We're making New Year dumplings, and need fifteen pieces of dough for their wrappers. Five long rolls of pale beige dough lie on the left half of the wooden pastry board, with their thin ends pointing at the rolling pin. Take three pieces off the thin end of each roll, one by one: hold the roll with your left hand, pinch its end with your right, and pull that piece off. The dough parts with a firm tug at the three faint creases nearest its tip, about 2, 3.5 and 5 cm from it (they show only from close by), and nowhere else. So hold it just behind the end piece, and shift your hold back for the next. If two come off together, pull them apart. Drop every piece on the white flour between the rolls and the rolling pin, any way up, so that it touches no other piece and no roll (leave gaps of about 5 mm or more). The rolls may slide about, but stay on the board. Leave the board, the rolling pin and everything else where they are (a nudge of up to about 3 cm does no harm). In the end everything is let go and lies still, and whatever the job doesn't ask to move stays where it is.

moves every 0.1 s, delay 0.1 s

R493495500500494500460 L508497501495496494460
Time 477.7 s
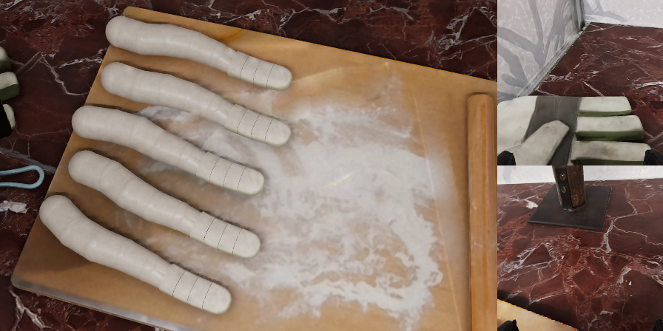C566 R573659345493543590600506505088 L408653346460536584591512539088

R487490500500488499460 L517493502491492488460
R477481501500483499476 L528485504488489484476
R471471504502481498495 L532481502487486483495
R474472505503484499500 L522494493486487487500
R471476502501483499500 L520503486483486488500
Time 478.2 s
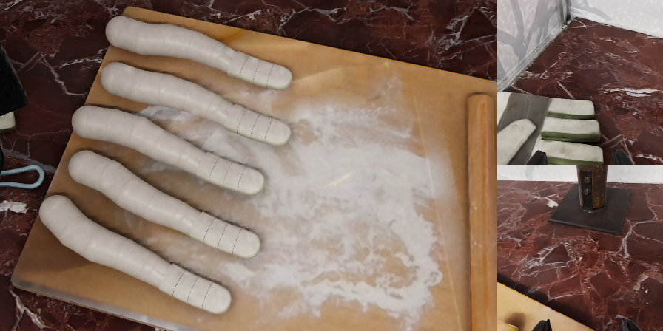C566 R568653346481542589598505519044 L422644352464550579590499543044

R467479499499482499500 L521504485481484488500
R471480500500484499500 L519501489484486490500
R469477501501483499500 L524498491484486489500
R467478500501483498500 L524502487482485489500
R470481500501485499500 L521503488484487491500
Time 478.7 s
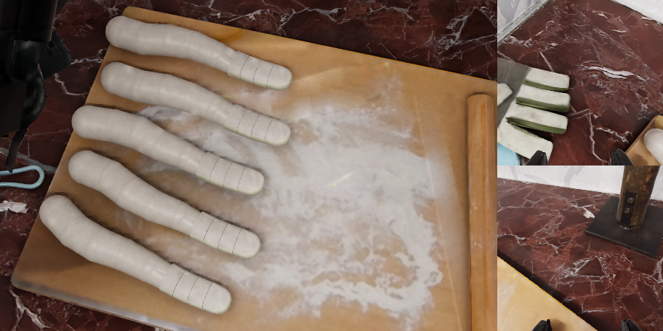C566 R559648346467544584594505534044 L432642352464566566584493553044

R466481500501483499500 L527504489484488489500
R464483500501483499500 L529507487483487488500
R467485500501485499500 L526507490485489489500
R465491500501484499500 L530510489485489488500
R463498500500483499500 L531513487483488487500
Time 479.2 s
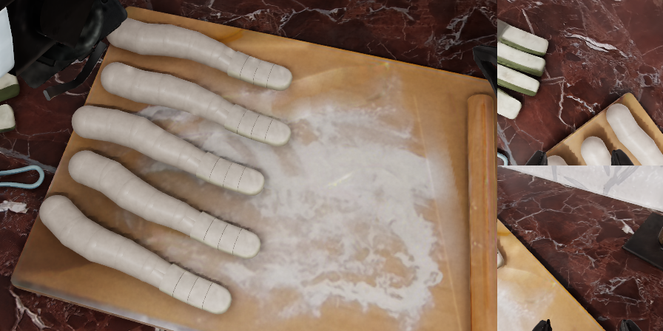C566 R547643347453544577586503551044 L445641354468580551576489564044

R468501501500485499500 L527511490485489490500
R466503501501484499500 L530514490484489489500
R465504501501483499500 L531517488483489488500
R468503502502485500500 L526514490485490490500
R466504501502484500500 L530517489484490489500
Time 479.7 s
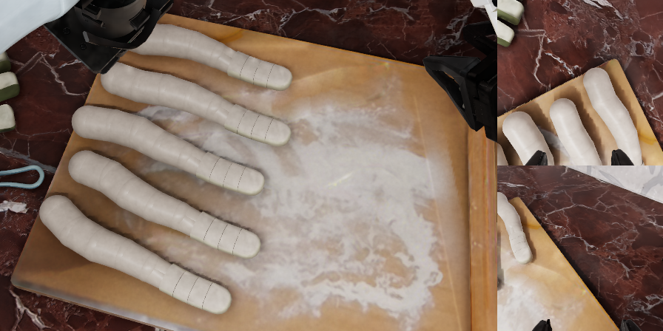C566 R534647347440547565575503567044 L460645356479591535565487574044

R465506501503483500500 L533518488483489488500
R469502503504484501500 L528515489485490489500
R466503503504483501500 L531517489484490489500
R465503502504483501500 L532517487482490488500
R467501503504484501500 L528514490484491490500
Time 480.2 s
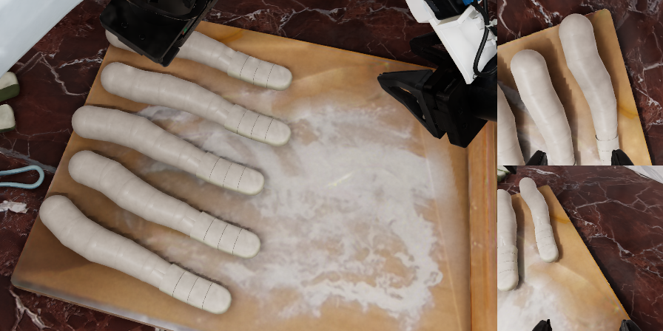C566 R524652347432549554564503577044 L472649356490597522556487582044

R469502501504485501500 L526515487484491491500
R473501501503486501500 L522514484484492492500
R475502501503487501500 L521512486485493493500
R477503500502488501500 L518512486486494494500
R482503498501490501500 L513511486488495496500
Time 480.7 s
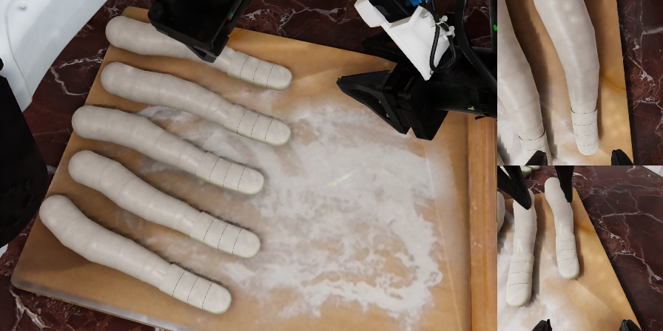C566 R514655349424548544550501586044 L484654358505599509546490588044

R484502498501490501500 L510510485488495497500
R486501498500490501500 L508508486488495497500
R486502498500490501500 L508507488488495496500
R486503497500490501500 L506508487488495496500
R486504496499489500500 L505509486487495496500
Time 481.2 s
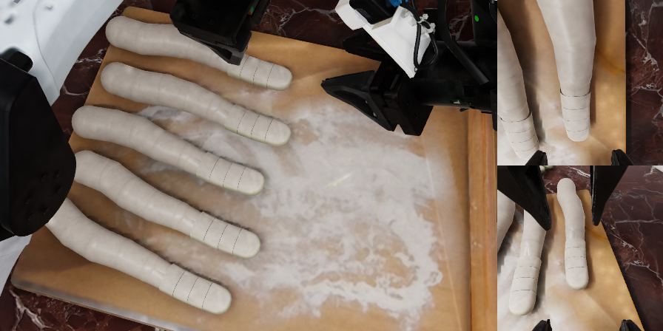C566 R511656349421548539544500590044 L488655358511599503542492590044

R487503496499489500500 L505509486488495497500
R489502496499492501500 L502508488490496498500
R492501495499494501500 L498507487491497500500
R493502495499495501500 L496505488492497502500
R494502496499496501500 L494506489493498502500
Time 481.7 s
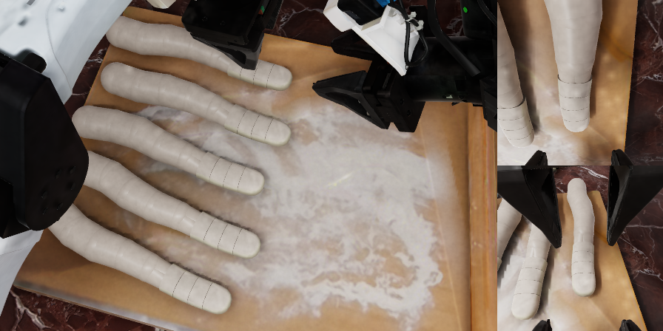C566 R509656349419548534538499592044 L492656357517599498539495592044

R494502497499496501500 L494506490493498503500
R495502497499496501500 L494506489493498503500
R495501497499497501500 L494506491494498503500
R497499498 L495504494496499502500
R498498499 L497501497
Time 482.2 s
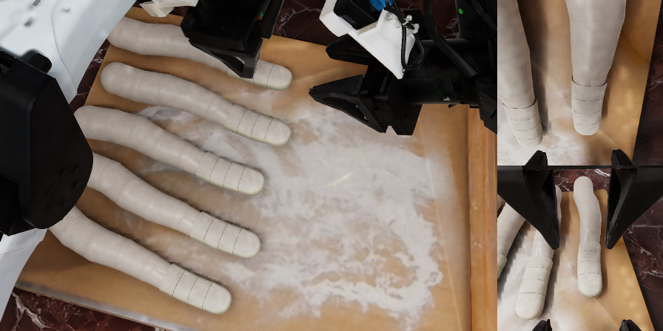C566 R507657348418548531535501594044 L490657354515599493538501593044

hold
hold
hold
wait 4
R491510506 L502508504
R484517510 L503515506
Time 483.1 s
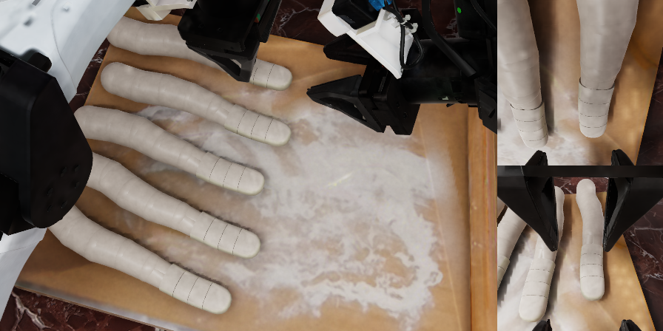C566 R507657348417547530535501594044 L490657354514599492537502593044

R479522513 L504520508
R482519513 L504520508
R489510513502502500500 L503515506
R491504513503503501500 L502514504
R492503512503503501500 L501514502
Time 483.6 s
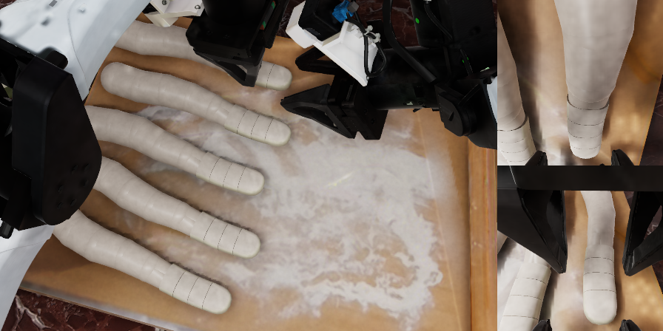C566 R500665350417548526532502595044 L491663356514599492537502593044

R492506510502503500500 L500515501
R492507508501503500500 L501511502
R494506508501503500500 L502506504
R494505508501503500500 L502505504
R494505509501503500500 L501504503
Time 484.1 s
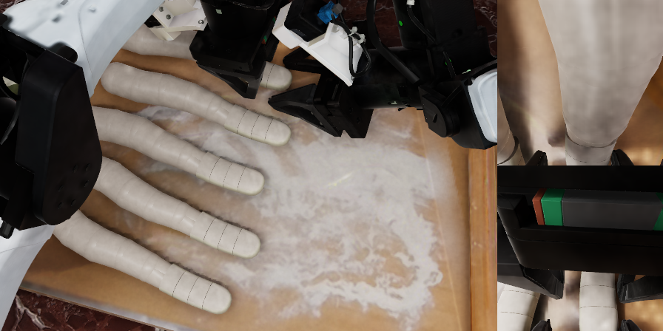C566 R497668352416548527531502595044 L491669355513599491537504593044

R495504508501503500500 L501503503
R497503507501503500500 L501500502
R499501506501503500500 L501498502
R500500506501503500500 L501498502
R501500506501503500500 L501498502
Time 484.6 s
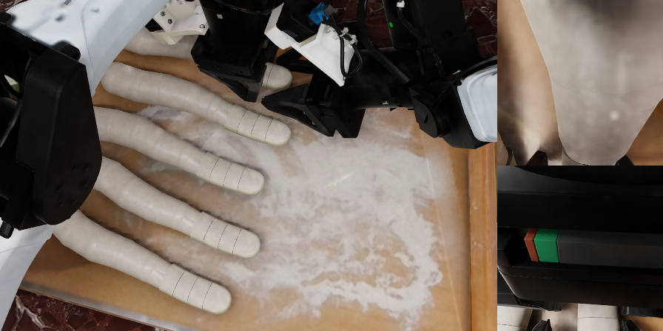C566 R495669353416548527531502595044 L491671356514599491537504593044

R501500506501503500500 L501498502
R501500505501503500500 L501498502
R501501503 L501498502
R500500502 L501498502
L501498502
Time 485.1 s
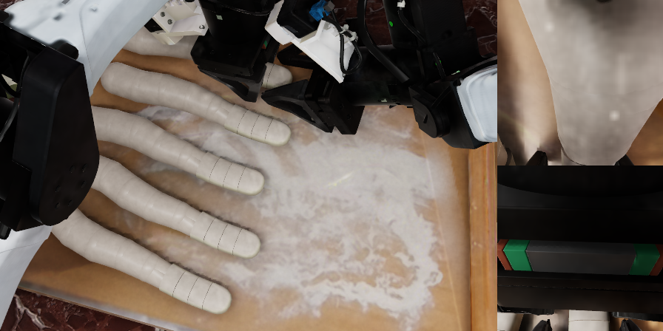C566 R495669354417547529534501594044 L491671356514599492537503593044

L500498501
R500501498 L500498500
R500501498 L500498499
L499498499
R500501499 L499498499
L500498499
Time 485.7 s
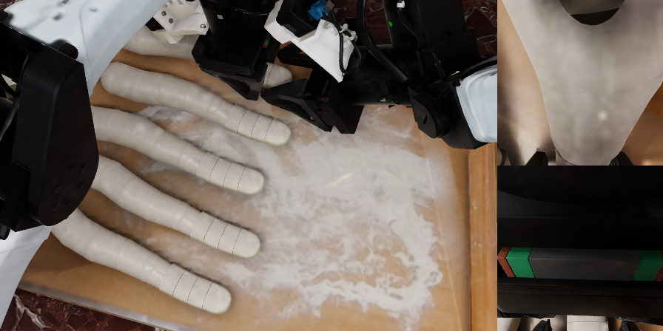C566 R495669354417547530534501594044 L491671356515599493537501593044

L500498499
L500498499
L500498499
L500498499
L500498499
L500498499
L500498499
L500498499
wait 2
R501501499500500500465 L500498499500499500466
R501501499500500500465 L500498500500499500466
R500501499500500500483 L500498500500499499482
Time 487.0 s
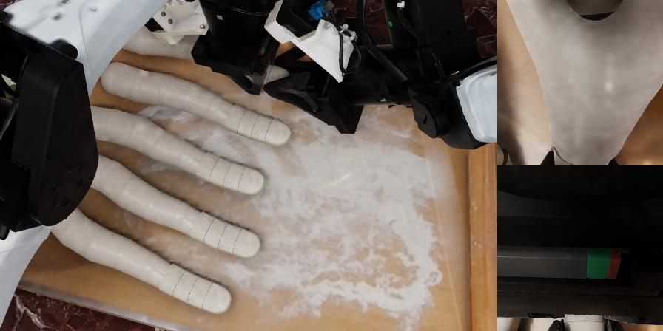C566 R495669354417547530534501594017 L491671356515599492537502593018

R501501500500500500493 L500498500500500500492
R501501500500500500493 L500499500500500500492
R501501500500500500493 L499499500500500500492
R512496494 L500499500
R522492488 L501499499
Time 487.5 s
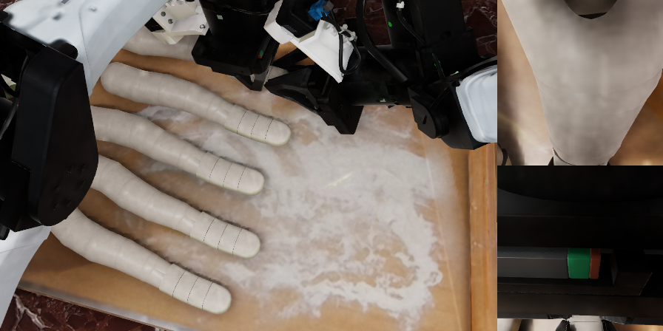C566 R495669354417547530534501594017 L491671356515599492537502593018

R532486482499499497490 L502499500
R541482479497499495490 L500499503
R545477478496499494490 L495500508503499502490
R531476484499498497490 L495500508503498501490
R528477481499495494490 L495500508503499501490
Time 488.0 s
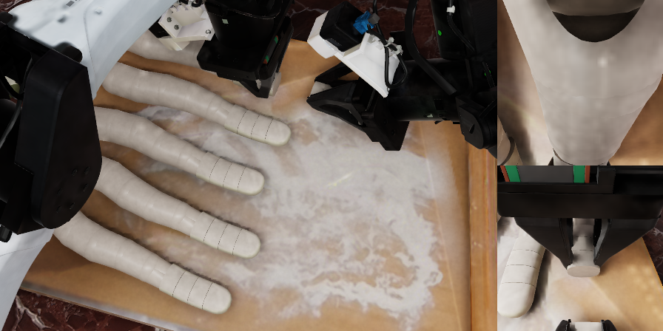C566 R509665348420552530536501593017 L493671354516598489538504592018

R531482478498494490490 L496500508503499501490
R538485472496494487490 L497500507
R532486478497495490490 L499500505
R530490478496495488490 L501499504
R528495477496495487490 L501499503
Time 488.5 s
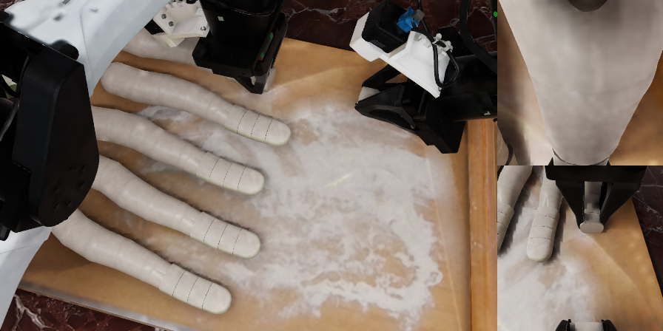C566 R519661342425561526533500595017 L491671355514599491537503593018

R523493482497496489490 L501499502
R521492488499497490490 L502499501
R518494492500497490490
R517496494500497490490
R513493498501498493490
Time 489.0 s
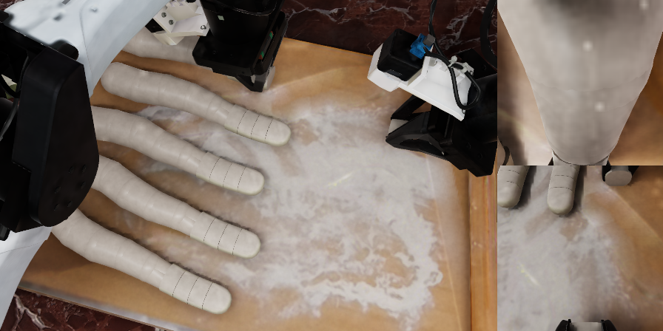C566 R526665335433572517529503596017 L491671356514599492537502593018

R509493501502499496490
R505494503503499498490
R503496503
R503498503
R503501503
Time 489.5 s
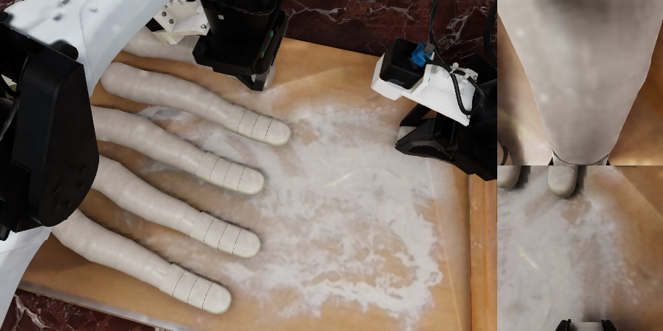C566 R528666334436575517527502596017 L491671356514599493537502593018

R503504501
R503505499
R504504498
R503500499
R503499499
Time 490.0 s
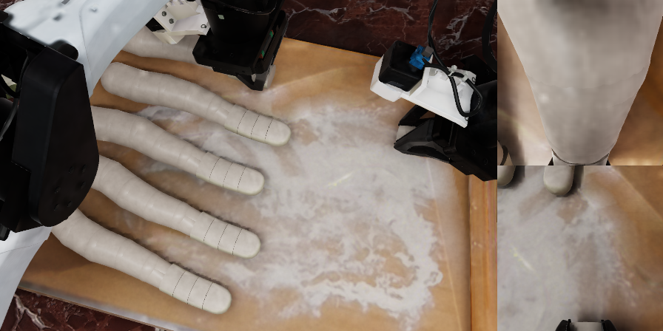C566 R528668335436575518527500596017 L491671356514599493537502593018

R503499499
R503499499
R503499499
R503499498
R502499498
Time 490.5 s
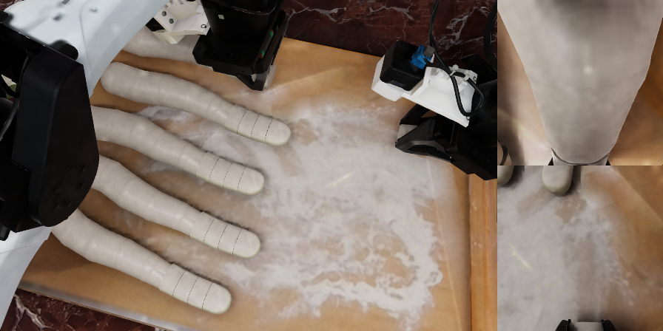C566 R528668335436575518527500596017 L491671356515599493537502593018

R501499498
hold
hold
hold
R500498501
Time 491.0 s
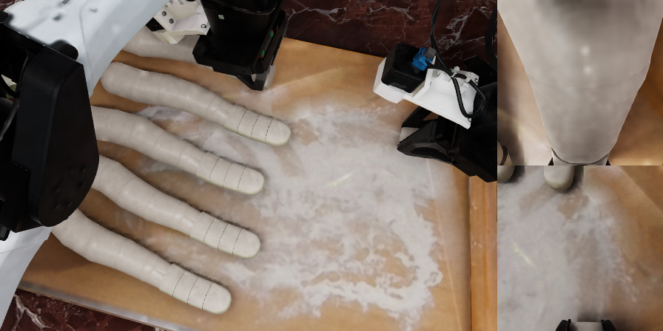C566 R529668334437575517527501596016 L491671356515599493537502593018

R500498501
R500498501
R500498501
R500498501
R500498501
hold
hold
R499498501
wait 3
R499499500500500500522 L500500500500500500522
R500499500500500500522 L500500500500500500522
R500500500500500500515 L499500500500500500516
hold
hold
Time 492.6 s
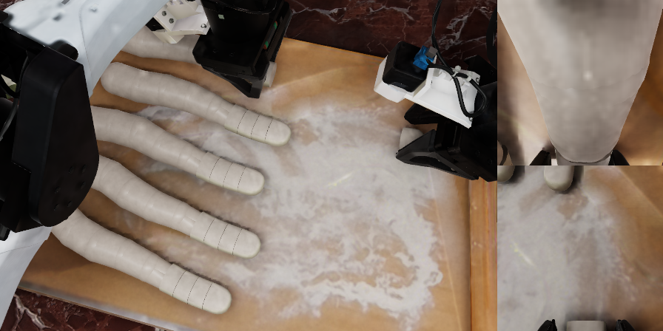C566 R529668335437575517527501596037 L491671356515599493537501593039

hold
R504486499 L497501500
R509471498 L494501501499502500500
R510470499 L493502502
R492476508502501506500 L491503502
R475490513502502512500 L489503503499503500500
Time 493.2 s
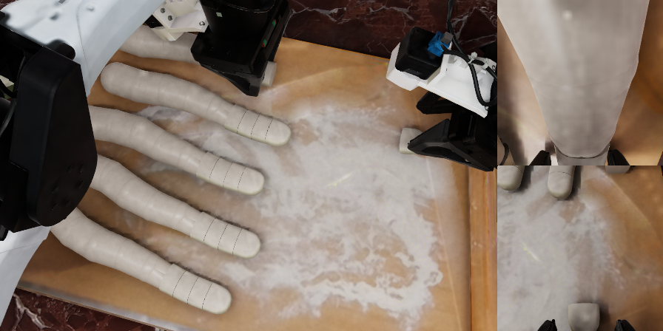C566 R531660335437575519528499596037 L491670357515599493538501593039

R462498517501502515500 L491504502
R453500521501502516500 L493504500
R453502521501503516500 L496504499
R453502525502503516500 L497504498
R453499529503504517500 L497504498
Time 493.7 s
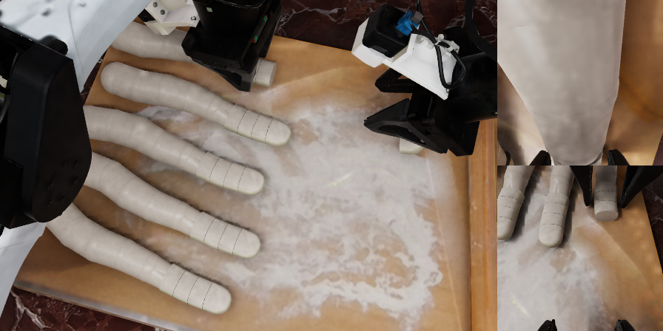C566 R519659340428566524531499595037 L489670358515599493540500592039

R454500530503504516500 L497504498
R455505528504503515500 L497504498
R459508525504502513500 L497504499
R465510522504502512500 L498504499
R471509518503502510500 L499504499
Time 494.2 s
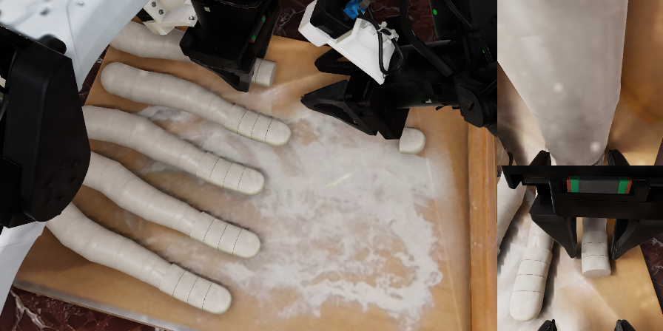C566 R504663349421555528534501594037 L489670358515599493540501592039

R475507516503502508500 L500504499
R478505514503501506500 L500503499
R481506512502501504500 L500503499
R485508510 L500503499
R487510508 L500503499
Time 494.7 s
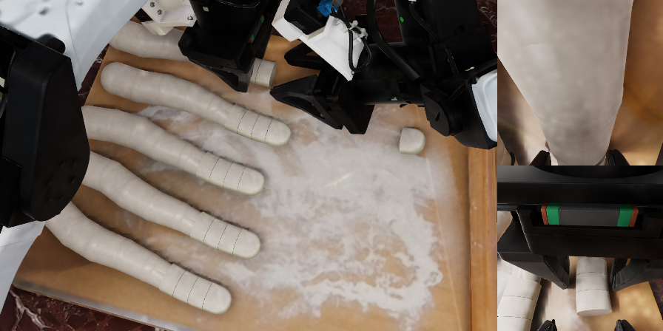C566 R497665353418549530535501594037 L488670357515599492540501592039

R488512507 L500503499
R488513507 L500503499
R488512507 L500503499
R490510507 L500503499
R493508506 L500503499
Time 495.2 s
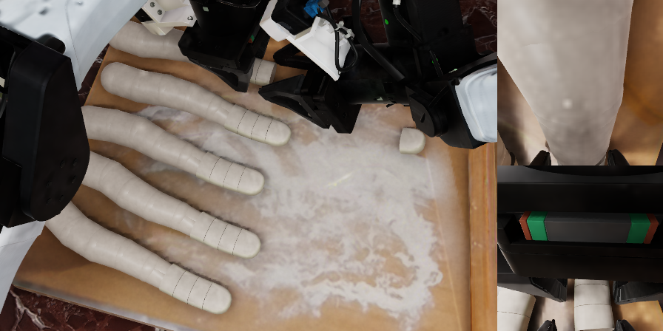C566 R494667354418549530535501594037 L488670357515599492540501592039

R494507505 L500503499
R495507505 L500503500
R495508504 L500503500
R495508504 L500502500
R496507503 L500502500
R497503502 L500502500
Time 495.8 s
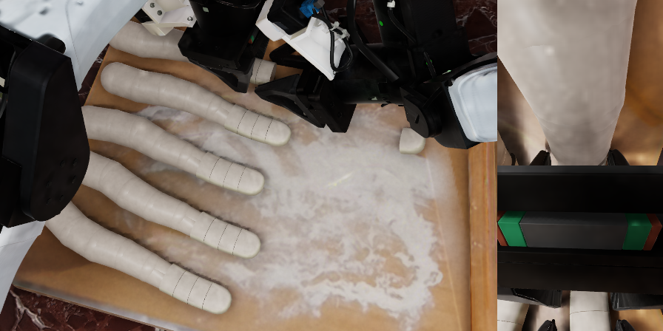C566 R493669355418548531536501593037 L488670357515599492540501592039

R498499502 L500502500
R499498502 L500502500
hold
hold
hold
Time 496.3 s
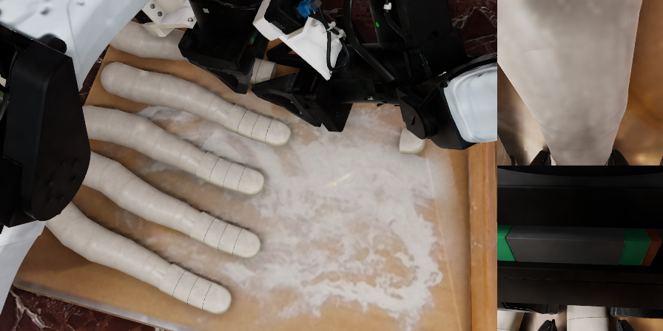C566 R493669355418547531536501593037 L488670357515599492540502592039

hold
R501502499
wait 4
R500501499500499500472 L500500500500499500470
R500501499500500500472 L500500500500499500470
R500501499500500500485 L500500500500500500485
R500501499500500500492 L500500500500500500491
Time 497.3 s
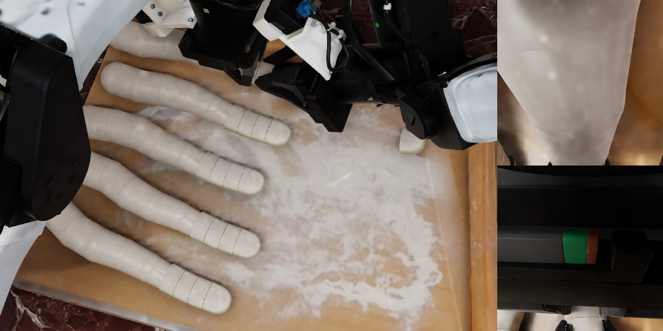C566 R493669355418547531536501593017 L488670357515599492540501592018

R500501499500500500492 L500500500500500500491
R500501499500500500492 L500500500500500500491
R511496493 L501500499
R520492486 L502500499
R531486478499499498490
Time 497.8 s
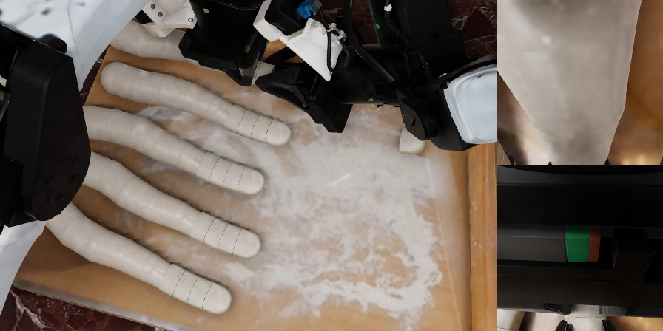C566 R493669355418547532536500593017 L489670357515598491540502592018

R538481473497498495490
R542476472497497494490 L493500508503498503490
R534477477497497496490 L484502514504497505490
R536478475496496494490 L475504519506495507490
R539480472495495491490 L466507524507494510490
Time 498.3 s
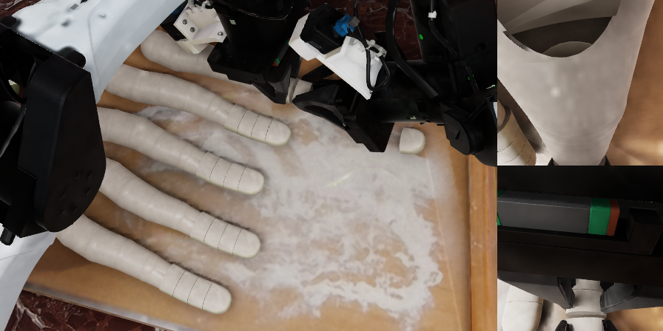C566 R506665347422554531537500593017 L496669352521597487544503590018

R540481468496494488490 L474505518505495508490
R529488471496494490490 L489501508503498505490
R528496465494494490490
R529501460494495489490 L506499497
R531500459494496489490 L507499497
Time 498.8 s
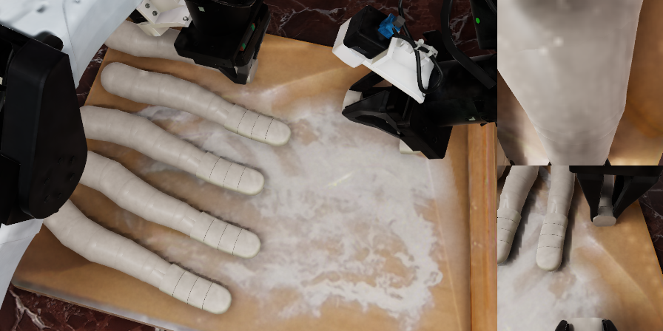C566 R517661338427564524532500595017 L487671358514599492538502592018

R529499464496496489490 L507499497
R525501470497497490490 L506499497
R523506473497497490490 L506498497
R521507475497497491490 L506498497
R517503481498498494490 L506499498
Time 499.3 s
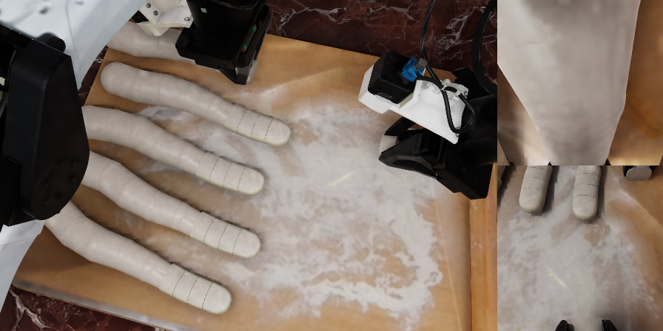C566 R524663328434573519528501596017 L487671358513599493539502592018

R512503487499499496490 L505499498
R508503491 L503499498
R506504493 L502499499
R505505495 L501499499
R504507496
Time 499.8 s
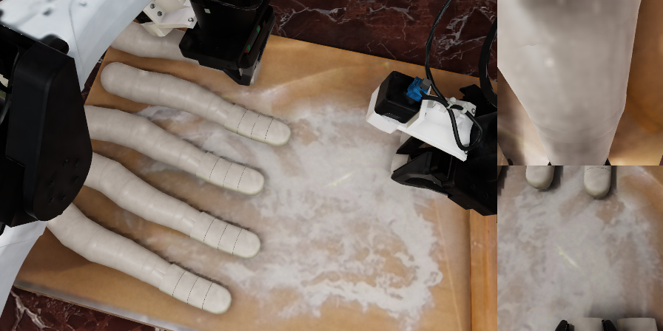C566 R526665325436575517528501596017 L488671358514599493539501592018

R504508497
R504507496
R504505496
R504502496
R504502496
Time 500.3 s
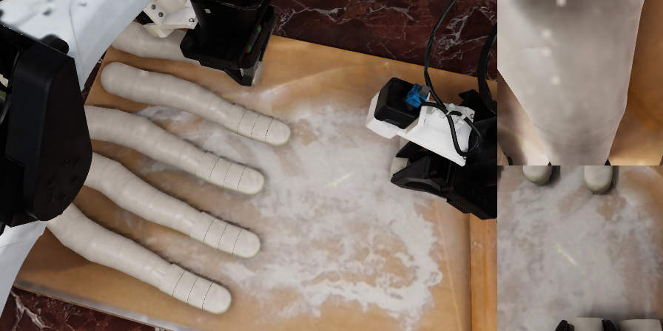C566 R526667325436575518528500596017 L488671357514599492539502592018

R504502496
R504502495
R504501496
R503501497
R502499498
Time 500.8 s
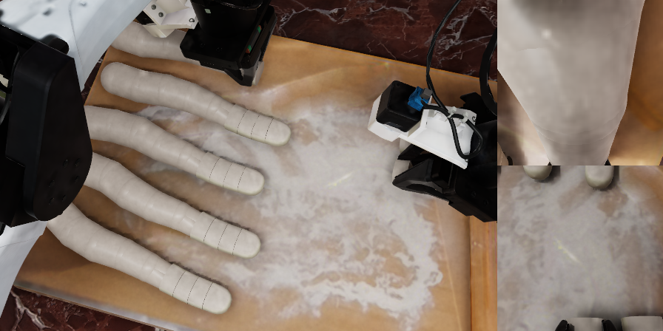C566 R527667325437575518528500596017 L489671357514599492539502592018

R500499498
R500499498
hold
hold
R499498500
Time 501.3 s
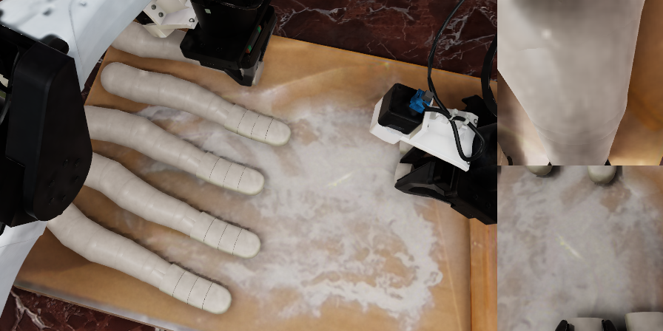C566 R527668324437576517528501596017 L489671357514599492539502592018

R499497501
R499497501
R499497501
R499498501
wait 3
R500499501500500500521 L500500500500500500522
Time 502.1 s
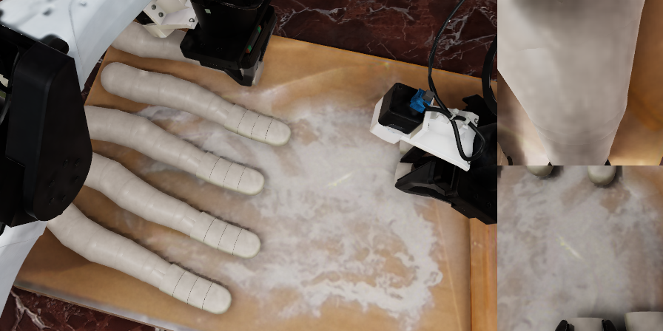C566 R527668324437576517528501596017 L489671357514599492539502592018

R500499501500500500521 L500499500500500500522
R500499501500500500515 L500499500500500500515
hold
hold
hold
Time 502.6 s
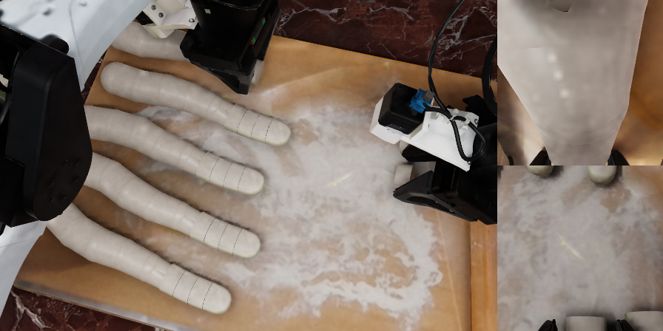C566 R527668324437576517528501596037 L489671357514599492539502592039

R504485500 L497500502
R509471499 L493500503500501500500
R509469500 L494500503
R495478509503501505500 L491500504
R480492514502502509500 L488500506500502500500
R469500521501503512500 L490500506
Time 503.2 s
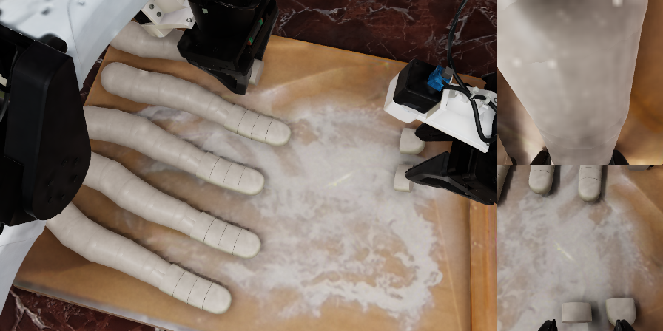C566 R528658326436574522530498595037 L487671358514599491541502591039

R461500528501503513500 L493500505
R461498530502504513500 L496500503
R460495534503504514500 L498502502
R460494535504505514500 L498502502
R461496534504504513500 L498502502
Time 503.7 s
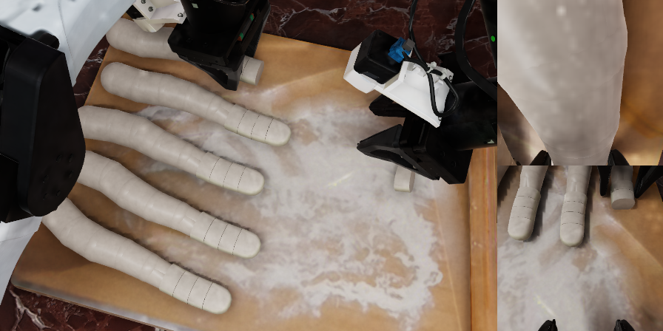C566 R516659336429565526534500594037 L486670358514599491542502591039

R461498534504504514500 L498502502
R461499535504504514500 L499502502
R463499535504504513500 L499502501
R464505531504504512500 L500502500
R467509526504503510500
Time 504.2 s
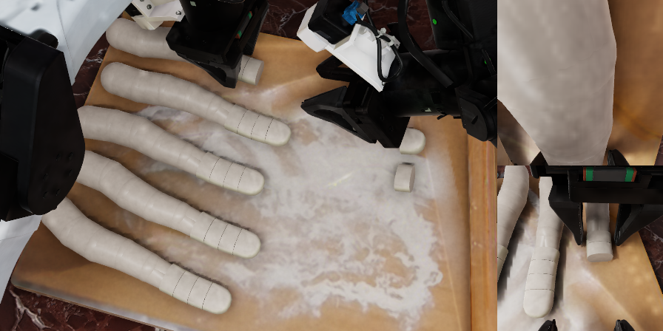C566 R504661347423556531538501593037 L485670359514599492542502591039

R471512523504503508500
R477512519503503506500
R481509517503502505500
R483508515503502504500
R485508513503502502500
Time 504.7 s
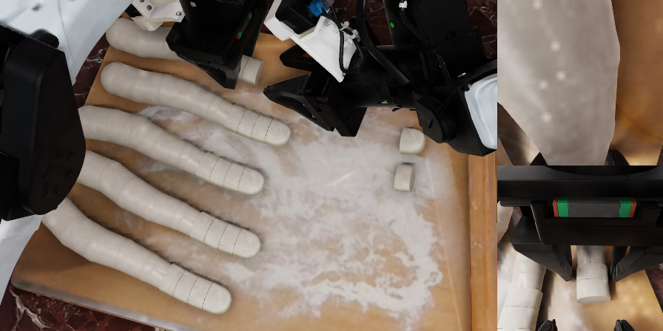C566 R496665353420550533539502592037 L485670359514599491542502591039

R487510509
R488511508
R489511508
R490512508
R490512508
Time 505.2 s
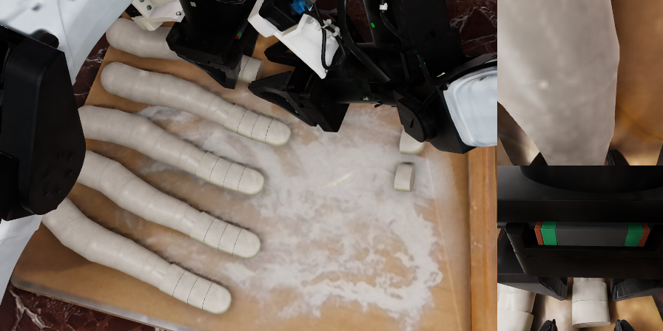C566 R492667355420549534539501592037 L485670359514599491542502591039

R492510507
R494508506
R496507505
R496507505
R497506503
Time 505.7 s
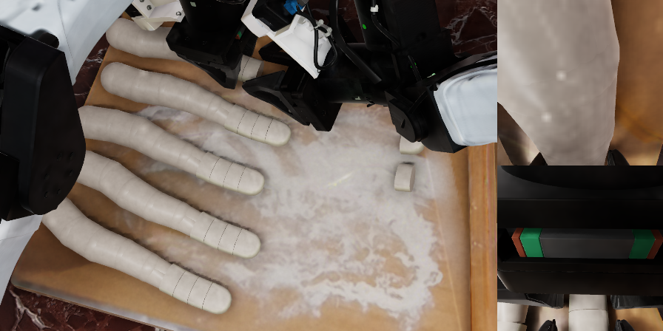C566 R490668356420548535540501592037 L485670359514599491542502591039

R498503502
R499500501
R499499501
hold
hold
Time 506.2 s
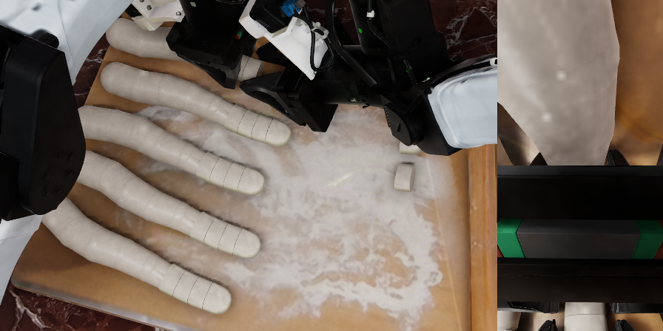C566 R490669357420548536541500591037 L485670359514599491542502591039

hold
hold
R500501500499500500472 L500500500501500500470
R500501500499500500472 L500500500500500500470
R500501499499500500486 L500501500501500500484
R500500499499499500492 L500500500501500500484
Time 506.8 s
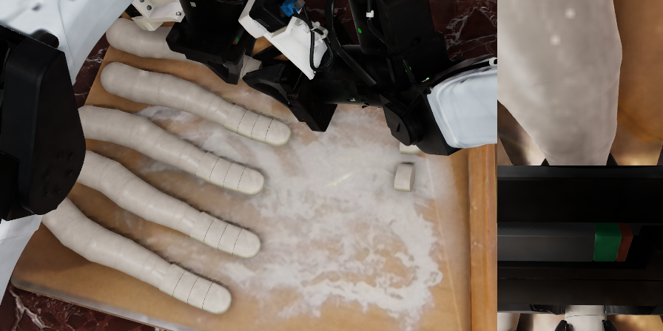C566 R490669357420548536541500591017 L485670359514599491542502591026

R500500499500499500492 L500500500501500500484
R500500499500499500492
R510496492 L501501499
R520491485 L502501499
R530486477499499498490 L502500499
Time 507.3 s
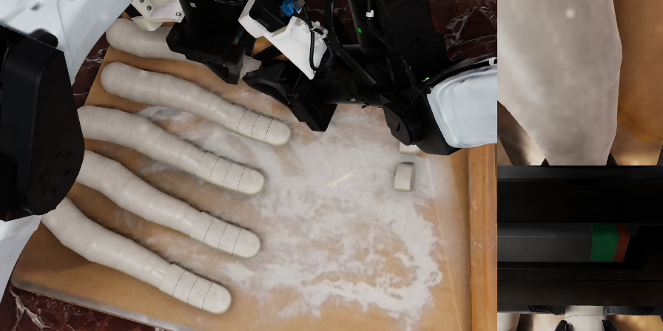C566 R490669356420547536541500591017 L485670359515599491542502591026

R538481469497498496490
R541477467497497495490 L495501505502499502490
R532478474498496497490 L485502512504497505490
R533479473498494495490 L475504519506495507490
R537480470497492492490 L467507524507494510490
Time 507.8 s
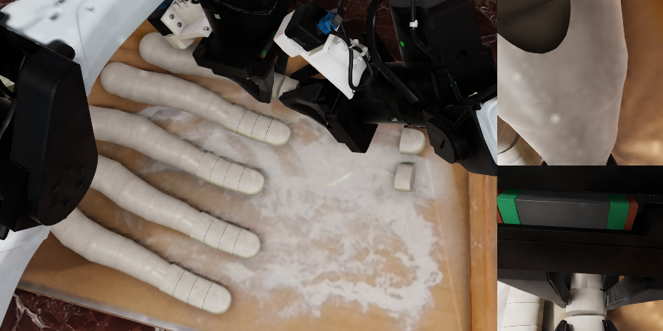C566 R501666348423553535541500591017 L493669353522596485546503589026

R540480465496491489490 L473506518505495508490
R529489469496492490490 L490502507503498505490
R526499460495493490490 L504501498
R526506453494494490490 L509501494
R526505452495495491490 L509500494
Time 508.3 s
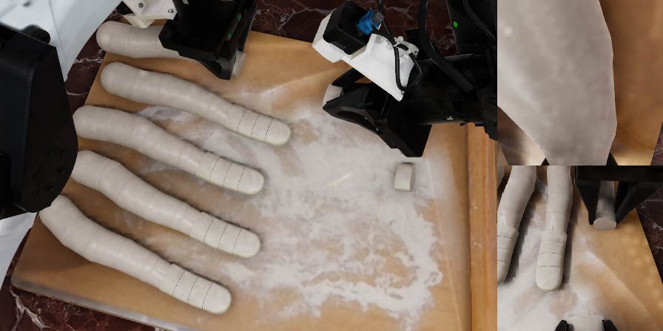C566 R512660338427563527535500594017 L483670360513599494540501592026

R526499455497495492490 L508500494498502498490
R527498457498496492490 L507500495498501497490
R527500460498497492490 L507500495498501497490
R526506463497497491490 L507500495498501497490
R523510468497497491490 L507500495498501497490
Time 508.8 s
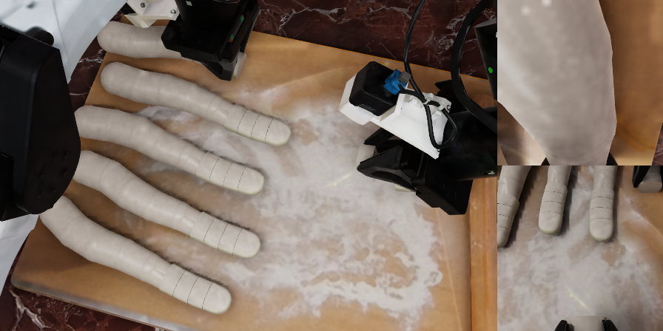C566 R518659324431569522530500595017 L483671360512599494540501592026

R521513471497497492490 L507500495498501497490
R519512473497498493490 L507500495498501497490
R515507479499499495490 L507500495498501497490
R511507486500499496490 L506500496498501498490
R509509490 L506500496498501498490
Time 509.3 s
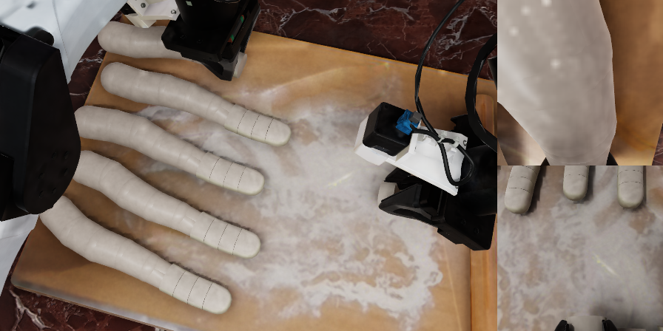C566 R522662317435574518528501596017 L484670360512599494540501592026

R507511492 L506500496498501498490
R507513492 L504500497
R506513494
R506515494 L496500502
R505512494 L495500502
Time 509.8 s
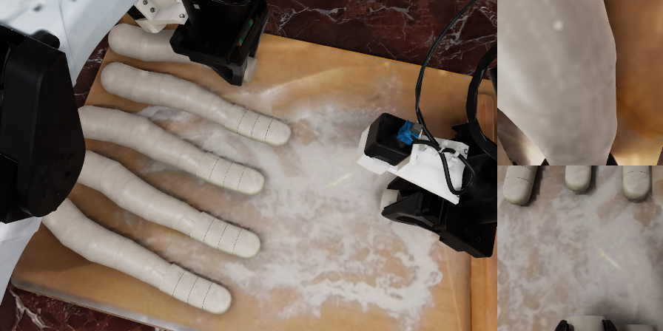C566 R523665316436575518528500596017 L486670358515599492541501591026

R505509494 L495500502
R505506495 L496500502
R505505494 L496500502
R506506493 L496500502
R505505494 L497500501
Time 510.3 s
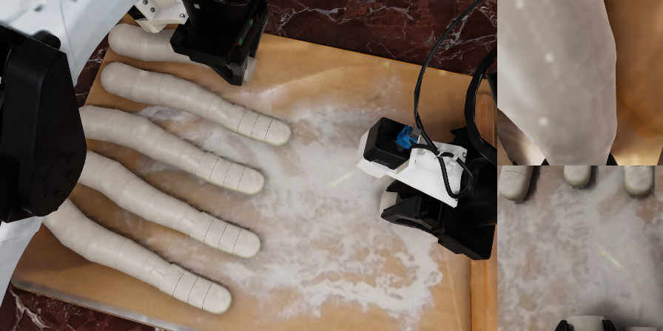C566 R523667315436575518527500596017 L486670358515598491541502591026

R504502497 L498500501
R502499500 L498500501
R501499500 L498500501
R501498499 L498500501
L498500501
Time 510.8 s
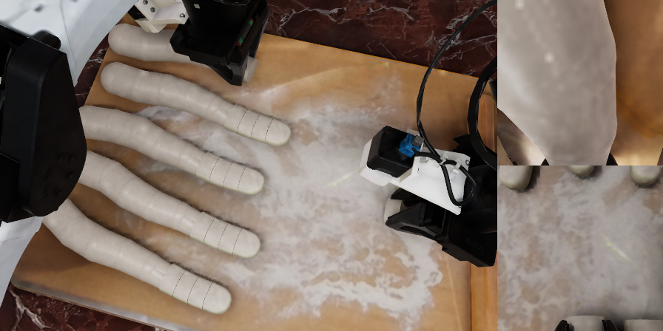C566 R524668314437576518527500596017 L486670358515598491541502591026

L498500501
hold
hold
hold
hold
hold
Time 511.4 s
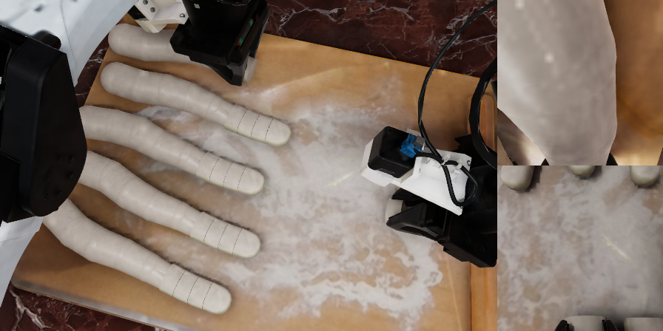C566 R524667314437575518527500596017 L486670358515598491541502591026

R500500500500500500521 L499500500500500500518
R500500500500500500521 L499500500500500500518
R500500500500500500515 L499500500500500500514
hold
hold
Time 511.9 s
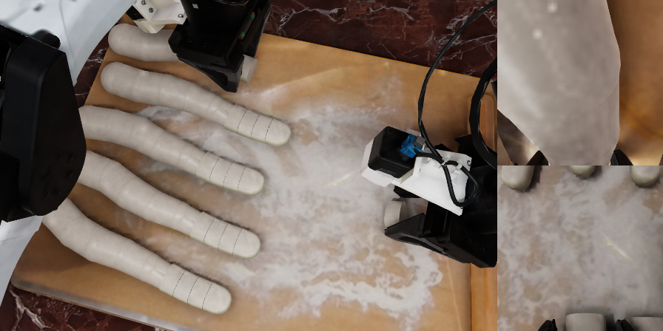C566 R524667314437575518527500596037 L486670358515598491541502591043

hold
R505485499 L501485500
R510469498 L501470500
R497468508502501507500 L503468491
R479473520503501513500 L505474478500499500500
R474487518501501513500 L503486472
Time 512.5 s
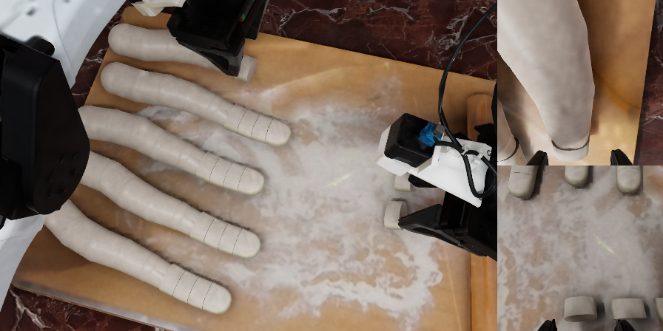C566 R526659316435573521529498596037 L485666357514598489541504591043

R467493523501501514500 L509480478503498499500
R461493529503502516500 L513479483505498498500
R456492534505501517500 L513480482505497498500
R462490531505501515500 L512482487506497498500
R465488530506501515500 L511483491506497497500
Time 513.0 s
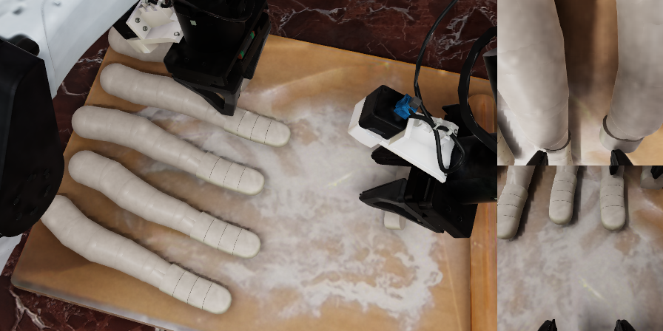C566 R517662322428566523532502595037 L486665347512598486540508591043

R468488527506501514500 L510483494507497497500
R469492524505501513500 L510484495507498497500
R472494520504500511500 L510484495506498497500
R475492518504500510500 L510483496506498497500
R479491517504500509500 L509483498506498497500
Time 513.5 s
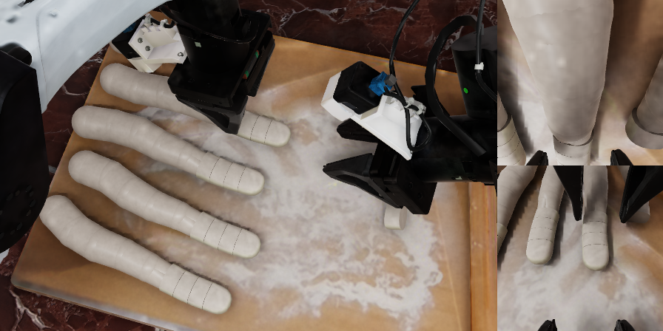C566 R509663330422556528535501594037 L487666343512598487538507592043

R480492515504500508500 L508483498506499497500
R481494513503499507500 L509483498506499497500
R482495512502499507500 L508483497505499497500
R482495511502499507500 L509483497505499497500
R484495509502499506500 L508483498505499498500
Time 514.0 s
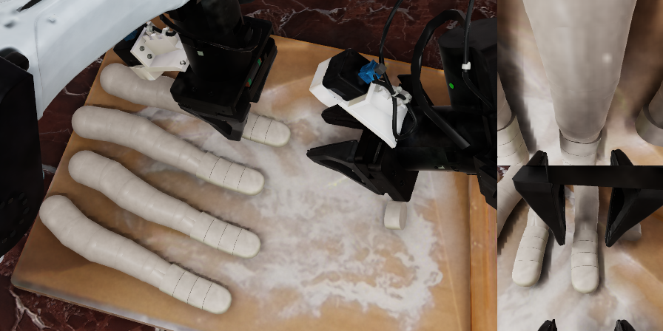C566 R506662334420552530536501593037 L487666341513598488538507592043

R486495507502498505500 L508483499505499498500
R488495505502498504500 L507483500505499497500
R489495505502498504500 L506483501505499497500
R490496504501498503500 L506483501505499497500
R490497504501498503500 L506482501505499497500
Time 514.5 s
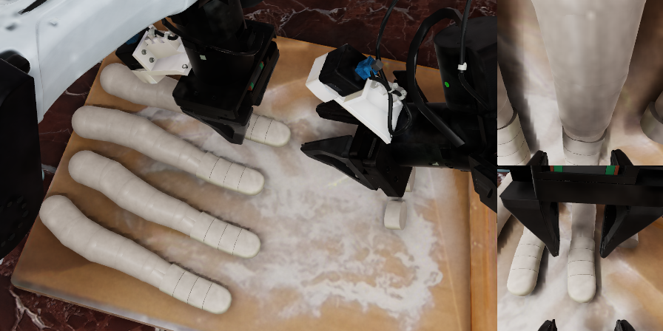C566 R505662335419550531536500593037 L488666341513598488537506593043

R492497503500499503500 L505484501504499498500
R495498501 L504490500503500499500
R498499500 L502498500
R499499501 L500502500
L499503500
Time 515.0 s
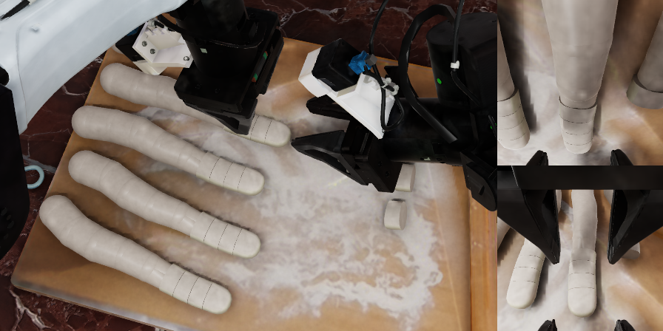C566 R503661336417547530535501594037 L489661341515599493537501593043

L499503500
L499503500
L499502500
L499502500
L500502500
L500502500
L500502500
L500502500
L500502500
hold
L500502500
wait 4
R495507500500499499500 L503505497499499500500
R490512500500498499500 L506508495500498500500
R490511500 L506507494
R490509502 L505512495
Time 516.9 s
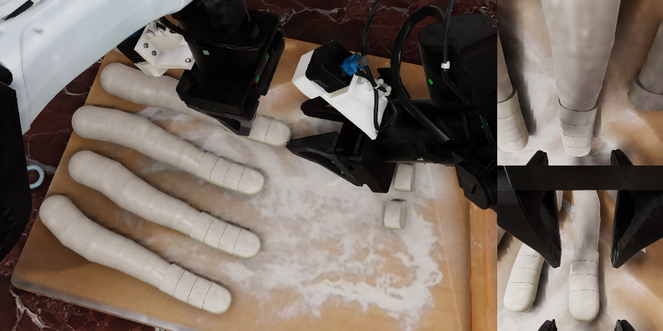C566 R500665335417549527533503594037 L490663340515599492537502593043

R491504505503500501500 L503512498
R490503507504501501500 L501512501
R491503506503501501500 L501511501
R492503506 L501511501
R493502507502502501500 L501511501
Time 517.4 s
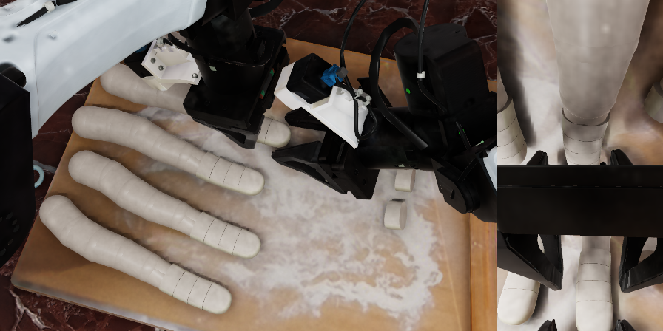C566 R497668336417549526531502595037 L490666339515599493536501593043

R494503507502502501500 L500512500
R495502506 L500512500
R497501505 L500510500
R498498505 L500508500
R499497504 L500506499
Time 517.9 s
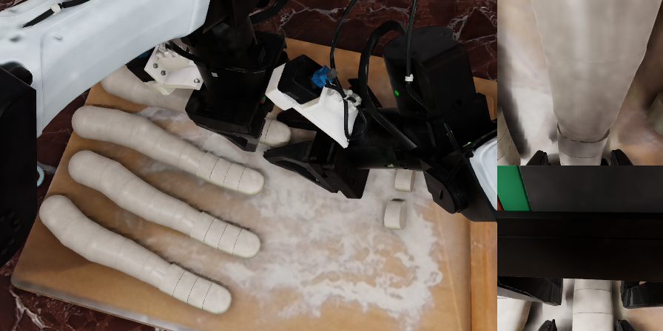C566 R495669336416548526531502595037 L491669340515599493536501593043

R499498504 L499505499
R499499503 L499505498
R499499503 L499504498
R500499503 L499503499
R500499502
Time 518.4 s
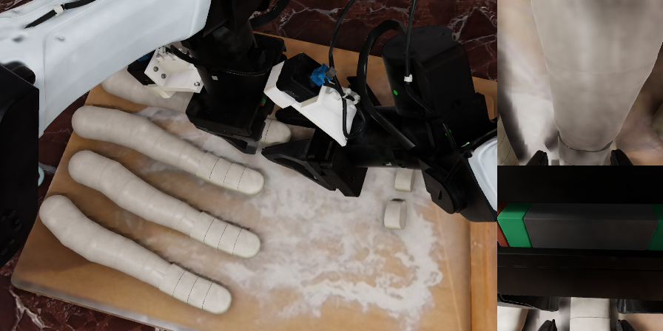C566 R495669337416548528532501595037 L490670339515599493536501593043

hold
hold
hold
hold
R500500500500500500472 L500500500499500500466
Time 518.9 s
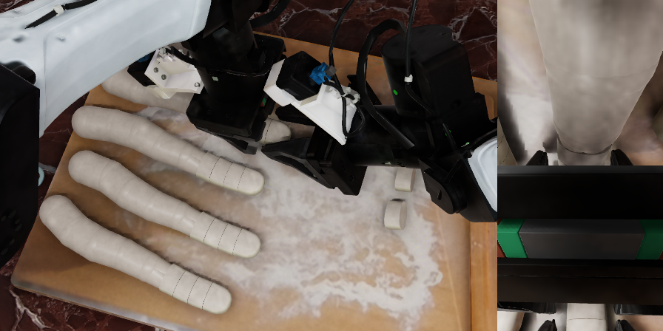C566 R495669338417547529533501594037 L491670340515599493535501594043

R500500500500500500472 L500500500499500500466
R500500500500500500485 L500500499499500500483
R500500500500500500493 L500500499499500500492
R501500500500500500493 L500500499499500500492
R500500500500500500493 L500500499499500500492
R511496493 L501500499
R521491487 L502500499
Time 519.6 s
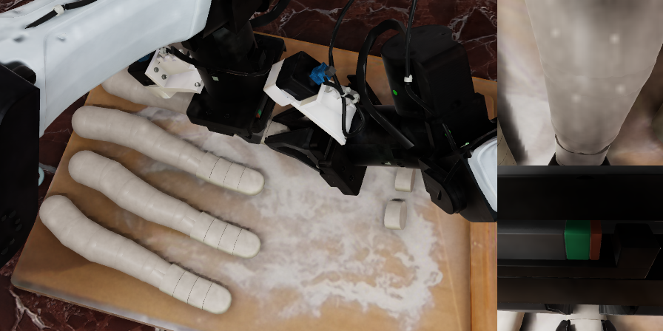C566 R495669338417547529533501594016 L491670340515599493535501594018

R532486479499499498490 L502500499
R539481474498499496490
R539476474499497495490
R528482477500496496490 L499499502
R530491473497495492490 L499499502
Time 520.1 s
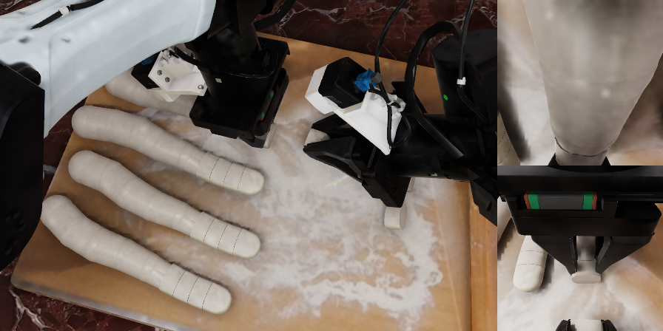C566 R507661332419550531535498594016 L491670339515598491536502593018

R534499468494495488490 L500499502
R541500464492495485490
R533499469494495488490
R523504460493495488490
R515509451492495487490
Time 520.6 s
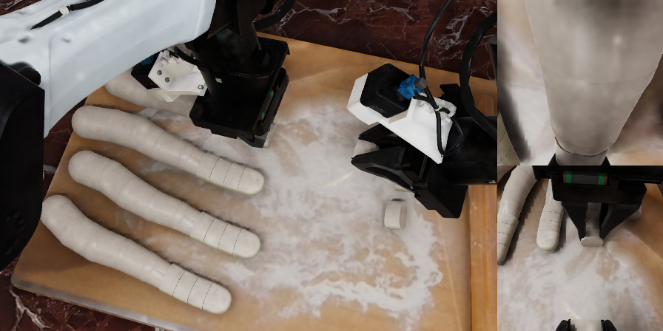C566 R516658326424559528533497594016 L491670339515598492536502593018

R513509450493497487490
R511510454494497488490
R511513463495498488490
R512516468495499489490
R511515472495499490490
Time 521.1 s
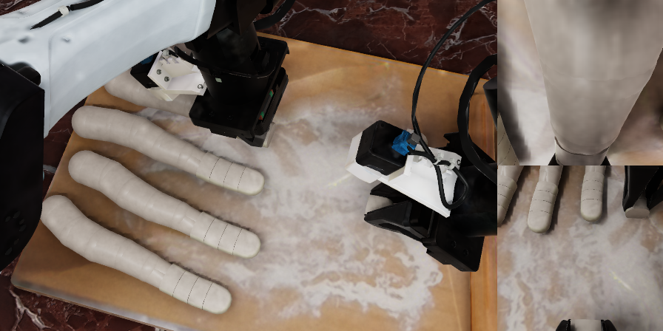C566 R518659312431569521529499596016 L491670339515599492536502593018

R510511478496500493490
R508511485497500495490
R507512489498500497490
R506513491498500498490
R504513492
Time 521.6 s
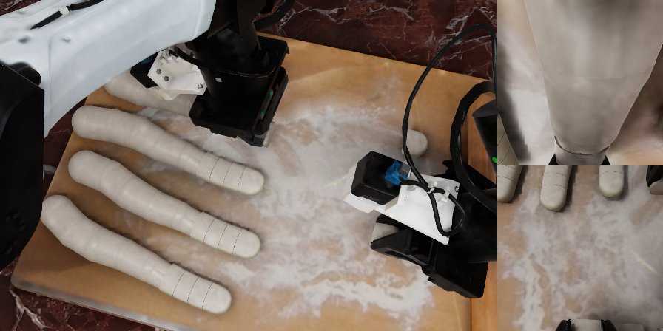C566 R520663307436574519528499596016 L491670339515599492536502593018

R503513493
R503514494
R503511494
R503507494
R503505494
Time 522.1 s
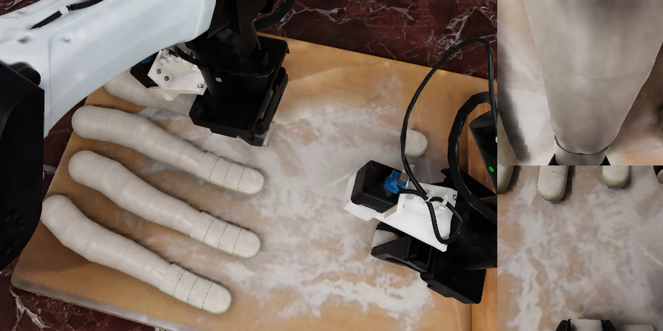C566 R520666307436574519528499596016 L491670339515599492536502593018

R503504493
R503505493
R504505493
R503504494
R502501496
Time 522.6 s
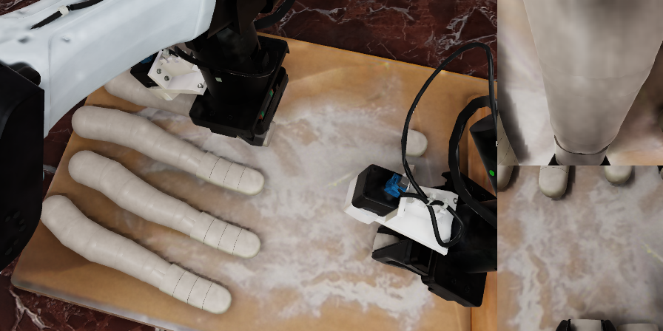C566 R520667306436575519528500596016 L491670339515599492536502593018

R501500497
R501499498
hold
hold
hold
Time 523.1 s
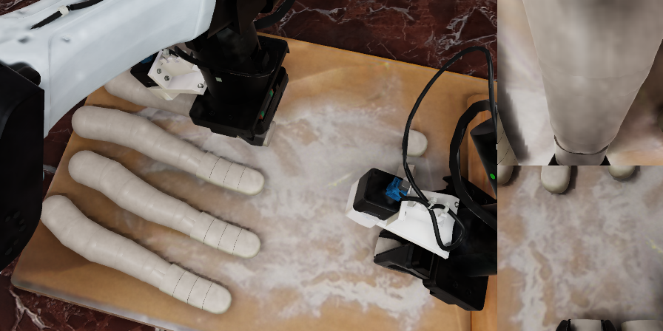C566 R521667305437575518528500596016 L491670339515599492536502593018

hold
hold
R500500500500500500522 L500500500500500500522
R500500500500500500522 L500500500500500500522
R500500500500500500516 L500500499500500500515
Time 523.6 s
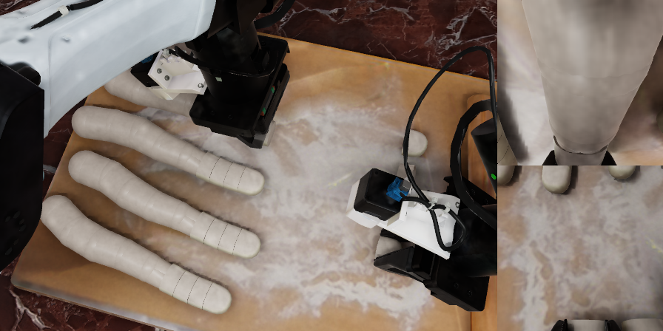C566 R521667305437575518528501596037 L492670339515599493536501593038

hold
L499501498
L498500498
R504486499 L495500499
R509472498 L492501500499502500500
R509470499 L492501500
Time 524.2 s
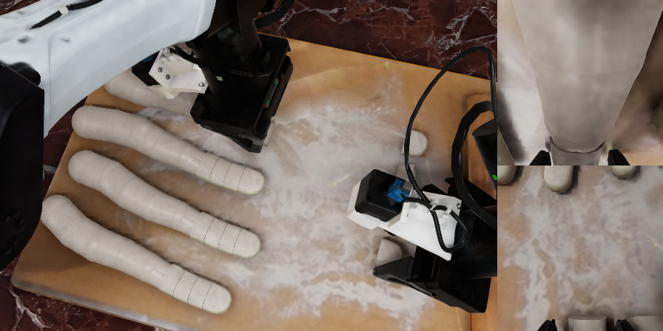C566 R521666304437576518528501596037 L492670340515599493536501593039

R495477513502500505500 L490501501499503500500
R482489523502501510500 L487501501499503501500
R480496522501501510500 L489501500
R474493531503502512500 L491501499
R469486539505502514500 L493501497
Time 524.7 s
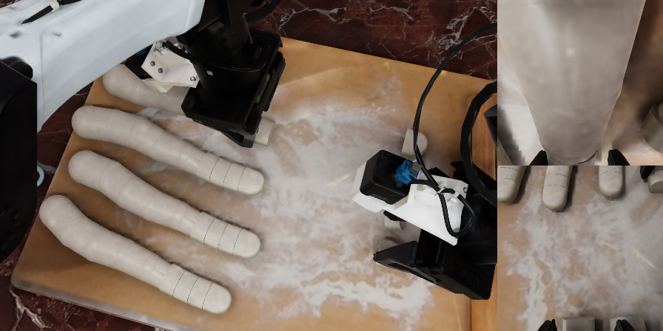C566 R520662307434572519529501596037 L490670341516599493538500593039

R464485546506502515500 L494501496
R471485538506502513500 L494501496
R471487537506502514500 L494501496
R469489539506502514500 L495501496
R465492545505502515500 L496500497
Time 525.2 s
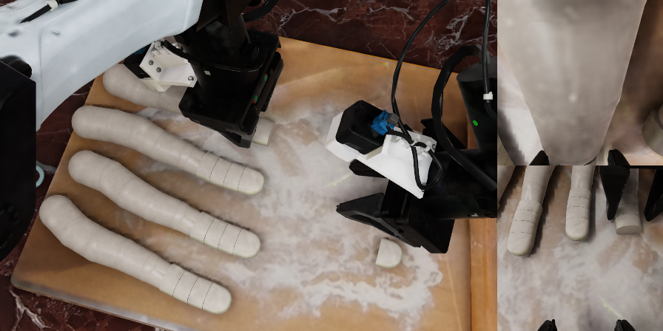C566 R512661319427563524532501595037 L489670341515599493539501592039

R472491536505501513500 L498499498
R471495532506501512500
R471499528506500511500
R470505529505500510500
R473505526504501509500
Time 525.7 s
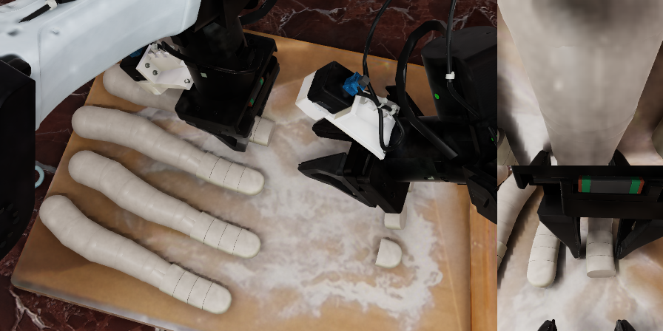C566 R503664331421555528534502594037 L488671340514599491539502592039

R481498520504501508500 L500498501
R482496516504500507500
R482497513504500505500
R482501512503500504500
R484503510502500503500
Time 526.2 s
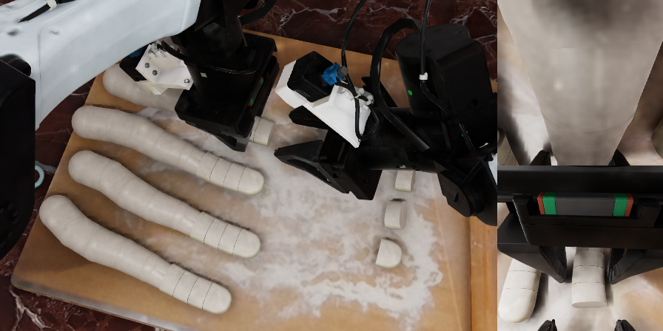C566 R497667335418550529534501594037 L488671340514599491539502592039

R487504510502501503500
R488503512502501502500
R488503512502501502500
R487504512502501502500
R490503510502502501500
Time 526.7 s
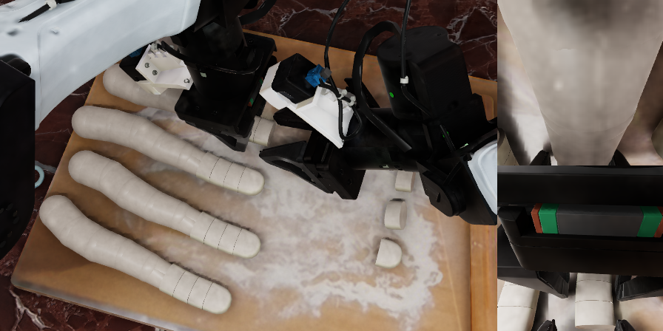C566 R494668336417549528533502594037 L488671340514599491539502592039

R493503509502502501500
R495501509502502501500
R495501509
R495501508
R495501508
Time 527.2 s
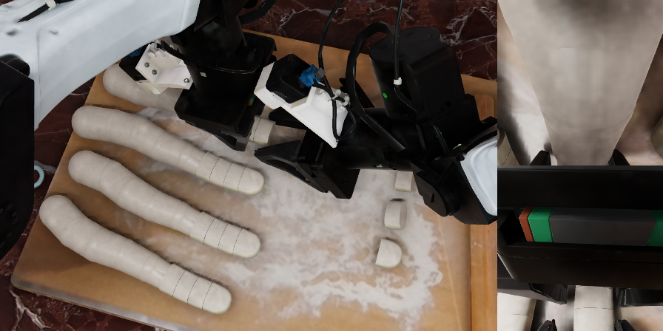C566 R493669337418549528533502594037 L488670340514599492539502592039

R497500507
R498499505
R499499503
hold
hold
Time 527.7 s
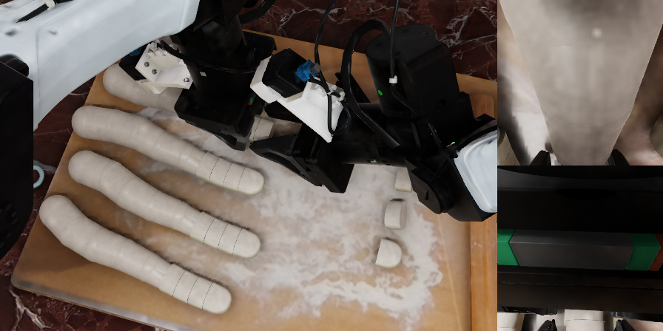C566 R492669339417548530535500594037 L488670340514599492539502592039

hold
hold
hold
R500500500500500500471 L501500500500500500470
R500500500500500500471 L501500500500500500470
R500500500500500500486 L500500500500500500484
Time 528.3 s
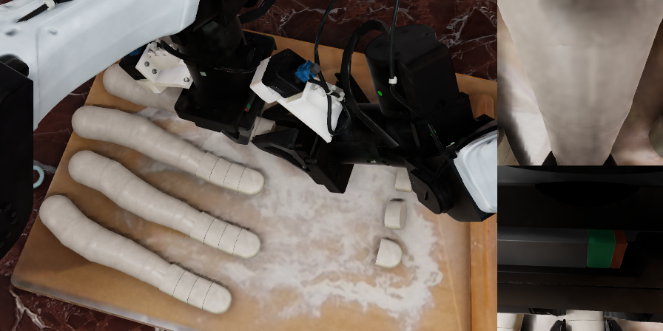C566 R492669339417548530534500594020 L488670341514599492539502592022

R501500500500500500493 L500500499500500500491
R501500500500500500493 L500500499500500500491
R501500500500500500492 L500500499500500500491
R511496494 L501500499
R521491487 L502500499
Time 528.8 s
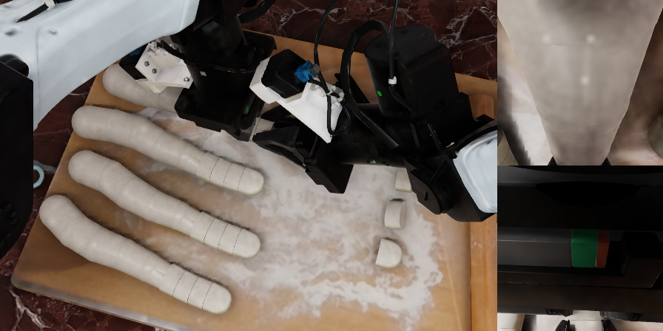C566 R492669339417548530534500594017 L488670341514599492539502592018

R531486478499499498490 L502500499
R539481473498499496490
R542479471497498495490 L492503505502499504490
R533483476498497496490 L482507511503497507490
R535487474496496493490 L472513516504496512490
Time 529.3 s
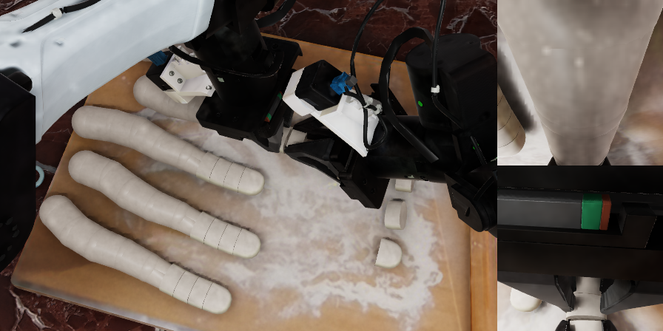C566 R503663332420551532537499593017 L495667336523597488542501591018

R535490471495494489490 L474514514503496511490
R539495463493493486490 L490512504501499506490
R531500466493493488490 L503510496
R522506457493494489490 L508508493498502500490
R515510447492494490490 L509506494
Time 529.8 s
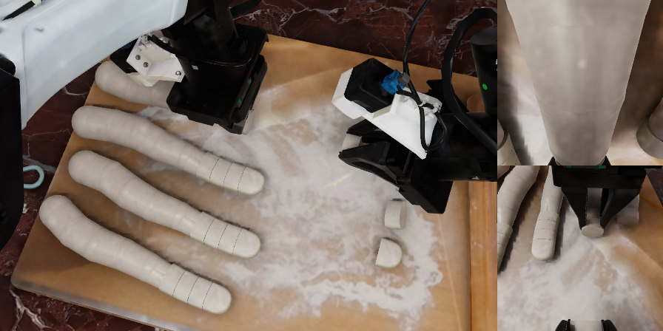C566 R514658326426560529534497594017 L486669341513599494538501593018

R513509446493495491490 L508502496
R510503447495496491490 L506500498
R511503449496497491490 L504500499
R512505451496498491490 L504500500
R513510456495499491490 L503499500
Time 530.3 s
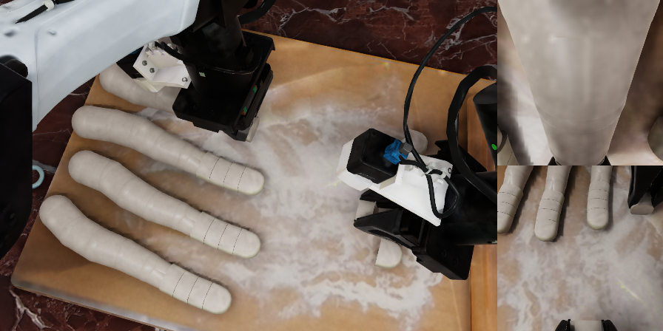C566 R516658309429567523529497596017 L487670341513599493539501592018

R512515463494500491490 L503499500
R512517468494501492490 L503499500
R511516472495501493490 L502499500
R510511478496501495490
R508511485497501496490
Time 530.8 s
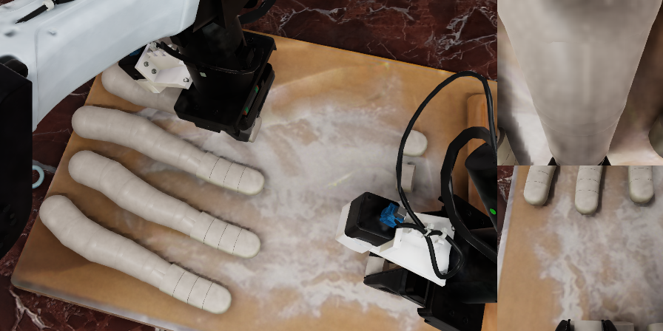C566 R517661298435573519527498596017 L488670341514599493539501592018

R507512490498501497490
R506514492
R504514493
R503513494
R502513494
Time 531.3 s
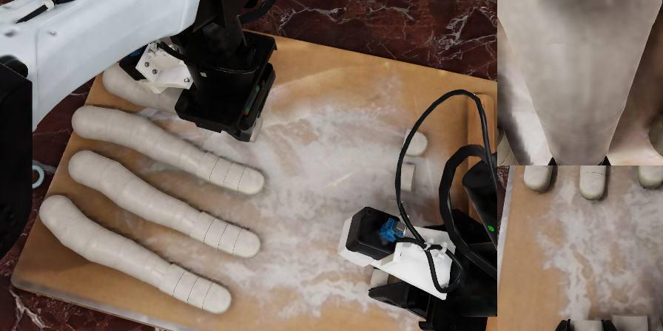C566 R518664296437575519528499596017 L488670340515599492539501592018

R502510494
R502507494
R502504494
R502504494
R503505493
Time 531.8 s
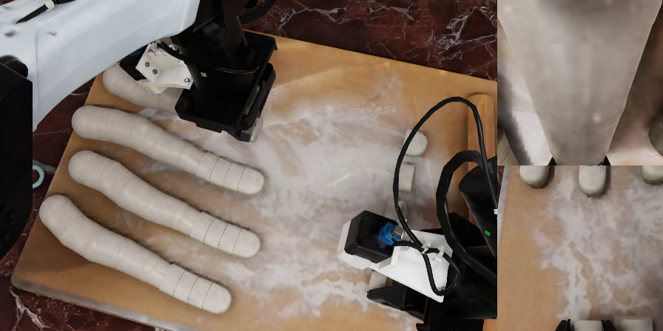C566 R518666297437575520528498596017 L488670340515599493539501592018

R503505493
R503504494
R502501497
R501499498
hold
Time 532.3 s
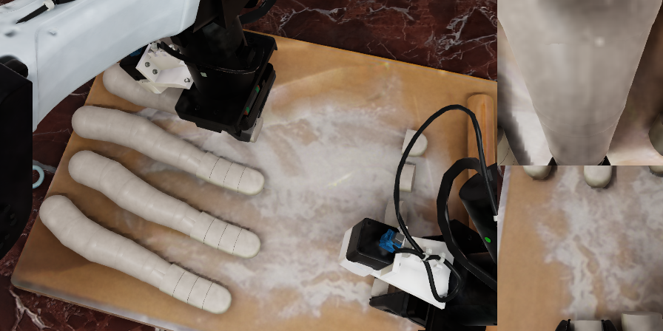C566 R519667295437576519528499596017 L488670340515599493539501592018

hold
hold
hold
hold
hold
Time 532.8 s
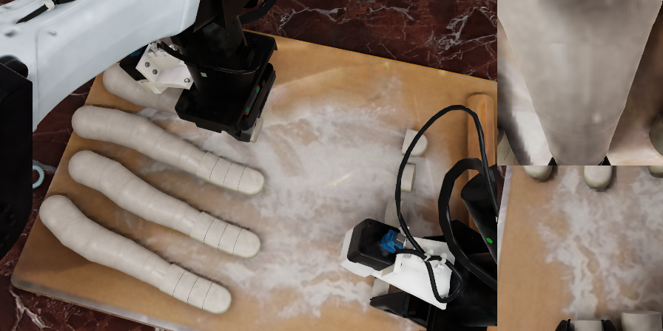C566 R519667295437575519528499596017 L488670340515599492539501592018

hold
hold
R499500500500500501521 L500500500500500500522
R499500500500500501521 L500500501500500500522
R499500500500500501515 L500500500500500500516
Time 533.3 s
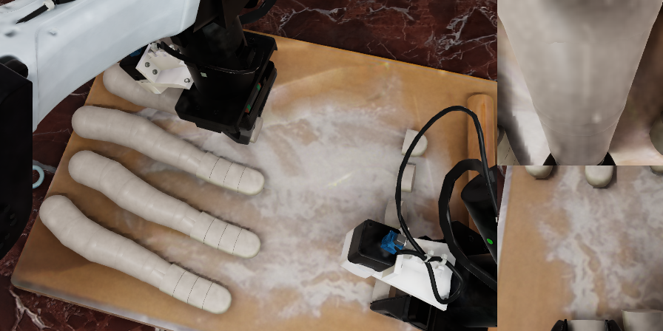C566 R519667295437576519528500596029 L488670340515599492539501592031

R499499501
R498498501
R498498501
R504485500 L496501501
R509471499 L493501502
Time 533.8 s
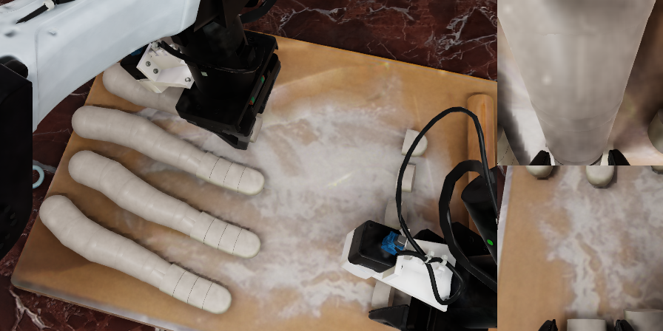C566 R519667294437576518528500596036 L488670340515599493539501592039

R509470498 L493501502
R497478512501500503500 L491501502499501500500
R487492522500501506500 L488501503499502500500
R487500521499501505500 L489501503
R481494530503502507500 L491501502
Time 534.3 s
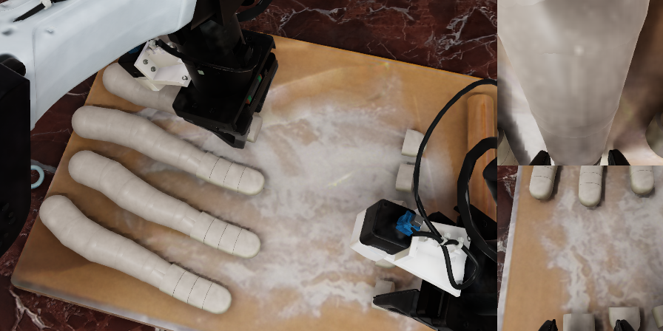C566 R519662297435573519530502595036 L487670341515599492540501592039

R474486539506502510500 L494501500
R469484547507503512500 L496501500
R469487550507504512500 L496501500
R469487550507504513500 L496501500
R469487551507504513500 L496501500
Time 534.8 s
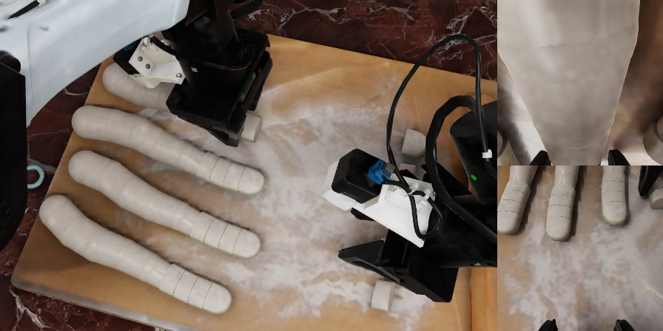C566 R512661309429567523532502595036 L486670342514599492541501591039

R478487538506503510500 L498501500
R479488538506503510500
R478491540506503511500
R474495547506504511500
R481495537505503509500
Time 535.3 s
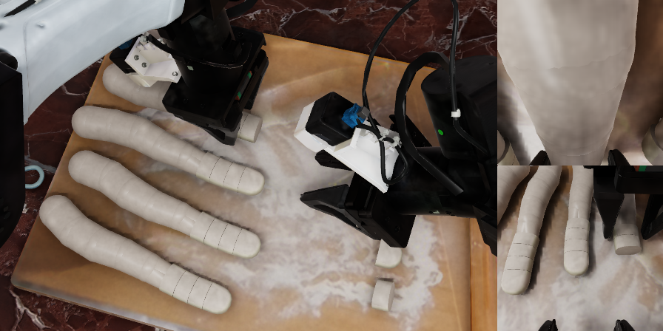C566 R503662324423557529536502593036 L485670342514599492540502591039

R480498533505503508500
R479501531505502507500
R478508532504502506500
R481509527503502505500
R483505521503502504500
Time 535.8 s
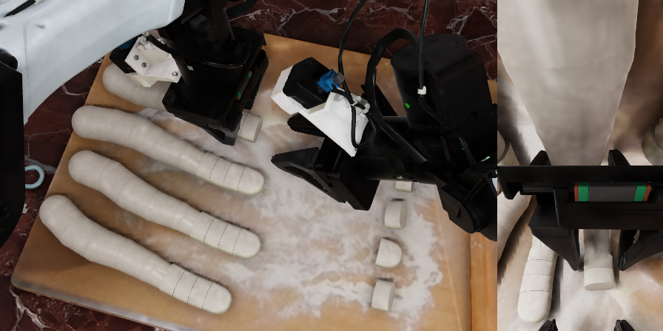C566 R497666334420551532538502592036 L485670342514599492540502591039

R483502517504501503500
R483502513504501502500
R485504511503501501500
R488506511
R490506512502502500500
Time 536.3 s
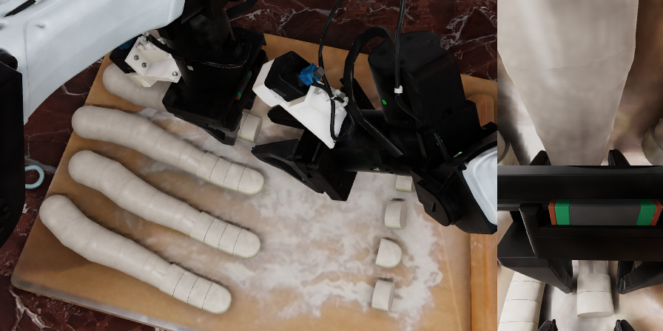C566 R493667336418548532537502593036 L485670342514599492540502591039

R491506513502503500500
R490507512502503500500
R492506510502503499500
R494504509502502499500
R496502509502502499500
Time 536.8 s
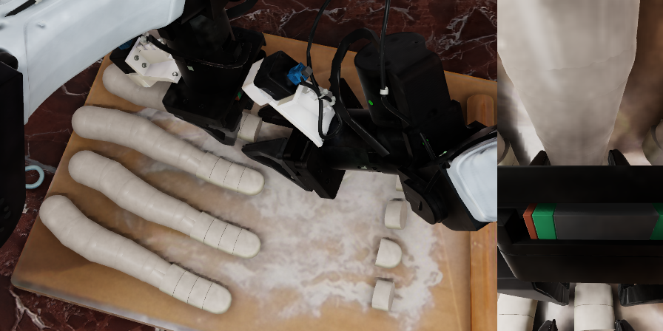C566 R490668337418548532538502593036 L485670342514599492540502591039

R497502509
R497503508
R497504507
R498504506
R499503504
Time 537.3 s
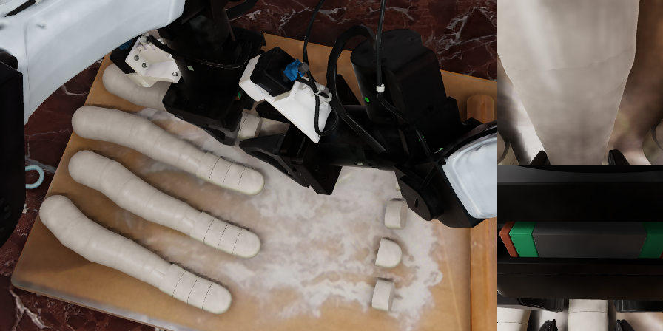C566 R490669339419548533539501592036 L485670342514599492540502591039

R500500503
hold
hold
hold
hold
R500499500500500501472 L500500500500500500469
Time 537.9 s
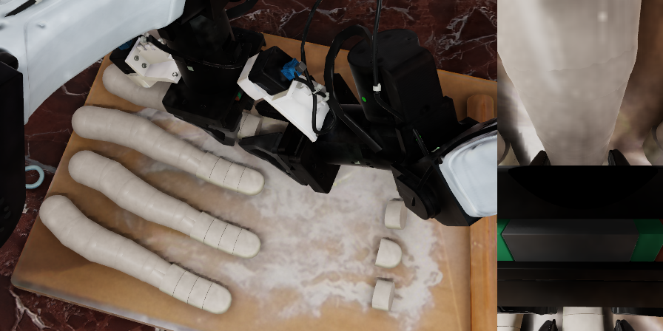C566 R489669340419548534539501592036 L485670342514599492540502591039

R500499500500500501472 L500500500500500500469
R500500500500500501486 L500500500500500500484
R500500500500500500492 L500500500500500500484
R500500500500500500492 L500500500500500500484
R500500500500500500492
R512495498 L501500499
R524491497
R535485494500499499490
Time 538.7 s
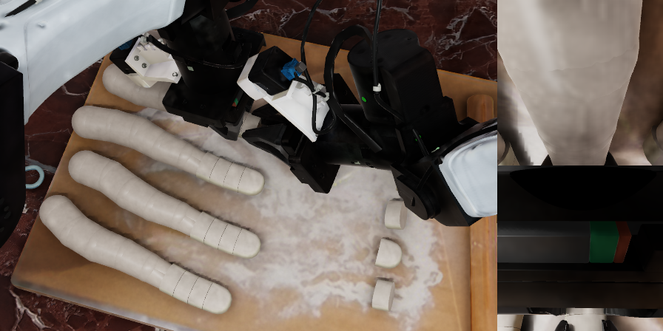C566 R490669340419548534539501592017 L485670342515599491540502591026

R546480494499499496490
R551476495499499495490 L493501502502499503490
R542477498500499496490 L483502505502498507490
R544478498500498493490 L472504506501496511490
R548480498499497490490 L462507507501495515490
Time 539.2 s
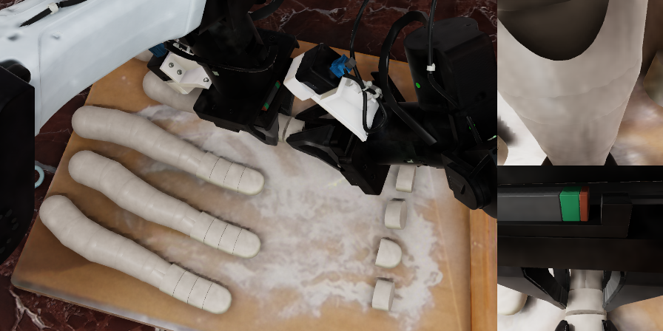C566 R502666336420553530537502593017 L496668339528595489545496589026

R553481497498497488490 L457509507501494517490
R539486492497495489490 L473505505500496510490
R524496487493491488490 L492501502501499504490
R515502486491489486490
R512506489491490485490
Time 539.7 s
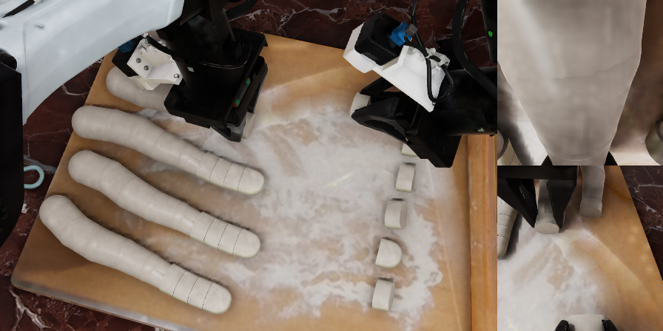C566 R517660340428562530536497593017 L486670341517598491540502592026

R511514489490492484490
R511522484489494486490
R511524482490496489490
R509519484492498493490
R506515488495499496490
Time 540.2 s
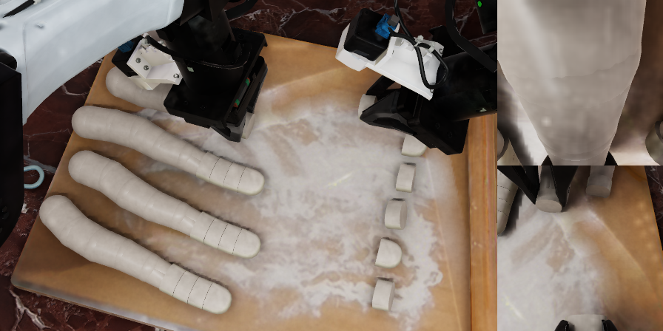C566 R519662340435572522529497596017 L486670341517598491540502592026

R505515490495499497490
R504516490496499497490
R504517489496499498490
R504514489496499498490
R504511488496499498490
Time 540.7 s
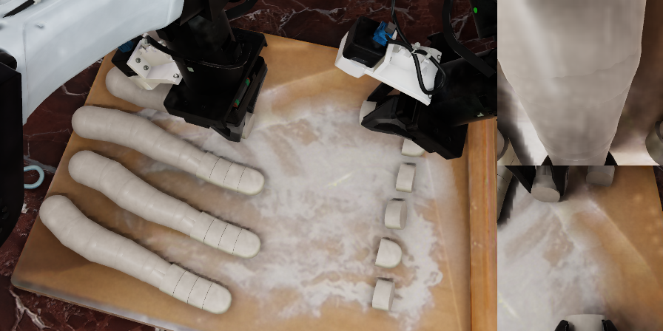C566 R520665340436574521529498596017 L486670341517598491540502592026

R504509489496499498490
R504508489496499498490
R504509488495499498490
R504509488495499498490
R504508489495499498490
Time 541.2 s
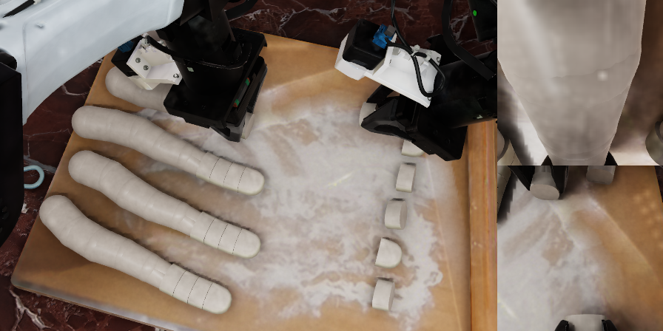C566 R520666340436574521529497596017 L486670341516598491540502592026

R503506491496499499490
R502504494
R501502496
R500501498
hold
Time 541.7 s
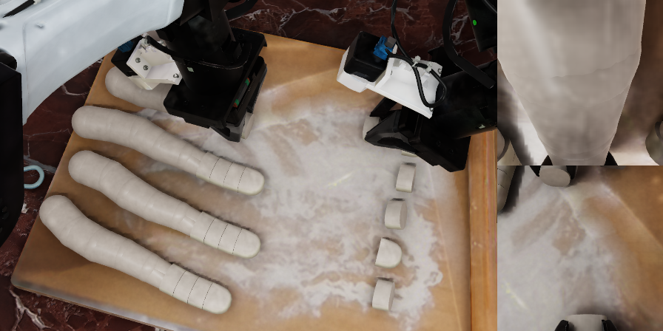C566 R521668337437575518528500596017 L486670341516598491540502592026

hold
hold
R499499500500500500521 L501500500501500501519
R499499500500500500521 L501500500501500501519
R499499500500500500515 L501500500501500501514
L506498501
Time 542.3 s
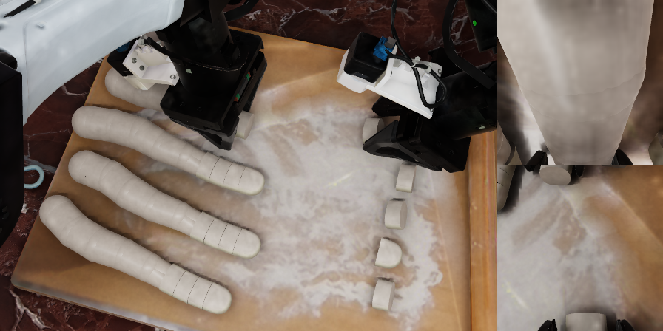C566 R521668337437576518528501596037 L484670341513599491540503592043

L508498501
L508498501500501497500
R505483499 L507483501500501497500
R510468498 L506468501
R496464491503502507500 L504466493
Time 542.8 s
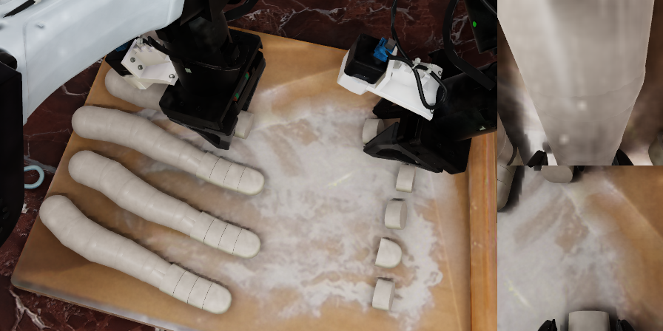C566 R521668336438576516528503596037 L484669342512599492540503592043

R479462489508505513500 L501471483500502498500
R475471489508505514500 L499478479500503498500
R467483487506506515500 L501479479501503498500
R463485491507507516500 L503480482502503497500
R460484490509508516500 L503482482503503496500
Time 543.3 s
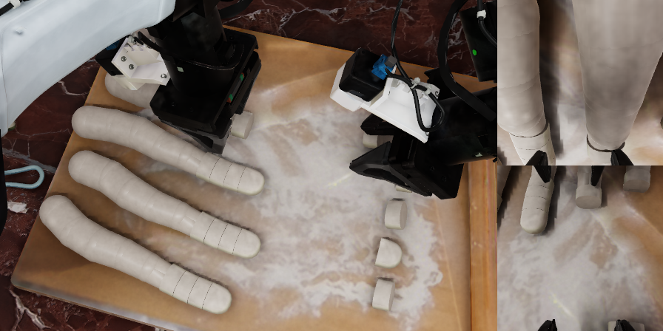C566 R515663328431570520531503595037 L483665337511599490541505591043

R466479497510508515500 L504484486503503496500
R471477505511509514500 L505485490504503496500
R475478510511510513500 L506486493504503495500
R478481509511510512500 L506488493504502496500
R479483507510508510500 L506488494504502496500
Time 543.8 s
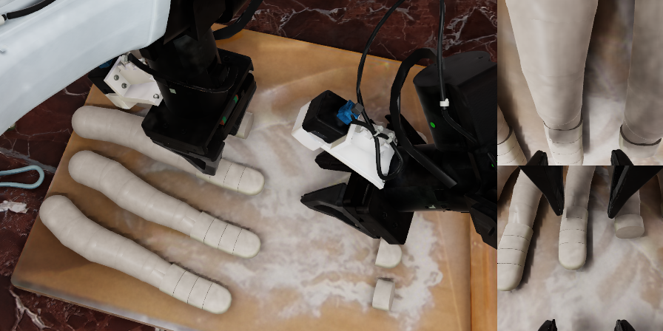C566 R503664321424559526535504594037 L481664330510599488542507590043

R483486507508508509500 L507487496505502495500
R487488509507507508500 L506487497505502495500
R490491508506507506500 L506486497504502495500
R491492507505506506500 L507486498504502496500
R490492506505506505500 L507487498504502496500
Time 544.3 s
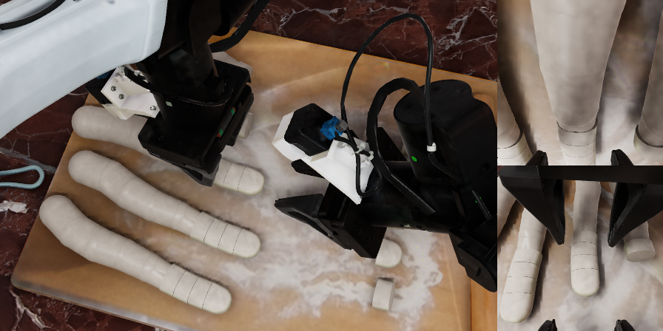C566 R498663320421553531538503592037 L481665329510599488543506590043

R490493505505505505500 L506487497504502496500
R492493506505505505500 L506487498504502496500
R495492507505505504500 L506486499504501496500
R498491508504505503500 L507486501504501496500
R498491508504504503500 L506486500504501496500
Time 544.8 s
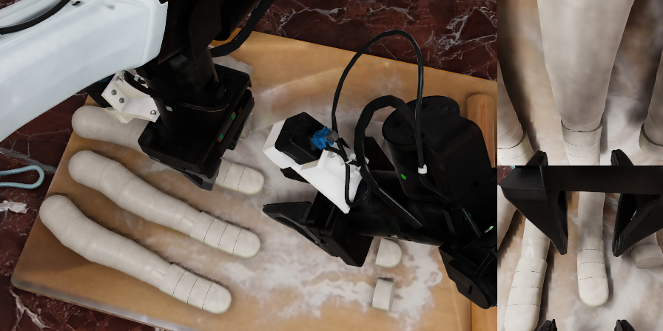C566 R496663319421551533540502592037 L481665328510599488544506590043

R498491508504503503500 L506486501504501496500
R498491507504503503500 L506486500504501496500
R499493506503503502500 L505487501503501496500
R499495504502502501500 L504493500502501497500
R500497502 L502499500
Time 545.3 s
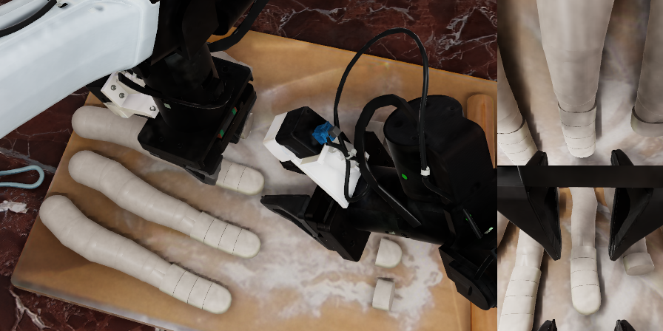C566 R495662321420548537542501591037 L482661328513599492544502590043

L501502499
hold
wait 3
R494505502500494500500 L503505498499495501500
R490510505500490500500 L505508496499491501500
R489511505500490500500 L505508496500490500500
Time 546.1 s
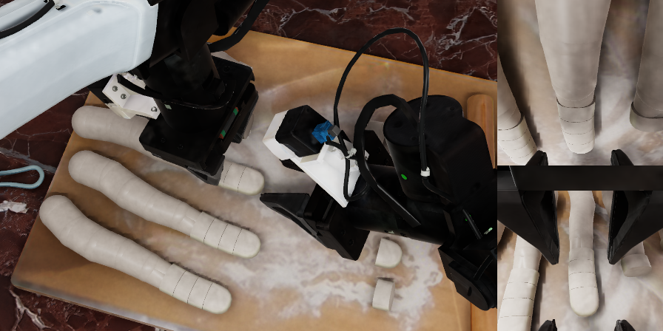C566 R495662321420548536541500591037 L483662327514599492543501590043

R488510505501492501500 L503510498500492500500
R489507504501495501500 L501510502501495500500
R488506505501496501500 L501508505502496500500
R488504506502497501500 L501509504
R488504506502497502500 L500510503
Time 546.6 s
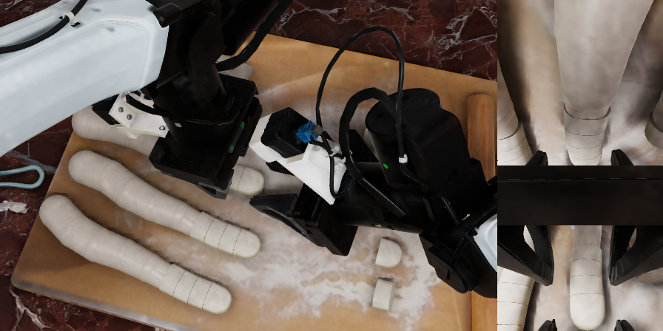C566 R492667323419549531537502593037 L484666326515599492538502592043

R488504504502497501500 L500511502
R488505504502497501500 L500511502
R489503504 L500511502
R491502504 L500509502
R494501504 L499508501
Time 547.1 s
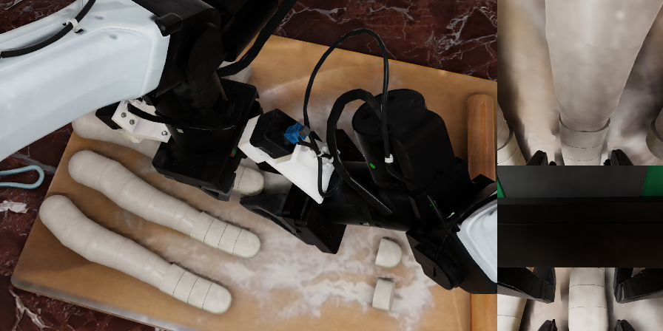C566 R490669324418549530535501593037 L484668326516599494537500593043

R495500503 L499508501
R495500503 L498508500
R495501503 L498508500
R495501503 L498508500
R496501502 L498508499
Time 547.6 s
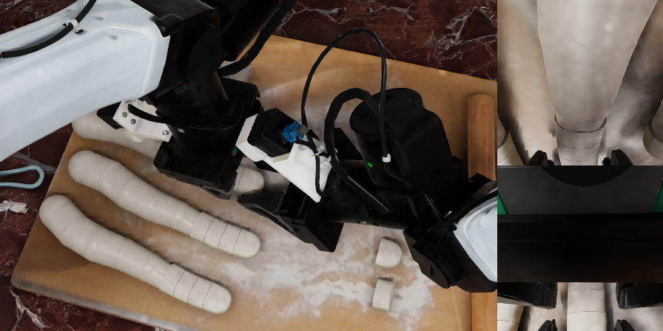C566 R489669324418548531535501594037 L484668326516598494537499593043

R498500500 L498507499
L498504500
L499502500
hold
hold
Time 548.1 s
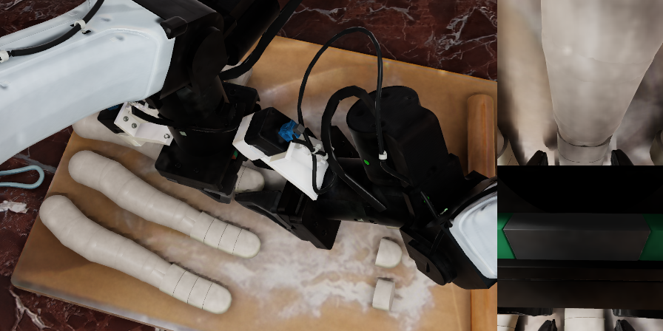C566 R488669325418548530534500594037 L484670326515599493536501593043

hold
hold
R500500500499501500472 L500500500500501500466
R500501500499501500472 L500500500500501500466
R500500500499501500485 L500500500500501500483
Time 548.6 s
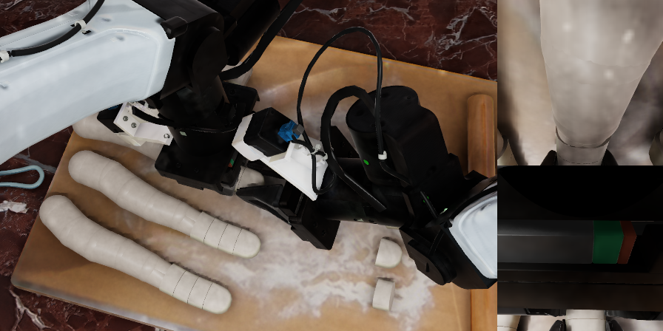C566 R488669324417548530534500594016 L484670326515599493536501593018

R500500501500501500493 L500500500499501500492
R500500501500501500493 L500500500499500500492
R500500501500501500493 L500500500499500500492
R513495500 L501499500
R524491500 L502499499
R536484498499500498490
R545477497498499495490
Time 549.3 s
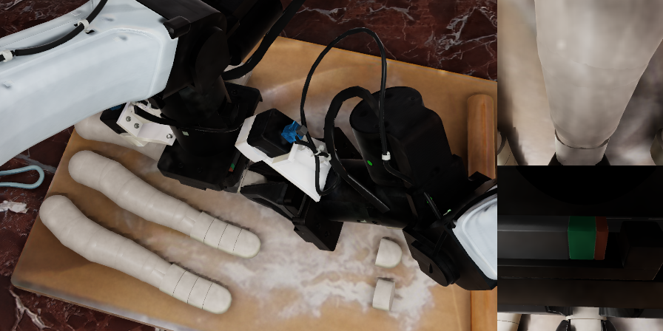C566 R490668324417548529534501594016 L486669326517598492537501593018

R542477498499499494490 L492502501
R544479498499498492490 L479506501500497507490
R547483497499497489490 L468511500499496512490
R553484496498496487490 L460513500499495516490
R544486498498497489490 L450516501499494521490
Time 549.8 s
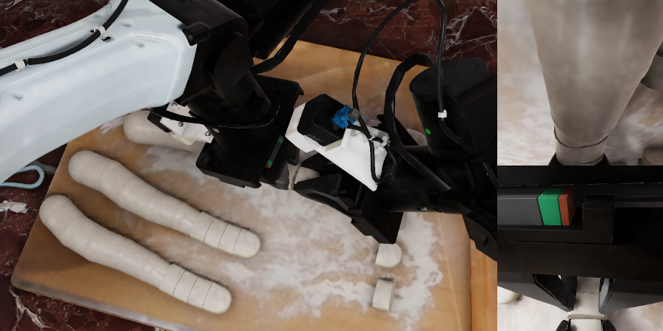C566 R506663323423559526533501594016 L496667325529595492541495591018

R524491511498497490490 L457512500499495517490
R502501516495494489490 L483503500500499507490
R495506523493494488490 L498500498
R497513523492496488490 L503499498
R502518516492497487490 L505498498
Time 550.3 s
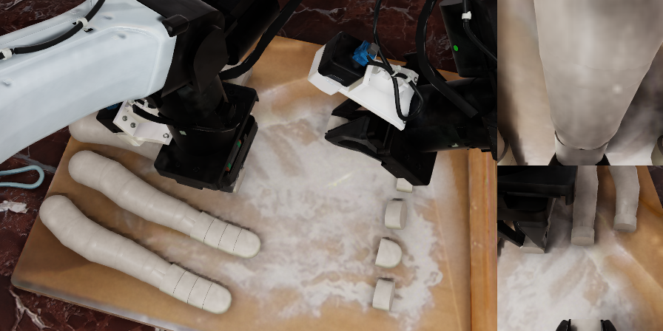C566 R509657336428565525530497595016 L483670326513599492536502593018

R505520511492498488490 L506498499
R506518508493498489490 L505498500
R506515505495499491490 L505498500
R507515500496499493490 L505498500
R508515496496499495490 L505498500
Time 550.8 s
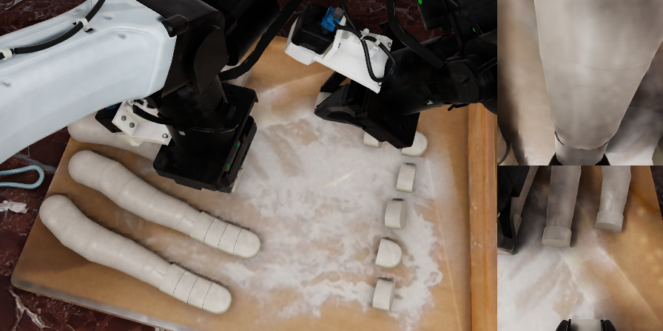C566 R508661342434573521528498596016 L483670326513599492536503593018

R508516495496499496490 L505498500
R507515495497500497490 L505498500
R506515496498500497490 L504498501
R506515496498500498490 L504498501
R507514495498500498490 L504498501
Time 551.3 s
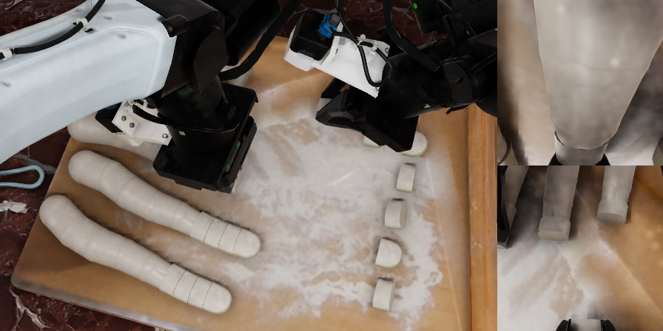C566 R508664342435573520528499596016 L483670326513599492536503593018

R507513494497500497490 L504499500
R507511493497500497490 L503499500
R507511493497500497490 L503499501
R507511493497500497490 L502499501
R507511493497500498490 L502499501
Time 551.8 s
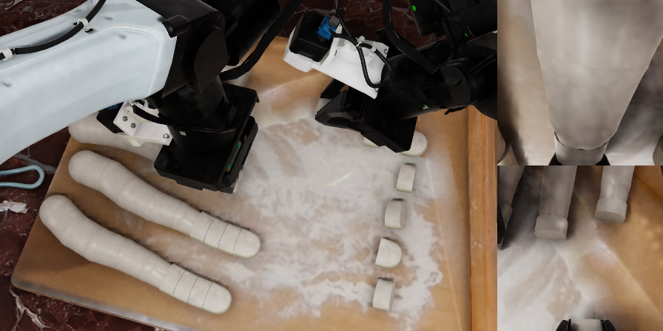C566 R508665342435574520528499596016 L484670326514599492537502593018

R507510494497500498490 L502499501
R505507495
R503503497
R502501498
R502501498
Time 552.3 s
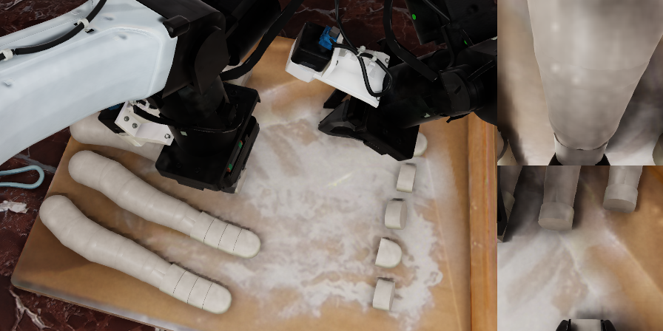C566 R509667340436575518527500596016 L484670326515599492537502593018

hold
hold
hold
hold
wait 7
R500499501500500500522 L499499500501500501523
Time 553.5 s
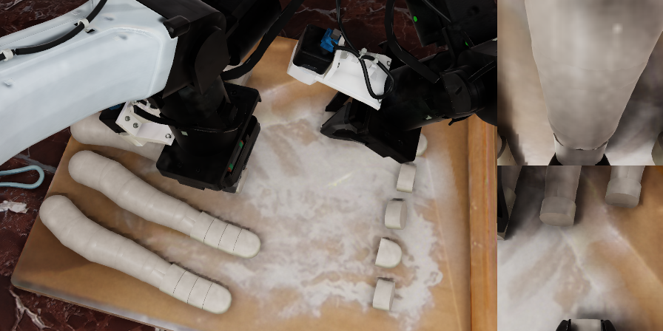C566 R509668340437575517527501596016 L484670326515599492537502593017

R500499501500500500522 L499499500501500501523
R499499501500500500516 L499499500501500501516
R499498501 L498499500
R499498501 L497499501
R499498501 L497499501
R504484500 L494499501
R509470499 L492499502500501500500
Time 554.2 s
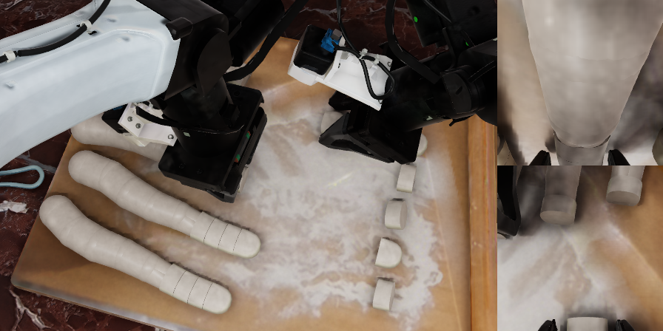C566 R510668339437576516528502596037 L485670326515599492537501593039

R508467500 L491499502
R492466494506501509500 L489500503500502501500
R476474484507502516500 L487501503499502501500
R476485482505502515500 L488501502
R468488478505502517500 L491501500
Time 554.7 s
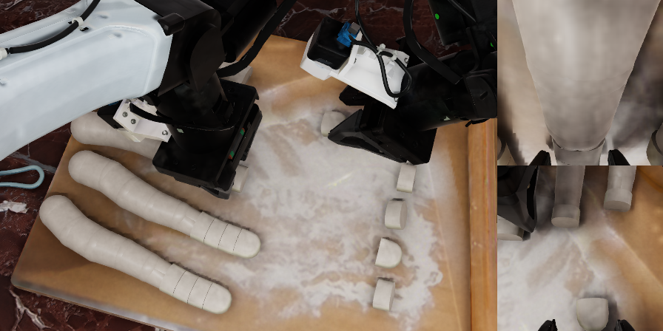C566 R511662336435573520530501595037 L484670327516599493539501592039

R463485481507503519500 L493501499
R460483476508504521500 L494501498
R468479487508503517500 L494501498
R469484496509505517500 L494501498
R471489501509506516500 L495501499
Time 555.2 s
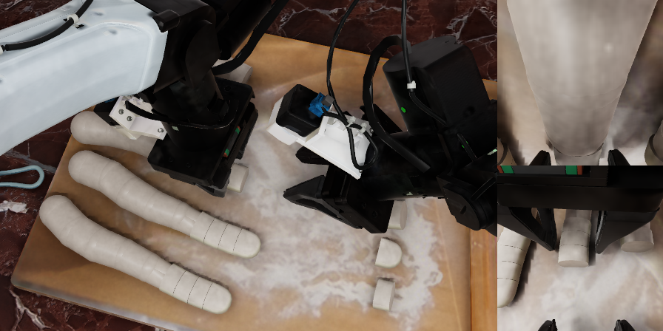C566 R499664324424561523531503595037 L482670327515599492540501592039

R472498498508506515500 L496501499
R474504496506504512500 L498501499
R478503502505504509500
R482498509505504507500
R484497511504503506500
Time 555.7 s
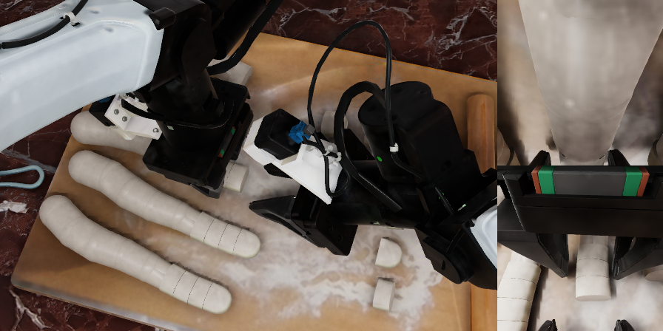C566 R492668322420552528534502594037 L481670327515599492540502592039

R485497510503502505500
R484497509503501504500
R484496508503501504500
R485496507503501504500
R486498507503501503500
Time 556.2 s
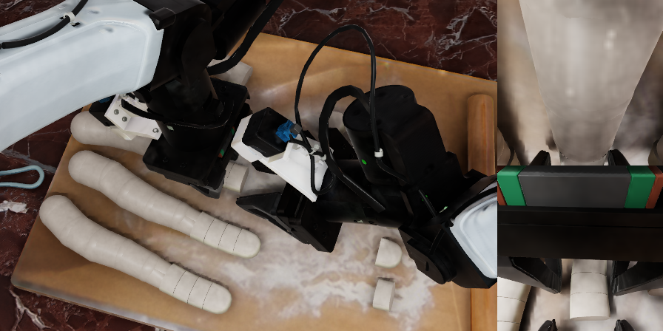C566 R488670324419551529535502594037 L481670327515599492540502592039

R488497506503501503500
R490495506503501503500
R492494505503501503500
R493494505503501503500
R492494504502501503500
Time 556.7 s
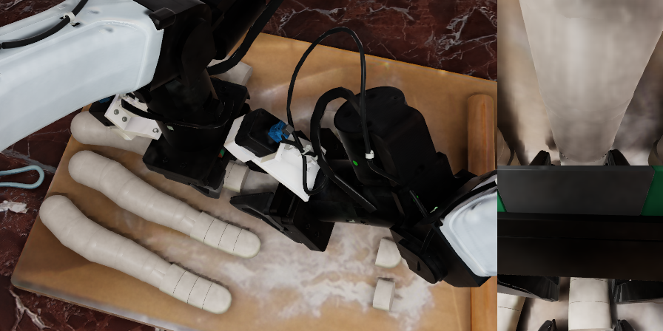C566 R487670324419551530535501594037 L481670327515599492540502592039

R492494504502501503500
R494495503502501503500
R496496502
R499498502
hold
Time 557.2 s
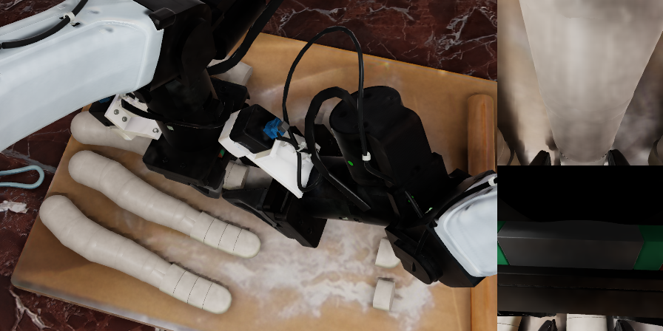C566 R485669326418548532536500593037 L481670327515599492540502592039

hold
hold
hold
R500501499500500500472 L500500500501501500470
R500501499500500500472 L500500500501501500470
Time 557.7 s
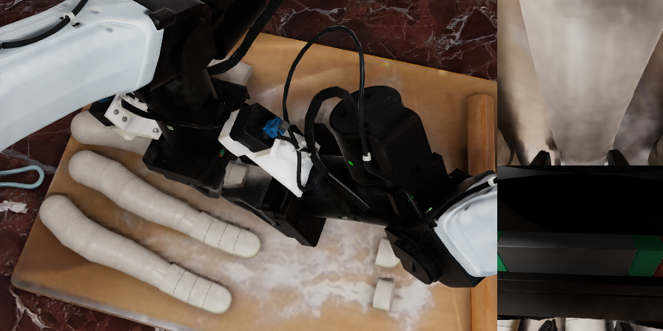C566 R485669326418547532536500593030 L481670327515599492540502592032

R501501500500500500486 L500500500500500500484
R501501500500500500493 L500499499500500500491
R501500500500500500493 L500499499500500500491
R501500500500500500493 L500499499500500500492
R513496499 L501499499
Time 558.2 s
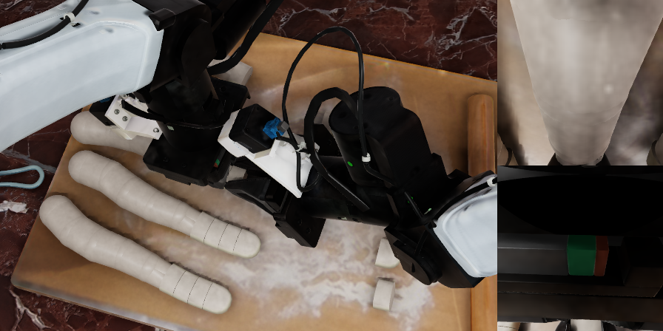C566 R485669326418547532536500593017 L481670327515599492540501592018

R525491498 L502499498
R536486495499499498490 L501499499
R546481496498499495490 L498500500
R550479497499499493490 L489503502500499504490
R541483498499499494490 L478507503499497509490
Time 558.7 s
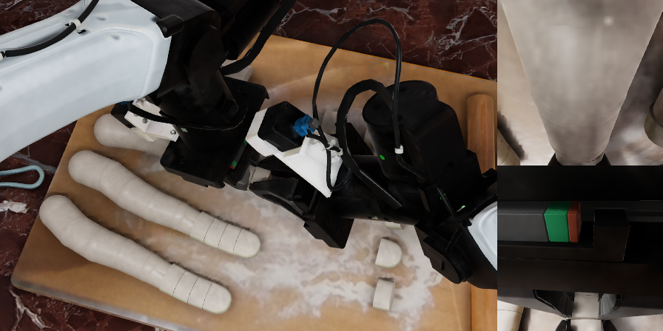C566 R493666324418549530535502594017 L489667326525596492543496590018

R544488497499498491490 L467513502498496515490
R549491496497497488490 L457519501497495520490
R556493495495497485490 L452522501497494522490
R549494496496499486490 L448523502497493523490
R528497495494494486490 L472515501498497513490
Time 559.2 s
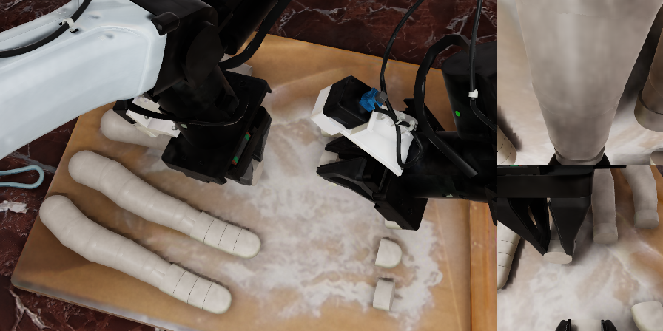C566 R510660326424558531537499593017 L486667327523597493541497591018

R516501496493491486490 L494508500499500505490
R512501498494492489490 L504503501
R513511497493494488490 L507500501
R513520492491494486490 L507500501
R510519493492495488490 L507500501
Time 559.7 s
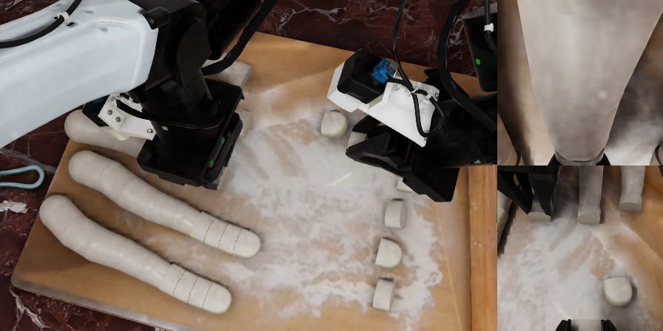C566 R515660329432570523530498595017 L480670327513599492539503592018

R508515494495497491490 L507500501
R507512493497498495490 L507499502
R505511493497498497490 L506499502
R504512493497498498490 L505499502
R504513493497498498490 L504498502
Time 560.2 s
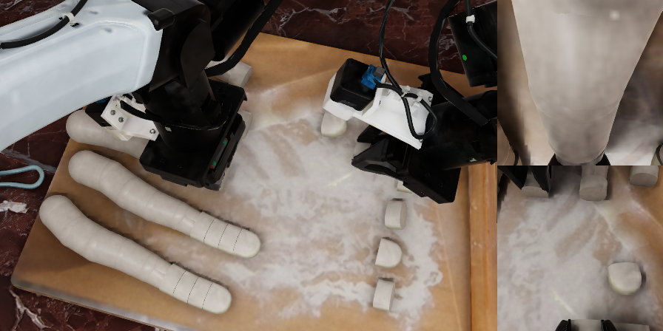C566 R516664329436574520529499596017 L480670327513599492540503592018

R504512494 L503499502
R504510494 L503499502
R504507493 L502499501
R504506492
R504505492
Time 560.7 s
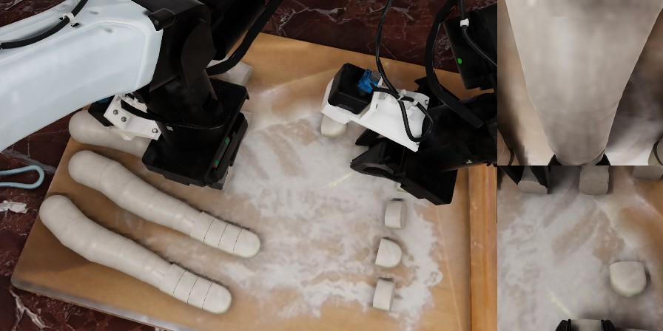C566 R516666329436574520528499596017 L481670327514599492540502592018

R505506492
R505506492
R504505492
R503503494
R502501495
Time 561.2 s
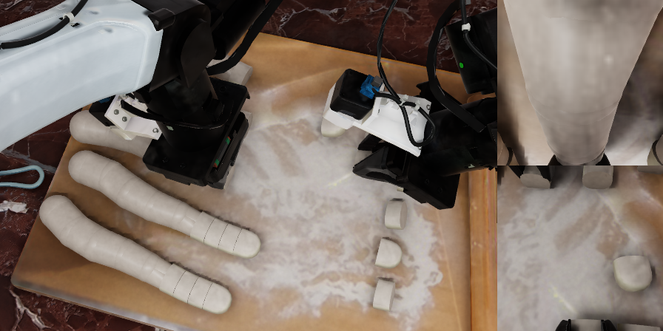C566 R517667328437575519528500596017 L481670327515599492540502592018

R501500497
hold
hold
R499498500
R499498500
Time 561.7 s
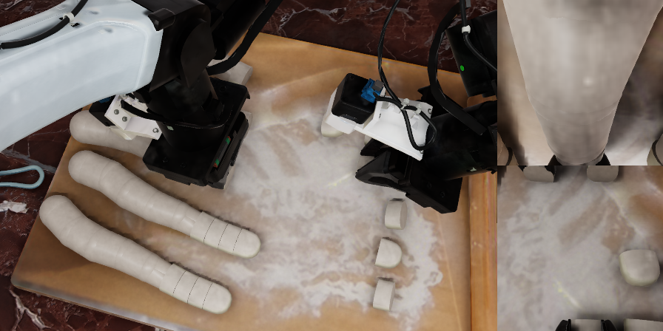C566 R517668327437576517527501596017 L481670327515599492540502592018

R499498500
R499498500
R499498500
R499498500
hold
R499498500
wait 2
R500499501501500501522 L499499500500500501522
R500499501501500500522 L500499500500500501522
R500499501501500500515 L499499500500500501515
R499498502
R500498502
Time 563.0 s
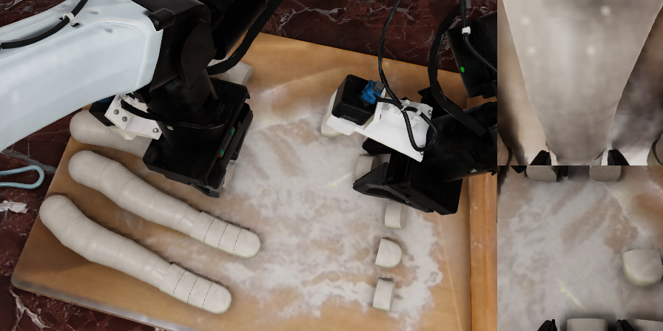C566 R517668327437576517527502596037 L482670327515599492540501592039

R500498502
R504484500 L496500500
R509470499 L493500501
R510470499 L492500501500501500500
R492478498502502506500 L490500501
R475490496502503511500 L487500502
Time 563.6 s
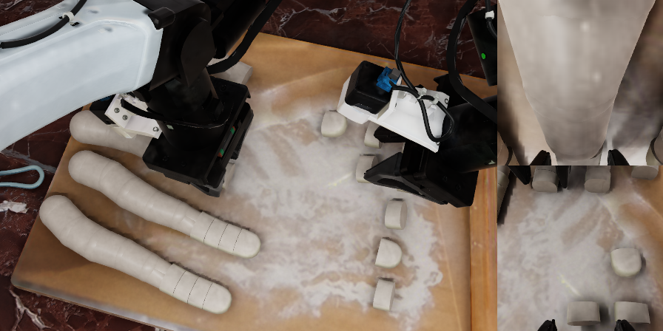C566 R520660327436574520528499596037 L481670327515599492541501591039

R461498493501505514500 L487500502
R452497493502506515500 L489501500
R455492500504506515500 L493501498
R456493504505508515500 L494500497
R458499505505510514500 L494500498
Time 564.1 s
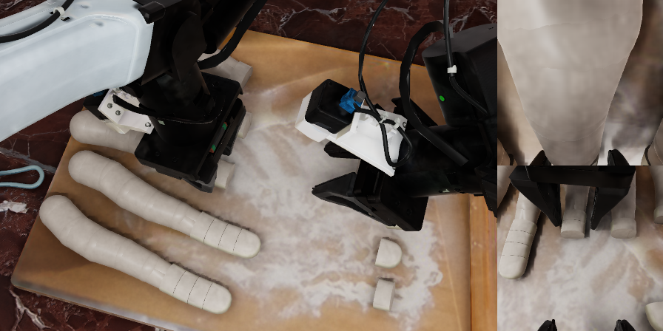C566 R504658322425562524530500595037 L480670329515599492541501591039

R462505504504510512500 L494500498
R464512506503509511500 L495499499
R468513512504510510500 L497498500
R472514513504509509500 L499497501
R478511511503508507500 L500498500
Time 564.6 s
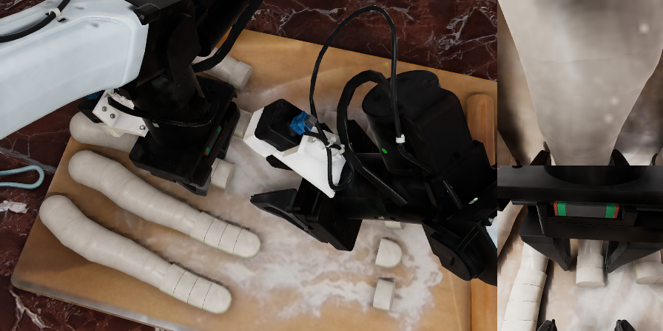C566 R492663321420553529535501594037 L478670328514599491541502591039

R482507512503506505500
R485506513503505504500
R486507513502504502500
R486505512502504502500
R486504512502504502500
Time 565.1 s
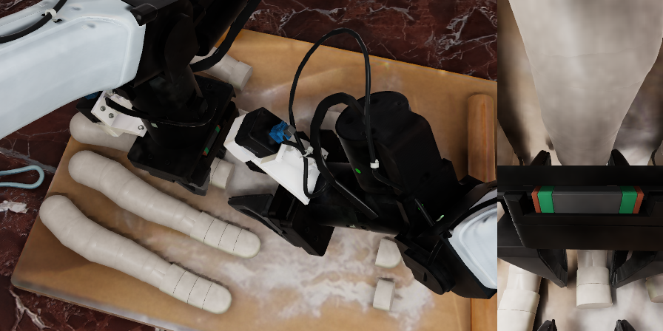C566 R486667323419550532538502592037 L478670328515599492541502591039

R486504511502503502500
R487506510502503501500
R488507510502503501500
R490505508502503501500
R492504508502503501500
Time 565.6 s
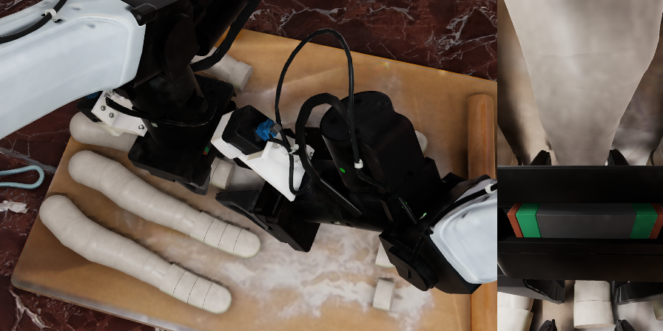C566 R484668325419549533538501592037 L478670328515599492541501591039

R494503507501503500500
R494502507501503500500
R494503507
R495503506
R496504505
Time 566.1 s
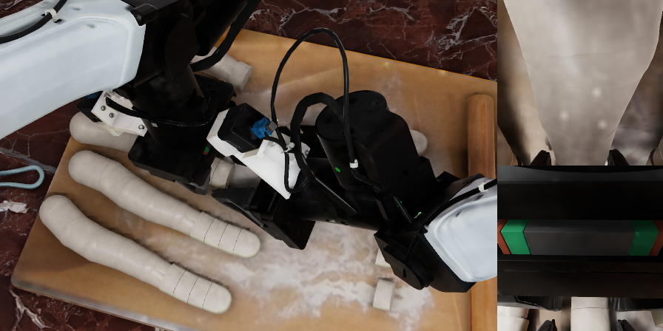C566 R482668326419548534539500592037 L478670328515599492541501591039

R498503503
R499500502
R499498501
R499498501
hold
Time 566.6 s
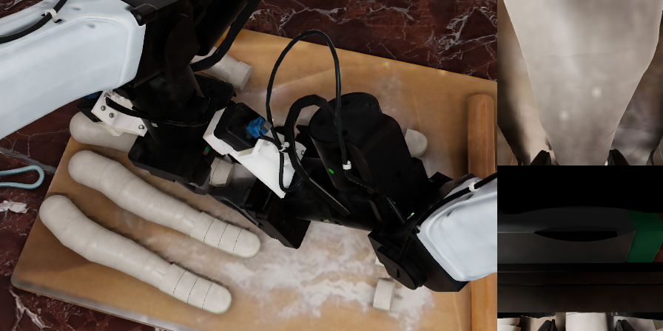C566 R482669326420549536541500591037 L478670328515599492541501591039

hold
hold
hold
R500500499500499500472 L500500500500501500470
R500500499500499500472 L500500500500501500470
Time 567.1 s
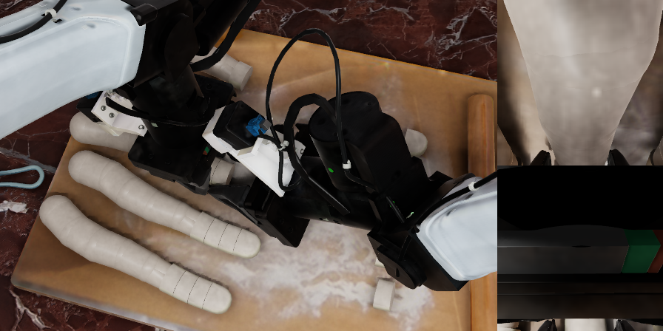C566 R482669327420548536541500591024 L478670328515599492541501591025

R500500499500500500485 L500500500499501500484
R500500500500500500492 L500500499499501501484
R500500500500500500492 L499500499499501501484
R500500500500500500492
R512496499 L501500499
R524491497 L502500499
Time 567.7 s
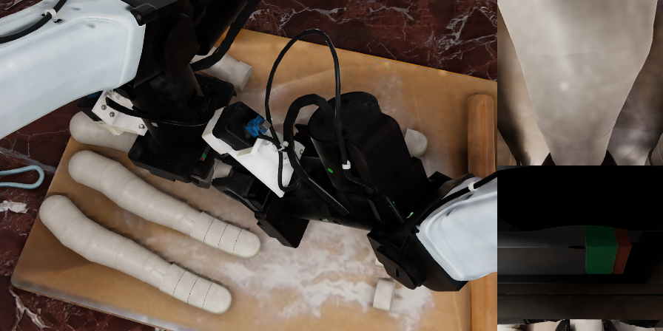C566 R482669326420548536541500591017 L478670328515599492542501591025

R536485494500499498490 L502500499
R545478494499498495490
R541479496499498494490 L492504502501499504490
R543482495498496491490 L483507502501498508490
R543491488496493488490 L489506501500498505490
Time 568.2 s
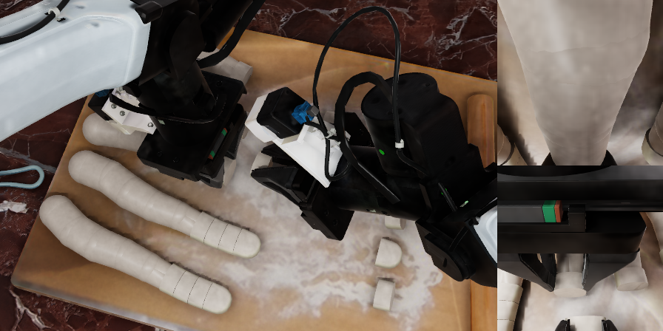C566 R495660327421549537542498591017 L480669328517598492542500591025

R548502481492491484490 L495504499500500503490
R538506481492492486490 L499503499
R523506493492491486490 L501503499
R510503504492491486490 L502502499
R505501507494492489490 L502502499
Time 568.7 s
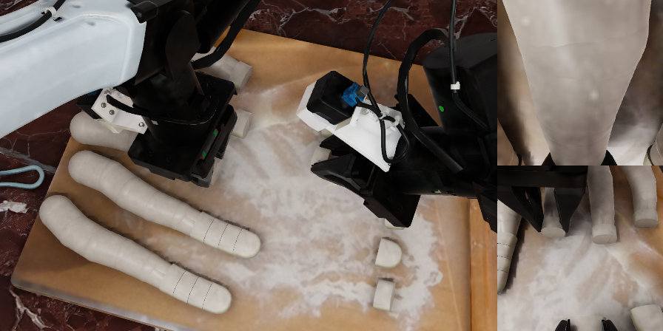C566 R506658328428563529535497593017 L478669328514599492542501591025

R507512503492493488490 L502502499
R511524496490493486490 L502502499
R509524496490494487490 L502502499
R509520495493496490490 L502501500
R509517494496497494490 L502500500
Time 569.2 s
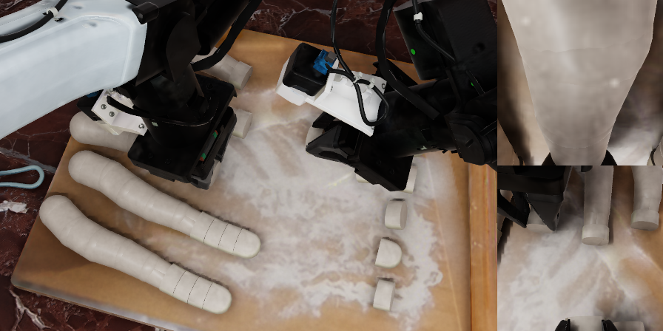C566 R506661331434572521529498596017 L478670328514599492542502591025

R509516494497498496490 L502500501
R508516495497499497490 L502499501
R507516495497500497490
R507516495498500498490
R507514494498500498490
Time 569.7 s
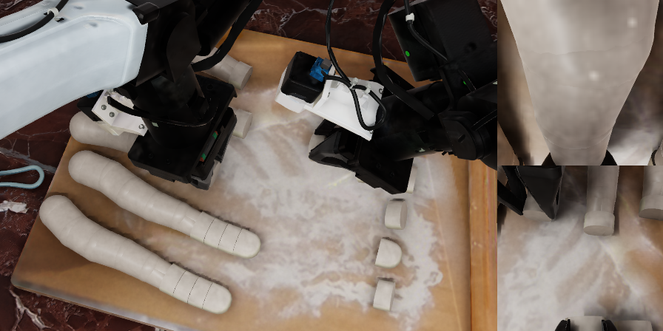C566 R506664331435574519528499596017 L478670328514599491542502591025

R507512494497500498490
R507510494497500498490
R507509494497500498490
R507508494498500498490
R507508494497500498490
R506508495498500498490
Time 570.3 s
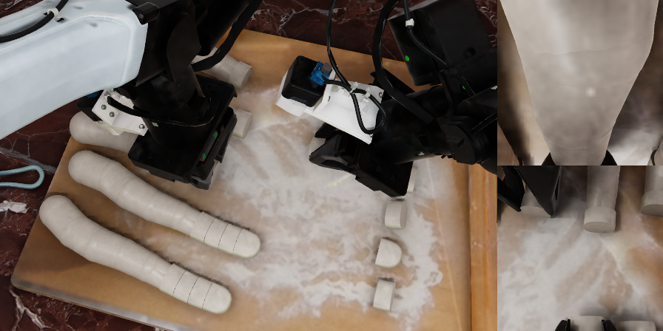C566 R507666331436574519528499596017 L478670328514599492542502591025

R504505496
R503504496
R502503497
R501502498
hold
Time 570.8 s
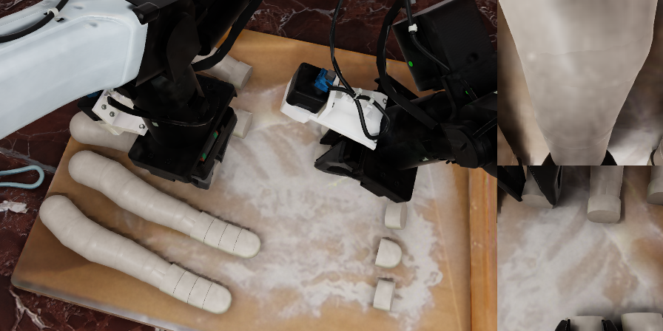C566 R508667330436575518528500596017 L478670328514599492542502591025

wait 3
R500500500499500500521 L501499500500500500519
R500500500500500500521 L501499500500500500519
R500499500500500500515 L500499500500499500515
L500500500
hold
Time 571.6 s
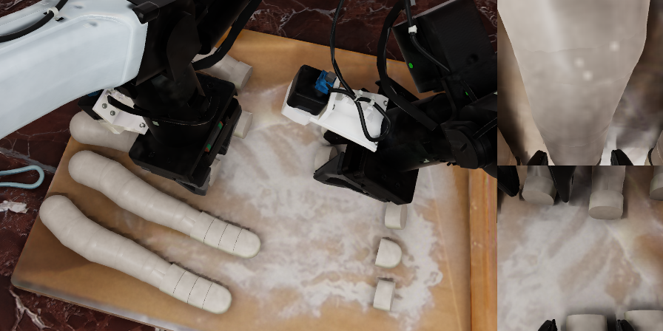C566 R508668330437575518528500596037 L478670328514599492542501591043

hold
R505483499 L499485500
R510468498 L499470500
R501464487503501507500 L502468488
R487462478507502515500 L503473473499498500500
R484473480506501515500 L500482471
R476484475504501516500 L501487469
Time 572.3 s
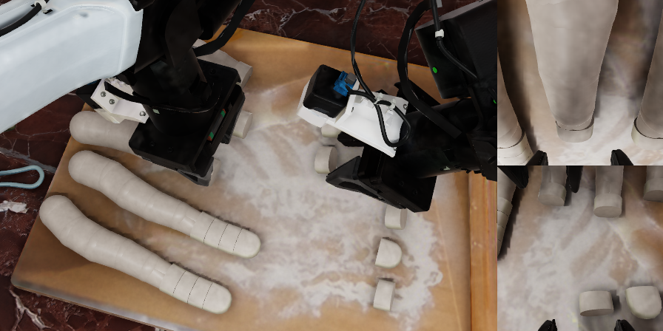C566 R510662324435573520530500595037 L480663327515599493541500591043

R471485477505502517500 L501492473499497501500
R470484473507503519500 L501495472499497501500
R474478484507503517500 L501493479
R477476495509505516500 L501494484502497500500
R479476499509505515500 L501495487502497499500
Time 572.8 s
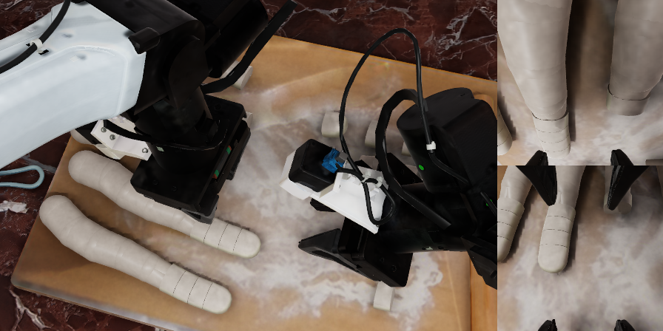C566 R503665311426565520529504596037 L481661318514599491540503592043

R481481496508505514500 L500497486502497500500
R482482495507503512500 L501496488
R484481498507504512500 L500496491
R486483500506504510500 L500496492
R488486499505503509500 L499496492
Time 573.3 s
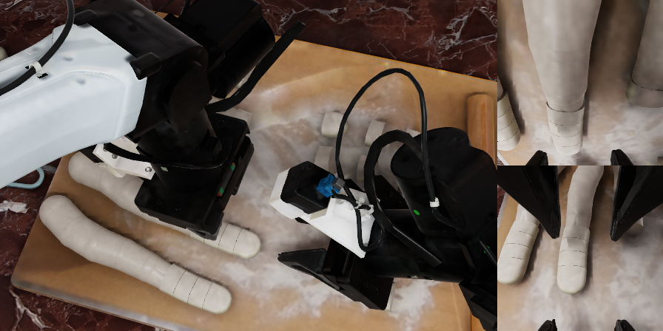C566 R498664307421556526532502595037 L482662314514599491538503592043

R489487499505503509500 L499496492
R490489499504503508500 L499496492
R490492498503502507500 L499495492
R491491500503502506500 L498495493
R493490502503502506500 L498495495
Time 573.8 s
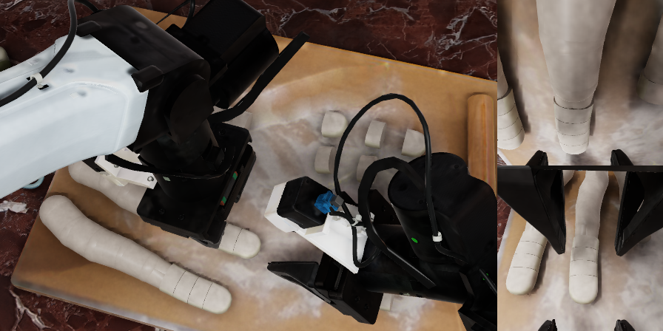C566 R496664305419552528533501594037 L482662312514599491538503593043

R495490503503502505500 L497495496
R495490503502501504500 L497496496
R496491502502501504500 L497496496
R496492502502501503500 L498496497
R496493501502501503500 L498497499
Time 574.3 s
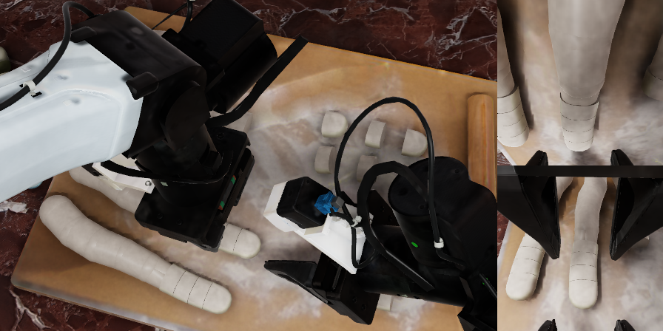C566 R496663306418550529534501594037 L482661311515599492538502593043

R497495501 L498500500
R499496501 L498501500
hold
hold
hold
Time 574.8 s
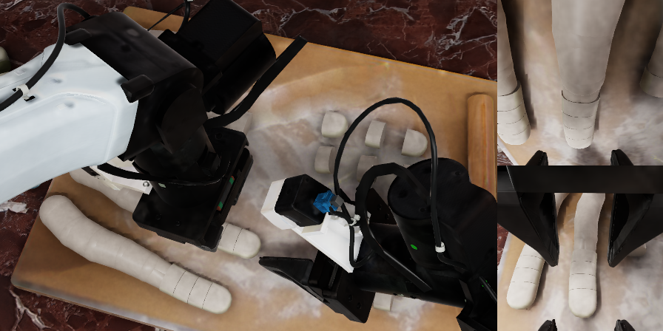C566 R495661306418548531535500594037 L482661311515599493537501593043

R494506501 L502506498
R489512501 L504510497
R488514501 L504510497
R487511504 L504512500
R486503508502501502500 L503514502
R484499510502501503500 L502516502
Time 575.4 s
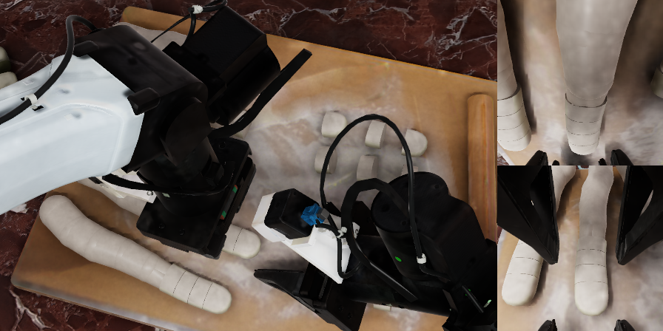C566 R493667305419550530535501594037 L482663310515599493538501593043

R485499509502501503500 L501516501
R487500508 L501516501
R488501507 L501517501
R488502506 L501518501
R488501506 L501517501
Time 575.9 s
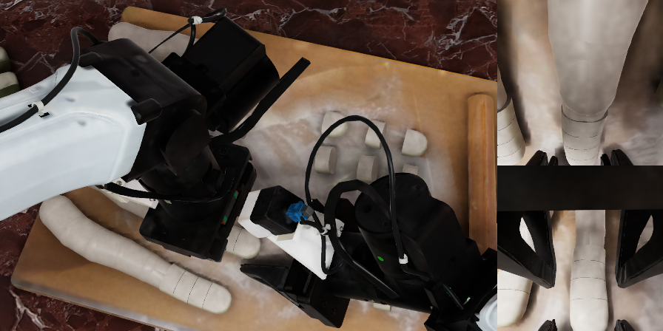C566 R489670307418549531536501593037 L483667310516599494537499593043

R490499506 L501514500
R493498505 L501511500
R494497504 L500509500
R494498504 L500509499
R495498503 L499509499
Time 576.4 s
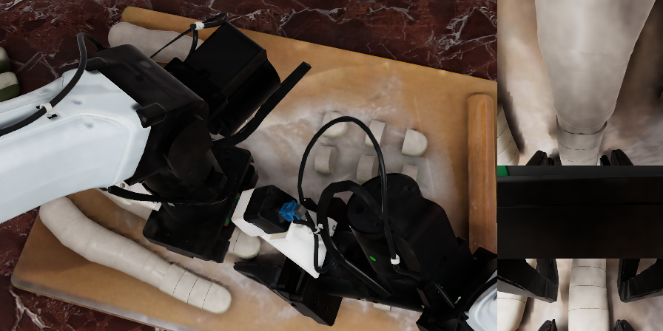C566 R488670307418548531536501593037 L483668310516599494537499593043

R495498503 L499507499
R496499503 L500504499
R497500502
hold
hold
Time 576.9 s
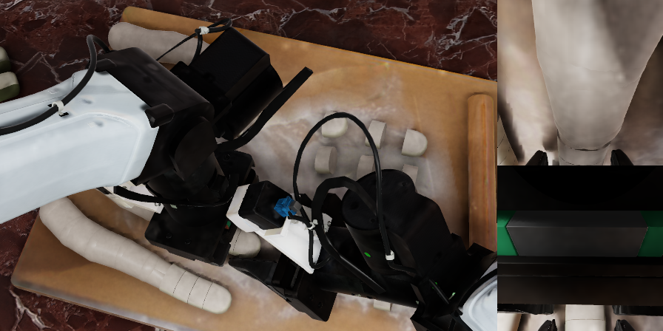C566 R487669308418547531536500593037 L483670310515599493537501593043

hold
hold
R500500499500500500472 L500500500500501500466
R500500500500500500472 L500500500500501500466
R500500500500500500485 L500500500500500500482
R500500500500500500493 L500500499499500500492
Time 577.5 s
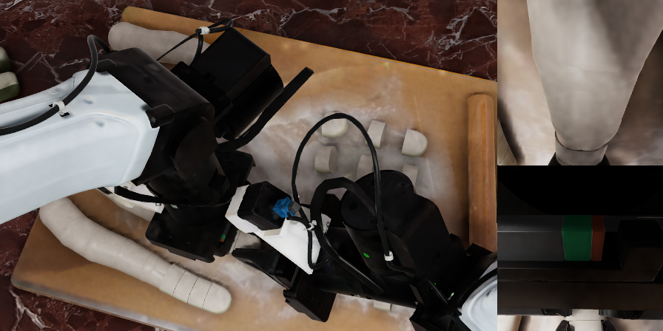C566 R487669308418547531536500593016 L483670310515599493537501593018

R500500500500500500493 L500500499499500500492
R500500500500500500493 L500500499499500500492
R512495499
R524491499 L502500499
R536484496499499497490
R544478496499498495490 L498501500
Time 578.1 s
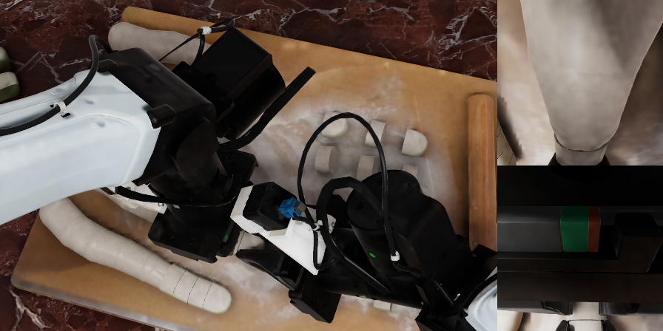C566 R489669308418548531536501593016 L485669310518598493539500592018

R540479497499498494490 L489504499500499505490
R541482495499496492490 L475509499499497510490
R543486493499495489490 L463514497498496516490
R549487493498494487490 L455516497498495520490
R537493491498494489490 L462513497498496516490
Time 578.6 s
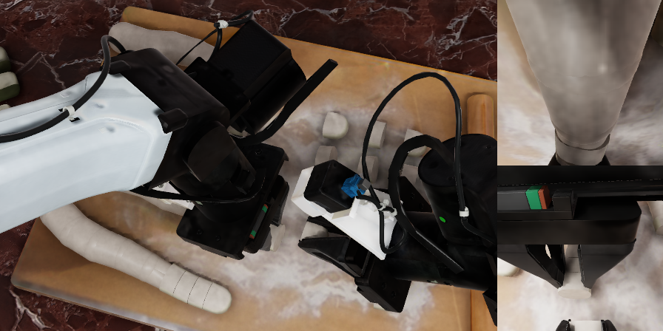C566 R505661309423556531537499593016 L490668309525597492540497591018

R522506499493492486490 L484503500501499507490
R512511508491492485490 L491501500501500504490
R507508512493493488490 L495500500
R508511511493494489490 L497499499
R508516504493493489490
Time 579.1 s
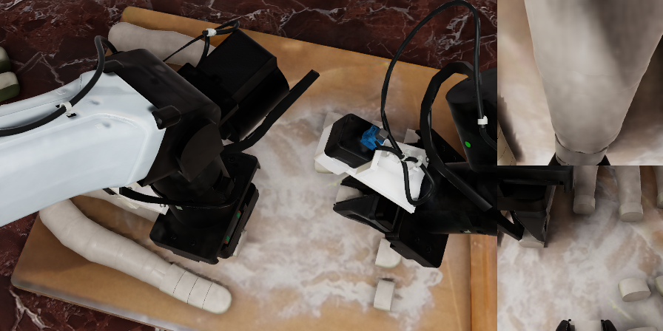C566 R511658316430566527533497594016 L484670310514599493538501592018

R507517503493494489490 L502499499
R506513501494495492490 L502498499
R506512497496496494490 L502498500
R507512496497498496490 L502498500
R506513495497498497490 L503498500
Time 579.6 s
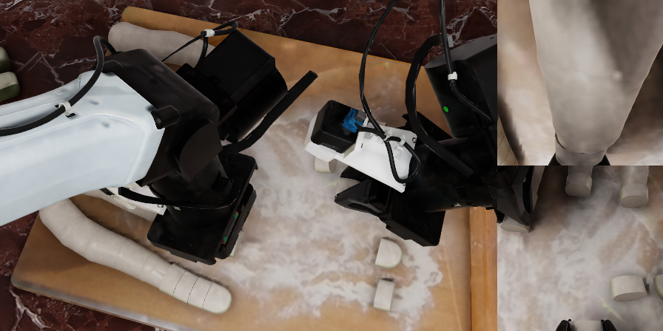C566 R512663319435574520529499596016 L483671310514599492538502592018

R506513496498499498490 L503498500
R506513496 L503498500
R505512496 L503498500
R506511495 L503498500
R506510494 L503498500
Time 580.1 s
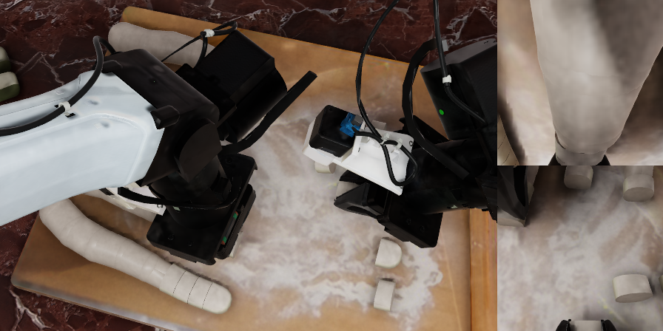C566 R512666319436574520528499596016 L483671309514599492538502592018

R507509494 L503498500
R507508493498499498490 L503498500
R507508493497499498490 L503498500
R507509493497499498490 L503499501
R506508493497499498490 L503499501
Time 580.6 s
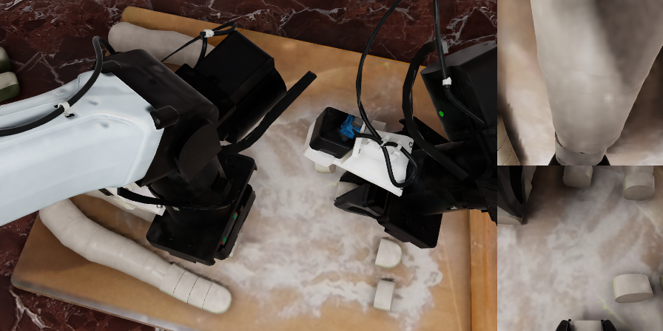C566 R512667319436574520528499596016 L483671309514599492538502592018

R504506493497499499490 L502499501
R502503495 L502499501
R501501497 L502499501
L502499501
R499499498 L502499502
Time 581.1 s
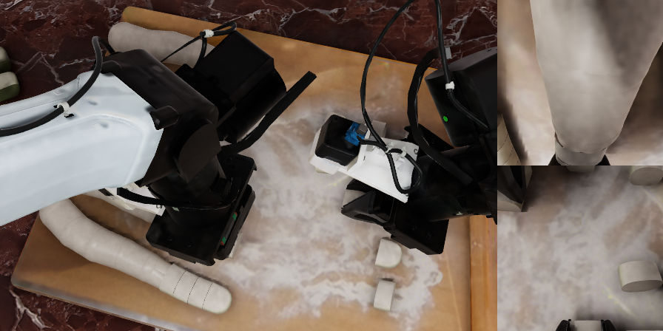C566 R514668318437576518528500596016 L483670309514599492538502592018

R499499499 L502499502
L502499502
L502499502
L502499502
L502499502
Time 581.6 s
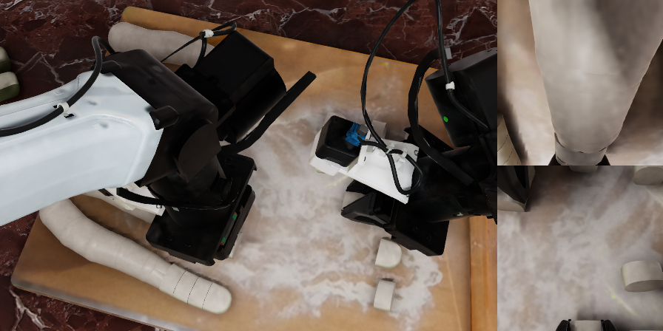C566 R514668317437575517527501596016 L483670309514599492538502592018

L502499502
L502499501
L502499501
L502499501
L502499501
L502499501
L502499501
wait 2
R500500500501500500522 L501500501500500499523
R500499500501500500522 L501500501500500500523
R500499500501500500516 L501500501500500500516
R500499500
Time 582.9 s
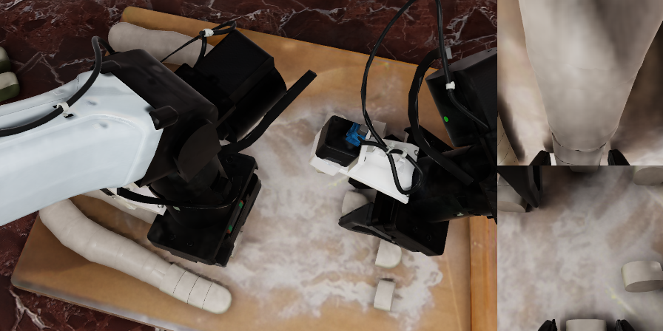C566 R513668317436575517527501596037 L483670309515599492538501592039

R500499500
R500500500
R504485499 L496500501
R509471498 L493501502500502501500
R510469498 L492501502
R492472495503502507500 L490501502
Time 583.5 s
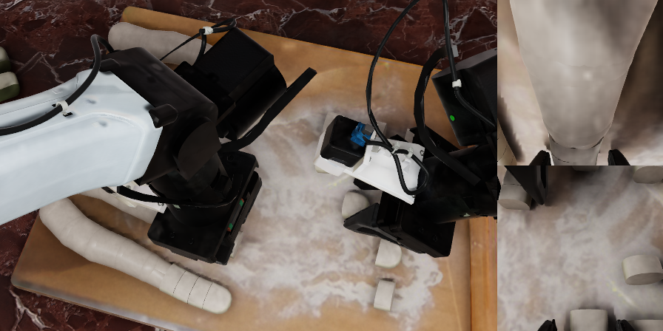C566 R515665317437576517528501596037 L483670310515599493539501592039

R473482489504503514500 L489501502500503501500
R473491487502503513500 L489501500
R466492485503504515500 L491501499
R461486491506506517500 L493501498
R456485490507507519500 L493502497
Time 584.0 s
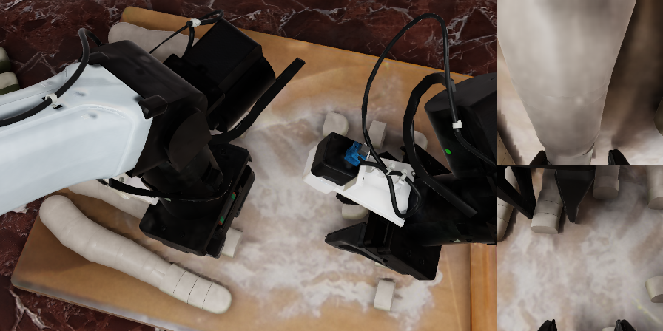C566 R508663311430568520529501596037 L482670312515599493541500591039

R466485497506507516500 L493502497
R468492505506509515500 L494502497
R470501507506510513500 L494502497
R470507504505509512500 L495503497
R472504503505507511500 L496502497
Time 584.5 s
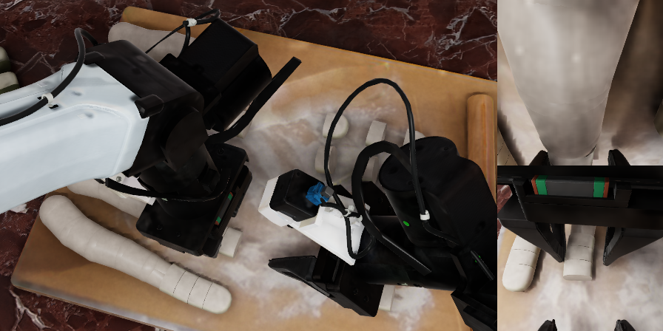C566 R495665305421557525531502595037 L481670311515599493541500591039

R476496511506507511500 L498501498
R480493515506506509500
R483493515504505507500
R484493514504504505500
R484492513504504505500
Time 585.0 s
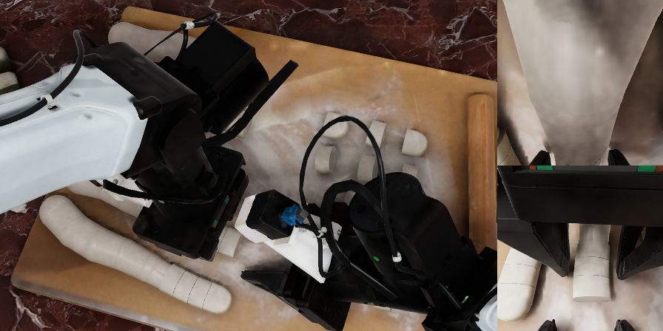C566 R490670305419552529534502594037 L480670311514599492541501591039

R484494511503503504500
R486496510503503503500
R486497510502503503500
R488495509502503503500
R491495508502503503500
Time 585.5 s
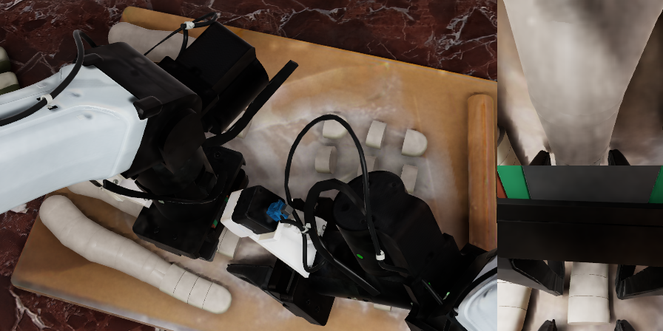C566 R486671307419550530535501594037 L480670311514599492541501591039

R493495507502503503500
R494495506502503502500
R494495506502502502500
R494495506502502502500
R495495505501502502500
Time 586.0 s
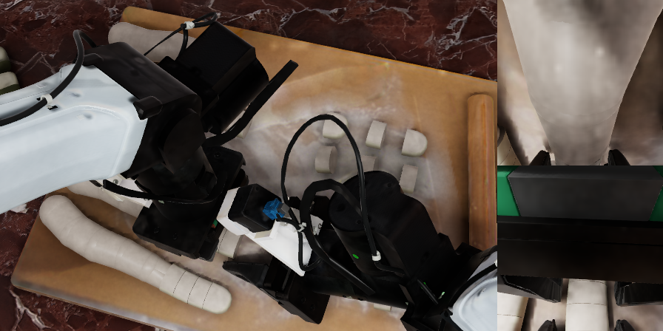C566 R485671308419549531536500593037 L480670311514599492541501591039

R496496504
R498497502
R499498501
hold
hold
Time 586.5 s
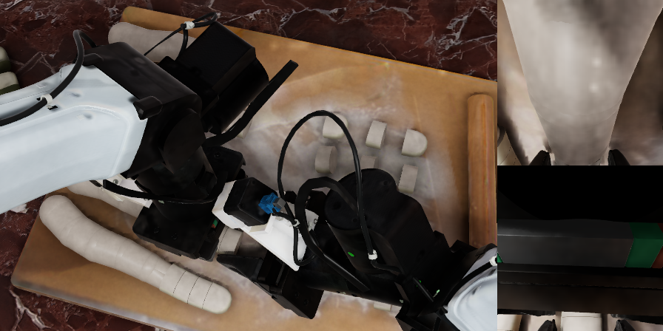C566 R484669309419548533537500593037 L480670311514599492541501591039

hold
R500500500500500500472 L501500500500500500469
R500500500500500500472 L501500500500500500470
R500500500500500500485 L501500500500500500485
R500500501500500500493 L500500500499500500491
R500500501500500500493 L500500500499500500491
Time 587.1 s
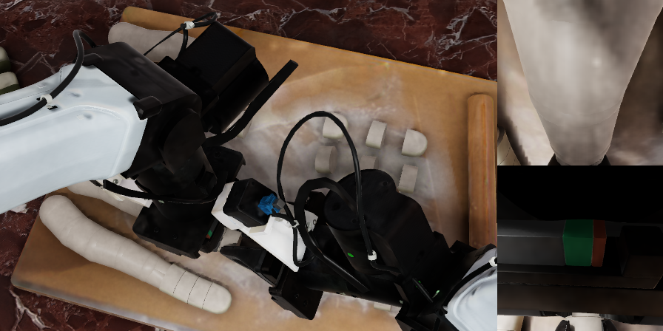C566 R484669309418548532537500593017 L480670311514599492541501591018

R500500501500500500492 L500500500500500500491
R512496500 L501500500
R524491499 L502500499
R537485496500499498490 L502500499
R546481496500499496490
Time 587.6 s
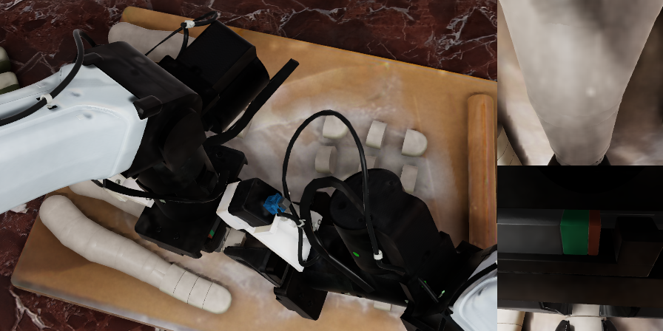C566 R486668308418548532537501593017 L482669311518598492542500591018

R548479495499498494490 L490505500500499505490
R549484494498496490490 L476511499499497511490
R550490492497495488490 L468517496498496516490
R545502484494492485490 L480513496498498510490
R538513478491491484490 L492509498499499505490
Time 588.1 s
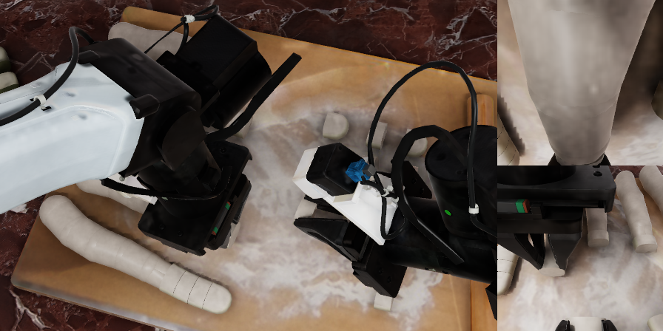C566 R506657311423553535539496592017 L481669310516598492542500591018

R524514482490490483490 L499506501
R513510490491490483490 L502503501
R506510492492491483490 L503501502
R507518490491492483490 L503500502
R510526486492494485490 L503500502
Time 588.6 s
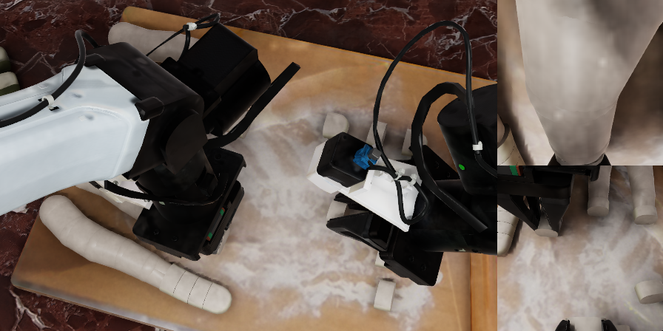C566 R510658311430567526532497595017 L480670310513599492541502591018

R510525486493496489490 L503500501
R507519488496496494490 L503500501
R505515490498497497490 L503500501
R504514491498497498490 L503500501
R504515492498498498490 L503500501
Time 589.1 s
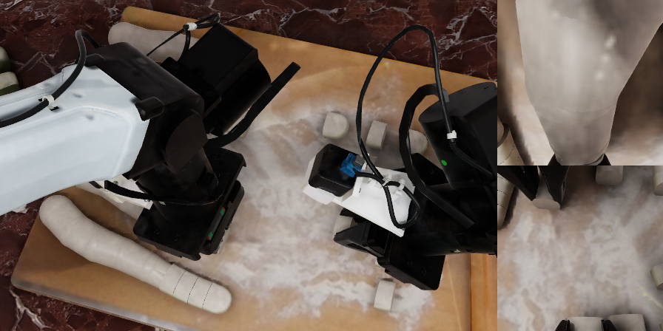C566 R511664310436574521530499595017 L480670310514599492541502591018

R504513491498498498490 L502500501
R504511491498498498490 L502500501
R504508491498498498490 L502500501
R504508491498498498490
R504508491498498498490
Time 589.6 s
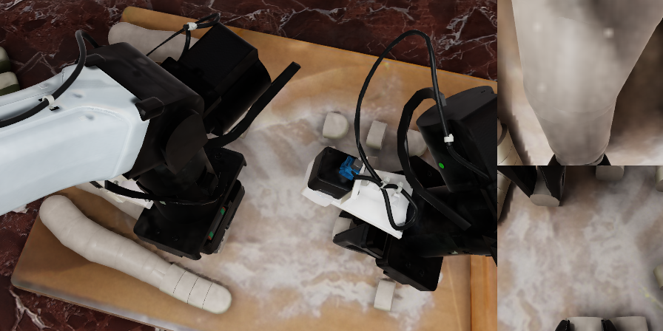C566 R511666310436574521530499595017 L480670310514599492541502591018

R504508491498498498490
R504507491498498498490
R502505493
R502503495
R501502497
R501501498
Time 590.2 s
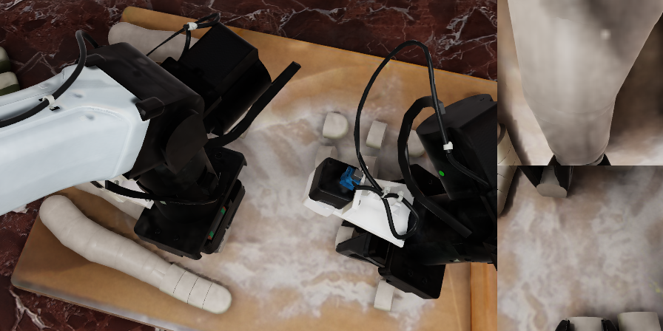C566 R512668308437575519528499596017 L480670311514599492541501591018

R501501498
hold
hold
hold
hold
R499499500500500501521 L500500500500500500522
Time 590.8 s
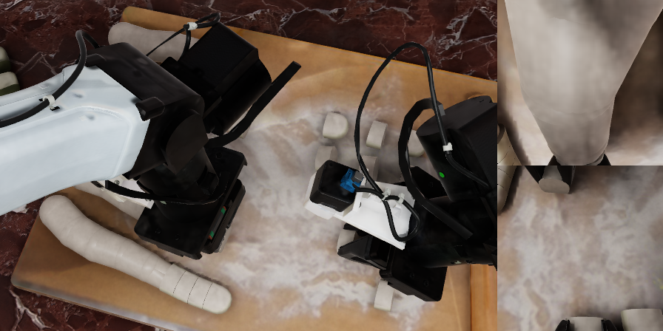C566 R512668308437576518528500596017 L481670311514599492541501591018

R500499500500500501521 L500500500500500500522
R500499500500500501515 L500500499500500500515
L498500497
R499498501 L498499497
R499498501 L498500497
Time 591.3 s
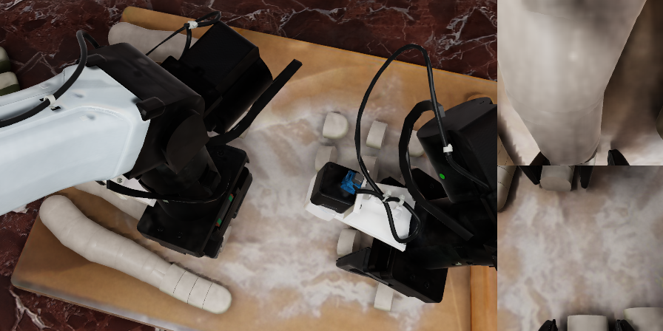C566 R512668307437576518528500596036 L481670311515599494541500591039

R504484500 L495499498
R509470499 L491500499498501501500
R509468499 L491500500
R489472502504503508500 L489499501
R470483501505505514500 L489499500499502500500
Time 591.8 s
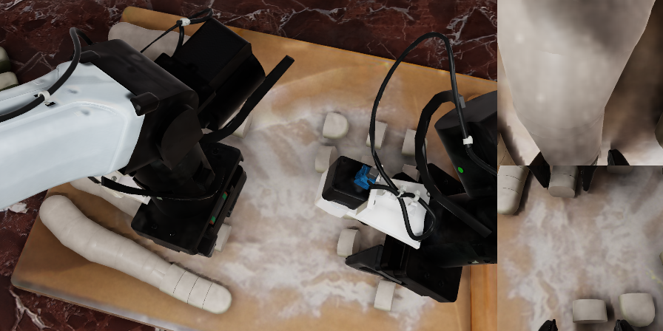C566 R514662306436575519528500596036 L480670312515599493541501591039

R472492501503506512500 L491499500
R466493503504507514500 L494498499
R461493510506510515500 L498497499
R454494510507512517500 L499497499
R465492511506510513500 L499497499
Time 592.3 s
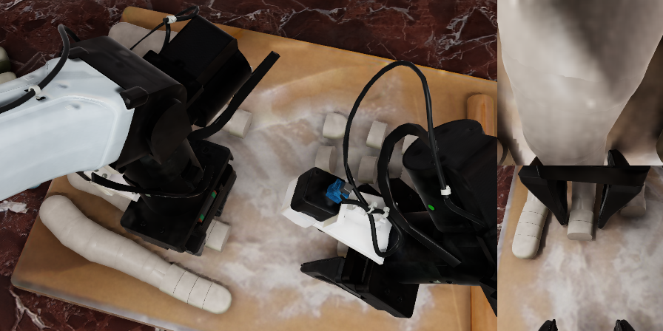C566 R502662303427565522530501595036 L477671312514599492542502591039

R468494517507511514500 L499496499
R469497520507511514500 L499497499
R469505517506511513500 L499497499
R472504512506509512500 L500497500
R481492514506508511500 L500496501
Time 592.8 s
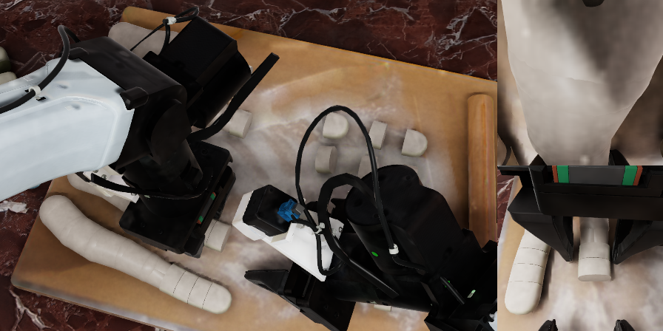C566 R490668304422556528536502593036 L477671312514599491543502590039

R484489517506507509500 L500496501
R485490517505506507500 L501497502
R485496515504505504500 L501498501
R485497514503505504500
R485494514504504504500
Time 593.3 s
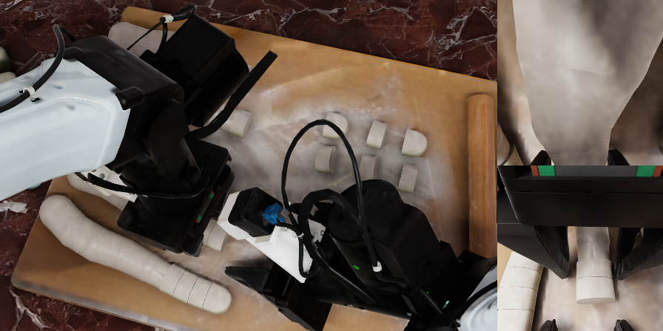C566 R486670306421552532539502592036 L477670312514599491543502590039

R486494514504504504500
R486495513503504504500
R486495513503504504500
R489495511503504503500
R492495510503504502500
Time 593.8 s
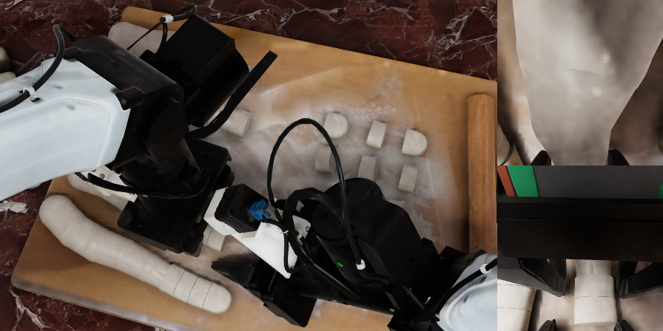C566 R482671308420550533539501592036 L477670312514599491543502590039

R494495509502503502500
R494495508502503502500
R494495508502503502500
R494495509502504502500
R495495507502503502500
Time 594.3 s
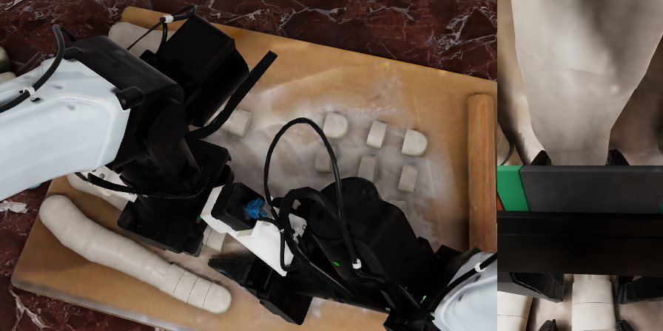C566 R482671309420550534540501592036 L477670312514599491543502590039

R497495505501502502500
R499496503
R499498502
hold
hold
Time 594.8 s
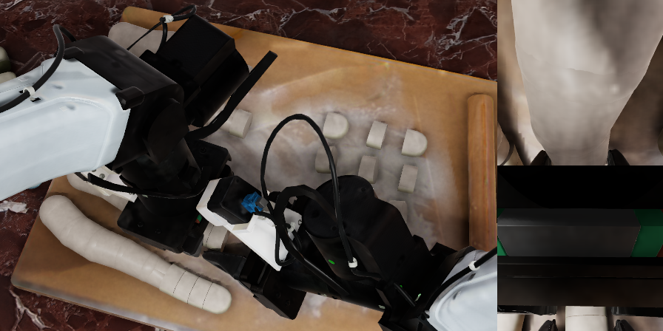C566 R481669310420548536542500591036 L477670312514599491543502590039

hold
hold
R501501500500500500472 L500500501501500500470
R501501500500500500472 L500500501501500500470
R501501500500500500486 L500500500500500500484
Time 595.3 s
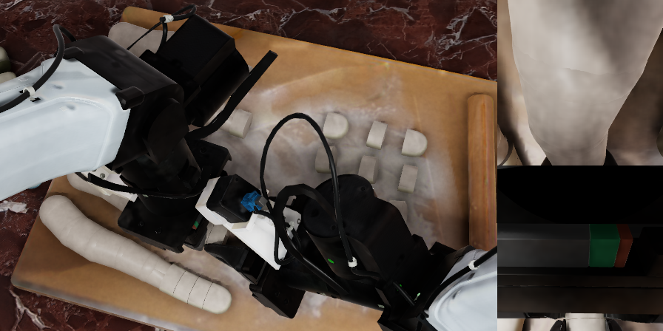C566 R481669310420548536541500591017 L477670312515599492543501590026

R500501499500500500492 L500500500500500500484
R500501499500500500492 L500500500500500501484
R501501500500500499492
R513496498 L501500500
R525492497 L501500500
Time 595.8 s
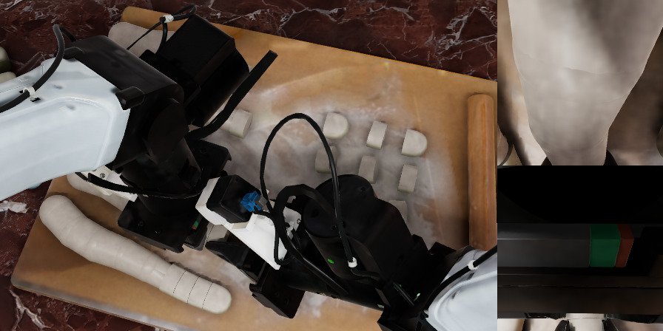C566 R481669310420547536541500591017 L477670312515599492543501590026

R536485493499499497490
R544479493499498495490 L498502500
R539480494499497494490 L489505500500499505490
R539484492498495491490 L484507499500498507490
R540495486495491487490 L492505497499499503490
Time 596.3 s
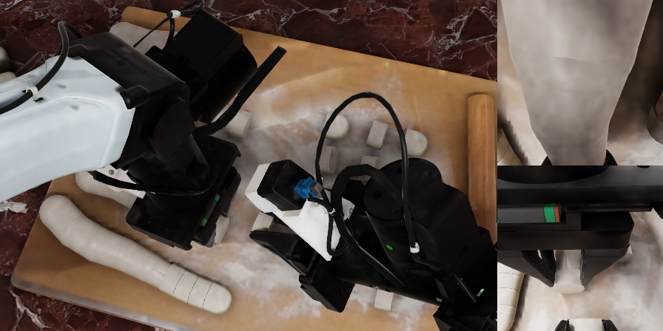C566 R493661311421548539544499590017 L479669312516598492543500590026

R548505480492489482490 L500503497
R539510479492490484490 L504501498
R522512493491490484490 L504501498
R507511508491489485490 L504501498
R500506516493490487490 L504501499
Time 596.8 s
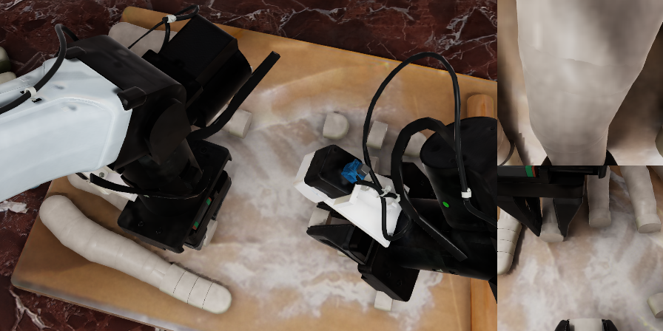C566 R505659312428563530537498593017 L477670312513599492543502590026

R502509516494491488490 L504500499
R504514506493491488490 L504500500
R504516503492491489490 L504500500
R504513502493492491490 L503500500
R503512498495493494490 L503500501
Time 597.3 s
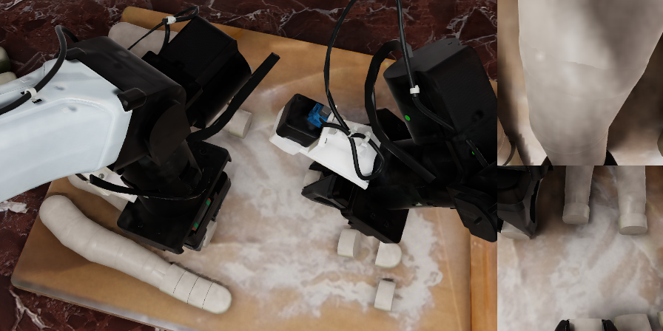C566 R504662321435572524532497595017 L477670312513599492543502590026

R503511493496495497490 L503500501
R503511490496496498490 L503500501
R502510491497496499490 L502500500
R502511491497497499490
R502512492497497500490
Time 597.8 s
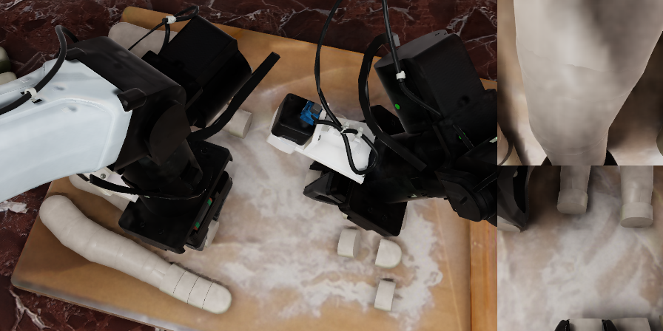C566 R505665322437575521530498595017 L477670312514599492543501590026

R502510491497497500490
R503508491497497500490
R503505490497497500490
R503504490497497500490
R503505490497497500490
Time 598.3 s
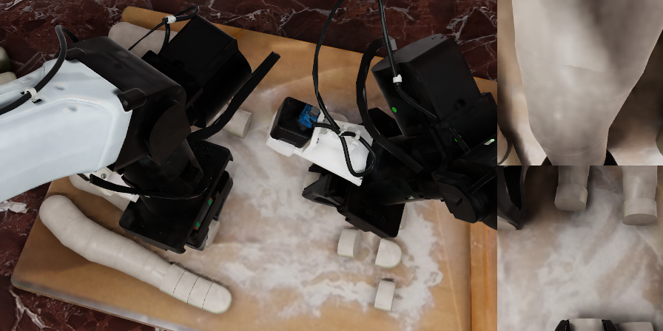C566 R504667322437575521530498595017 L477670312514599492543501590026

R503505490497497500490
R503504492497498500490
R502501494
R501500496
R501501497
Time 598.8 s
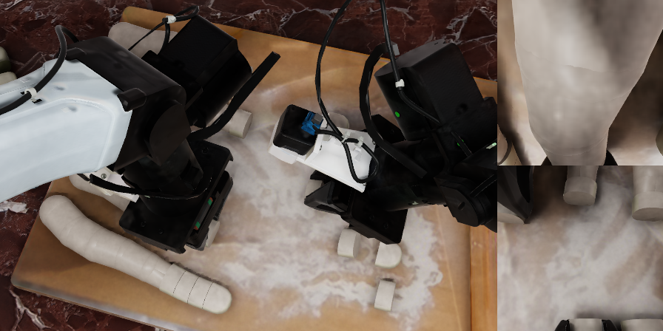C566 R505668320437575519528500596017 L477670312514599492543501590026

R501500498
hold
hold
hold
hold
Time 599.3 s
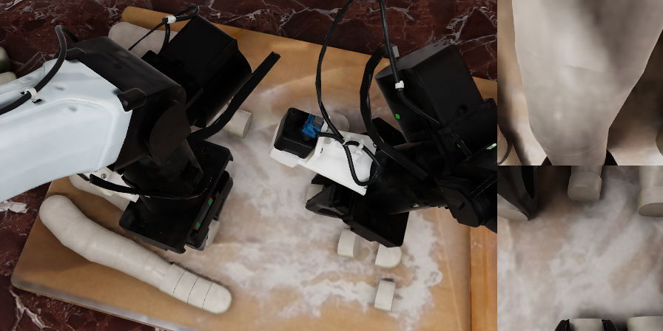C566 R505668320437576517528501596017 L477670312514599492543501590026

hold
R500499501501500500521 L500500500500500500519
R500498501501500500521 L500500500500500500519
R500498501501500500515 L500500500500500500514
hold
hold
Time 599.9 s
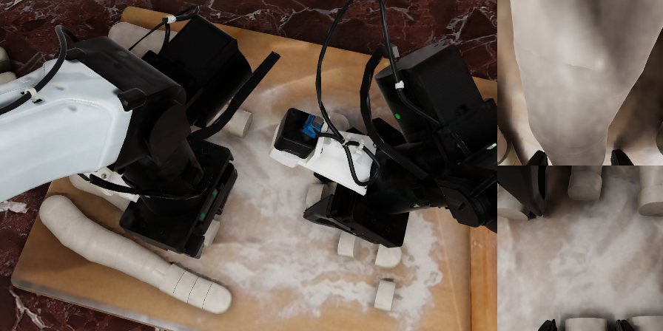C566 R505669320437576517528501596037 L477670312514599492543501590043

hold
R505483500 L499484500
R510468498 L499469500
R502467489502501505500 L499467494
R490474480503502510500 L498470486501499500500
R479489469502502513500 L495478478500498500500
R473498462500502514500 L495484475500497500500
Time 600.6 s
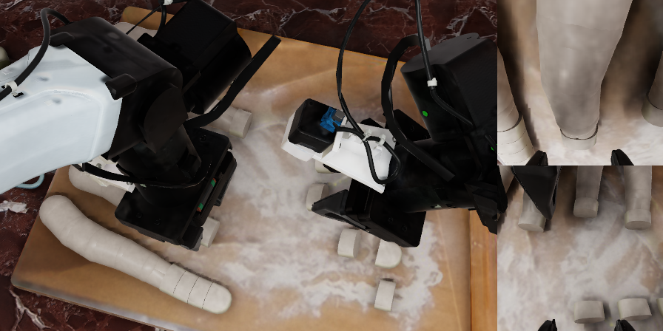C566 R506659316434572521528498596037 L478663311515599493542500591043

R473494474502504513500 L494490478499497501500
R472490481505506515500 L494493480499497501500
R472490486506508515500 L495495482
R474493486505507515500 L495496481500498500500
R480491496505507512500 L497495487
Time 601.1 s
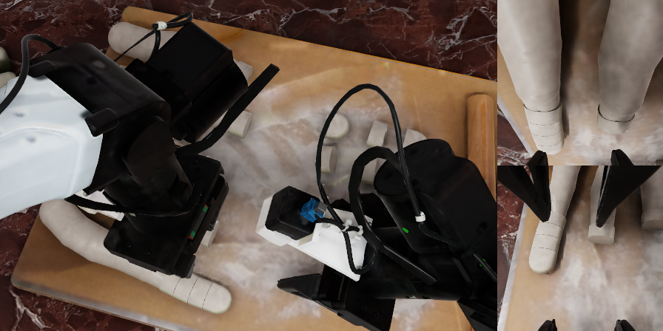C566 R498662299425563520527501596037 L476662304514599491540502592043

R482490501505508511500 L499495490
R483493500504507510500 L499496492502498499500
R484498495503506508500 L499496491
R487501496502505507500 L499496493
R489499499502505506500 L500495495
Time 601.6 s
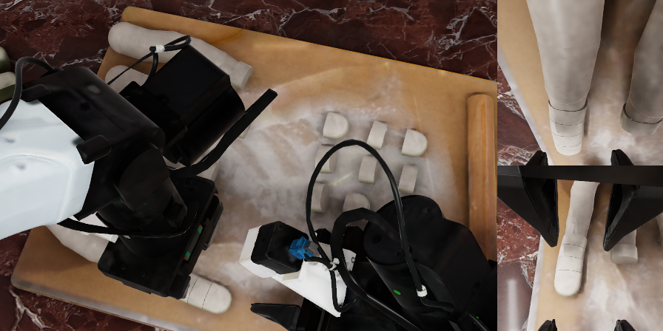C566 R492661294420554525530500595037 L475662300514599491538503592043

R490498501502505506500 L500496495
R490498500502505506500 L499496495
R491500498501504505500 L499496496
R491501498501504505500 L499495496
R493499501501504504500 L500495497
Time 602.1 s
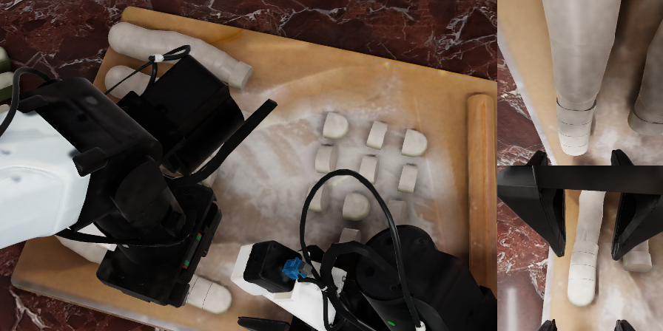C566 R489662292418551527531500595037 L475662299514599491538503593043

R495499503501504503500 L500495497
R496498504501504503500 L500495498
R497499503500503502500 L499495499
R497500502500503502500 L499495499
R497501502 L499495499
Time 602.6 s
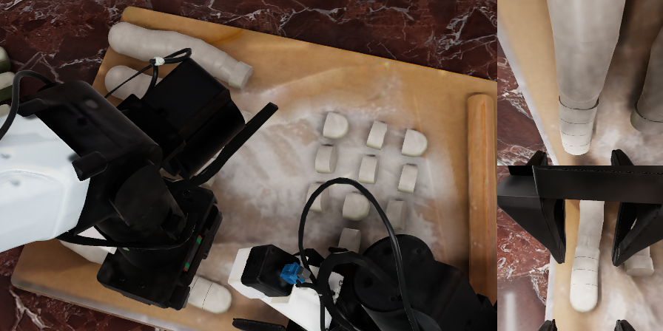C566 R488661292417549529532499595037 L475662298514599491538503593043

R498501502 L499496499
R499501502 L500498499
R499499502
hold
hold
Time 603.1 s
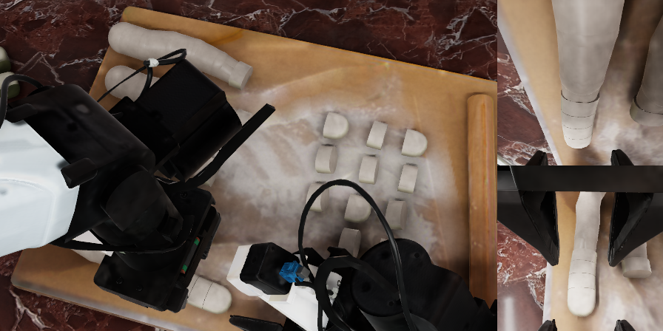C566 R488661293417547531535500594037 L475661298515599493538501593043

hold
hold
R494507500500501500500 L502505499
R489512500500502500500 L504508497500502500500
R488511501 L504508497
R486503505501503502500 L503511499
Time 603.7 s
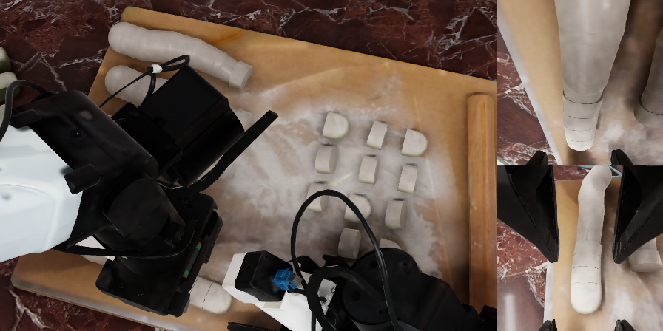C566 R487666291419550530535500594037 L476662297515599492539501592043

R484494510502503504500 L501513501
R484494510502502504500 L500516501
R486497508502501503500 L501515501
R488499506502501503500 L501515502
R488500506502500503500 L501514502
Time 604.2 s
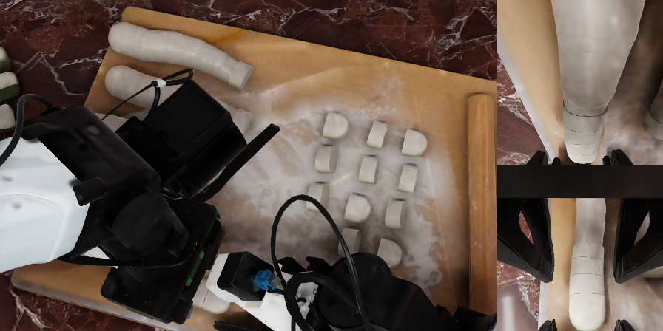C566 R484669293419550532537500593037 L476666296516598493539500592043

R488499506501500503500 L500514501
R489497506501500503500 L500513501
R491494505501500503500 L500510501
R493493504 L500508501
R494494503 L500506501
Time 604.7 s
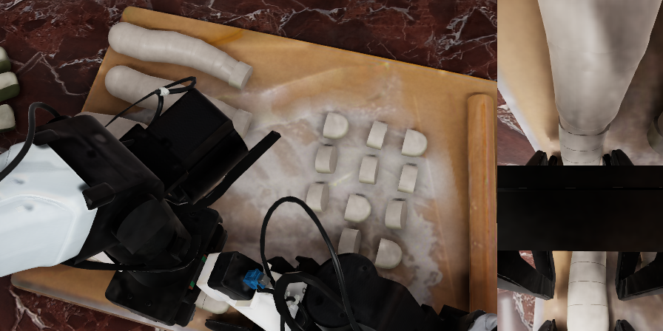C566 R482671294419549532537500593037 L476668297516598493539500592043

R495495503 L499506500
R495495503 L499506499
R496496503 L499506499
R498498502 L499505499
L499502500
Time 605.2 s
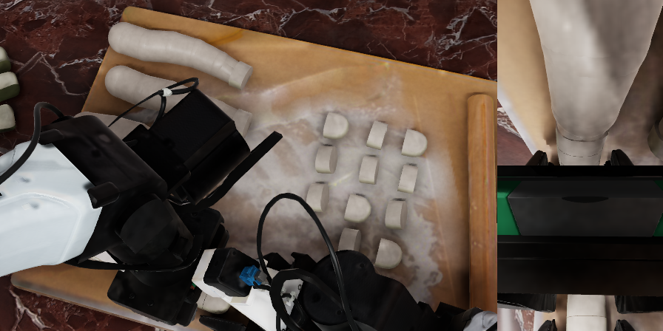C566 R480669295418548533537500593037 L476670297516598492539501592043

hold
hold
hold
R500500500500500500472 L500500500500501501466
R500500500500500500472 L500500500500501501466
R500500499500500500485 L500500500500501500483
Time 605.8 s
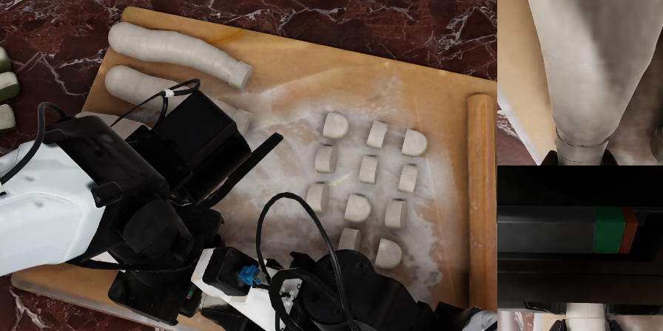C566 R480669295418548532537500593020 L476670297515599492539501592022

R500500500500500500493 L500500500500501500492
R500500500500501500494 L500500500500500500492
R500500500500501500494 L500500500500500500492
R512495499 L501500499
R524491499
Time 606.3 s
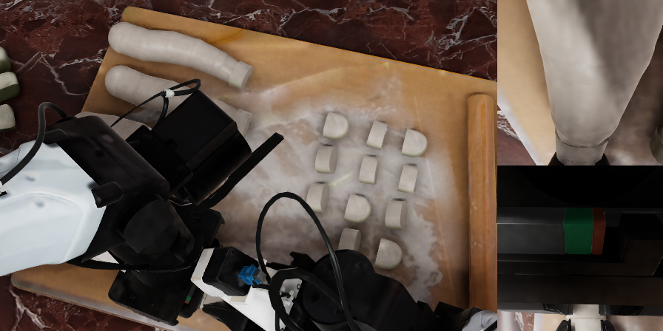C566 R480669295418548532537500593016 L476670297515599492539501592018

R536484496500499497490
R544478496499498495490 L497501500
R538478496500498495490 L487504500500498506490
R538482495499496492490 L478507497499498510490
R542498489496493486490 L486504498499498506490
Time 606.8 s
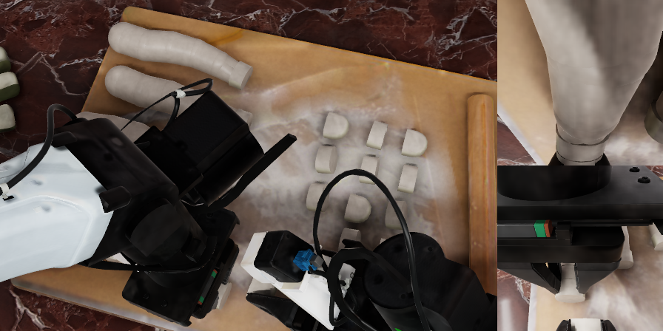C566 R491660295419547535539500592016 L480669296519598493542499591018

R552511485493492479490 L491502499499498503490
R543516483493493481490 L494501499
R524520495492492482490 L497500499
R507520511492492483490
R498513527493492485490
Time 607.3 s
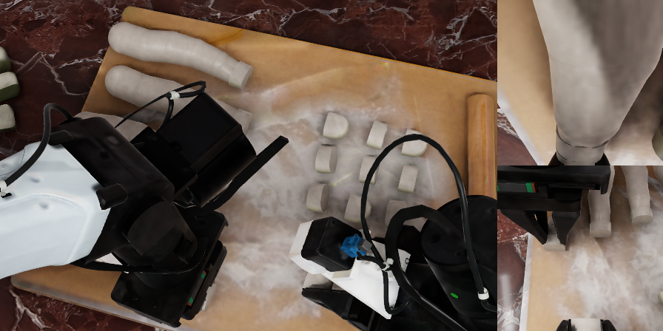C566 R503658296426560530536498593016 L477670296515599492540501591018

R497505519496493491490
R497506512496492492490
R499511507495492491490
R498513511495493491490
R499511512496494492490
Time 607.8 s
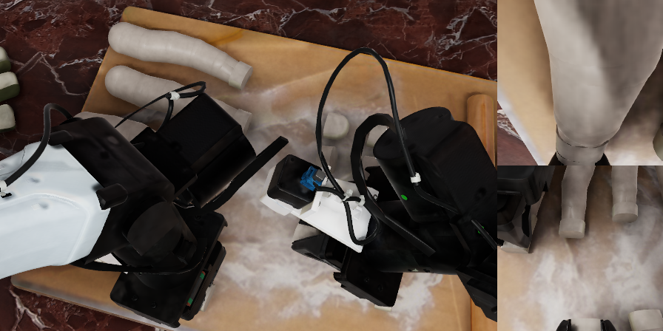C566 R501661308433570524532498595016 L476670296514599492540501591018

R500509506496494493490
R501510499497495495490
R503511495497496497490
R504512492497496498490
R504513493497497499490
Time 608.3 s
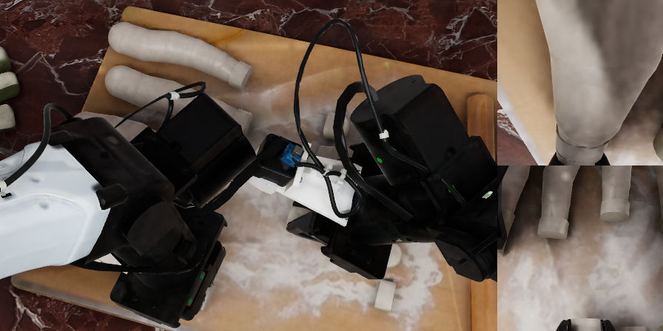C566 R500663312437574521530498595016 L476670296514599492540501592018

R503513493498497499490
R503514493498497500490
R504512492498497499490
R504509492498497499490
R504506492498497500490
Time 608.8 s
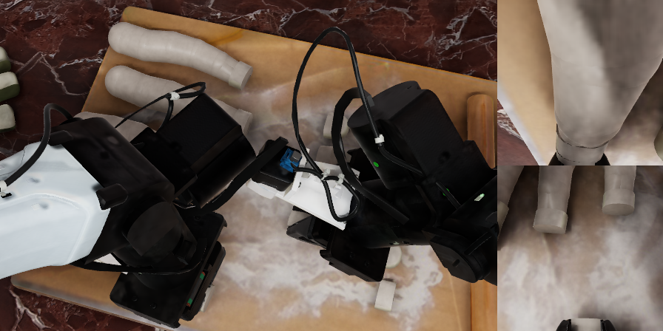C566 R500666312437575521530498595016 L476670296514599492540502592018

R504506492498497500490
R504506492497498499490
R504506492497498499490
R504506492497498499490
R504505493498498499490
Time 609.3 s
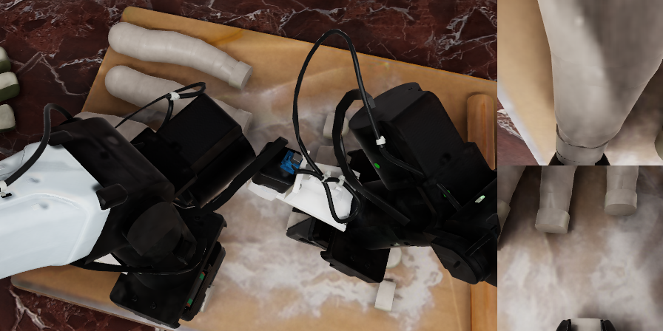C566 R500667312436575520529499596016 L476670296514599492540502592017

R503503496
R501501498
hold
hold
hold
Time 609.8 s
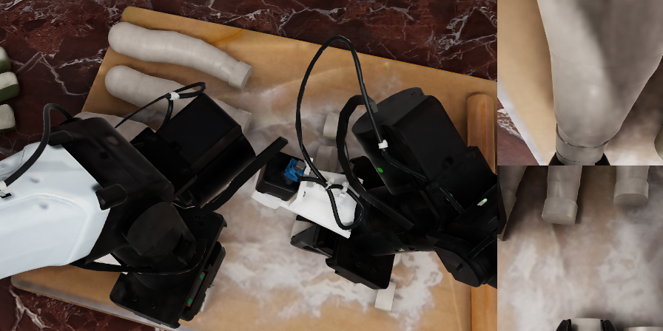C566 R501668310437575518527500596016 L476670296514599492540502592017

R500499500500500500522 L501500501501501500523
R500499501500500500522 L501500501501500500523
R500499501500500500516 L501500501501500500516
hold
hold
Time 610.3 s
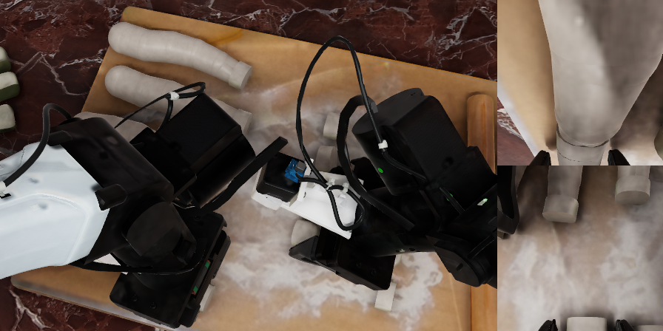C566 R501668310437576517527500596036 L476670296515599492540501592039

R499498501
R504484500 L498500502500501500500
R509470499 L494500503500502500500
R508467500 L494500503
R491470492504502509500 L492500503500503500500
R476482481505504515500 L491500503500505500500
R478493480503505513500 L492500502500504500500
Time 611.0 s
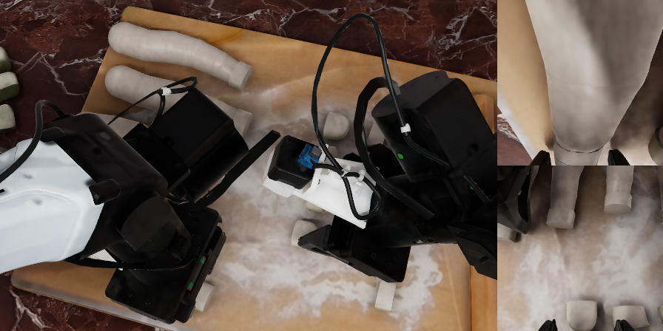C566 R503661309435574519528500596037 L475670297515599493540501592039

R474493479504507515500 L494500501499504500500
R470486486508510518500 L497500499499503500500
R466485483509511520500 L497500499
R463491485509510520500 L497500499
R464494495508512520500 L497500499
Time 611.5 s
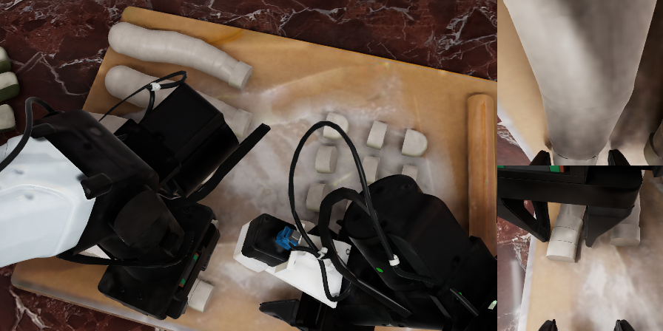C566 R493664295426564521529501596037 L474670298515599493542500591039

R470501502507512517500 L498500498
R477498504506511515500
R479491509506509514500
R481489513505508512500
R484491513504506509500
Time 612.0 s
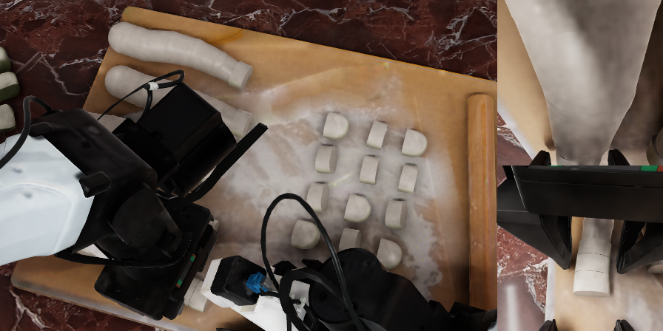C566 R484669292421554529534500594037 L473670298514599492543501590039

R484492511503505507500
R484490510503504506500
R485491509503504506500
R486494508502503505500
R487497507502503504500
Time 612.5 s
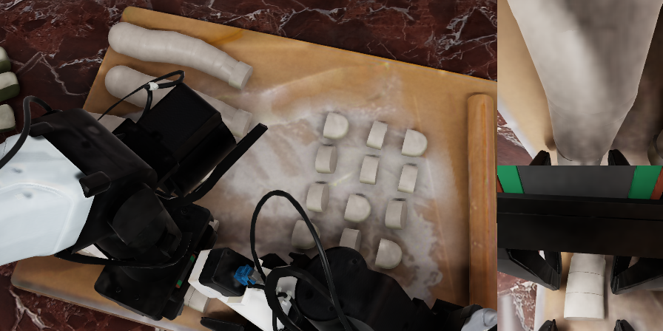C566 R480670294420551531536500593037 L473670298514599492544501590039

R489495506502503504500
R492493504502503504500
R494493503501503504500
R494493503501503504500
R494493504501503504500
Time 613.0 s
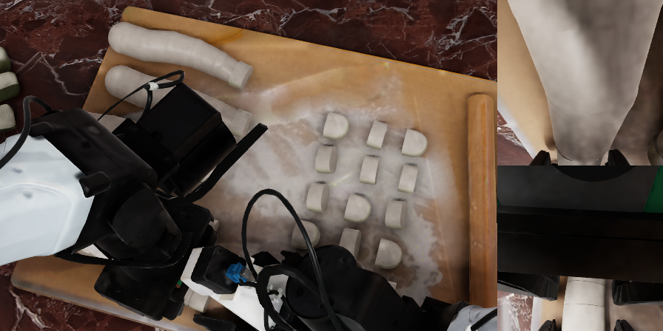C566 R479671295420551531536500593037 L473670298514599492544501590039

R494493504502503504500
R495494503502502503500
R497495503501502502500
R498496502
R499498501
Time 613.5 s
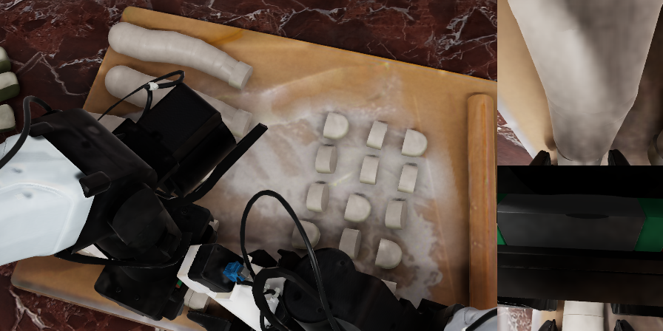C566 R477670296419548534538500592037 L473670298514599492544501590039

hold
hold
hold
R500500500500500500472 L500500501500500500470
R500500500500500500472 L500500501500500500470
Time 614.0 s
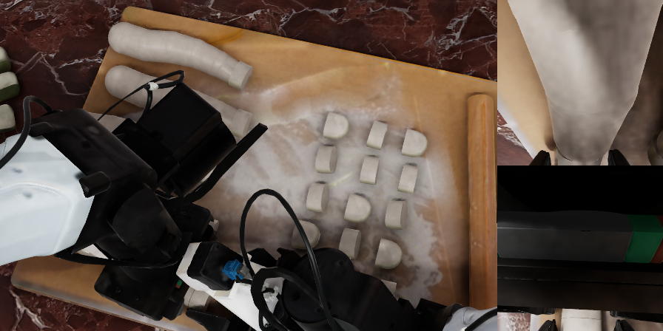C566 R477669296419548534539500592030 L473670298514599492543501590032

R501500500500500500486 L500500500500500500484
R501500501500500500493 L500500500500500500491
R501500501500500500493 L500500500500500500491
R501500501500500500493 L500500500500500500492
R513495499 L501500499
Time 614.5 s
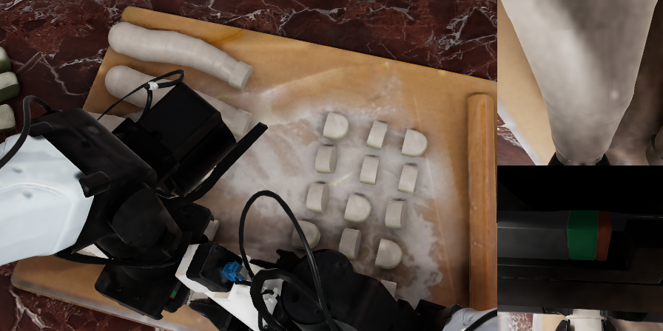C566 R477669296419548534539500592017 L473670298514599492544501590018

R524491497 L502500499
R537486496500499498490
R545482496499499496490 L497502500500499503490
R547481496499498495490 L487505501501498508490
R536487495500497495490 L475511499500497513490
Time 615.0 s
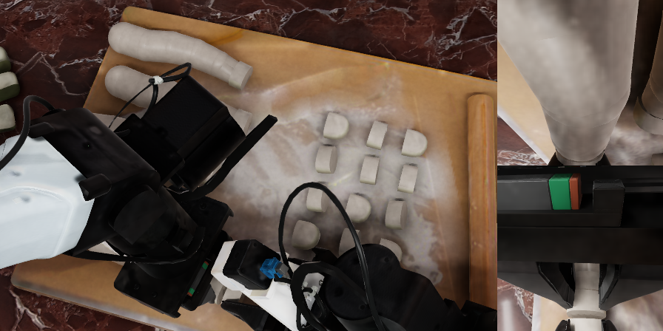C566 R487664295420549535540501592017 L479667297524597491545497589018

R535496491498494491490 L481509499499498510490
R542510486494492484490 L490506501500498506490
R551513484492491480490 L497504502
R541514484493492483490 L501501502
R531519488491491481490 L502501501
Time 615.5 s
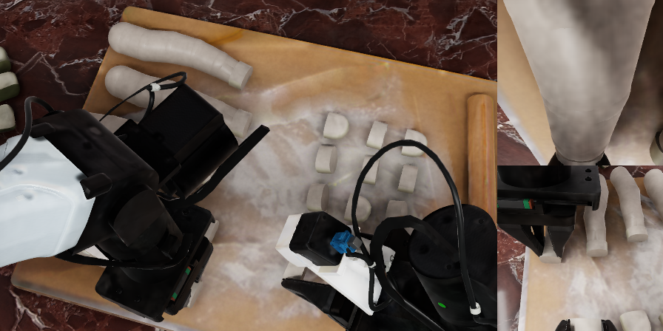C566 R502655297423554535539497592017 L473670297514599492543502590018

R523521497490490480490 L502500501
R516514500492492485490 L503500501
R512515500493491486490 L503500501
R510521494492490486490 L502500501
R509520494492491487490 L502500501
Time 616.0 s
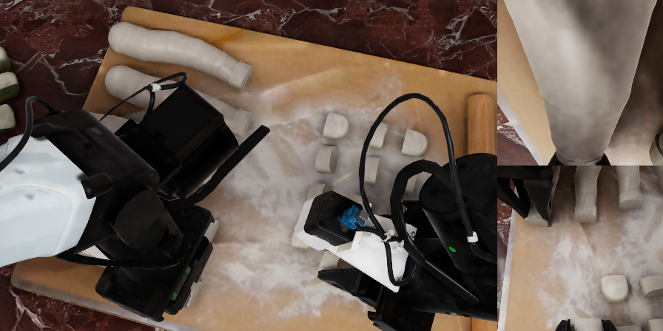C566 R507659299432568527534497594017 L473670297514599492543502590018

R507517494495493491490 L502500501
R505514491496495495490 L502500501
R503514491497496497490 L502500501
R503514492497496498490 L502500501
R503514492497497499490 L502500501
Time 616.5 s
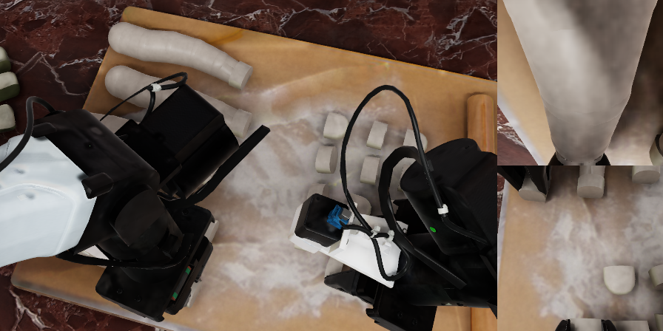C566 R509664299437575522530498595017 L473670297514599492543502590018

R503515492498497499490 L502500501
R503513491497497500490
R503510492497497500490
R502507492498497500490
R503507492498497500490
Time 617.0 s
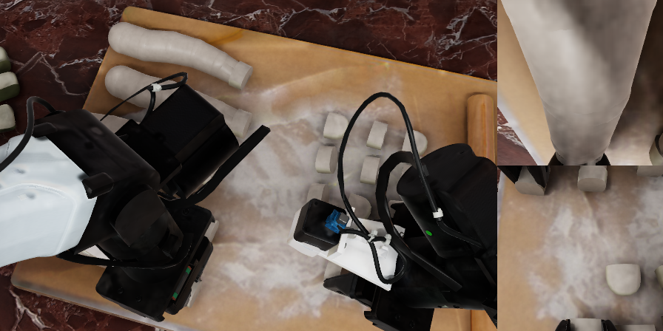C566 R508666299437575521530498595017 L473670297514599492543502590018

R504507492497497499490
R504508491497497499490
R504507492497498499490
R503506493497498499490
R502503496
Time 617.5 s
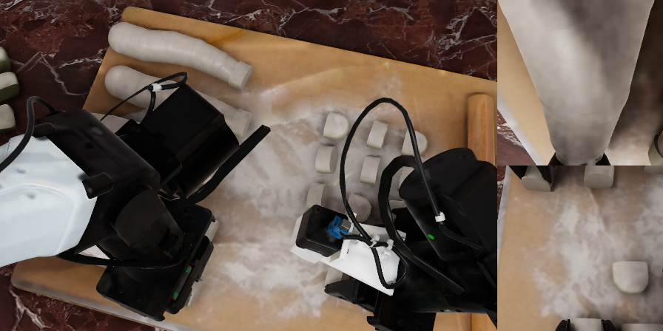C566 R509667298436575519528499596017 L473670297514599492543502590018

R501501499
hold
hold
hold
hold
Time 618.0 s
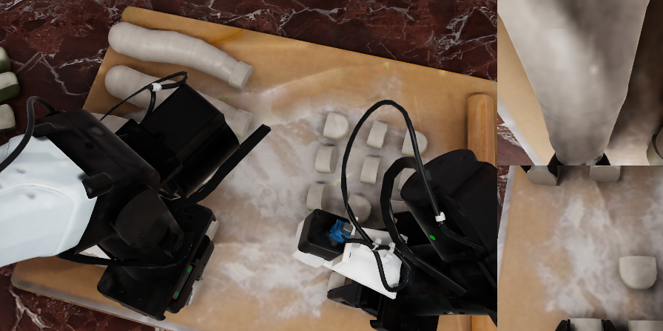C566 R509668297436575517527501596017 L474670298514599492543501590018

hold
R499499501501501500521 L500499499499501499522
R499499501501501500521 L500499499499501499522
R499499501501501500515 L500499499499501500516
R499499502 L499500498
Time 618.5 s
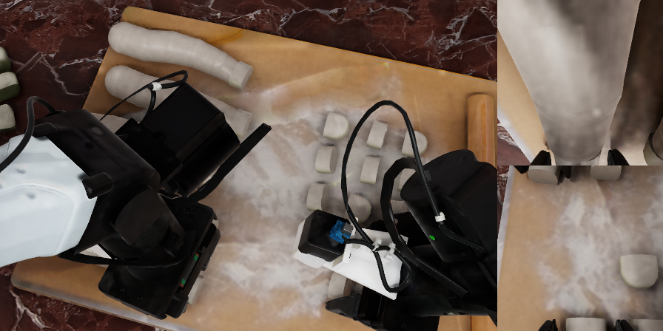C566 R509668297437575517527501596036 L474670298515599493543500590039

R499499502 L499500498
R499499502 L498499498
R505484501 L495499499
R509470500 L493499501
R509468499 L493499501
R492475498502502506500 L491499503500501500500
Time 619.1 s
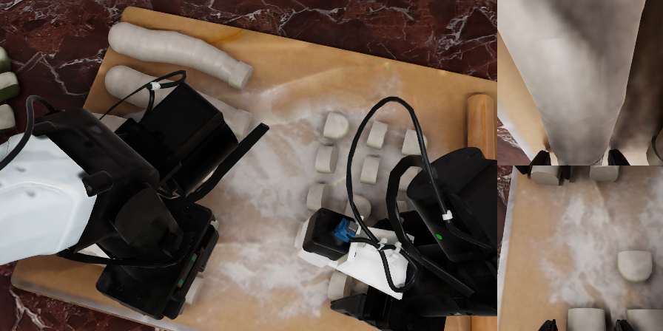C566 R511664297437575519528500596036 L473670298514599492544501590039

R478491494502504509500 L489499502
R466499491502506512500 L490499501
R458499493503508514500 L493499499
R462496500504510514500 L495499497
R460493504505511516500 L496499497
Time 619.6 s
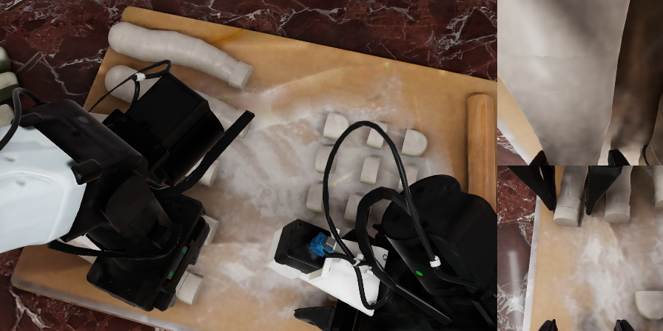C566 R501661293430568522530499595036 L471670300514599492545501589039

R459493504506512517500 L496499497
R462495502505511516500 L496499497
R465500505505510515500 L496499497
R470502509505509514500 L497498498
R473503510505508513500 L499498500
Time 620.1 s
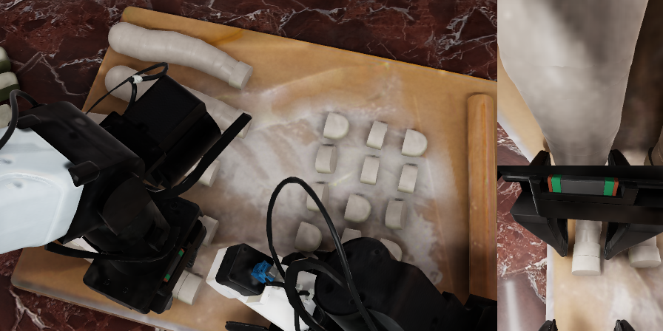C566 R486664292424558531538500593036 L470670299514599491545502589039

R477497509505506512500
R478491510505505511500
R479489512504504510500
R480491511503503508500
R484494508502502505500
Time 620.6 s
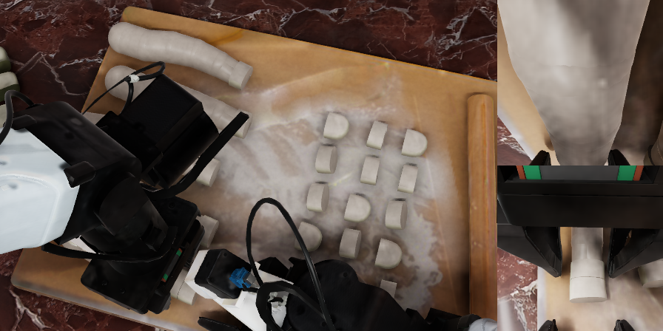C566 R480669294422552536542500591036 L470670299514599492545501589039

R487496506502501504500
R488497506502501503500
R489500505502501503500
R489501505501501503500
R491499504501501503500
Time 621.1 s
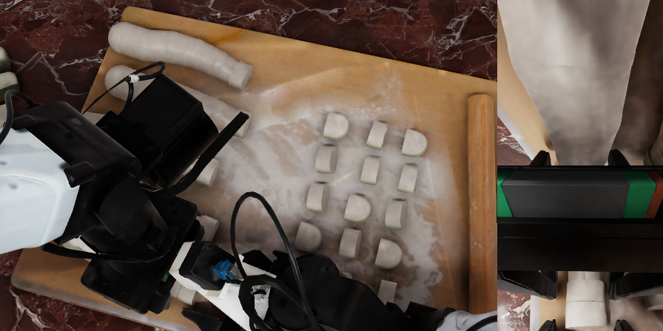C566 R476670296422550537543500590036 L470670299514599492545501589039

R493496503502501503500
R494494502502501503500
R495494502501501503500
R496495502
R496495502
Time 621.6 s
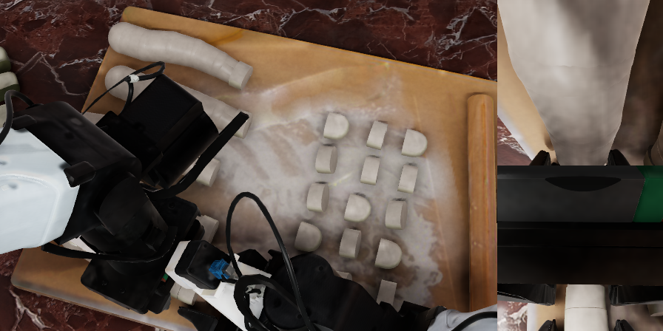C566 R475670297422550538543500590036 L470670299514599492545501589039

R496496501
R497498501
hold
hold
hold
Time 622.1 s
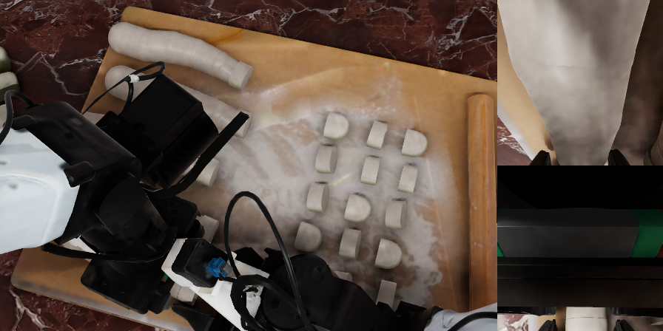C566 R474669297421548538544500590036 L470670299514599492545501589039

hold
R500500500500500499472 L500500500500500500470
R501500500500500499472 L500500500500500500470
R501500500500500499486 L500500499500500500484
R501500500500500499492 L500500499500500500484
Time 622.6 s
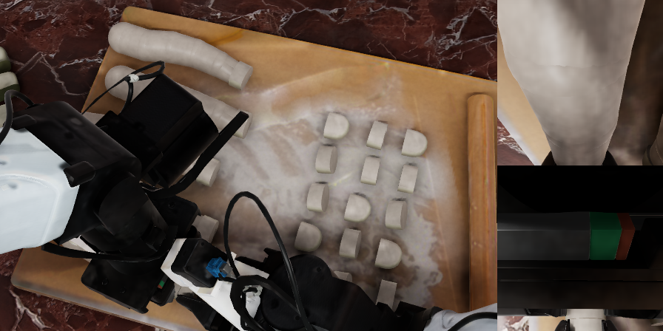C566 R474669297421547539544500590017 L470670299514599492545501590025

R501500500500500499492 L500500499500500500484
R501500500500500499492
R513496498 L501500499
R525491497 L502500499
R537484494500498497490 L501500499
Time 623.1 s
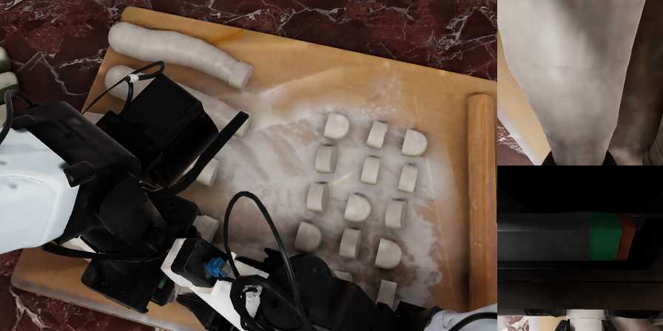C566 R475669297421548538544500590017 L471670299515598491545501589025

R543479493499497496490 L498501500
R536479495499497496490 L493502501501500504490
R536488491497494492490 L494502501501500504490
R542503486495491486490 L496502501501500503490
R551510483493490482490 L497501501
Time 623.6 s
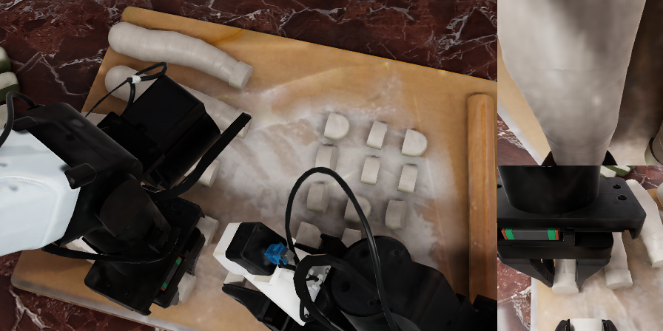C566 R489657296422550538544499590017 L471670299515598491545501589025

R541513483493491484490
R526516493492489483490
R515520503491488482490
R508515507493490485490
R503513505494489487490
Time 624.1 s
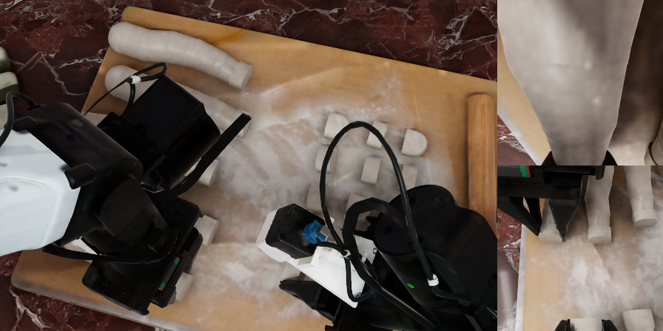C566 R499658298430564531539498592017 L471670299514599492545501589025

R503517500494489487490
R503519500493489488490
R505518498495492492490
R504515494496494496490
R503514492497495498490
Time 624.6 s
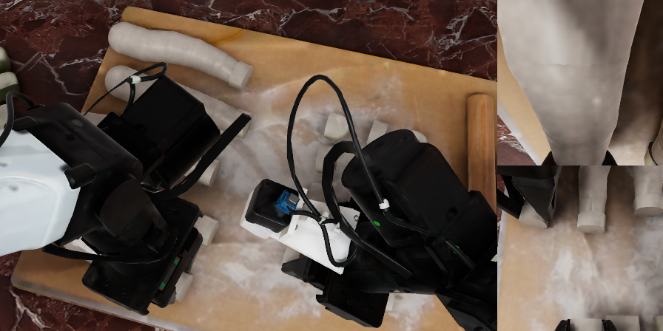C566 R499662302437574522531498595017 L471670299514599492545501589025

R502514493497496500490
R501514493498496500490
R501514494498497501490
R502512494498497501490
R502509494498497501490
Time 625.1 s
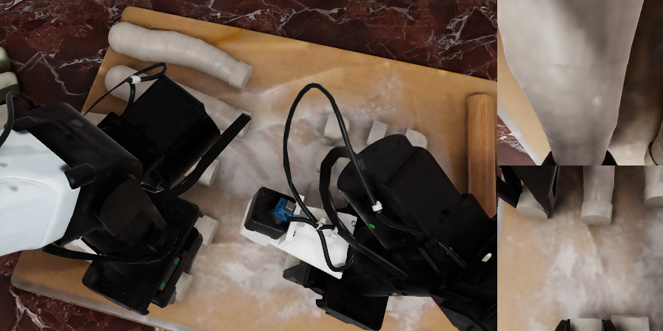C566 R499666302438576521530498595017 L471670299514599492545501589025

R502507494498497501490
R502506494498497501490
R502506494498497501490
R502507494498497501490
R502506494
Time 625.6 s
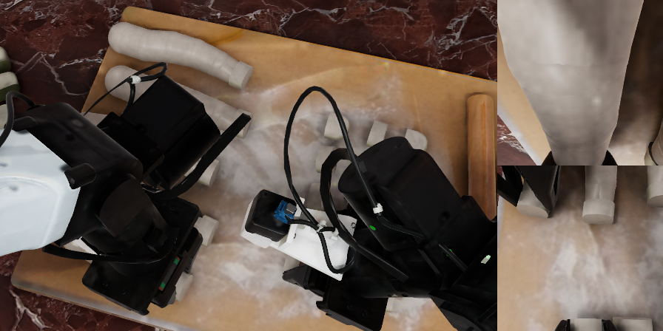C566 R499667301437575520529499596017 L471670299514599492545501589025

R501504496
hold
hold
hold
hold
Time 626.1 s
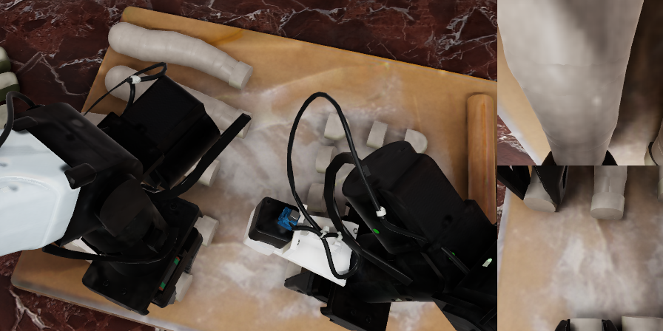C566 R499668300436575518527500596017 L471670299514599492545501589025

hold
R501501500500501499521 L501500500500500500519
R501500500500501499521 L501501500500500500519
R501500500500501499515 L501500500500500500515
hold
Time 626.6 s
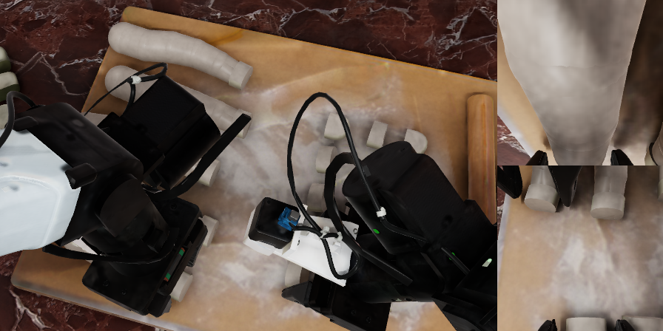C566 R499668300436575518527500596037 L471670299514599492545501589043

hold
hold
R506485499 L500488501
R512469498 L500477501
R525455495 L492462503
R534446495 L485452505
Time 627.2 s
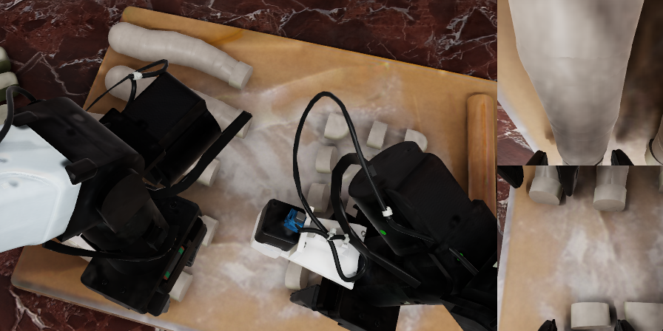C566 R502665299438576518528500596037 L471668299513599491545502589043

R540458491 L475453505
R542473485498497499500 L469461503
R540485482496496498500 L468470499
R541491479496495498500 L479481496498503500500
R540494477496494499500 L490487496499503499500
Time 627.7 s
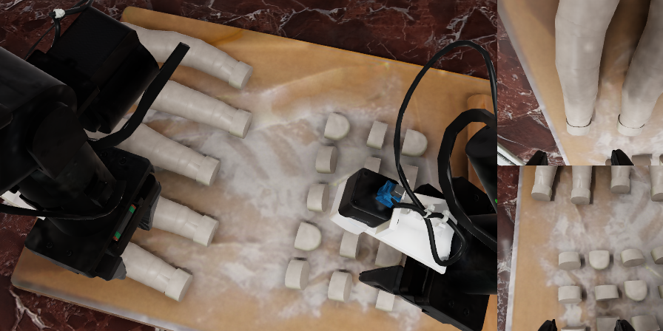C566 R518649298437574524532497595037 L462654303514599492542501591043

R538496476496494499500 L497491497500503499500
R526498479496494499500 L499491499
R520498479496493500500 L500491501
R517498481496494500500 L501491501502501498500
R517496484497495501500 L501493502502501498500
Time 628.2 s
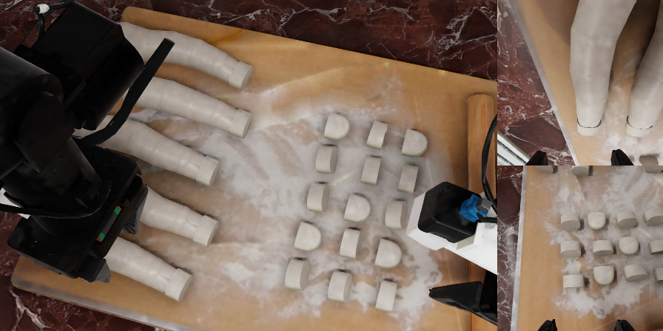C566 R531647294439576522532498595037 L460653302513599490544503590043

R514495486499495502500 L501495501
R510494487499495502500 L500498500
R507494488499495503500
R506493489499495503500
R505493491499496503500
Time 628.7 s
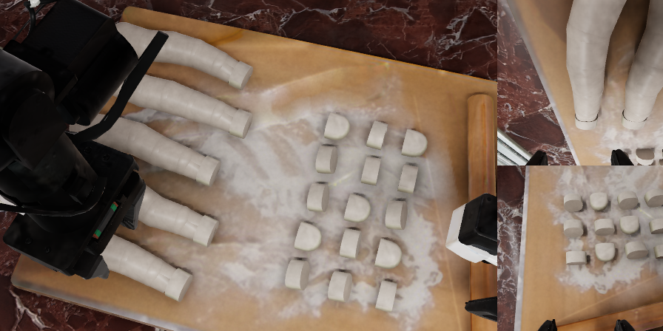C566 R537647291439577520531499595037 L460651302514599491545501589043

R505492491500496503500
R503490492500496503500
R501490493501496503500
R498490495501496503500
R496489497501497503500
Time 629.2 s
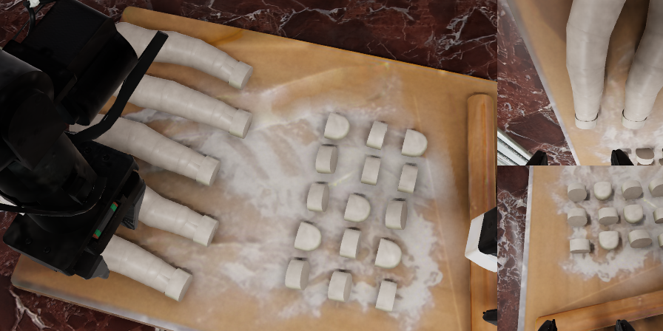C566 R540648290439577518530500596037 L460651302514599491545501589043

R496489498501498504500
R496489498501498504500
R496489498501498504500
R497491499501498503500
R498494499
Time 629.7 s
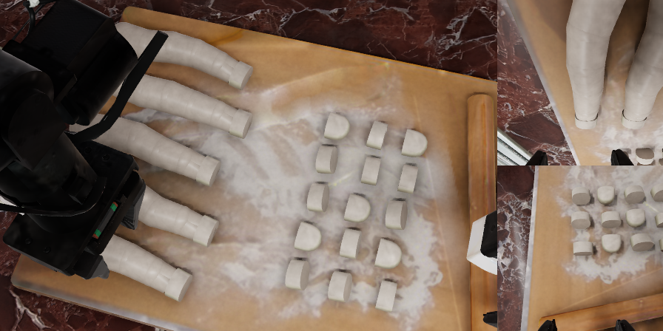C566 R539646289437576518528500596037 L460651302514599491545501589043

R499498499
hold
hold
hold
hold
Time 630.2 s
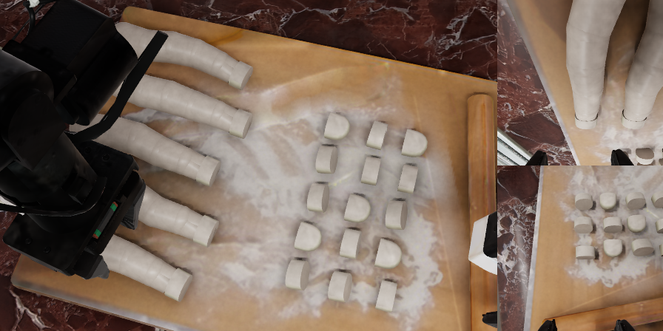C566 R539645289436575517527501596037 L460651302514599491545501589043

hold
hold
hold
hold
hold
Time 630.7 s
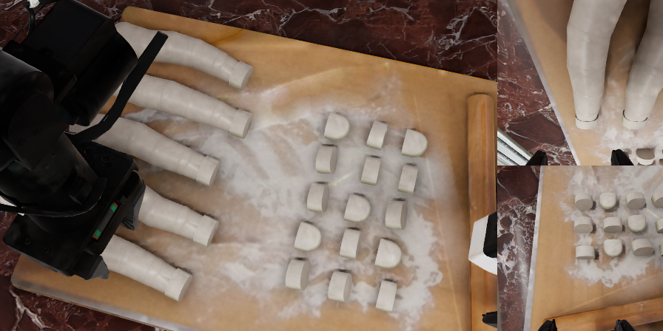C566 R539645289436575517527501596037 L460651302514599491545501589043

hold
hold
hold
hold
hold
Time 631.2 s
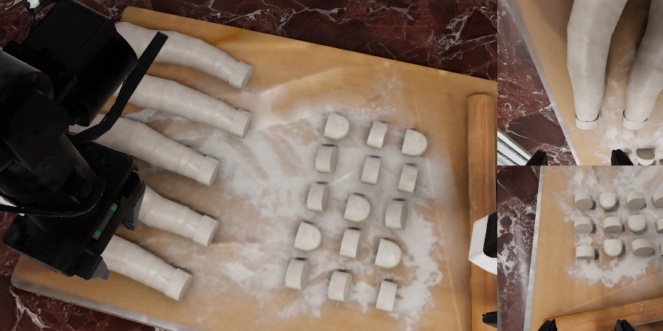C566 R539645289436575517527501596037 L460651302514599491545501589043

done
